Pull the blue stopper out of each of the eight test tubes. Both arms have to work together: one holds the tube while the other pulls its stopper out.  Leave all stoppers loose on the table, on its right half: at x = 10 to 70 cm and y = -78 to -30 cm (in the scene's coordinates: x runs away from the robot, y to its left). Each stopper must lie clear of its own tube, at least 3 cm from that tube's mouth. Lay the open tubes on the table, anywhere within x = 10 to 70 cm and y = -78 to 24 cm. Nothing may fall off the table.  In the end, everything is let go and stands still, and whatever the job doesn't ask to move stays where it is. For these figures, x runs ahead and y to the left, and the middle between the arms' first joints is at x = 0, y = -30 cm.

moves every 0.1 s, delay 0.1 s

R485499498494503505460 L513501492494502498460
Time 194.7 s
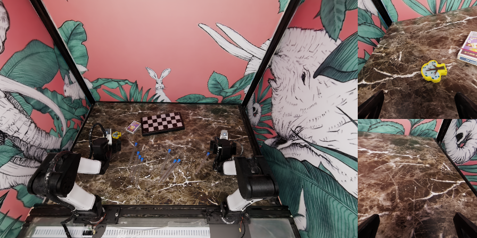C550 R570699378529544585595482476094 L399700379475543587596525514094

R470498495489505509460 L526502484488503495460
R473495496491505509460 L523500485489503495460
R474495494489509510479 L524500483487501494469
R476503488483513511490 L525506480483500494478
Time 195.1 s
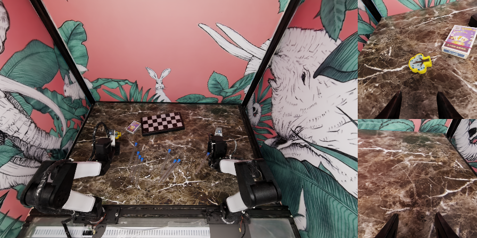C550 R560698378525551582597487479039 L406701375482551584597523507038

R468504486479514513500 L533507476479501493493
R463502484479514514500 L535505473478502492500
R467508479476516513500 L532505471477501493500
R470514475474516512500 L530506468477500493500
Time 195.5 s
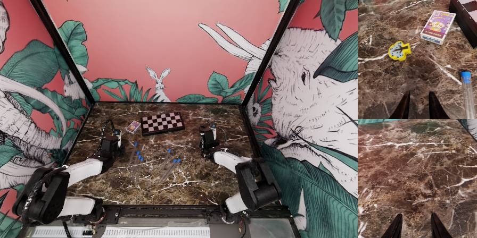C550 R547695379522566572596498473034 L418702370490567574599517498024

R483515476479513507500 L521505474482500495500
R485512477482512506500 L518503477484499495500
R485510480484510506500 L516501480486499495500
R480506486485509507500 L519498484488500495500
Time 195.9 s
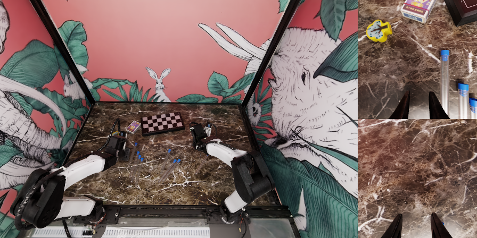C550 R539697375522580556593501463034 L425704362495580560599511494024

R482504488488507506500 L518498487490500495500
R487503488488506506500 L513502489490500496500
R491504488489505505500 L510505491491500496500
R492503490490505504500 L508506493491500497500
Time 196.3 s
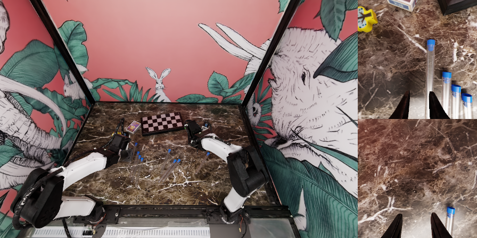C550 R534698373519586547590503457034 L430704358499585552599506492024

R492503492491504503500 L509504495493501497500
R492503492491504503500 L510502497494501497500
R491502493492503503500 L510502497494501497500
R492502493492503503500 L509502498494501497500
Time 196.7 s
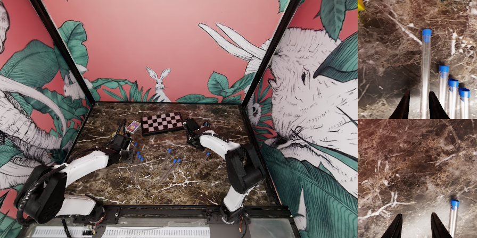C550 R531698372517590540588504453034 L432707356502589545599503490024

R495501493494502501500 L507500499496500498500
R497501494495501500500 L505498500
R499501494496501499500 L503497501
R499501496497501499500 L503496502
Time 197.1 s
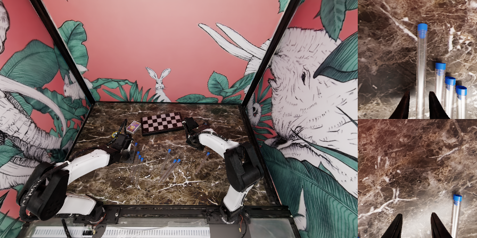C550 R530698371515592537587505451034 L433708355503591542599501490024

R499501497 L503496502
R499501498 L502497502
R500500498
hold
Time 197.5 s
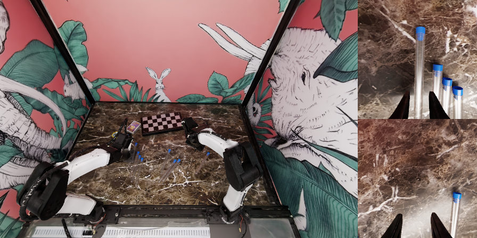C550 R530698370516592535587503451034 L434707356504591542600500490024

hold
hold
hold
hold
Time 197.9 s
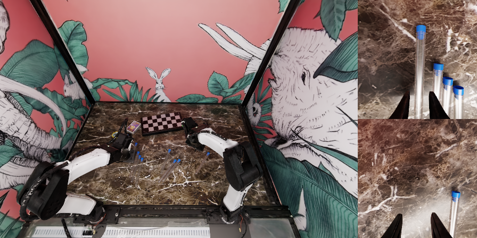C550 R530698370516593534587503451034 L434707355504591541600501490024

L500504502
L499508503
L499511504
L499511505
L499509503
L498510501
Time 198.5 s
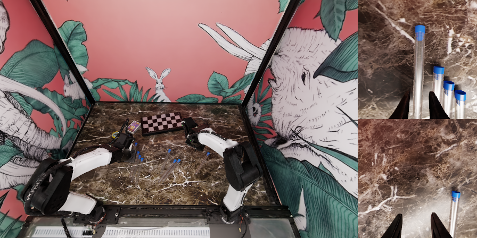C550 R530698370516593534587503451034 L435709357504591541600500490024

L497512499
L496514498
L496513498
L496509498
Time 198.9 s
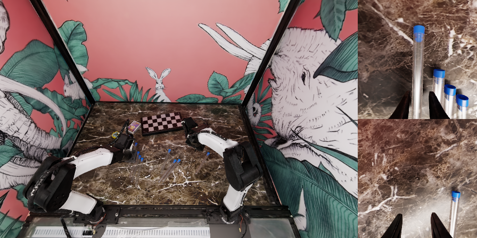C550 R530698370516593534587503451034 L435711357504591541600500490024

L496506498
L496505498
L496506497
L496506497
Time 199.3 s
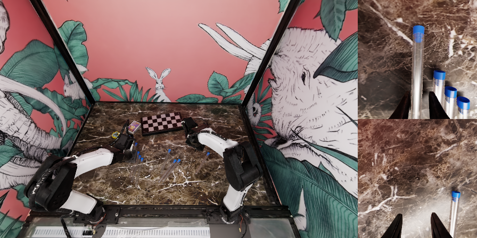C550 R530698370516593534587503451034 L435712357504591542600500490024

L496505497
L498502499
hold
hold
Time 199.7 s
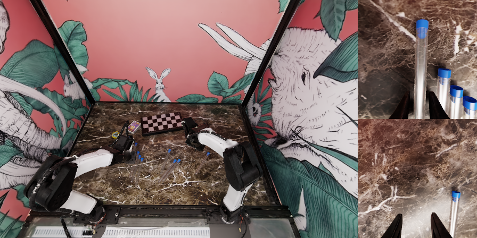C550 R530698370516593534587503451034 L434713357504591541600500490024

hold
hold
L500500499500500500476
L500500499500500500476
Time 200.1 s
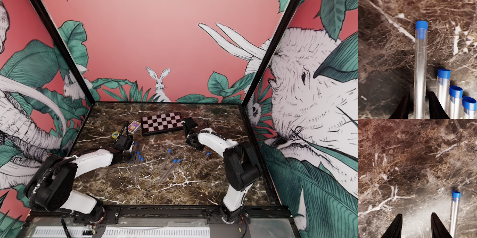C550 R530698370516592534587503451034 L434713357504591542599500490019

L500500499500500500488
L500500499500500500488
L500500499500500500488
L499485499
L500470499
L500456500
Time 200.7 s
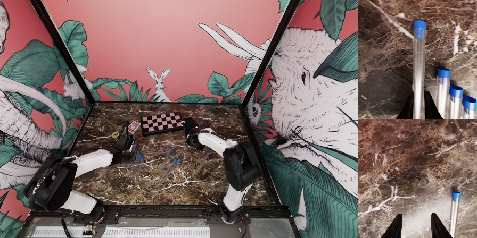C550 R530698370516592534587503451034 L434713356504591541599501490013

L501458503
R485498497495502505500 L514467496501506500490
R470497495489505509500 L524480486498514501490
R458497491484507513500 L534482482498519501490
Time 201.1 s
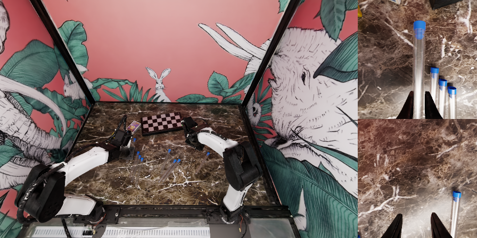C550 R528697371515593534586504450034 L436702357505590543599500488013

R455503483478508515500 L539478485500522500490
R458506475475509515500 L540476487502522499490
R459506472473510515500 L541477487502522499490
R458506471472511515500 L541479487502522499490
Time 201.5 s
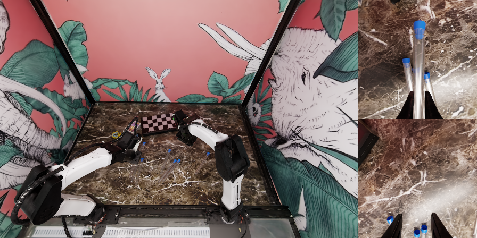C550 R513695373503597522582510444034 L447699351513591539594501466013

R457505471472511515500 L541480487501522500490
R458505471472510514500 L540483487501522500490
R462505471473509513500 L537487488500520500490
R471504473477508510500 L528492490500516500490
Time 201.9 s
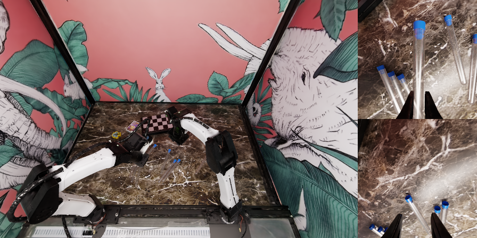C550 R499695370490599504576510436034 L459695347522591536584501446013

R476504475476509511500 L524494492500516500490
R480503478476509511500 L522493493500517500490
R485503481480508510500 L519492496501515500490
R489504480484504506500 L514492498501511499490
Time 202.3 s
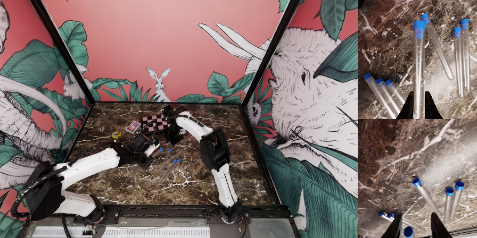C550 R490695368479597490570508429034 L465695344526591532575501433013

R492503478488501503500 L509493499501506499490
R493503480490500501500 L508493500500504499490
R493503482491499501500 L507493501
R493504482492499501500 L507493501
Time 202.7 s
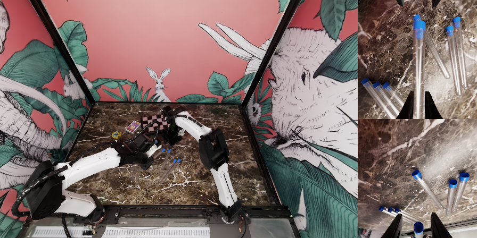C550 R487695365476596485569506428034 L466695343528591530571502429013

R493504482492498500500 L506494501
R495505483492499500500 L503497500
R497505485492499500500
R499505487493500500500
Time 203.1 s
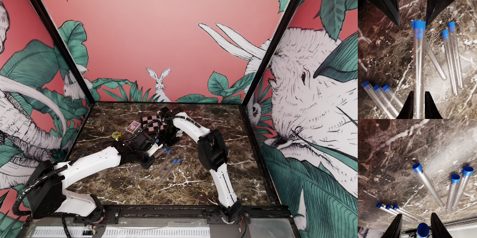C550 R485694363476596484571506430034 L468693344530591530569501428013

R501505488493501500500
R501505489493501500500
R501505489493501500500
R501505489493500500500
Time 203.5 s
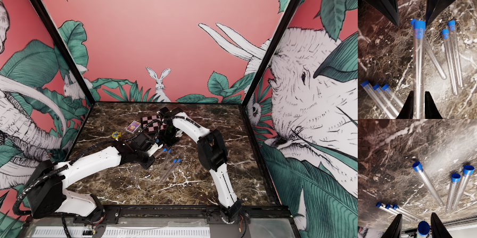C550 R485694363476596484571506430034 L468693343529591529569501428013

R501505489493500500500
R502505491494500499500
R502504494496500499500
R502503496
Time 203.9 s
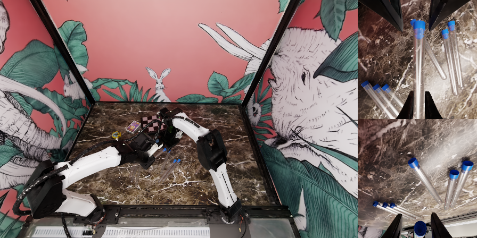C550 R485695361475595479571503430034 L468693343529591529569501428013

R501501498
hold
hold
hold
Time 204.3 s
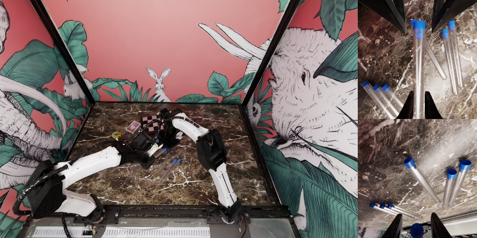C550 R485696360476594478571501430034 L468693343529591529569501428013

R500499501501500500466
R500499501501500500466
R500499501501500500487
R500499501501500500487
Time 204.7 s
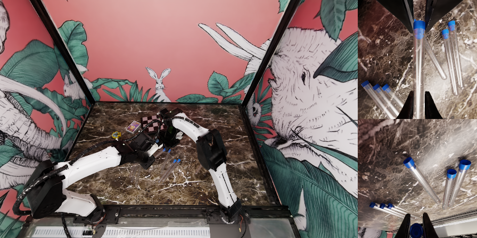C550 R485696360476594478571501429013 L468693343529591529569501428013

R500499501501500500487
R510494511505501495490 L492506491
R520488522510501491490 L484512482
R519487521510501491490 L483512482
R525484528513501488490 L474517473498499503490
R534483538517502484490 L467525465496499505490
R543481547521503481490 L459533456494499507490
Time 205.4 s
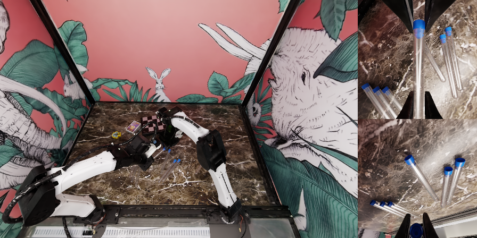C550 R485692360480596480572501431013 L468692343537585537569501428013

R552481556525503477490 L451542447490500511490
R554488557523505479490 L453545450486501515490
R556493558521506480490 L455548453483501518490
R546507540514505487490 L476538475485495514490
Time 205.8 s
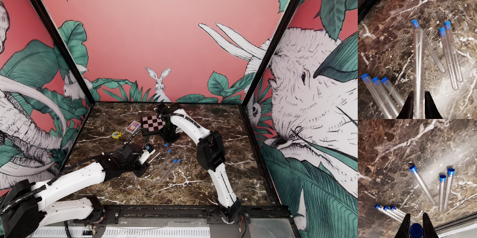C550 R492687367491599492572501430013 L461696336537585538570501429013

R527520515508500492490 L502518501494489506490
R514531501505497496490 L516510515497483502490
R511525505507497500490 L522502525500479500490
R506516513510498503490 L523499530503477498490
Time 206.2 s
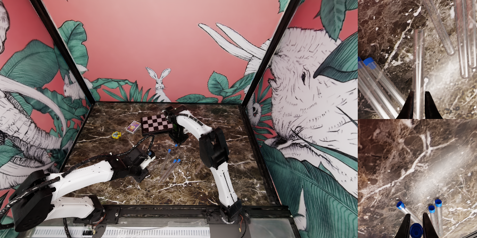C550 R503699369503600492569492428013 L460704333525592529575500434013

R505511517512498504490 L520502529504478498490
R503505517511498504490 L512504521503482499490
R504503516510499503490 L506507516503481499490
R503500517510499503490 L504507513503480499490
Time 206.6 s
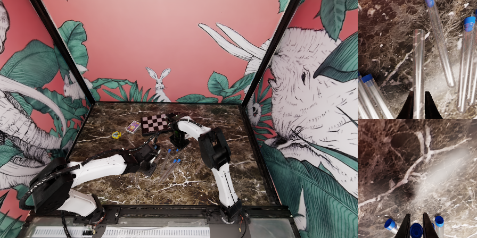C550 R505708368502600493570494429013 L467706340520592534585500448013

R503496515509499503490 L502506510503484500490
R502495515508499502490 L500507507503488500490
R502494515508499502490 L498507506503492500490
R502495514507500502490 L498508504503495500490
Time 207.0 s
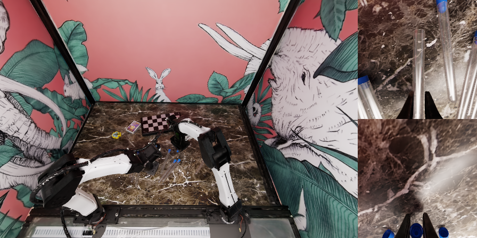C550 R505712369501600495571496429013 L468708342517592536591500459013

R503497512506500501490 L496511503502496501490
R503495512506500501490 L495511501502497502490
R502497511506500501490 L493514499501498502490
R503499510505499500490 L492515498501498503490
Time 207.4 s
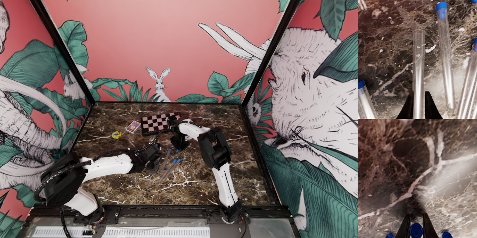C550 R505713369500600497571498429013 L470709343518591538592499461013

R503499510505499500490 L492514498501498503490
R503497510505500500514 L492511499501498503514
R503497510505500500511 L492508498501498503512
R503497510505500500509 L492507498501498503510
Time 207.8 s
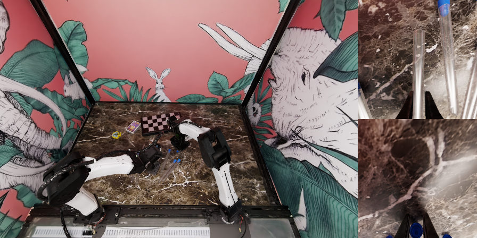C550 R505714369500600497571498429019 L470711343518591538592499461019

R502497511505500500500 L491507498501498503500
R502497511505500500500 L491508497500498503500
R502497510505500500500 L492506498500498503500
R503498508504500500500 L495504499
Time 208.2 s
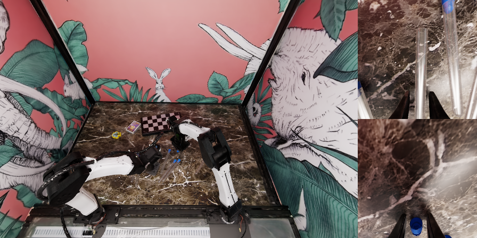C550 R505714370500600499571499429024 L469712343516591539592500462025

R502497505 L497502500
R502497503 L498501499
R502497501
R500498499
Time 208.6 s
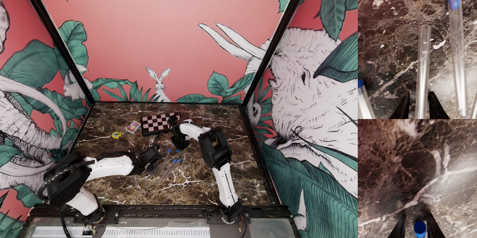C550 R505714372500600502570501429024 L468713343515591539593501463025

R499498498
R499498497
R499498497
R499498497
R500498498
R500498498
R500498498
R499498498
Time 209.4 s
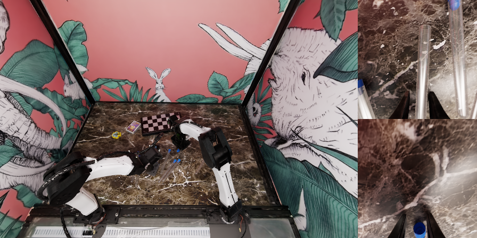C550 R506714372500600502570501429024 L468713343515591539593501463025

R499498499
hold
hold
hold
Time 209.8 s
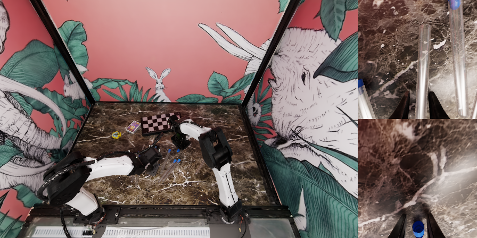C550 R506713372501600502570501429024 L468713343514591539593501463025

hold
R499483500 L501483500
R500467500 L501466500
R503458499495498506510 L514463504501498499500
R506456498490497511510 L528465509502495497500
R510469494484495514506 L535482511501493498500
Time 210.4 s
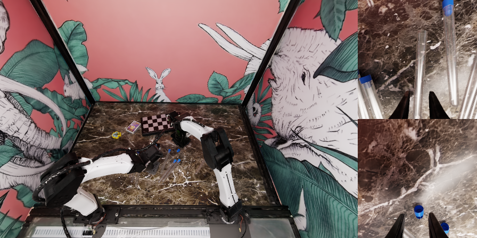C550 R506705372498600501571502430030 L470706343514591539593502463025

R511483490481495514500 L531499510500492500500
R505494487483494511500 L520507508499492502500
R499502487487494507500 L514508507500492501500
R495509490491495504500 L512505508501491499500
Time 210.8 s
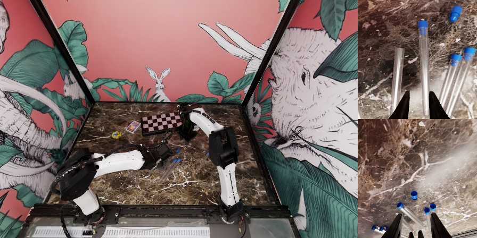C550 R511695373486598490572503430034 L480706345512592538594501467025

R494512493493497502500 L510502508502493499500
R495513496494498501500 L507504507502495499500
R496514498495499500500 L505505507503497498500
R496514499495499500500 L504506507503498498500
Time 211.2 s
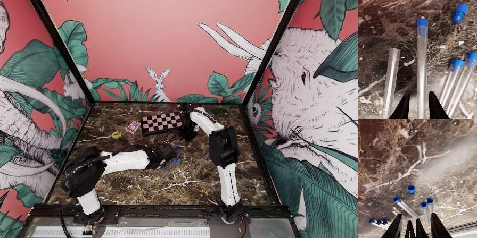C550 R510694371483598486573503432034 L481709345509592538596502472025

R497512499496499500500 L504507506503498498500
R497506500 L502506504
L501508504
R499498501 L500508504
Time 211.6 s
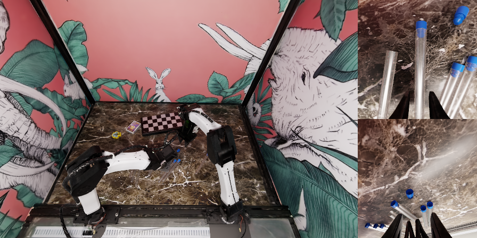C550 R510698371484597482574500433034 L482711346510592539596501473025

L500510503
L500509503
L500506503
L501502504
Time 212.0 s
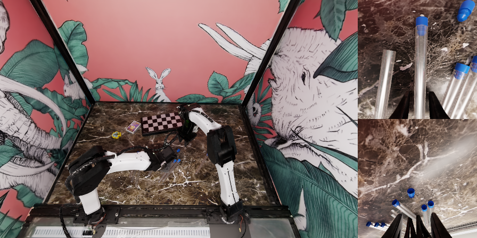C550 R510698371483597482574500433034 L482713346510592539596501473025

L500501504
L500501503
L500501503
L499502503
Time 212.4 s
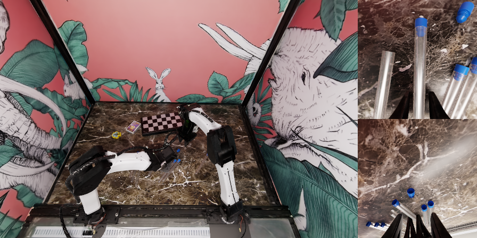C550 R510698371483597482574500433034 L483713346510591540596501473025

L499502502
hold
hold
hold
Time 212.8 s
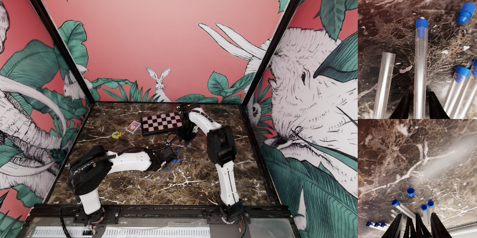C550 R510698371483597482574500433034 L483714347510591541597501474025

hold
L499500500499500500476
L500500500499500500476
L500500499499500500488
L500500499499500500488
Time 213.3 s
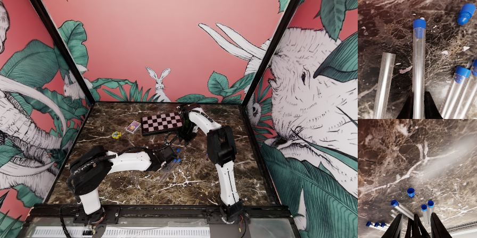C550 R510698371483597482574500433034 L483714347510591541597501474013

L500500499499500500488
L500485499
L500470499
L500456499
L502456500
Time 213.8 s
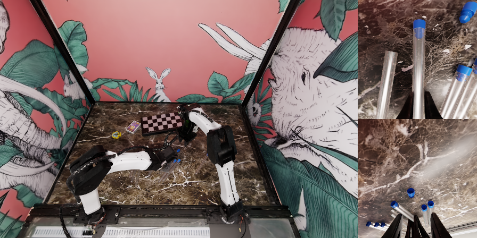C550 R510698371483597482574500433034 L482712346508592539597503474013

R488497490498495502500 L503453492502508497490
R479494483497490503500 L501458484501514498490
R478493482497490503500 L500465484500515499490
R477493484497490504500 L502472482500517499490
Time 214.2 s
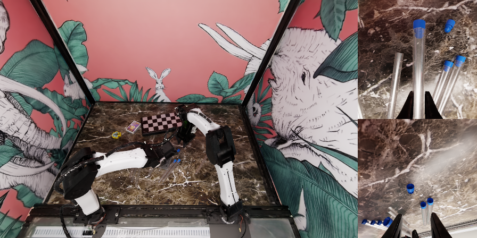C550 R506697368484597480578500437034 L482701345511591540595502470013

R481494488497491504500 L503480483500517499490
R484495490496492504500 L503483483500517499490
R486496491497493504500 L502486485500515499490
R488496492498494503500 L502488489500511498490
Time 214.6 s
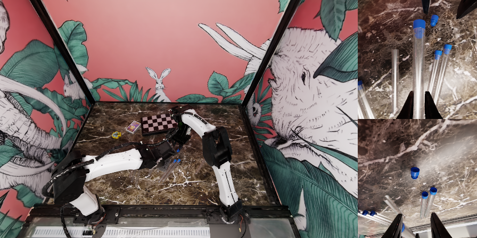C550 R500696364484595475583500445034 L482696342516591538590502457013

R490496493499496502500 L502490493500507498490
R490496495499497502500 L502491494500505498490
R490497496499497502500 L502491495500504498490
R491497496500497502500 L502491495500504498490
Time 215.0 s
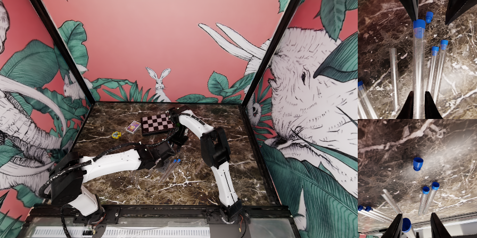C550 R498696361484595473586500449034 L482696340517591537588503453013

R490497495500497501500 L502491496501503497490
R491497495 L503491497501503497490
R493497497 L503493500501502497490
R497497500 L503497501
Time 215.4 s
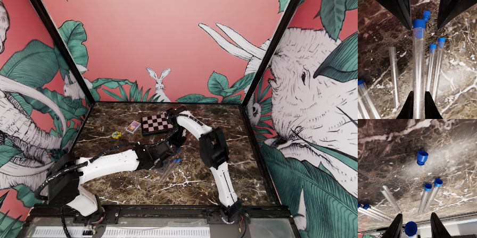C550 R495696359485595472588500452034 L482694339519591536587502450013

R499497502 L502500501
R499497503
R499497503
R499498503
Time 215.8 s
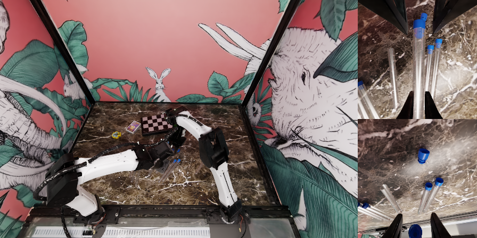C550 R495696359485595472588500452034 L483693339520591536586501449013

hold
hold
hold
hold
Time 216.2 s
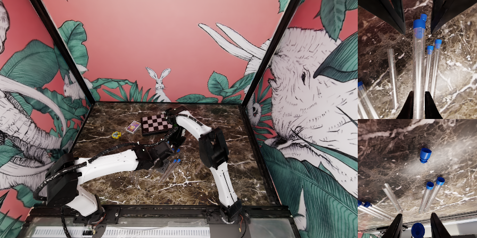C550 R494695359484595472588501452034 L483693339521591536586501449013

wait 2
R502498501
R504497502501502500500
R504498501
R504498501
R503498501
R502498500
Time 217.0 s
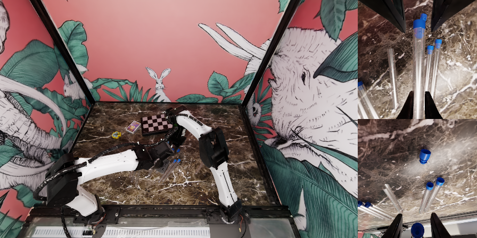C550 R495695360484595472588501452034 L483693339521591536586501449013

R502498500
R502498500
R502498500
R501497501
R500496501
R500495501
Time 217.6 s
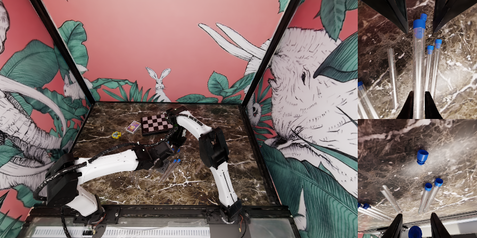C550 R495696359484595471587500451034 L483693339521591536586501449013

R500495501
R500495501
R500497501
hold
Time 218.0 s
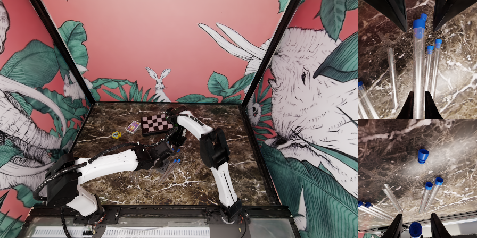C550 R495695359483595473587501451034 L483693339521591536586501449013

hold
hold
R500500501500499500466
R500500501500500500466
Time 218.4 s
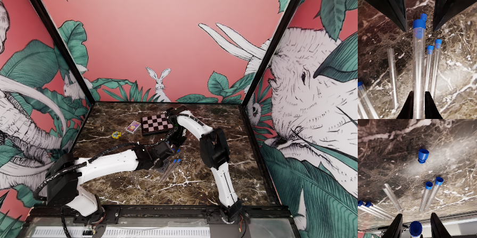C550 R495695359483595473587501451023 L483693339521591536586501449013

R500500500500500500487
R500500500500500500487
R500500500500499500487
R506495512505500497490 L494506488
R513489524511500494490 L488512477
R518483534516500491490 L481516466
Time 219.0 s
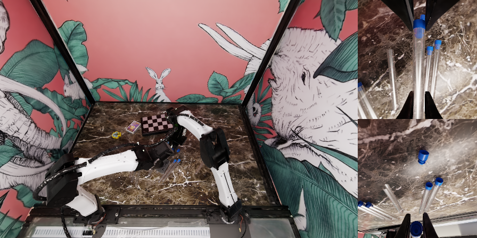C550 R495694360484595474587501451013 L483693339522589539587500450013

R523482543521500488490 L475522455496500503490
R529484554526501486490 L468530446492501508490
R536485568531502484490 L461539438488503512490
R531496562525503488490 L462536464488501513490
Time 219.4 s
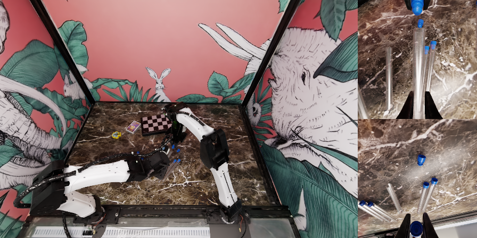C550 R499688366491598485588501452013 L481696331526586544587499450013

R517510535514500491490 L476513509495494504490
R504516515505497494490 L492496524499493498490
R499524508502497496490 L496496531500495497490
R499529507500497497490 L499498534500497498490
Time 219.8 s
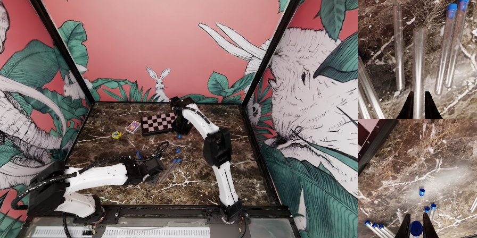C550 R506687378497600502586504449013 L470704329516591538589503455013

R499536507499497497490 L500497541500497498490
R498537508500497498490 L500495546501497498490
R499540508499498497490 L502493546502498497490
R499543508499498497490 L502492546502498497490
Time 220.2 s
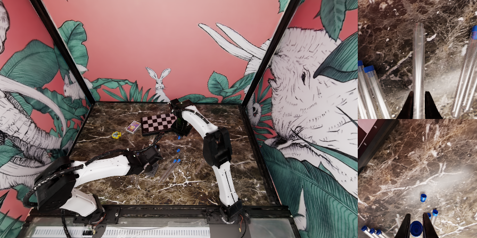C550 R505692379497600503586504450013 L467705340513592537592503461013

R499542509499498497490 L501494546502498497490
R499542508499498498490 L500494544501498498490
R500535506499498498490 L502494532
R501530505499498498490 L504500526501500498490
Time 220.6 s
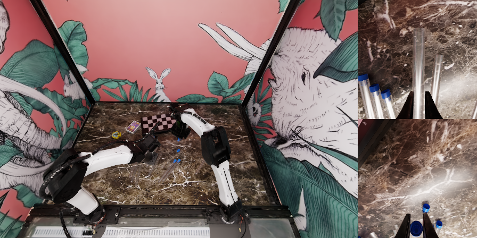C550 R505699381497600503587503450013 L465705354511592538594502467013

R501526504499499498490 L504505522501500498490
R501525503498499497490 L503508523501499498490
R501525501498499497490 L503505521502499498490
R502528500497499497490 L506502516503500497490
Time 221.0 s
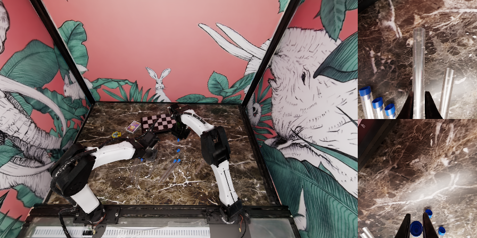C550 R505702382497600504587505451013 L463709359509592537595503469013

R502530500498499497490 L508501512503501497490
R502530500497499497490 L508503510502501497490
R502531500497499497490 L506506508
R502528500498499497490 L505506506
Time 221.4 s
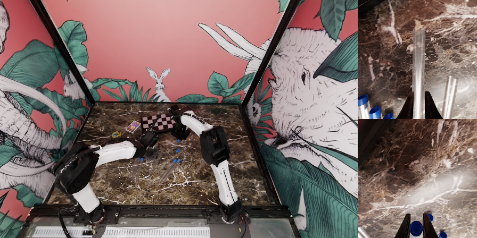C550 R504704382497600504587504451013 L464710361510592539595502469013

R502528499498499497490 L503506505
R502528499498499497490 L502508504
R502526500498499497490 L501508503
R502524500498499497514 L501507502500501499514
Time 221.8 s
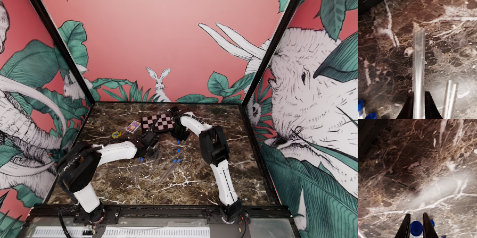C550 R504707382497600504587505451013 L465712362511591540595501469013

R502523499497499497511 L501504502500501499512
R503521498497499497509 L501502502500501499510
R503521498497499497500 L501502502
R503520498497499497500 L500502502
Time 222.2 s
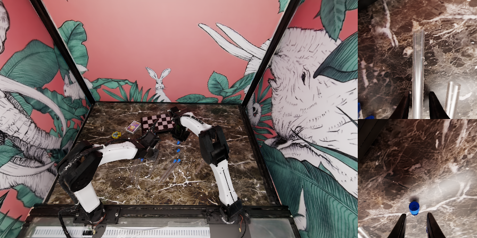C550 R504708382497600504587505451024 L465713362512591540595501469025

R503518497497499497500 L500502501
R503511498498499498500
R501503500
R500498501
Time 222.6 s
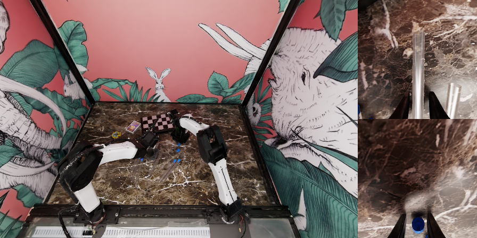C550 R505713381499600501587501451024 L465713362512591539595501469025

R500498501
R500498501
R500498501
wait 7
R499482500 L500483500
R499465499 L500467500
R498464486501501500514 L502458490502504499516
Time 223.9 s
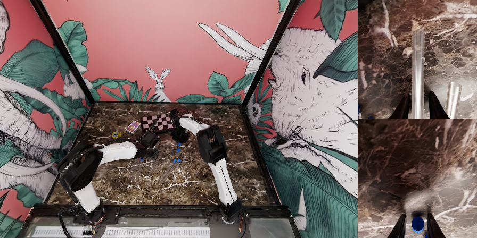C550 R505712382499600501587501451024 L465713362512592538595501468025

R499471471500502500514 L506451483505508497516
R502482456499504500508 L507454473506512496509
R500486451500505500500 L507463465504514497500
R497490454502506501500 L504473460503515498500
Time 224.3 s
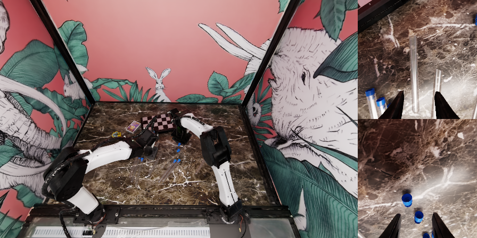C550 R507706374501600499587499450038 L466701358517589542593500462040

R495491459504507502500 L503476461503515499500
R495492475505507503500 L503482472502511499500
R495498482505507503500 L504483475503510498500
R496504486504506503500 L503487476502509498500
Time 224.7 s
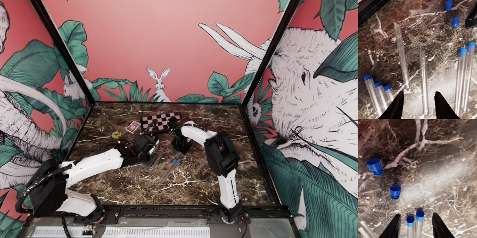C550 R507705360501600498585498447038 L467695348524588542587500451040

R497509483503506502500 L502488473503509498500
R496504488503504502500 L503487480503507498500
R493503494504503502500 L503489484503507498500
R493502499505502503500 L502491487503507498500
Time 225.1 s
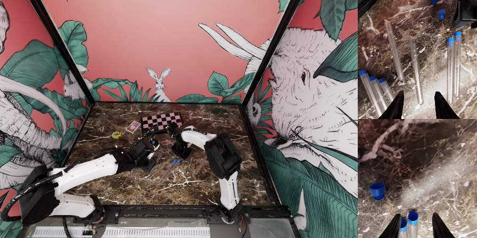C550 R507709355502600498583498444038 L468693341528587541583500444040

R494504498504502502500 L502492487503507498500
R495504497503502502500 L503491488503507497500
R494503497503501502500 L504490493503506497500
R494504496 L504490496503504497500
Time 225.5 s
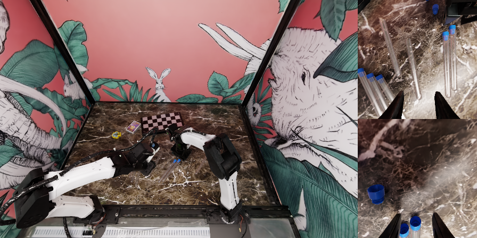C550 R506712355501600500582500443038 L468693338530587540580500440040

R495505495 L504490498502503497500
R495504496 L504490498502502497500
R496502496 L504490498502502497500
R497501497 L504490499502502497500
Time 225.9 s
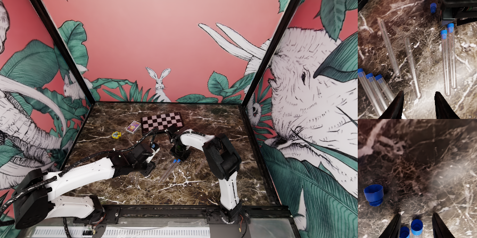C550 R505713355500600501582501443038 L468693337531586540579501438040

R498501496 L504491499502501497500
R499501496 L503495499
R499501495 L502497500
R499500496
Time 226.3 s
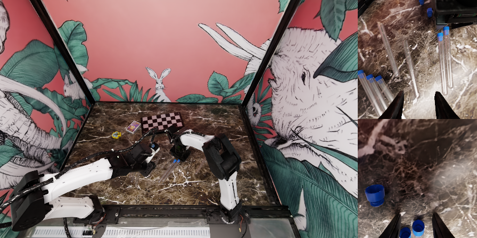C550 R505714355500600502582501443038 L468691337533585541578500437040

R499499497
R499499497
R499499497
R499499498
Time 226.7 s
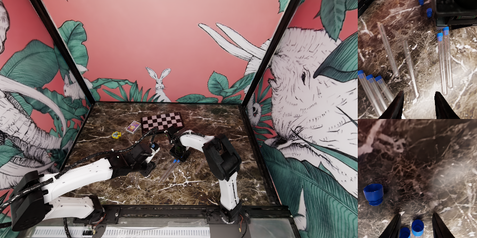C550 R505714355500600503582502442038 L468691337533585541578500437040

hold
hold
R499499499499500500462
R499499499499500500462
R500499500499500500485
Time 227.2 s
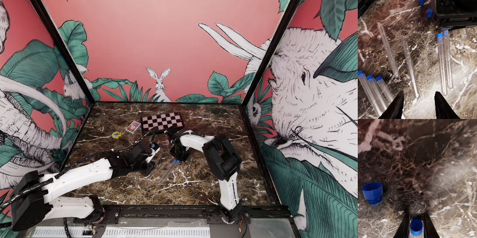C550 R505714354500600502582502442014 L469691337533585541578500437040

R500499501500500500488
R500499501500500500488
R500499502500500500488
R500484502
R500469502
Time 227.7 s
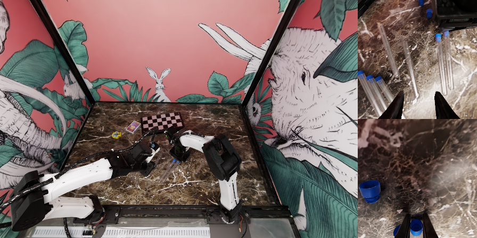C550 R505714353500600501582501442013 L469691337533585541578500437040

R499456503
R500461502
R494463498501506501490 L502492489501504500500
R487467494499511500490 L503484478502507499500
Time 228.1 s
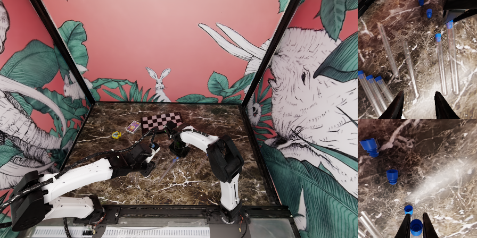C550 R504703355499600503581502442013 L469691337534585541578500437040

R478471493499516499490 L503484473503510499500
R474476493499519499490 L500490475503510500500
R485491493498515498490 L500507489501506502500
R497504495496511496490 L500522498500503505500
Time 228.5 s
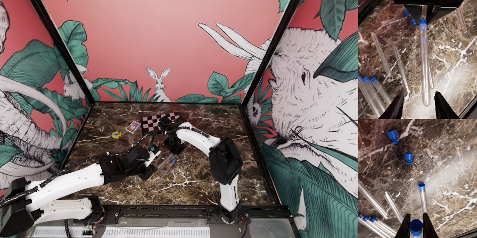C550 R496692354496600505574506433013 L472684331543580541571498430040

R504510497496506496490 L501528503499501505500
R503509500498504496490 L503526505499501504500
R502507502499502498490 L503521505500501503500
R501507503 L503517505
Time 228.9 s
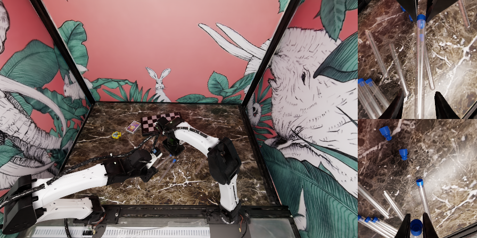C550 R496692352498600503569503428013 L473689331541582540570499429040

R501506503 L502517505
R501504503 L501518505
R500501503 L500519504499500503500
R500499503 L500518503499501503500
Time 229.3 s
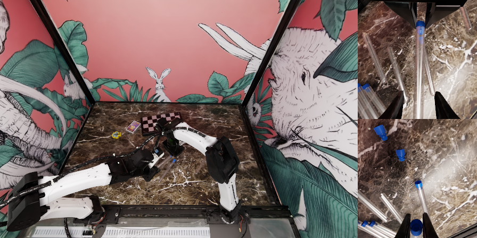C550 R496694352500600501569501428013 L475691332542581541570499429040

R500499502 L498515502499501503500
R500499502 L497513501499501503500
L496512500499500503500
L496513499499501503500
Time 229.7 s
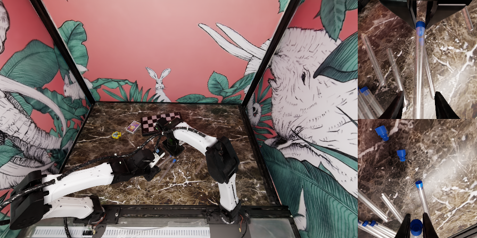C550 R496694352500600502569501428013 L475692333542581541570499429040

L496513498498501504500
L495513498498501504500
L496510499498500503500
L496507499
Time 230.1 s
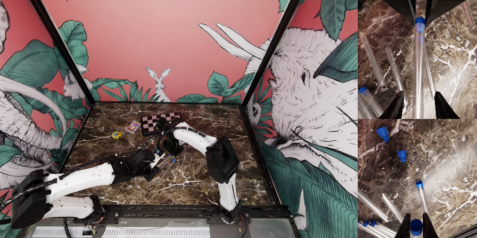C550 R496693352500600502569501428013 L475693333541582540570500428040

L498503499
hold
hold
hold
L500500500500500500460
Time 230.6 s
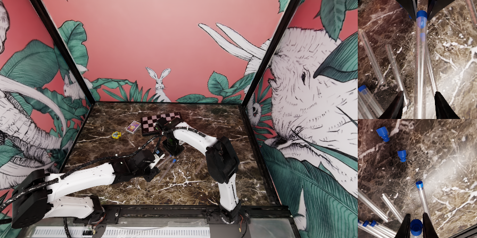C550 R496693352500600502569502428013 L474695333540582540570500429040

L500501500500500500460
L500500500500500500483
L500500500500500500488
L500501500500500501488
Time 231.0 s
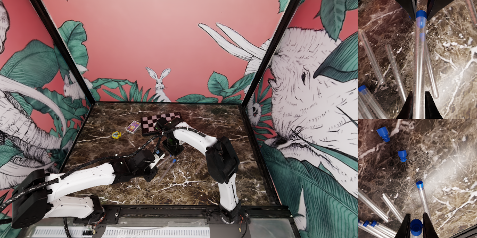C550 R496693353500600502569502428013 L474695333540582540570500429014

L500500500500500500488
R508490507503500497490 L491506490
R517479514505501494490 L482512480
R523470519508501492490 L472518471
R531466524510501489490 L464524464497501504490
R541466530512502485490 L456535457493501509490
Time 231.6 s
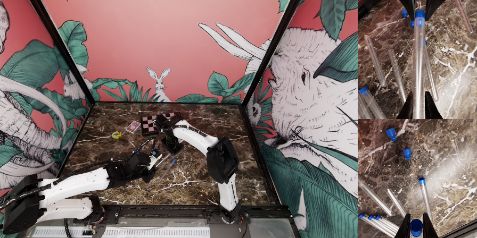C550 R494688353499600503571503429013 L474692332548574547571499430014

R551463539515504483490 L448546452490501514490
R546472535513504485490 L454548458488501517490
R529497511504500491490 L463520485494493509490
R516518494497497495490 L468497506499486501490
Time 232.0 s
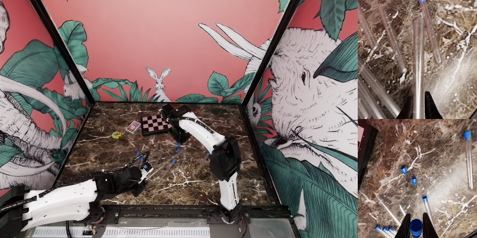C550 R506678365510598516566506425013 L461704319541582539569501427013

R512529492495497499490 L462494513501481499490
R509530495496498503490 L455497515500478500490
R505528499497498506490 L453501513499479502490
R502526499498498508490 L453502512499479503490
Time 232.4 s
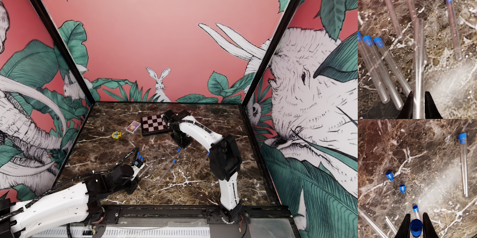C550 R510689363515598510568497427013 L450702323535581546580499441013

R499525499498498509490 L453502510499480503490
R498526498498498510490 L454503509499481503490
R498525499498498510490 L456506509499482502490
R498523499498498509490 L463508507498485502490
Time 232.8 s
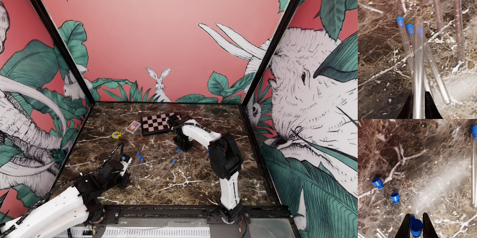C550 R512699362510599506568497427013 L436702328522581554592500462013

R496517499498498508490 L474507503498490501490
R496515498498498507490 L484509501498491501490
R497516497496498507490 L490511501500489500490
R499515495496498505490 L494508501500491500490
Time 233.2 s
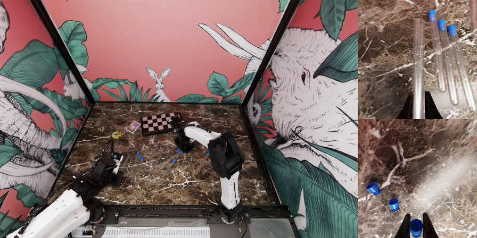C550 R512704363504600505568501427013 L427705330513583555597501476013

R499516495496499504490 L495507504502492499490
R499517493496499502490 L498504506503495499490
R499518493496499502490 L499505506504496499490
R500518493497499501490 L500505505503497499490
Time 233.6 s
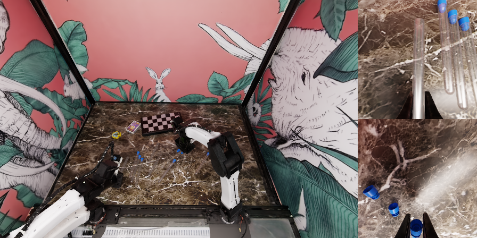C550 R511707364501600505568503427013 L426709329510584554598501480013

R500515493497499501490 L500503506503497499490
R500514493497499501490 L500502506504498499490
R500514494497499501490 L500503506504498499490
R501514493497499501490 L500502505503498499490
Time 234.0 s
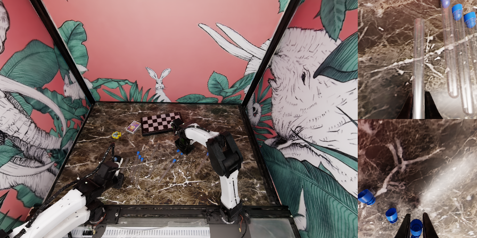C550 R511710364501600505568503427013 L426712329510584554598500481013

R501512492497499501514 L501499505503498499514
R501510492497499501511 L501496506503498499512
R501508493497499501509 L500496505503498499510
R501507492497499501500 L500496504503498500500
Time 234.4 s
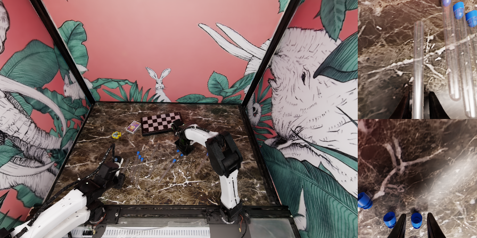C550 R511711364501600505568503427024 L426713330510583554598500481025

R501507492496499500500 L500497503503498500500
R501507492496499500500 L499497503
R501506493497499500500 L499498502
R502504494 L499499501
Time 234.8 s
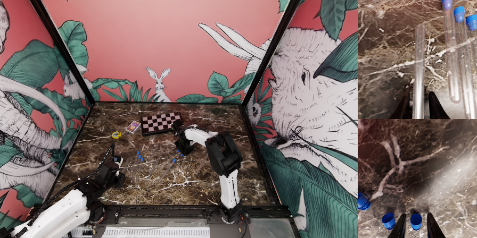C550 R511712363500600504568503427024 L426712330509582556599500483025

R501502496 L500499501
hold
hold
hold
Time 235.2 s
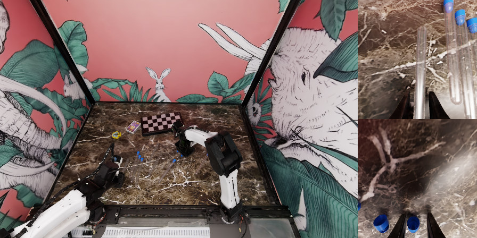C550 R511713362500600502569501428024 L425712331509582557599501484025

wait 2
R500482500 L501485500
R500466500 L501469500
R492459497497500504510 L514467501499503500514
R483456494495501509510 L526473501498505500514
R481464490492502512506 L535488498496507501508
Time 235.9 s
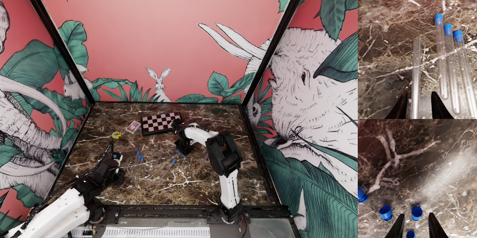C550 R510708362500600499569500428031 L429704332512581558598500480034

R482473487490503513500 L536499497494505503500
R488480489493503510500 L538497502496503502500
R493485493496502507500 L542491507499503499500
R496487497499502504500 L544489510501503498500
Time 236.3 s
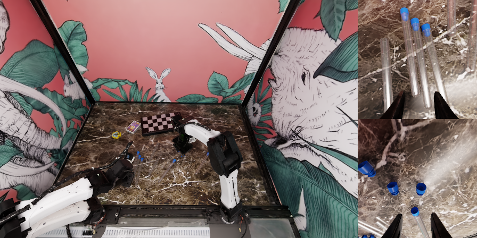C550 R506703359490599491568500427034 L441706329513587549595503469038

R497488500500502503500 L545489510501503497500
R498488501501502502500 L546490509500504498500
R499488502 L546491508499504498500
R499489503 L546492507499505499500
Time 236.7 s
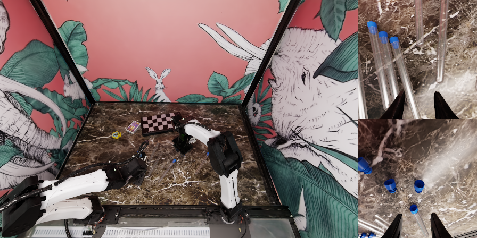C550 R506703358489599489568499427034 L455705331515588546593503463038

R499490503 L546494506498505499500
R499492502 L545495505498506500500
R499496501 L545496505497506500500
L544499503497507500500
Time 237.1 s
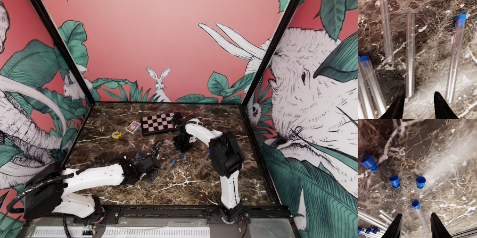C550 R505700359487599491567501426034 L469704333518588543590503457038

L540502502496507500500
L529503499496506500500
L521507499496506501500
L517510499496508501500
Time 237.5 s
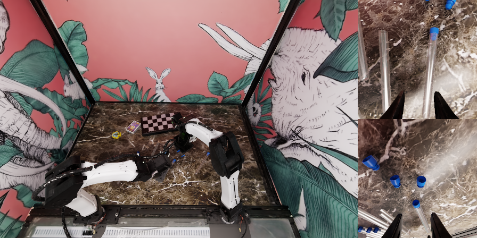C550 R505700359487599491567502426034 L481705334520589540588502452038

L513509499496507501500
L509510499497505501500
L507508500498504500500
L506509501498503499500
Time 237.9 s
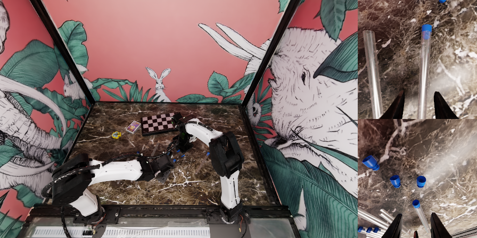C550 R505700359487599491567502426034 L483708333520591537586502449038

L505510500
L502509499
L500511498498502501500
L498513497498502502500
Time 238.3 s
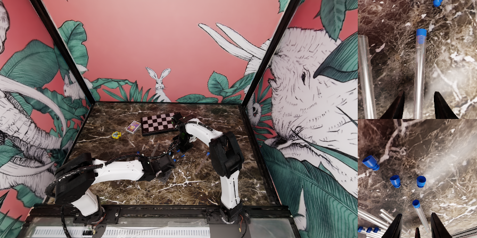C550 R505700359487599491567502426034 L485709334522590537585500448038

L497516497498502502500
L497514497498502503500
L497510498498501502500
L498507498498501502500
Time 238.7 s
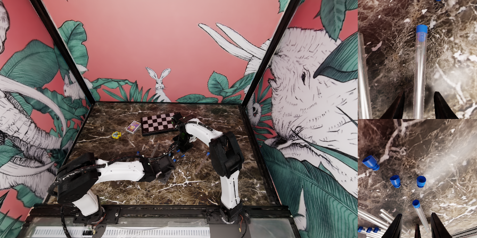C550 R505700359487599491567502426034 L485712334522590537585501448038

L497506499498501502500
L497506498498501502500
L497506498498501502500
L497505498498502502500
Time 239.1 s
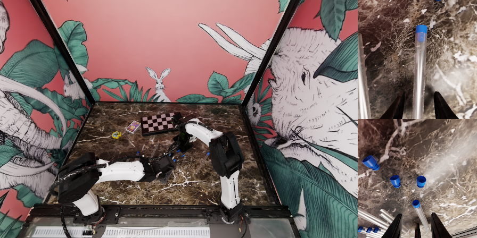C550 R505700359487599491567502426034 L485712334522590537585501448038

L498504498
L498503498
L498502499
L498501499
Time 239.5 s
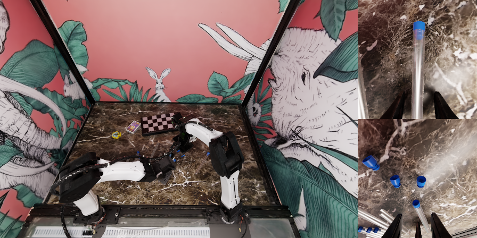C550 R505700359487599491567502426034 L485713333522591536584501446038

L498501500
L498501500
L498501500
L498501500
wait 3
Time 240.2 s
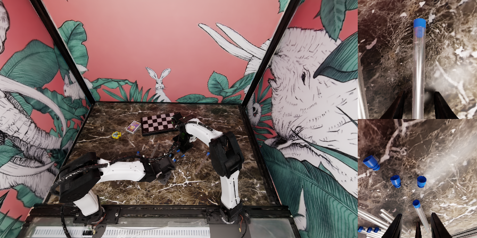C550 R505700359487599491567502426034 L485714333522591535584501446038

hold
L500500500500499500462
L500500500500499500462
L500500500500499500484
L500499500500500500488
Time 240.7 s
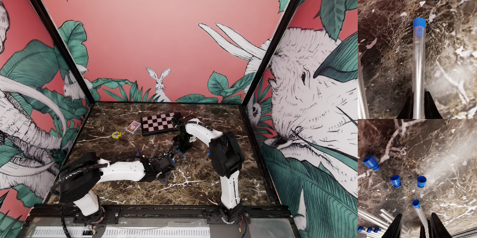C550 R505700359487599491567502426034 L485714333522591535584501446013

L500499500500500500488
L500499500500500500488
L500484500
L500469500
L500455500
L502456502
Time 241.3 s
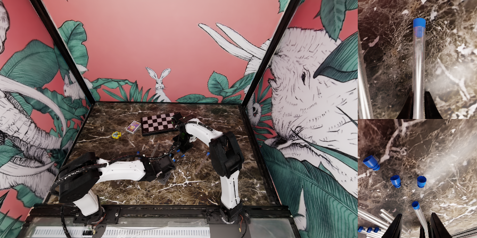C550 R505700359487599491567502426034 L484712333519592534584503446013

R492492495496500504500 L496454504502506497490
R484484490493499507500 L487457505501513498490
R481483489490499510500 L482463506501519499490
R484485489489500511500 L485467506501521498490
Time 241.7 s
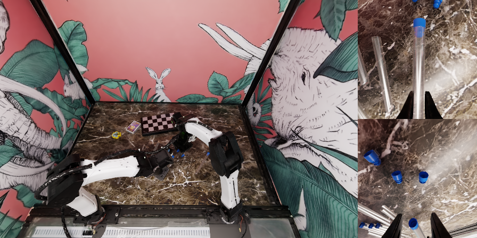C550 R503698359483598488567502426034 L481701334521592533582502442013

R489491488490500508500 L493476502501520498490
R491495487492498505500 L499485498501515498490
R491495488495497503500 L503489496501511497490
R491495490498496502500 L505489497502507496490
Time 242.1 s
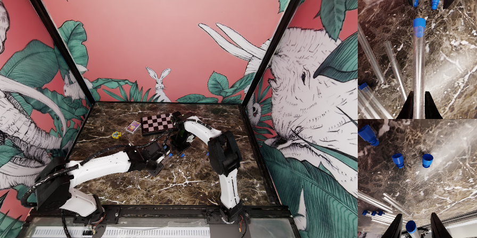C550 R499696356476595481566501425034 L477696336525592529573502431013

R491496490499496501500 L504488499502504496490
R490496489499495501500 L504489500502503496490
R490496490499495501500 L504489500502502496490
R492496491499496501500 L503491501502501497490
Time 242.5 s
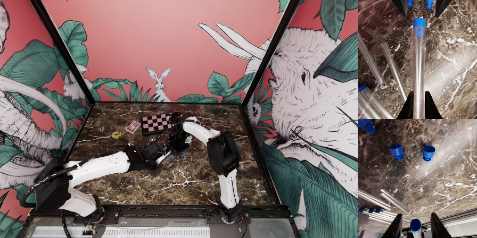C550 R497696354476595479568501427034 L477695335527592528570502429013

R495496494499497500500 L503494501
R497496495 L502497501
R498496496 L502499501
R498497496 L502499501
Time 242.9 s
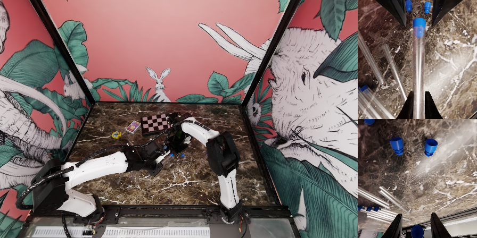C550 R496696353476595479569501428034 L477694335528591529570501428013

R498497496 L502499501
R498497496 L502499501
R499497497 L502499501
R499498498 L502499501
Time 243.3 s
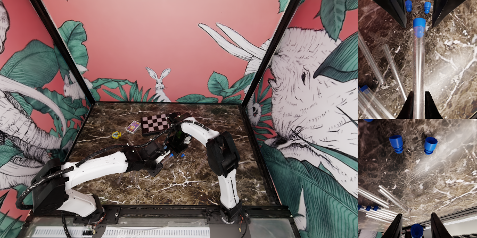C550 R495696353476595478570501429034 L477694335528591529570501428013

L502499501
hold
hold
hold
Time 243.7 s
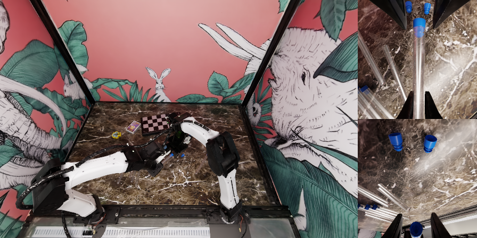C550 R495695352477595477570501429034 L478694335529591529570501428013

hold
R500500500500500501466
R500500500500500501466
R500500500501500500487
R500500500500500500487
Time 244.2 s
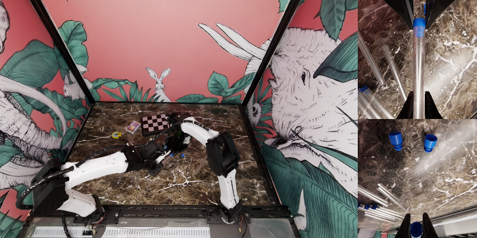C550 R495695352477595477571501429013 L478694335529591529569501428013

R500500500500500500487
R510494510505500496490 L492506491
R520488520510501491490 L484512481
R529482529514501486490 L475519473499500500490
R535478535518501483490 L467525464497501502490
R545479545522502479490 L459533457494501506490
R554480554525503476490 L451542449491502511490
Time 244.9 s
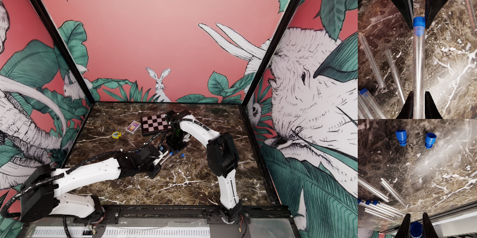C550 R495690352480596479573500432013 L478692335539584539571499430013

R555485554525505477490 L452544453488503515490
R536500535519501484490 L469537474488496514490
R509517504510495490490 L497517503493488506490
R492529489506490494490 L510509516496482503490
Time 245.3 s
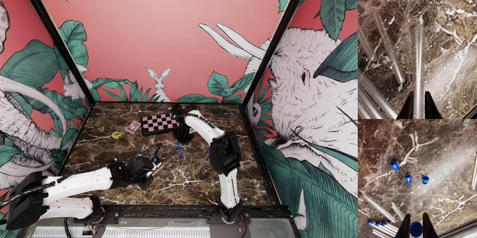C550 R507689364496600496571500429013 L468701324531590531571501429013

R489530490506490497490 L514504522498480502490
R490528497508491500490 L514505523499479501490
R492524502509492501490 L510509521500480501490
R494517505509494501490 L505512515500483501490
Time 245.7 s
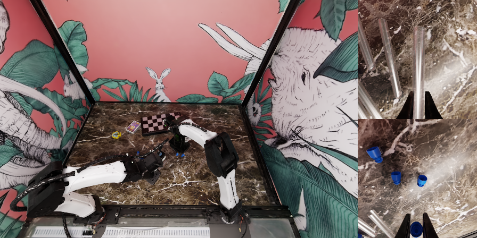C550 R504701357501600494578496438013 L474703330524591533582500442013

R494513507508493501490 L501513511500482501490
R495511507508493501490 L501512508500482501490
R498508506506494500490 L500510507500485501490
R500509505505496499490 L498512503500490501490
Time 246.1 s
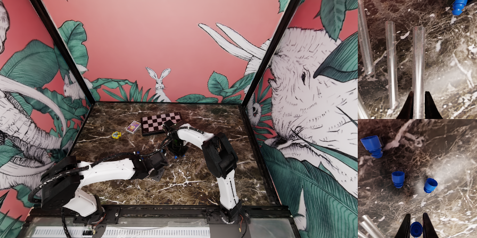C550 R501707356499600497582499443013 L476706334518592536590500456013

R501508506505498499490 L496513501500494501490
R503511505504499498490 L495514500500496502490
R504512504504499498490 L494516498500498503490
R503510505503500498490 L492516497500499504490
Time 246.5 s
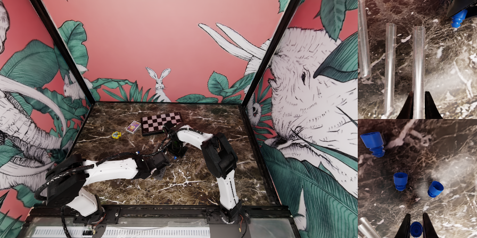C550 R501709357498600499584501445013 L478707335518591538592498462013

R504511504503500498490 L490518496500499504490
R503512504503500497490 L489520495499499504490
R504512503503500497490 L489519495499499505490
R504510503502500497514 L490516495499499505514
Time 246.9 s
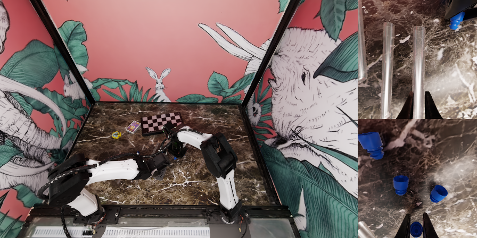C550 R500711357497600500584502446013 L478709336518591538592498462013

R505507503502500497511 L490513496499499504512
R505505504502500497509 L490511495499499504510
R505505503502500497500 L489511495499499504500
R505504503502500497500 L488512495499499505500
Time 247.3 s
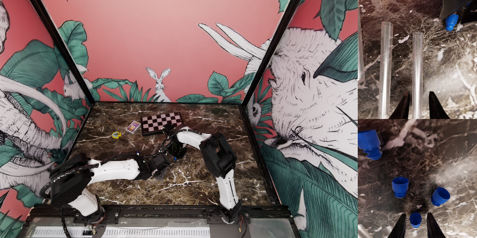C550 R500712357497600500584502446024 L478710336518591538593498462025

R505504503502500498500 L490510495499500504500
R504503502 L493506497499500503500
R502502501 L496503498
hold
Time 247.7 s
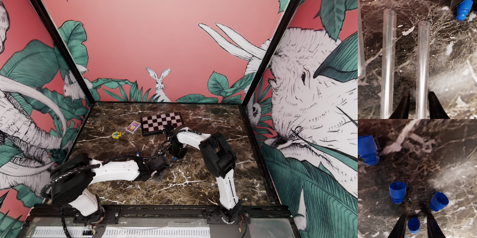C550 R501713358499600501584501446024 L476713335515591538593500462025

hold
hold
hold
hold
R501483499 L499484499
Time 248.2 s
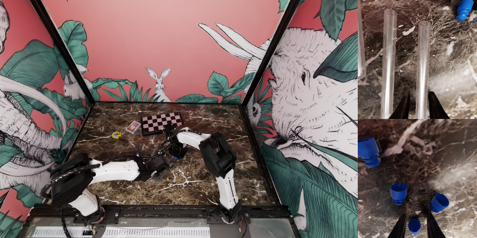C550 R501713358500600502584501446024 L476713335515591538593501463025

R501467499 L499467500
R503460499504495500516 L492464510497498500514
R503456501509488501516 L487464522496495499514
R507458499512483501508 L477477529492494500508
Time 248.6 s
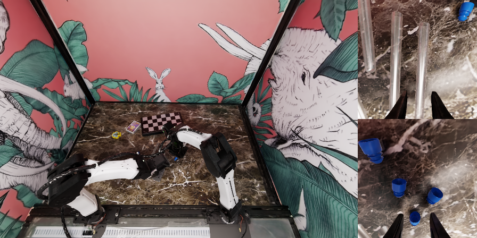C550 R502709358501600502585500448035 L474708335511593536593503464034

R508461497514480501500 L470488530489495501500
R509466496514479500500 L471493527488497501500
R508468498515478500500 L474496526487498501500
R508468501516478501500 L476497526487499501500
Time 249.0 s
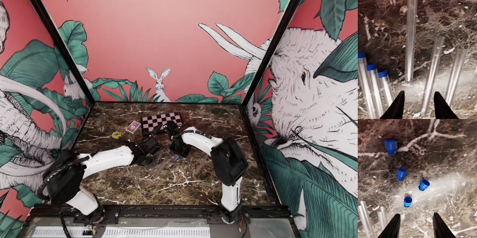C550 R506700356500599512593504464039 L463704346505595529597502475038

R510468502516477501500 L476497526487499500500
R508473503517477502500 L476496526487499500500
R507477504517477502500 L475496526487499500500
R503483505514484502500 L475496526487499500500
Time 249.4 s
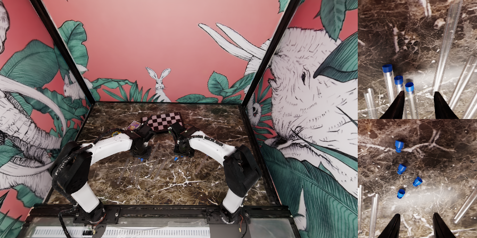C550 R510695354497597522599506486039 L453705356501598518598503481038

R498485508510490502500 L475497524487499500500
R495486510508495503500 L484497515490500499500
R495487508506497503500 L488503510491500499500
R496488506505499503500 L491507507491500499500
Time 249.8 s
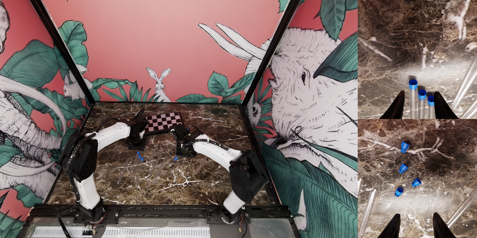C550 R510694354495596528600506498039 L445706365497600508599504486038

R496488506505500503500 L493509508491499498500
R497488505504500503500 L495509506494499498500
R497490504503500503500 L499507501497500497500
R498493503502500502500 L503506499499501497500
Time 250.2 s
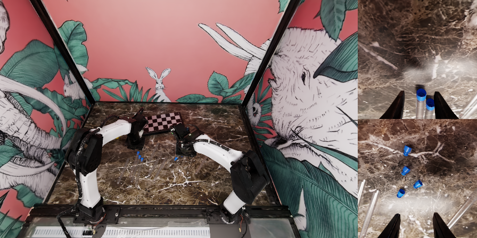C550 R510692355493595530600507499039 L442710367496600501599504488038

R498496502 L503507498499501497500
R498498502 L503508496499501497500
R499498501 L504509497499501497500
R499498501 L504509497499501497500
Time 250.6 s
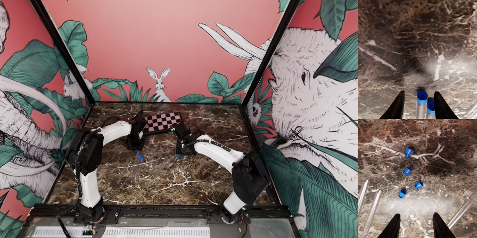C550 R510691355492595531600508499039 L442712366496600500599504488038

R499498501 L504507498499501496500
R499499501 L504505499499501496500
L504503500499501497500
L504501500499501497500
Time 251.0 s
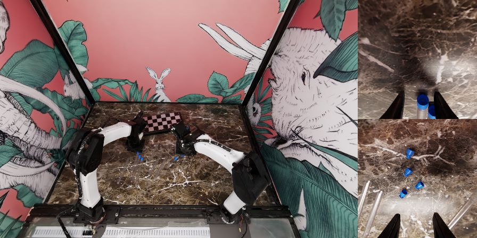C550 R509691355492595532600509499039 L442714365496600500599504488038

L504501500499501497500
L503501500
L502500500
hold
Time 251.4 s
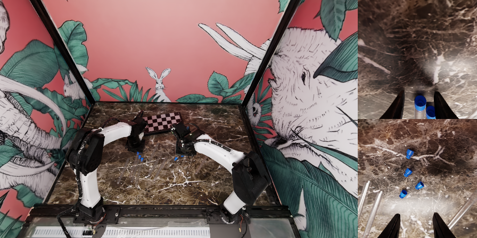C550 R510691355492595532600509499039 L442714365498600499599502487038

hold
hold
hold
L500500500500500500462
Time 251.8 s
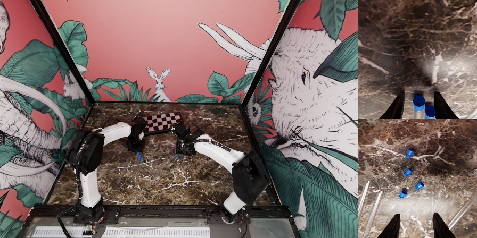C550 R510691355492595532600509499039 L443714365498600499599501486038

L500500500500500500462
L500500500500500500484
L499500500500500500488
L500500500500500500488
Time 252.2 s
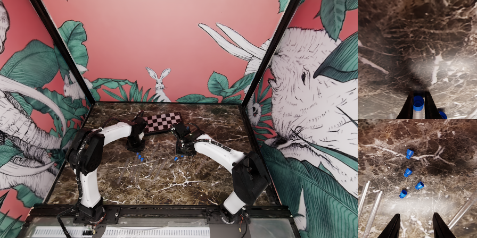C550 R510691355492595532600509499039 L443714365498600499599501486013

L500500500500500500488
L500485500
L500470500
L500455500
L501458501
R491496488504494500500 L513462496502492499490
R483493477507487500500 L524467491501484499490
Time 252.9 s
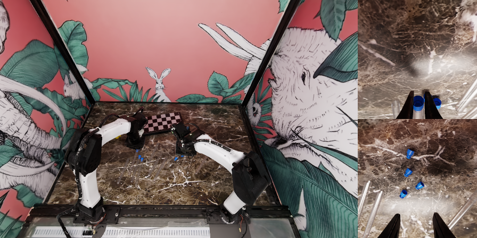C550 R509691355492594532600509499039 L443707366498600499599502487013

R478491467510482500500 L535470490501477499490
R477490464512480499500 L541470490501473499490
R479492467514481498500 L540475490501470499490
R480494470514481497500 L538481489499468500490
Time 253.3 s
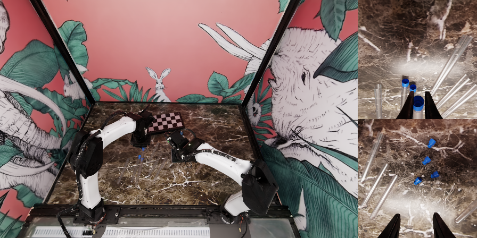C550 R501687345483591537598511518039 L455699364500600501600500503013

R480496470515482497500 L537489488498467501490
R480496472515482497500 L538492488497467501490
R483497477516482498500 L531494489498467501490
R487498484516482498500 L524494491498467501490
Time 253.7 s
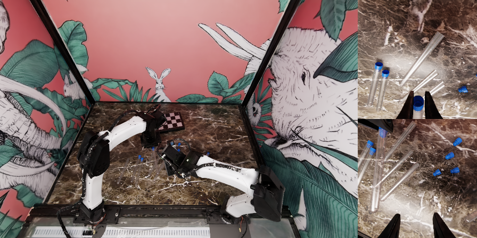C550 R494686333474586543591507540039 L468695362500600501595499530013

R492506498513488498500 L511495494498475501490
R493511508509494498500 L504496496499483501490
R494514513506498499500 L499497497499490502490
R494516513504499498500 L499497497499494502490
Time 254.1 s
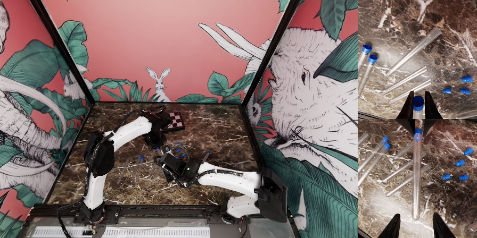C550 R490686330468582547585504552039 L473695361500600500587500549013

R497517511503500498500 L499497497500497501490
R498516509503500498500 L500497498
R499515507502500498500 L500497498
R499515507502500497500 L500497499
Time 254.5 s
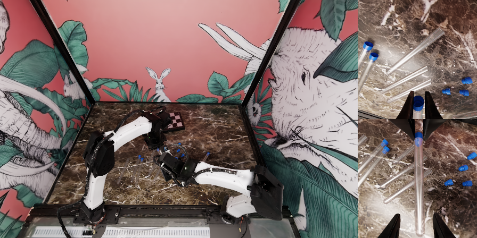C550 R488689333467581549585503552039 L473695360500600499585501552013

R499515507501500497500 L499497500
R500515506 L499497501
R501512504 L500497501
R501510502 L500498501
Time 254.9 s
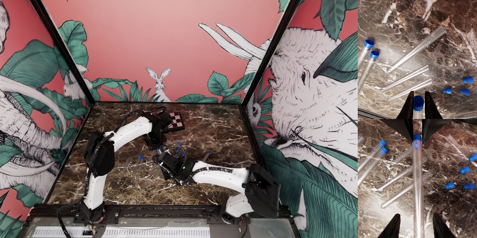C550 R487691335468581549586502552039 L473695360499600499585501553013

R502510500 L500498502
R502510500 L500498501
R503510500 L500498501
R503511500 L500498501
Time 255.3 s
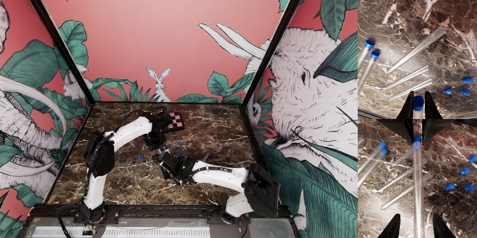C550 R487691335468580550585502552039 L473695360499600499585501553013

R503509499 L500498501
R502505500
hold
hold
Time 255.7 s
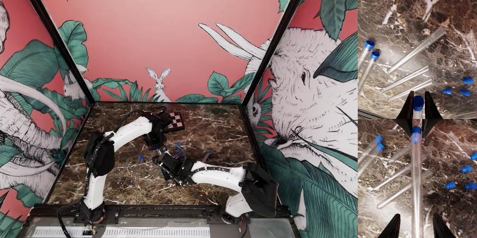C550 R488694335469582549585501552039 L473695360499600499585502553013

hold
hold
hold
R500502502502500500500
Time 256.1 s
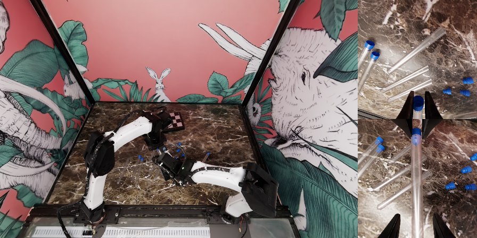C550 R488694335469581549585501552039 L473695360499600499585502553013

R499504504503499501500
R498505505503499501500
R497503504
R497500504
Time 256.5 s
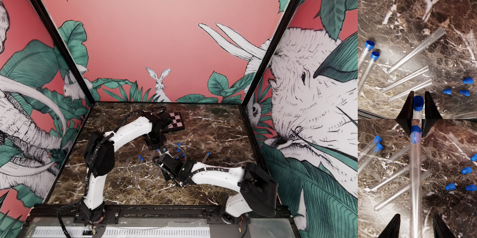C550 R488695336469580551585499553039 L473695360499600499585501553013

R498498503
R499499502
hold
hold
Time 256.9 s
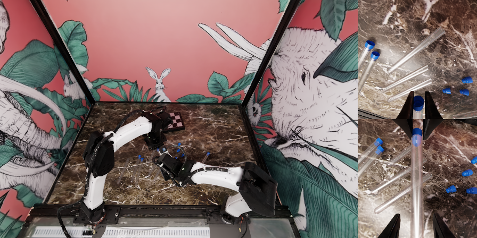C550 R487695336468580551585500553039 L473694360499600500585501553013

hold
R501500501500500500460
R501500500500500500460
R500500500500500500484
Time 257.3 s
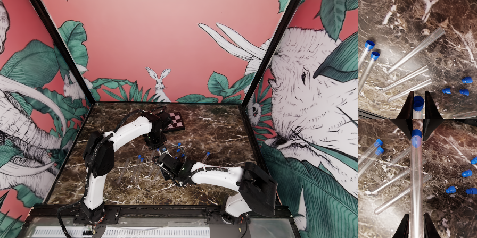C550 R487695337468579552585500553015 L473694360499600500585501553013

R500501500500500500487
R500500499500500500487
R500500499500500500487
R506505487 L494490508503499502490
R512511474 L488479517506499505490
R514511476 L489480515505499504490
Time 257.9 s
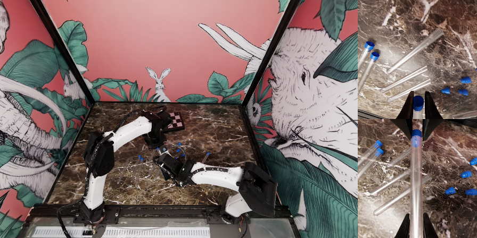C550 R487694337467577554585500552013 L473693361499600500585501552013

R520518465495499497490 L483477522508499507490
R527529456491498494490 L477477532512498509490
R534537445490497492490 L472470541515497510490
R535541450488496487490 L472479544516496510490
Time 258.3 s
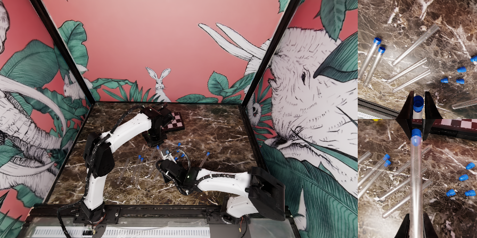C550 R487690334460567562587506550013 L473685360498600501587501549013

R539549446486495483490 L469479549517495510490
R527522474492496492490 L493503527507502510490
R519503490496494499490 L516518516501509508490
R516495499498491501490 L529536513498512507490
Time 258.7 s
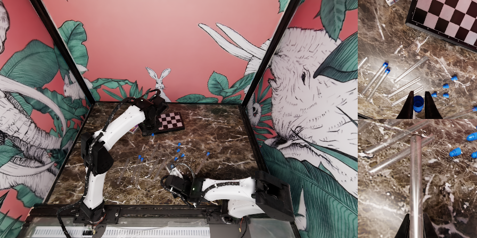C550 R498703320467579552583498555013 L467674374494598520585495552013

R514494501498487500490 L532549510495514507490
R514499499498484499490 L530551510496514506490
R513501497498482498490 L530548513498513504490
R512503496498481498490 L530547514499513503490
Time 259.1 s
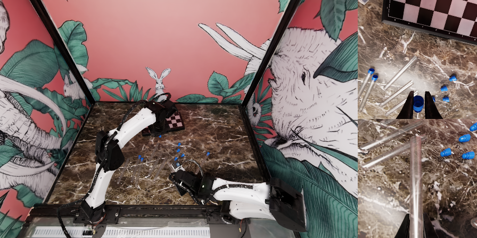C550 R504702323463579549579499561013 L476684377492598519591500541013

R510504495498481499490 L531548514499514502490
R509506494498480499490 L530550513499514502490
R507507494498480499490 L528550512498514502490
R501504493499483500490 L521541509498511502490
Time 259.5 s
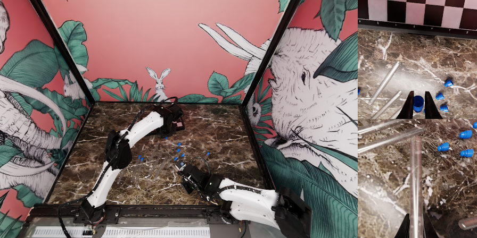C550 R510705324460581543571498570013 L485694381494598520596500528013

R497502493499484501490 L519538507498510501490
R494500493499485502490 L516535504498509501490
R494499494499487503490 L517535504498509501490
R493498496500490504490 L515533502497507501490
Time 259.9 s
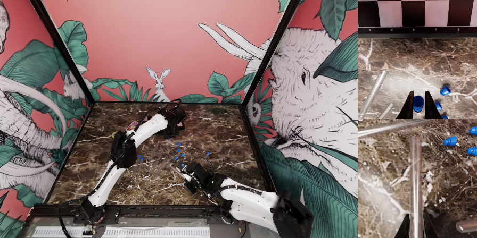C550 R512707324458582538563496578013 L489700384495598522598500519013

R493502495499492504490 L511534499497505501490
R492504496499494504490 L506533498497503501490
R492506496499495503490 L504532497496502502490
R492505497500496504490 L503533496496501502490
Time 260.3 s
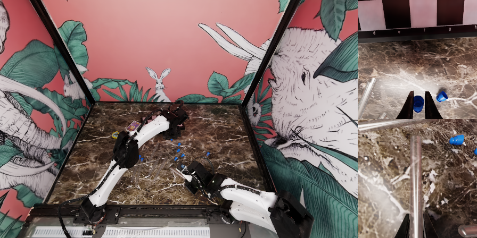C550 R512709323456583535559497581013 L492704385497597523599500515013

R492502498500497504490 L503531496496501502490
R492501499500497504490 L502533495496501502490
R492502499500497504490 L501536494495501503490
R492502498500497504490 L500536493495501503490
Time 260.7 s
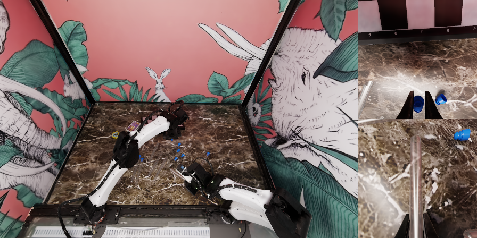C550 R512712323456583535558496581013 L492705385497597523599499515013

R493500497499497504514 L501532494495501502514
R492497498499497504511 L501531494495501503512
R493497497499497504509 L501528494495501502510
R494497497499498503500 L500527494496501503500
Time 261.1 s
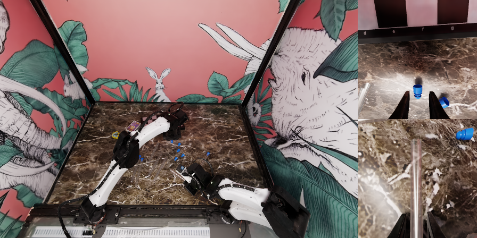C550 R512713323455582535558496581024 L492707385497597523599499515025

R495497497499498503500 L501527494496501502500
R495497497499498503500 L500527494495501503500
R496497498 L500525494495501503500
R497498499 L500518495497501502500
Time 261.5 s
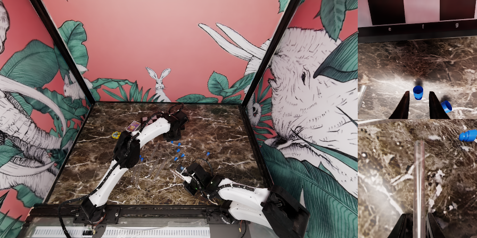C550 R511713323454582534557498582024 L492711385496598521599501515025

R499498500 L501505497
hold
hold
hold
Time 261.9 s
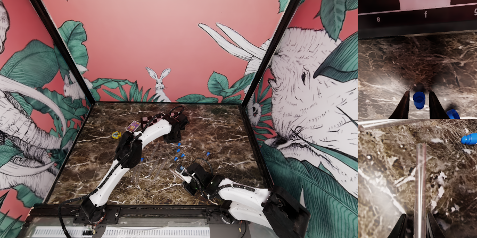C550 R510712322452581533556499583024 L492714384495598519599502514025

hold
hold
R501484500 L500482498
R502467499 L499465498
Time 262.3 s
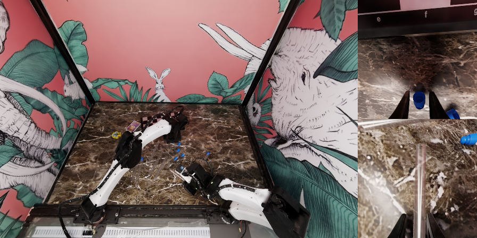C550 R510712322452581534556499583024 L492714384495598520599502514025

R495455502500505499516 L487462494498501500514
R489453504500508499516 L475466493498503499514
R487464504497512497509 L460478486495504500508
R488472505496516495500 L456478488497504499500
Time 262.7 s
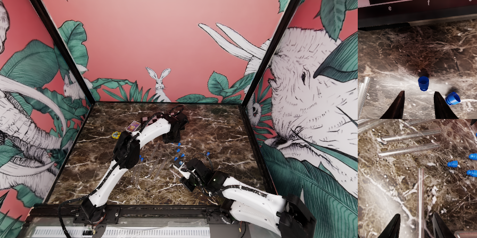C550 R506697324449578537557499582039 L489710379494599515599505510038

R489480508496518495500 L459475495500504496500
R489485510497519497500 L463476497502505495500
R496493508498516498500 L465478496502506495500
R501496506499512498500 L465481495501506495500
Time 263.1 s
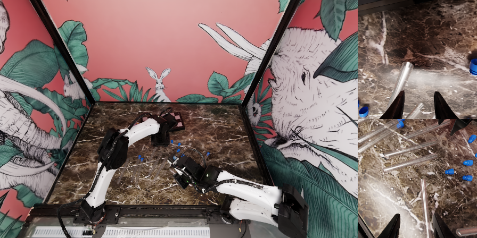C550 R500691325455580539566500575040 L474709372493599507600507506038

R503496505500508498500 L465482494501506495500
R501495505501505499500 L464482494501506496500
R499494504501504499500 L464482493501506496500
R499495504501503499500 L464483493500506496500
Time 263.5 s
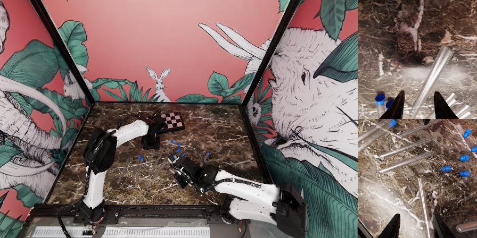C550 R501691326459581541571500571040 L462708366495600503600505499038

R499495503 L464486492500506497500
R500498502 L466490493500506497500
L476490497501505497500
L483494501501506497500
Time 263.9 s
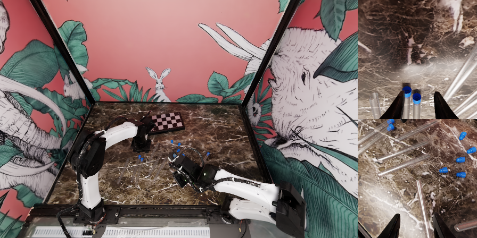C550 R501690326460581543573499569040 L450708361496600499600504494038

L488497504501506497500
L492496504501504498500
L495497504502502498500
L498498505503500498500
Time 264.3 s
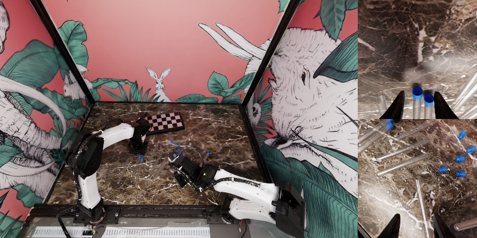C550 R501690326461581543573499569040 L447711359497600496599503488038

L498501504503500498500
L499500504503499498500
L499499505503499498500
L500499505503499498500
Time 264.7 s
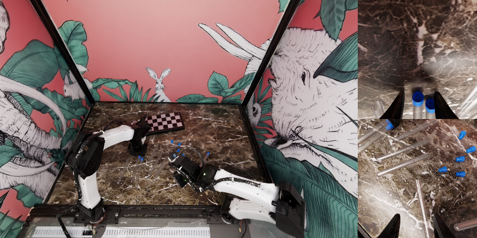C550 R501690327461581543573499569040 L446714358497600496599502487038

L500499505503499499500
L500499504503499499500
L499499505503498499500
L498499505
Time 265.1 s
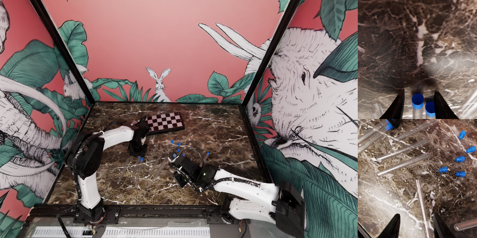C550 R501690326461581543573499569040 L446714358498600497599502487038

L498499505
L498499505
L498498505
L498499505
L499499504
L500499504
L500499504
L500499504
L500499504
L500499504
L500499504
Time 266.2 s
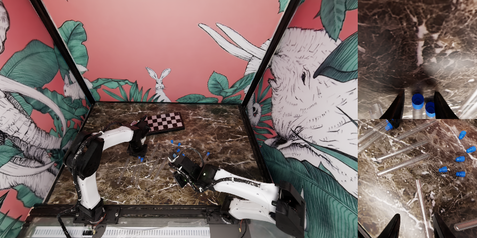C550 R501690326461581543573499569040 L446714358498600498599502487038

L499499502
L498499498
L497499496497501502500
L497499495497501502500
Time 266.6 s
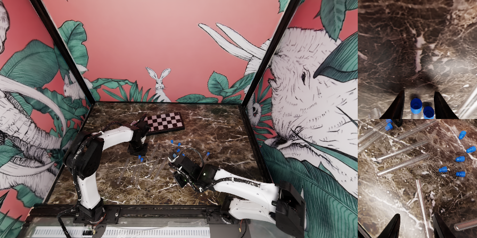C550 R501690326461581543573499569040 L447714360500600501599500488038

L497499496
L498499498
hold
hold
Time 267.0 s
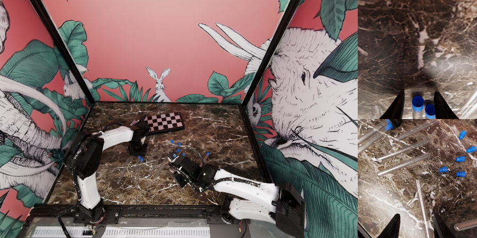C550 R501690326460581543573499569040 L446714359498600499599501488038

L501499502
L501500502
hold
hold
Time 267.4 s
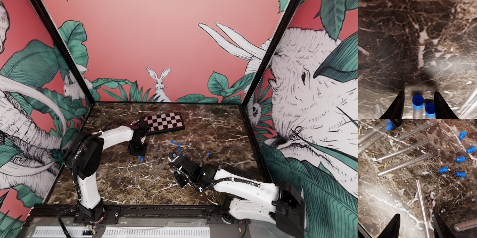C550 R501690326460581543573499569040 L446714359498600499599502488038

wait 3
L498499498
L496499496498500501500
L496499496
L497499496
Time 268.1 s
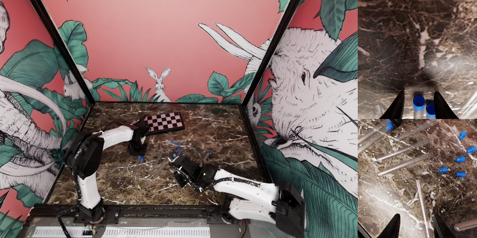C550 R501690326460581543573499569040 L446714359498600499599502488038

L499499498
hold
hold
hold
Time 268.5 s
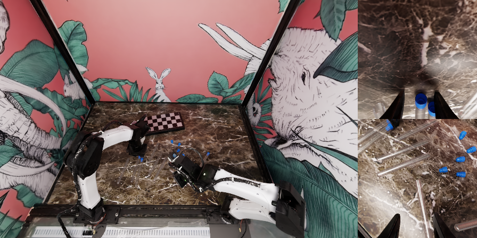C550 R501690326460581543573499569040 L445714358497600497599502488038

hold
L502500501501501500500
L503500502502501499500
L503500502
L503500501
L503500500
L503501500
L502501500
L501500500
hold
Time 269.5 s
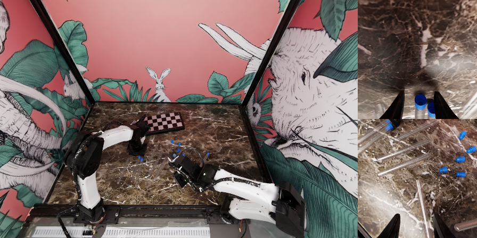C550 R501690326460581543573499569040 L446714359498600498599502487038

L499500498
L499500498
L500500498
hold
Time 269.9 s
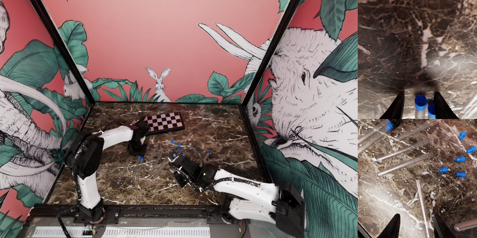C550 R501690326460581543573499569040 L445714359498600498599502487038

hold
L500499499501500500462
L500499499501500500462
L499499499500500500484
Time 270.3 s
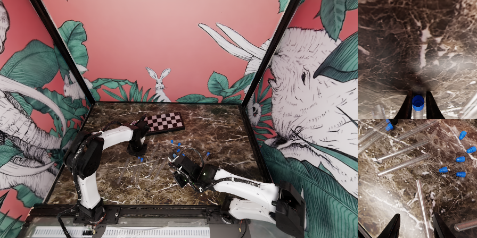C550 R501690326460581543573499569040 L446714358498600498599502487015

L500499501500500500487
L500499501500500500487
L500499501500500500487
L500484501
L499469501
L500455502
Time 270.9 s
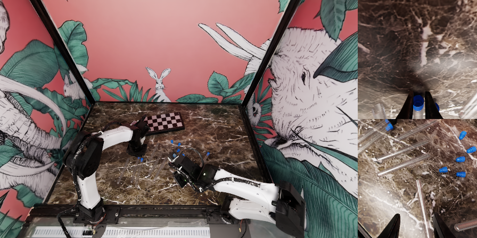C550 R501690326460581543573499569040 L445713358498600498599502487014

L500459503
L511469500500492500490
L520479496498484501490
R495496502500503500500 L531483496497477500490
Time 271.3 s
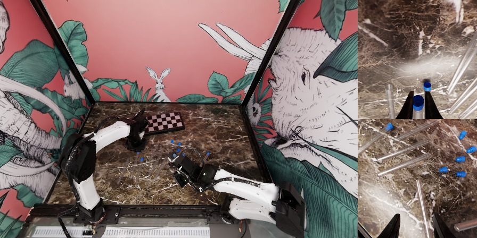C550 R501690326460581543573499569040 L447701360499600501599501489014

R490492504500506501500 L535486497497473500490
R486489506500509501500 L534492497496470500490
R488489508500512500500 L534495496495469501490
R490492509500513499500 L535497495495469501490
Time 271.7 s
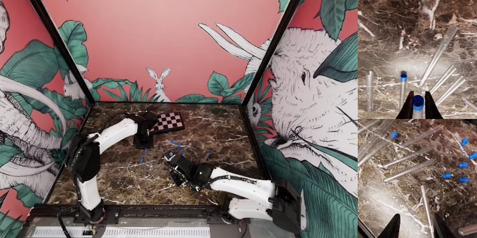C550 R495687327459580544574501568040 L459695360500600503599500510014

R492495509499514498500 L536498496495468500490
R496499509499515498500 L530501496495468500490
R498501508499515498500 L523503496495468500490
R501509510500512498500 L512505496495476501490
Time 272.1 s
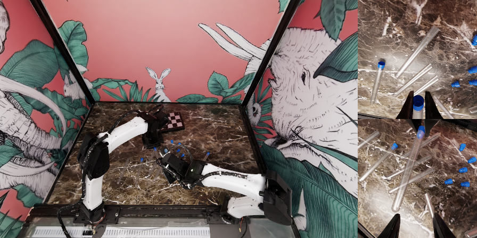C550 R490685329463580547580501560040 L471692360500600502593499536014

R502515512500509498500 L505506496495484501490
R502517513501507498500 L502507497495490501490
R502516514501505499500 L502507498496494501490
R503515513501505499500 L502507499496496501490
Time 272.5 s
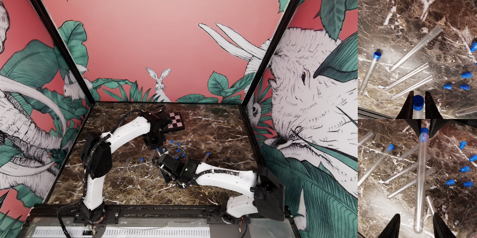C550 R488688331466581548582501557040 L473692359500600501587500549014

R505515511501504499500 L503507499496497501490
R505516508500503498500 L502506499497498501490
R506517507500503498500 L501504498
R506516508500503497500
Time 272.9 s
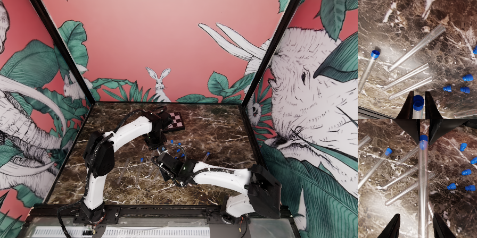C550 R486690334466580549584502555040 L473694359499600498585502552014

R506516507500502497500
R507514505500502497500
R508511503
R509510501
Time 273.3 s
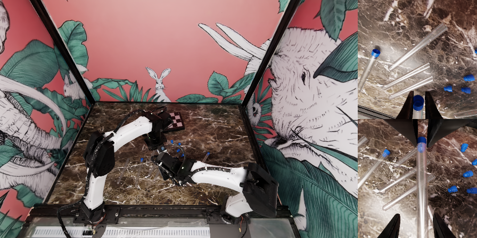C550 R486691335466580550584502554040 L473694359499600498585502552014

R509510501499502497500
R509510501499502497500
R510510501499502497500
R508509501499501497500
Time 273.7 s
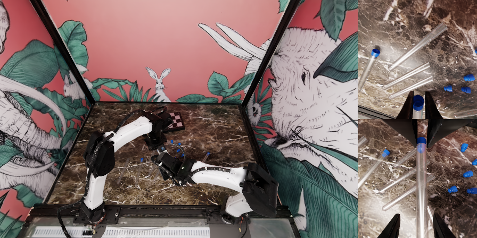C550 R486692335467580550584501554040 L473694359499600498585502552014

R506506501
R503503501
R501501500
hold
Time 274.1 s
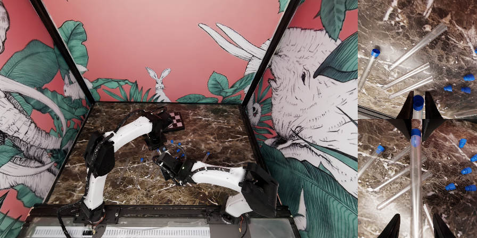C550 R488694335469581549585500553040 L473694359499600498585502552014

hold
hold
R500500500501500500460
R500500500501500500460
R500500500501500500484
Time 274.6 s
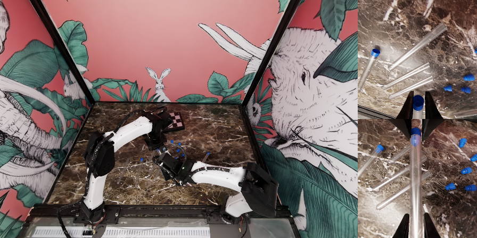C550 R488694335469581549585500553015 L473694359499600498585502552014

R501500501501501500488
R501500501500501500487
R501500501500501500488
R506506489 L493490511504500502490
R512512476 L487481521507500504490
R513511477 L487482519506500503490
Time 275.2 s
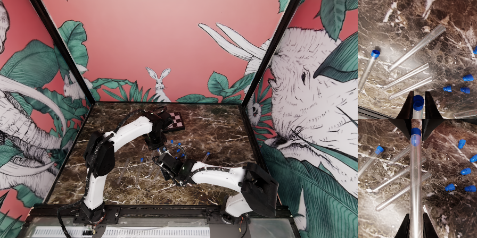C550 R488694336468579552585500552013 L474693359498600499586502552014

R519517466496498498490 L481477526509499505490
R525526457493497495490 L473474536513498507490
R532534447491497493490 L468468547517498509490
R537542441489496489490 L462465557521497511490
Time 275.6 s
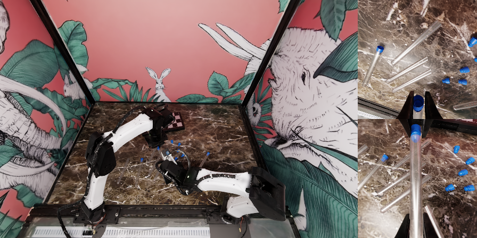C550 R489694331464573557586502551013 L473687361497600501587502550014

R538528466491505493490 L485479529514499508490
R536504491495515500490 L507500498505501508490
R525492503498515503490 L512512487500502507490
R530494506499517502490 L519517483499500505490
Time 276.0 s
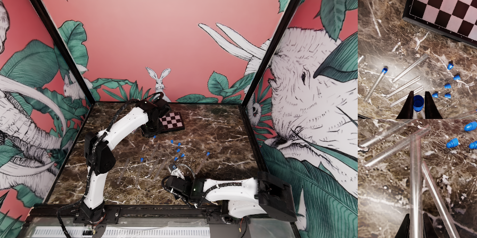C550 R500703319471581551586499550013 L470679371492598516586498551014

R537499505499518500490 L519518484500498504490
R546501506498520499490 L521523483501496503490
R547500506498522500490 L525527481500497503490
R547500507499522500490 L527530481501497503490
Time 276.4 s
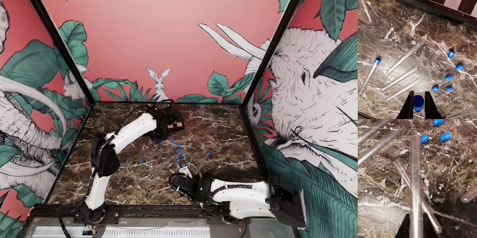C550 R510702321478581555594501535013 L478683364490598515587501549014

R548501505498522499490 L527529484501496502490
R549501505498522498490 L526530485502495502490
R549500505498521498490 L525530486502495501490
R549501504498521498490 L525531486502496501490
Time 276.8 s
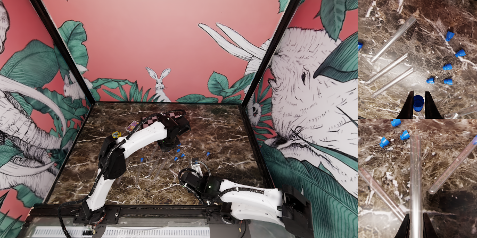C550 R523702324490581558599503514013 L489691357490598515587501549014

R549502503498520498490 L525532485502496502490
R547505502498520498490 L525533485502496502490
R543508502498518497490 L524531487502496502490
R532508499498513497490 L517520493503496500490
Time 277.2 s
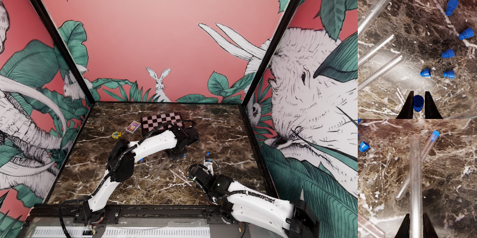C550 R537703327503581559600503491013 L498701350488598514587503549014

R521509498498512498490 L515514498503496499490
R514508498499511499490 L512511499504497499490
R512509499499512500490 L512513499503497500490
R509506499500510500490 L507513499502498501490
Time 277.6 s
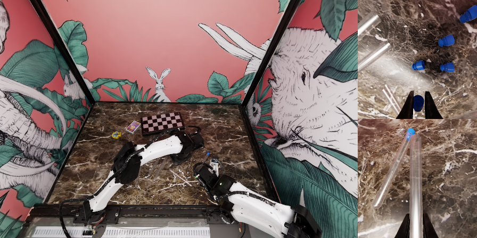C550 R544705327511581557598502479013 L503705348489598515586502550014

R506506500501507501490 L504513501502498501490
R503506501501504501490 L500512504502498501490
R502508501501503501490 L498512505502498501490
R501508501 L497515504502498502490
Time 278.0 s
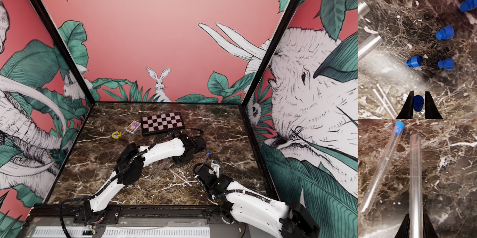C550 R545708327515582555597500474013 L506708347490598516586501551014

R500505501 L495515503501498502490
R500505501 L493517502501498503490
R500505501 L493517502501499503490
R501505501 L494516502501499503490
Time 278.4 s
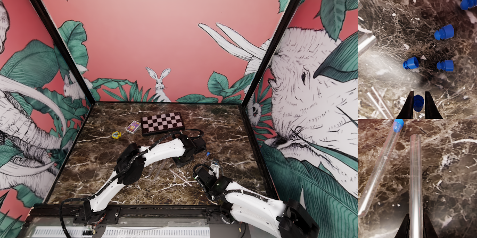C550 R545711327514582556596501474013 L506710347491598516586500551014

R501503501501502500514 L494513502501499503514
R501500501501502500512 L494511502501499503512
R501499500501502500509 L493510502501499503510
R502498500 L492510502501499503500
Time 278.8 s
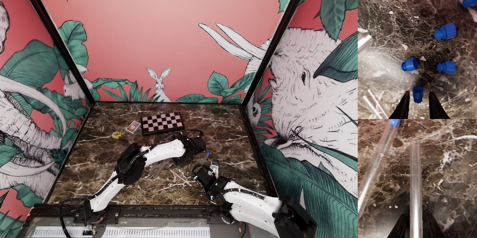C550 R545713327515582555596500473024 L507711347491598516586499551025

R502498500 L492509501501499504500
R502499499 L493508502501499504500
R502499499 L494506502501499503500
R502499499 L495505501
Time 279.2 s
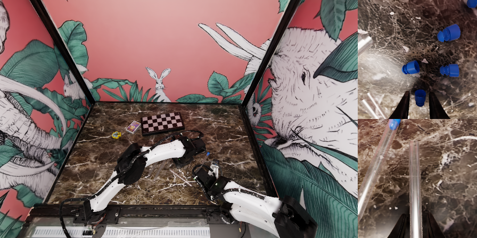C550 R546712328516581556596501472024 L506713347489598517586501551025

L497502500
hold
hold
hold
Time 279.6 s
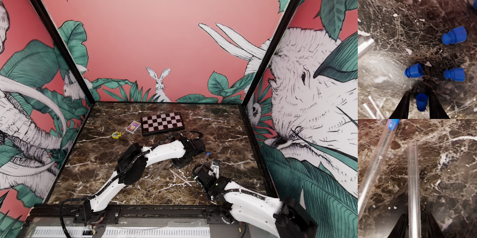C550 R546712327516581556596501471024 L505713347488598517586502552025

hold
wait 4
R499483500 L500482500
R500466500 L499465501
R499463501500500501510 L488464498502504500514
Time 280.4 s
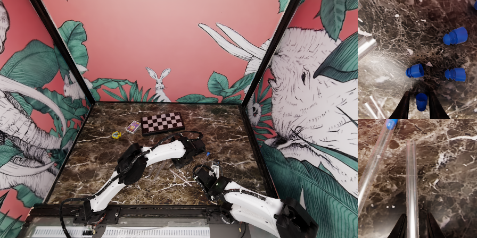C550 R546710327516582556596500471024 L505712347487598517586502552025

R501471500499500501510 L475472494503507500514
R505490495497499498505 L460481488503511501508
R505498494496499497500 L463479492506513498500
R501499497497499498500 L468478497509514494500
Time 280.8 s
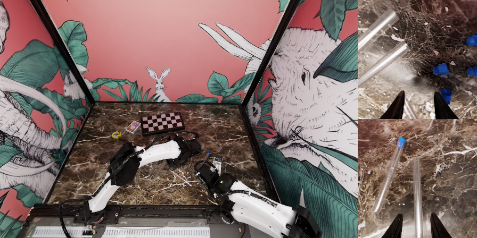C550 R546702328515581557596503471033 L495709343482597516588508547038

R498499499 L471481500510514493500
R497497501 L470484500509514494500
R496496501 L471486500509515494500
R496497501 L470486499509515495500
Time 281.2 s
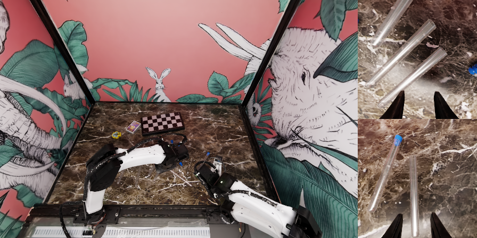C550 R547702327516581556596501471033 L481707339485596522593507536038

R497499500 L469486498509515495500
L470486498510515495500
L469488498510515495500
L468489497509515496500
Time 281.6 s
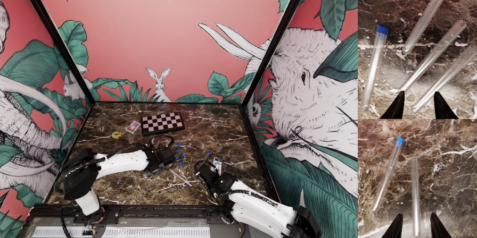C550 R546701328515581556596502471033 L467706335488595528597505523038

L468489497509515496500
L469492497509515496500
L471494497508515497500
L481495500507512497500
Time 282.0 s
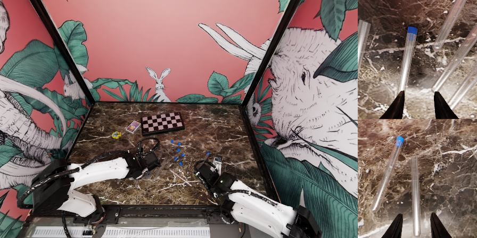C550 R546701327515581556596502471033 L454705331493594534599504511038

L489500502507512497500
L493505503508513497500
L496505503507511497500
L501503506506507496500
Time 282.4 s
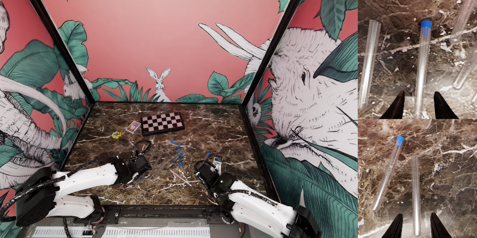C550 R546701327515582556596502471033 L447708328495593537600505500038

L508502509506504495500
L508503509505503495500
L506505507504502496500
L505503506504502497500
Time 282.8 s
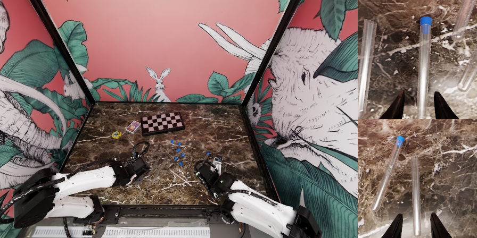C550 R546701327515582556596502471033 L447710329498592539600504497038

L505503506504501497500
L505504506504501497500
L505506505503501497500
L504504505503501497500
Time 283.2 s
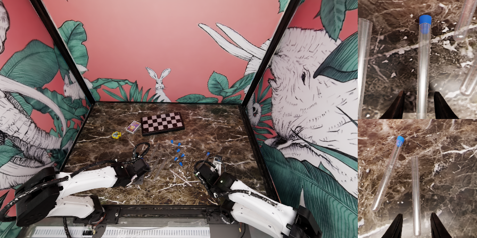C550 R546701327515582556596502471033 L447712329498592539600504496038

L505501505503501496500
L505498505504501496500
L504498505503501497500
L503498504503501497500
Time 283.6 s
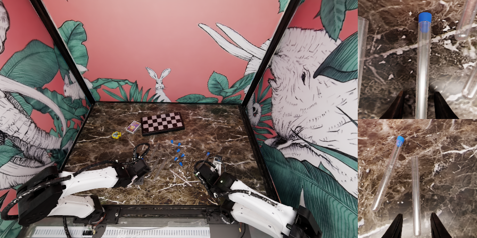C550 R546701327515582556596502471033 L447714329498592539600503496038

L503497504503501497500
L503498503502501498500
L502498502
L501498502
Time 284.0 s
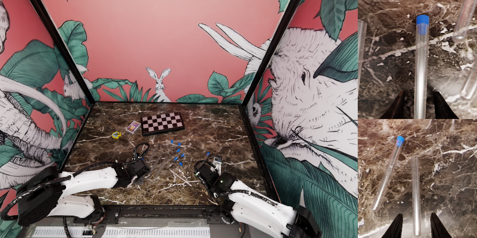C550 R546701327515582556596502471033 L448714330500591541600502496038

L501498501
L501498501
L501498500
hold
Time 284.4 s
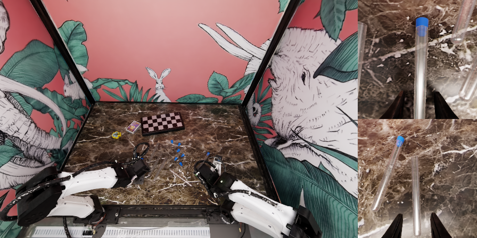C550 R546701327515582556596502471033 L448713330500591541600502495038

hold
hold
hold
L500500500500500500462
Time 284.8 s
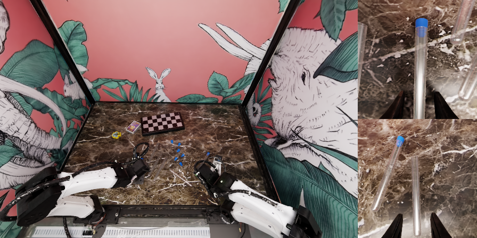C550 R546701327515582556596502471033 L448713330501591541600501495038

L500500500500500500462
L500500500500500500484
L500500500500500500488
L500500500500500500488
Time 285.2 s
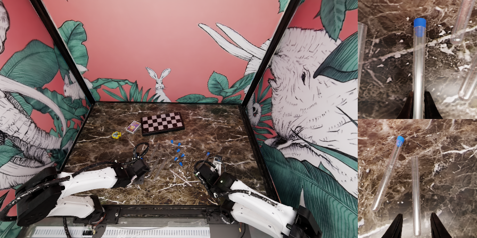C550 R546701327515582556596502471033 L448713330501591542600502495013

L500500500500500500488
L500485500
L500470500
L502456500
L502462500
R487497507495501503500 L511473497499507502490
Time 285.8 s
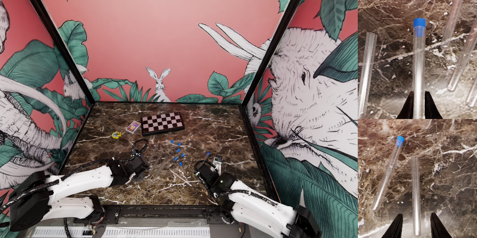C550 R546701327515582556596502471033 L449704332503590543600499495013

R474495514490503506500 L520483494498514504490
R476496513491502505500 L519489495498513503490
R472497514489503508500 L527488498498516502490
R470497513488504510500 L532489498498518502490
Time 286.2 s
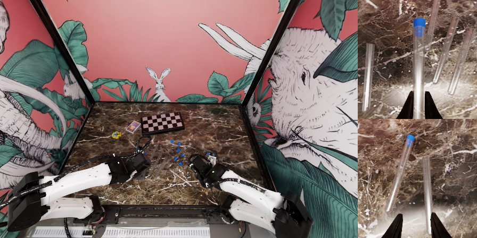C550 R540700331515586548596500470033 L454697331506590544599500486013

R463494518484505511500 L543488497498522501490
R461496516482505511500 L549488497498524500490
R462498513481505511500 L542493498498525500490
R464499510480506510500 L537496498498525500490
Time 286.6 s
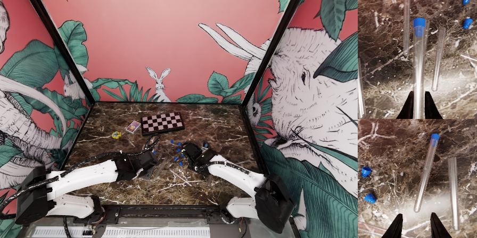C550 R528697339508593535594504466033 L465693332512590541594502467013

R464500509478506509500 L525498498498519500490
R465500508477506509500 L519498498498512499490
R465501507477506508500 L515498499499507498490
R467501505476506508500 L512498499499505497490
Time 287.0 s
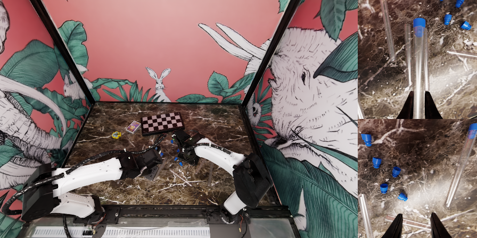C550 R514696346500598519592508460033 L469693331517591538588504453013

R467501504476506508500 L512499499499503497490
R468501503475506508500 L511499499499503497490
R468501503475506507500 L510499500499502498490
R469502501475505507500 L507498500
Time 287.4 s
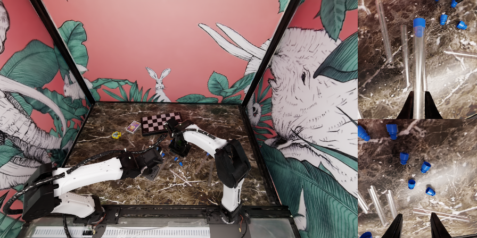C550 R501695353491600501589508455033 L471693331518591537587502451013

R481503495480504504500 L504499500
R486503493481504503500
R488502493481504503500
R486502498482504503500
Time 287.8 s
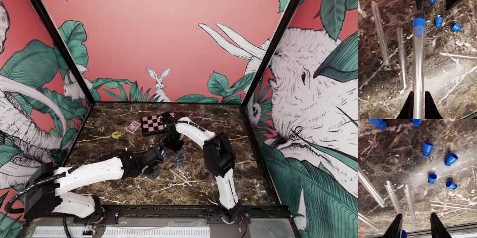C550 R492694356485598487587507452033 L473693331520591536586501450013

R490505496484504502500
R495505487487502500500
R498504483489501499500
R498503483492500499500
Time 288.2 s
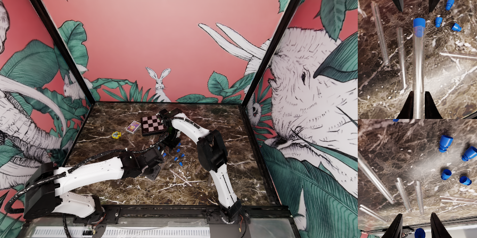C550 R487695358482596479586506450033 L473693331520591536586501450013

R497503484493499499500
R495504484494498499500
R495504483494498499500
R496504485494498498500
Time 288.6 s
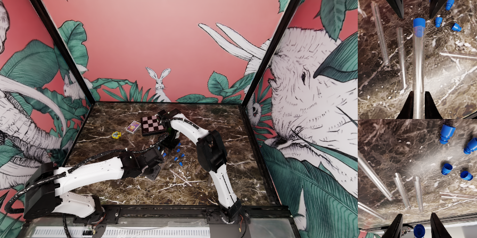C550 R486694356482596477587505451033 L473693331520591536586501450013

R499504488494499498500
R501504491494500498500
R503506492494501498500
R503506492494501498500
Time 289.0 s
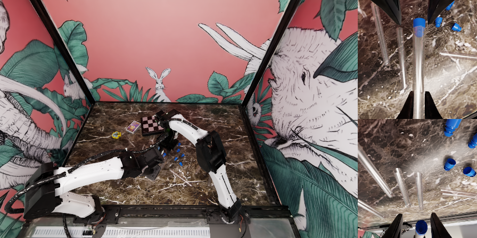C550 R484694354482596477588505453033 L473693331520591536586501450013

R503506492494501498500
R503506493495501498500
R502504495497501499500
R502501497
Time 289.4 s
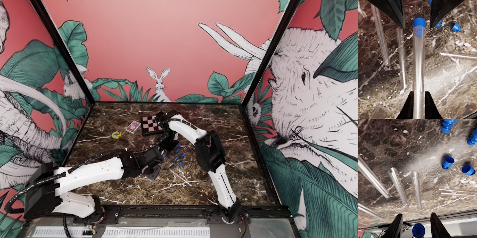C550 R485695353483595473588502452033 L473693331520591536586501450013

R502501498
R502501498
R502500499
hold
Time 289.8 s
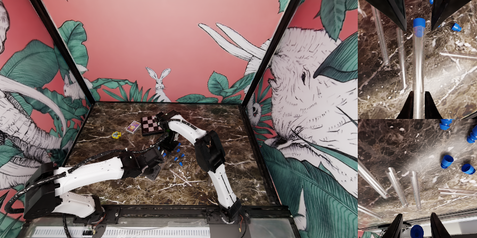C550 R485695352483595472587501452033 L473693331520591536586501450013

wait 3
R500498501
R500498501
R499498501501500501467
R499497501501500501467
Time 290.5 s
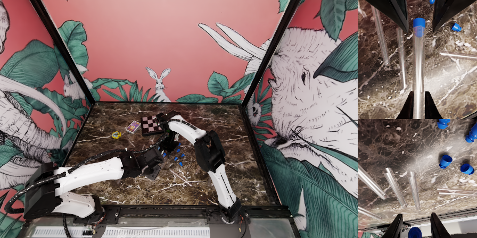C550 R485696352484594471587500451023 L473693331520591536586501449013

R499497501501500501487
R499497501501500501487
R499497501501500501487
R507492513507500497490 L493506489
R514486525512500494490 L487512477
R519480535518500491490 L481517466
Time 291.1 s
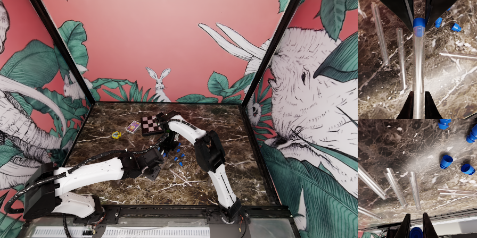C550 R485696352484595472587500452013 L473693331521590539586501450013

R525476546523500489490 L475520459496500502490
R531477558528501486490 L469528451492501505490
R539477572533503485490 L463536443489502509490
R539482573532504486490 L462537448486504513490
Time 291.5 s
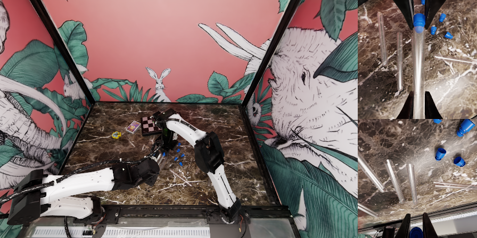C550 R487690354490597479589499454013 L471694325528584547587498451013

R538494546520504491490 L470522483490495508490
R533508520510503494490 L481503514496487500490
R532518510506503496490 L482501524498484497490
R532522512505505498490 L480502524498484497490
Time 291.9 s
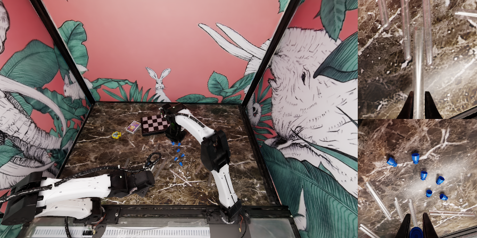C550 R499690367499600497585500448013 L460703318516591539589504454013

R532525517506506499490 L481501524498485497490
R529527517506506499490 L484498525499485497490
R524527516507505500490 L487501524499486496490
R520525516507504500490 L490504521500488496490
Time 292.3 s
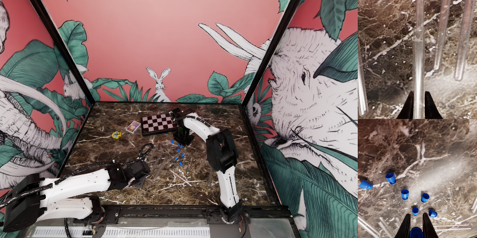C550 R510699368500600496580497441013 L452704326508591540596504471013

R515518516507503500490 L494505516499491497490
R512514516507503500490 L496509511499490497490
R511511514506503500490 L499509509499489497490
R509508511505503499490 L500507507500490497490
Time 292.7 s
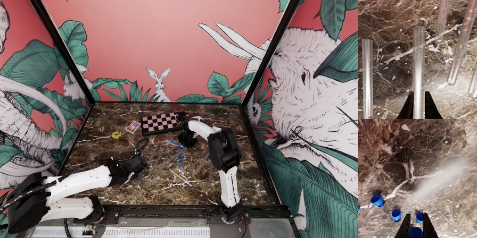C550 R516706369499600498577499436013 L449706331504591541598504482013

R505508510504502499490 L501508506500493497490
R502508509504501499490 L501508505501496497490
R502510507503500498490 L501509505501497498490
R503511505502500498490 L502509504501498498490
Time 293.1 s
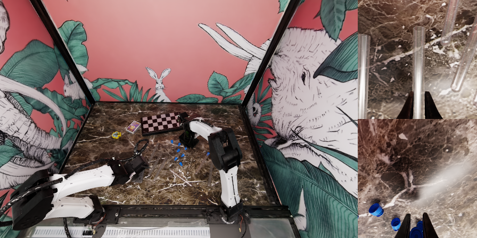C550 R517708371498600500576501435013 L448709331503592540599503487013

R503510505502500498490 L503506505501498498490
R503512504 L503506505501498498490
R503514504 L502506505501498498490
R503513504 L502506504
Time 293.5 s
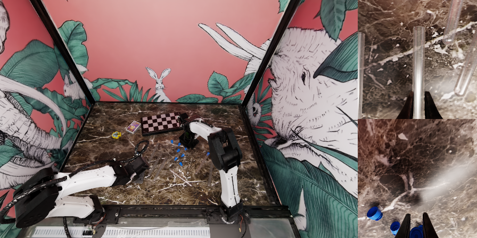C550 R516710371498600501576502435013 L449712331503592540599503488013

R503511504501500497514 L501503504501498498514
R503509504501500497512 L502501504501498498512
R503509504500500497510 L501500504501498498510
R504509503500500497500 L501500503
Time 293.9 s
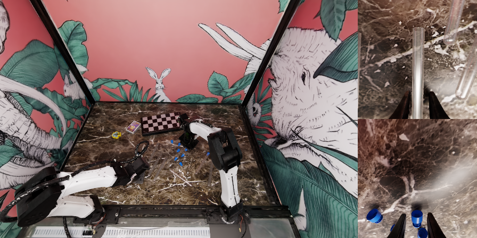C550 R516711371497600502576503435024 L449713331503591540599502488024

R504509503500500497500 L500500503
R503509502 L500500503
R503508501 L500500503
R502506500
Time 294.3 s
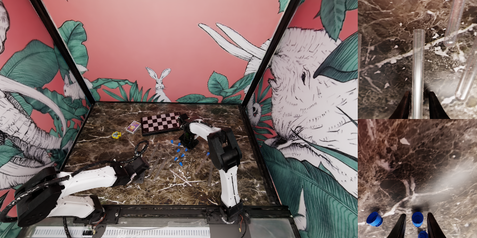C550 R517712372499600502576503435024 L449713332504591541599501489024

R501503500
hold
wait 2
R500484499 L500484499
R500467499 L500467499
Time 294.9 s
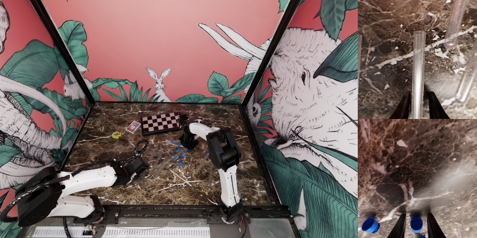C550 R517713372500600502576501435024 L449713332503591541599501490024

R511462501497502503509 L514464501500503500514
R522461504496504506509 L529468504501506499514
R534465502493505509505 L536484502500507501508
R538466499492504511500 L538495500499507502500
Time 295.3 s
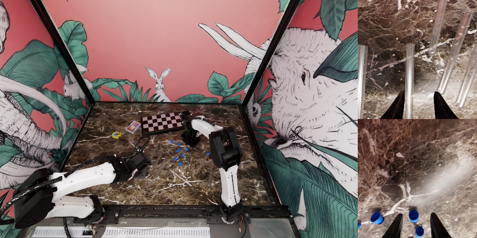C550 R522708374499600498573499432033 L454704334506591542599499487038

R534465499492502513500 L540497503500507502500
R531465498493501514500 L543494506501506500500
R530468498492501514500 L545492508502506499500
R531473497491501514500 L546491508502507499500
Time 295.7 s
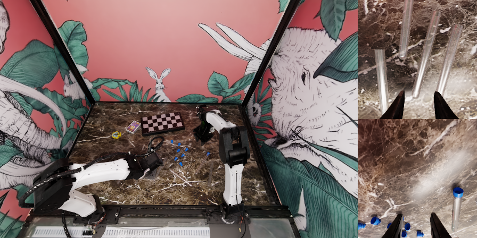C550 R537702376490599490567499426033 L466705334506592539598502480038

R529480496490501513500 L547492508502507499500
R526489494488501514500 L547492508502507499500
R512494491490499511500 L547493507502508499500
R500493490493498508500 L546494506502508500500
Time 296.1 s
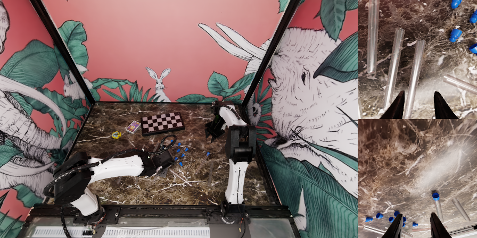C550 R550697378481597484563500422033 L481705337510592539597501474038

R492491491497497506500 L545495504501509500500
R488490494499497506500 L545495504501509501500
R489490496499498505500 L544496503501509501500
R490491496499498504500 L544496502500510502500
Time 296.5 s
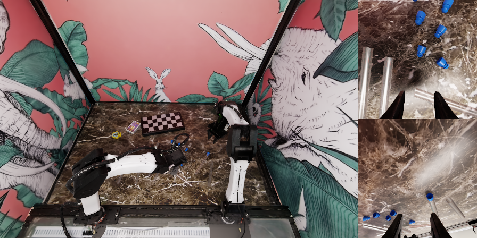C550 R552698377478596480563499423033 L495704340513591540595500468038

R492491498500499503500 L543497501500510502500
R495494499 L543497501500510502500
R498496499 L543498500499510502500
R500496500 L543498499499510502500
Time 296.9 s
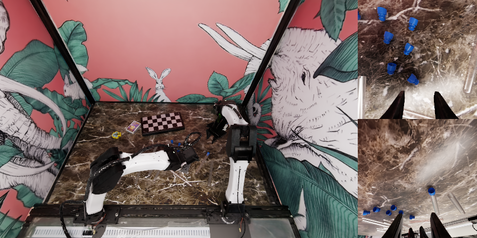C550 R549696376475595479564500424033 L509704343516590540593500462038

R501497501 L543499498499511503500
R501497501 L542499496498511503500
R501497501 L541503495498511503500
R501497501 L536506495498510503500
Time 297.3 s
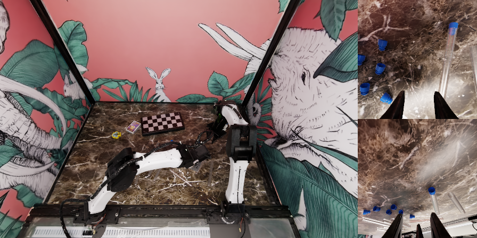C550 R549696376475594479564500423033 L524703346519590539590500456038

R501497501 L525507493498509504500
R501497501 L517511492498509504500
R501497501 L513513492498510503500
R501498501 L510510492498508502500
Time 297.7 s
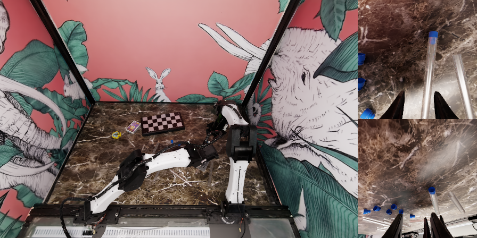C550 R549696376475595479564500423033 L532706347520590538587501451038

L509510493498507501500
L509509494499505500500
L509508494499504499500
L509510495499504499500
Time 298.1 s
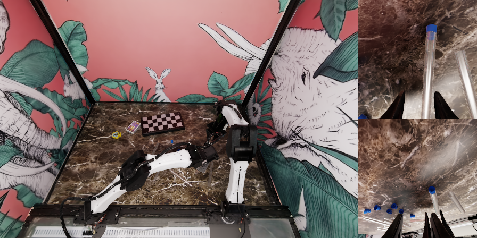C550 R549695376475595480564501423033 L532709346519591536585503448038

L507509494499504499500
L506512494499504500500
L505514494499503500500
L505514494499503500500
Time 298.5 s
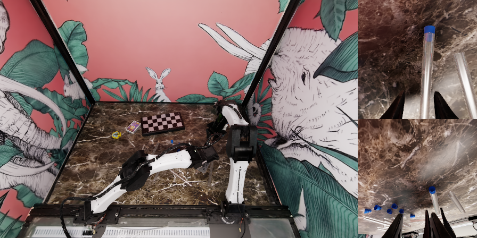C550 R549695376475595480564501423033 L533710347521591536585502448038

L504513494499503501500
L504511494499503501500
L504509494499503501500
L504506494499503500500
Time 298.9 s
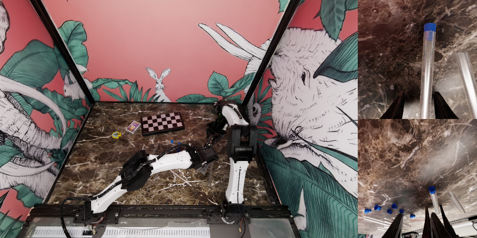C550 R549695376475595480564501423033 L533712347521591536585502448038

L504506494499503500500
L504506493499503501500
L503505494499503501500
L503504495
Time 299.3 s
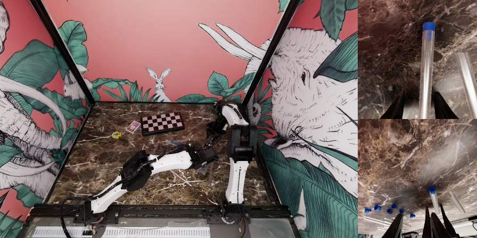C550 R549695376475595480564501423033 L534713346521591536585502447038

L502501496
L502501497
L501501497
L501501497
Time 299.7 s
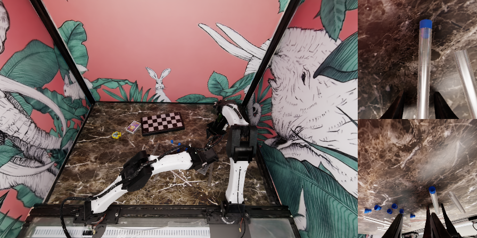C550 R549695376475595480564501423033 L534714346521591536584502446038

L501501498
L500501499
hold
L498501501
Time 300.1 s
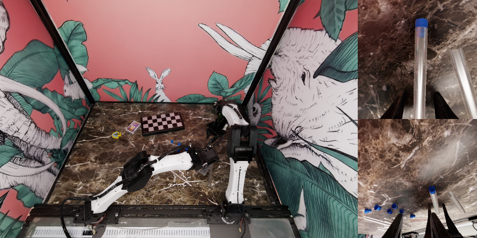C550 R549695376475595480564501423033 L535714345522591535584501445038

L498501501
L498501501
L498501501
L498501501
L498501501
L498501501
L498501501500500500463
L498501500500500501463
L498501501500500501484
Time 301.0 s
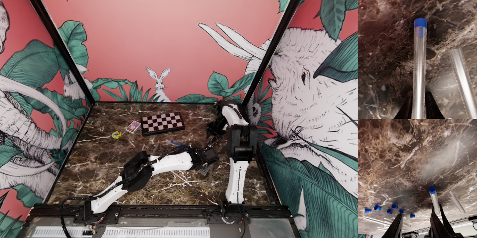C550 R549695376475595480564501423033 L535714345522591535583501445015

L498501501500500501488
L498501501500500501488
L498501500500500501488
L498486500
L497471500
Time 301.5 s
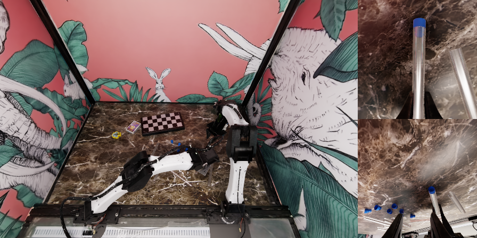C550 R549695376475595480564501423033 L535714345522591535583501445013

L498457501
L502459502
R487501496 L489464503501501497490
R475501491500499500500 L473472503501502497490
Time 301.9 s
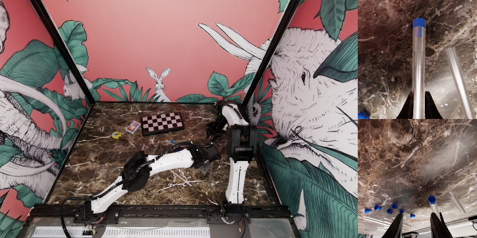C550 R549695376475595480564501423033 L533708344519592534583504444013

R476501491 L476472503502502496490
R472499489 L480458508504503491490
R471498490 L485452510505504487490
R466499487500501501500 L475456506504505488490
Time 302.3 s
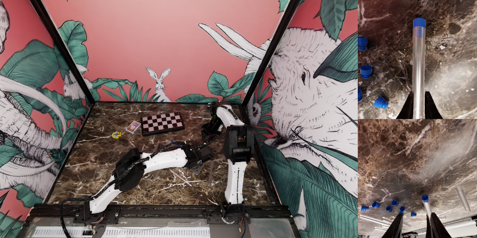C550 R542696374476595479566500425033 L521708343513594530581508442013

R460499485 L473457507504506488490
R458499485 L473459508505506488490
R460500486 L474461507505507488490
R461499486500502502500 L474464505505507488490
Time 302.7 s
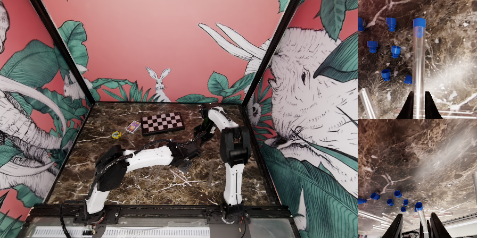C550 R530696370477595479568500427033 L507704343515595529578507438013

R461499486500502502500 L473466505505507488490
R462499486500502502500 L474468505505507489490
R465499487500502502500 L477469505505507489490
R473500489499503502500 L486472505505506489490
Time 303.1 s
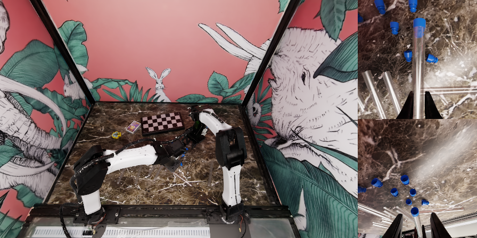C550 R518695366477595479569500427033 L494701342518595527574505433013

R479500491499503502500 L490475505505506490490
R483500492499503502500 L493477505505506490490
R486500492 L495478505505505491490
R487500491499500501500 L501478505505504491490
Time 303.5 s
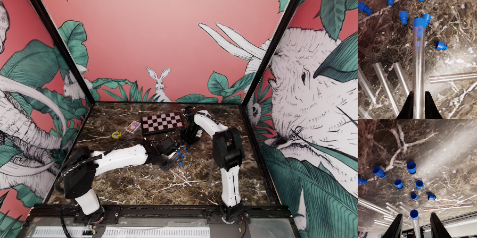C550 R512695364476595479568501426033 L487699342520595526571504430013

R488500490 L507477506505502490490
R489500490499498501500 L509478506505501490490
R490500490499498501500 L508479506505500491490
R490500491500497501500 L507479506505500491490
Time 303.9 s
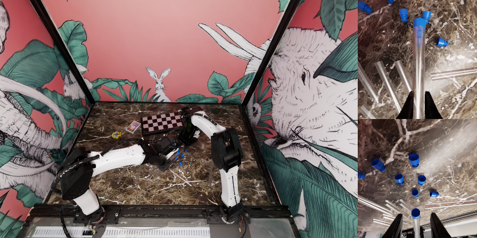C550 R508695362477595479569501427033 L486699341521594525569503428013

R490500491 L507478506505500491490
R492500492 L507480506504500492490
R495500493 L506487504503500494490
R497500494 L503496502
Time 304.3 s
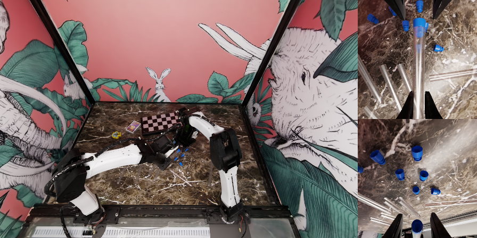C550 R506696361477595478571501429033 L487694343528592528569501428013

R498499495
R498499495
R498499495
R498499496
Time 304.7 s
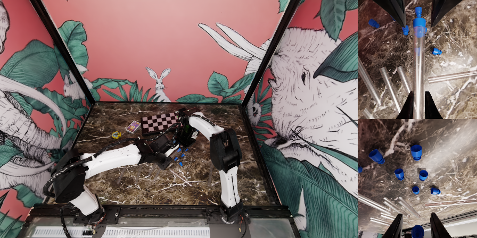C550 R506696360477595478570501429033 L488694343530591529569500428013

R498500498
hold
hold
hold
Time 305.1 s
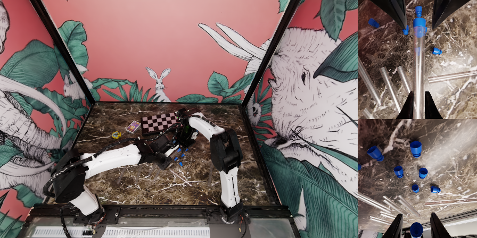C550 R505695360476595478570501429033 L488694343529591529569501428013

hold
hold
R500500500499499500467
R500500500499499500467
R500500500499499500487
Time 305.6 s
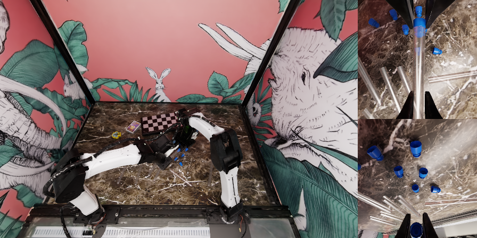C550 R505695360476595478570501429013 L488694343529591529569501428013

R500500500499499500488
R500500500499499500488
R510494510504500495490 L492506490
R519488520509500490490 L484513479
R528484529513500486490 L476520471
R535483537517500482490 L469528464496500505490
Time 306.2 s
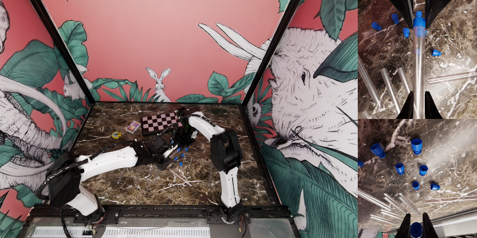C550 R505692360477595479571501430013 L487693343535587533569500428013

R546484546521502479490 L462537457493500509490
R555484555525503476490 L454545449490501514490
R553490553523504478490 L455546453488502517490
R535501534514502486490 L464524478492494510490
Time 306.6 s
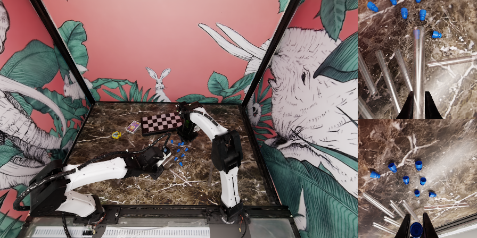C550 R513687369490599492571502429013 L478700332533589532569500428013

R521513520507499491490 L469502500498486502490
R516521517505499494490 L463497504499481500490
R516528515503499495490 L456500505499478501490
R516532515503500496490 L454503504499478502490
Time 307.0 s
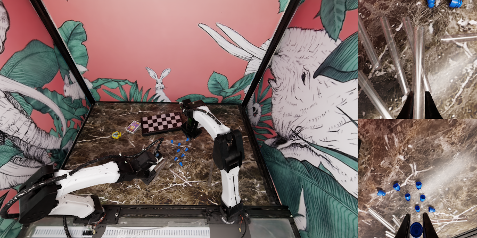C550 R519688374496600499571502430013 L468702330528591532576499435013

R515533516503500496490 L453505503499478503490
R513535516502500496490 L453504504499478503490
R512536516502500496490 L454503504499478503490
R513537514502500496490 L455506504499479503490
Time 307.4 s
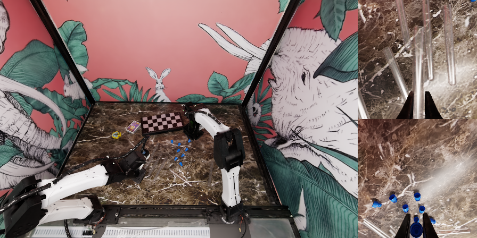C550 R521695376497600500571502429013 L454702331521590537588499452013

R513535513502500496490 L459510502498481504490
R512529512502500497490 L468511500498485504490
R510525512502500497490 L476513500498484503490
R510524510501500497490 L481514500499483503490
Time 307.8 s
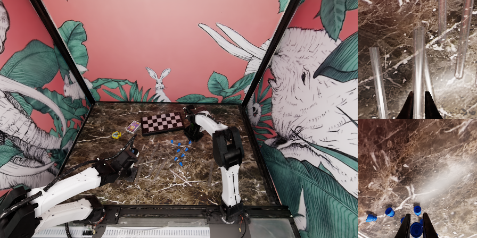C550 R523702378497600501571503430013 L443704332514591539595499469013

R509521507501500496490 L486511501499485502490
R508523505500500496490 L491511503500489502490
R508524504500500496490 L495511504501493502490
R508525504500500496490 L496513503500495502490
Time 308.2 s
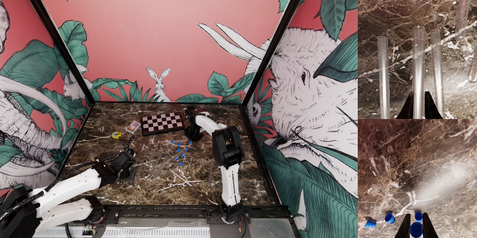C550 R523704379497600502571504430013 L440707331509592539598499479013

R508525504500500496490 L497512503501496502490
R508522504500501496490 L498509504501497502490
R508521504500501496490 L498509504501497502490
R508521504500501496490 L498510503501498502490
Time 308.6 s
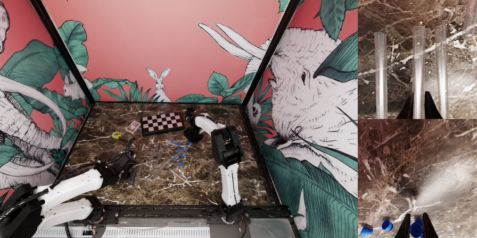C550 R523708379497600501571503430013 L440710331508592539598499481013

R508521503500501496490 L497509502501498502490
R509519503500501496514 L497507502500498502514
R509517502500501496512 L498504503500498502512
R509515502500501496509 L498503503500498502510
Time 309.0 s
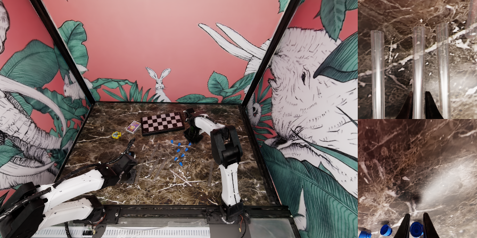C550 R523709379497600502571504430019 L440712332509591540598499481020

R509514502500501496500 L497503502500498502500
R509514502500501496500 L497503502500498502500
R509514502500501496500 L497502502500498502500
R508512502500501496500 L497501501
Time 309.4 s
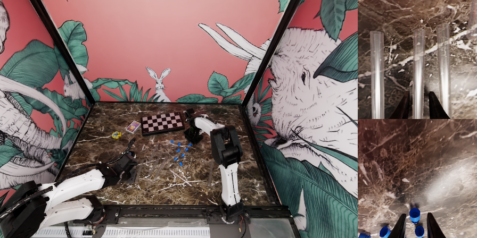C550 R524710379497600502571503430024 L440713332508592539598500481025

R505508502
R503503502
hold
hold
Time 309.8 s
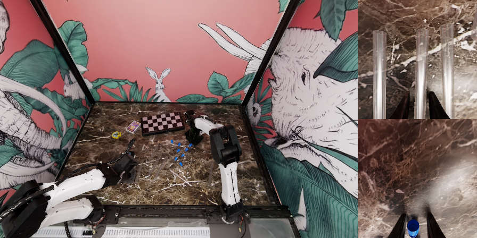C550 R525713380500600502571501429024 L439713332506592540598501482025

hold
hold
R499482499 L500483500
R499466498 L500467499
R507458492501501499536 L496456502503498499536
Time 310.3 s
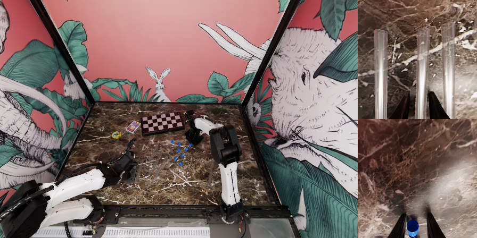C550 R526713380501600501571500429024 L439711332506592539598501483025

R515455487503502499536 L489456504506497499536
R524456478505503497518 L479466502506495501519
R529458474505504496500 L475471502505495503500
R530463473505504495500 L474471505506496503500
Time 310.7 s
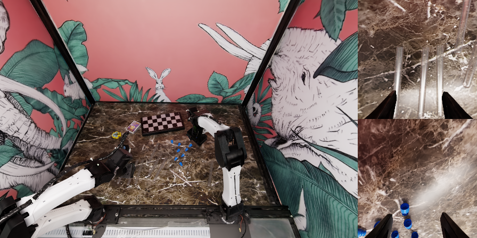C550 R530703376503600503569500428059 L436698335507588547599499488060

R530467474506504495500 L474470509508496502500
R531471473506504495500 L477477509508497502500
R531472474506504495500 L482484507508498502500
R522477482505502497500 L490490505506501502500
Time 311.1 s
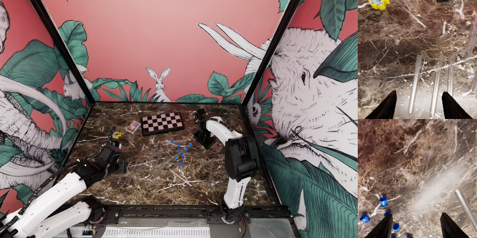C550 R540696367508599507566500425059 L428690337502584554600500496060

R519482485504502497500 L496494503504502501500
R517486485504501497500 L499497501502502501500
R517487484503501497500
R515485487504501498500
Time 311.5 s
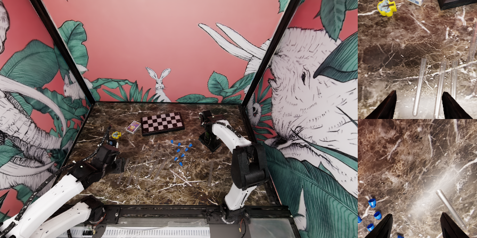C550 R546693362512599508564499423059 L426688338501582557600500497060

R510486493504500499500
R508489493504500499500
R507491493503500498500
R508491493504500498500
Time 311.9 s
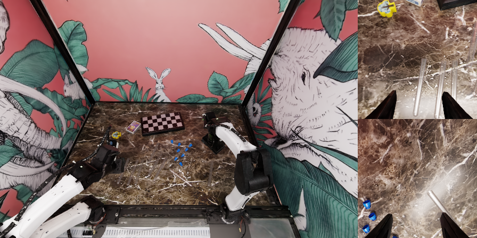C550 R550691359513599510562499422059 L426688338501582557600501496060

R508489495505500498500
R509489495505500499500
R508489496505500499500
R505490498505500499500
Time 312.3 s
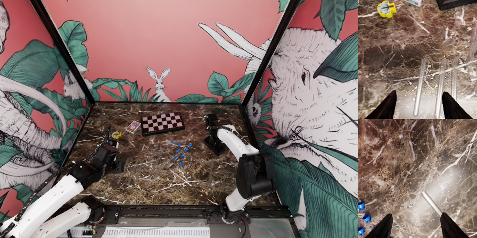C550 R552691357515598510562499421059 L426688338502582558600501496060

R503491500504499499500
R501492502504499500500
R500492502504499500500
R500492502504499500500
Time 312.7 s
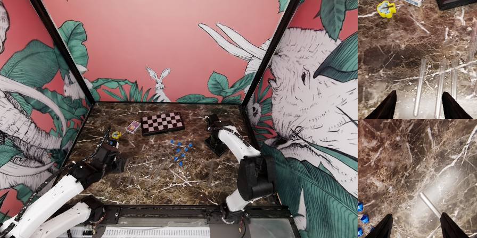C550 R553691356516598511561499421059 L426688338502582558600501496060

R500492501504499500500
R500492501503499500500
R500495501
R500498501
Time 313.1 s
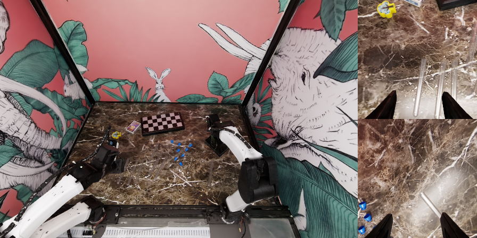C550 R553689356516598514562501421059 L426688338502582558600501496060

hold
hold
hold
hold
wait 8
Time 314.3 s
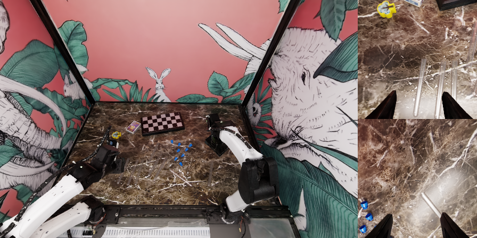C550 R553688357516598514562501422059 L426688338502582558600501496060

done
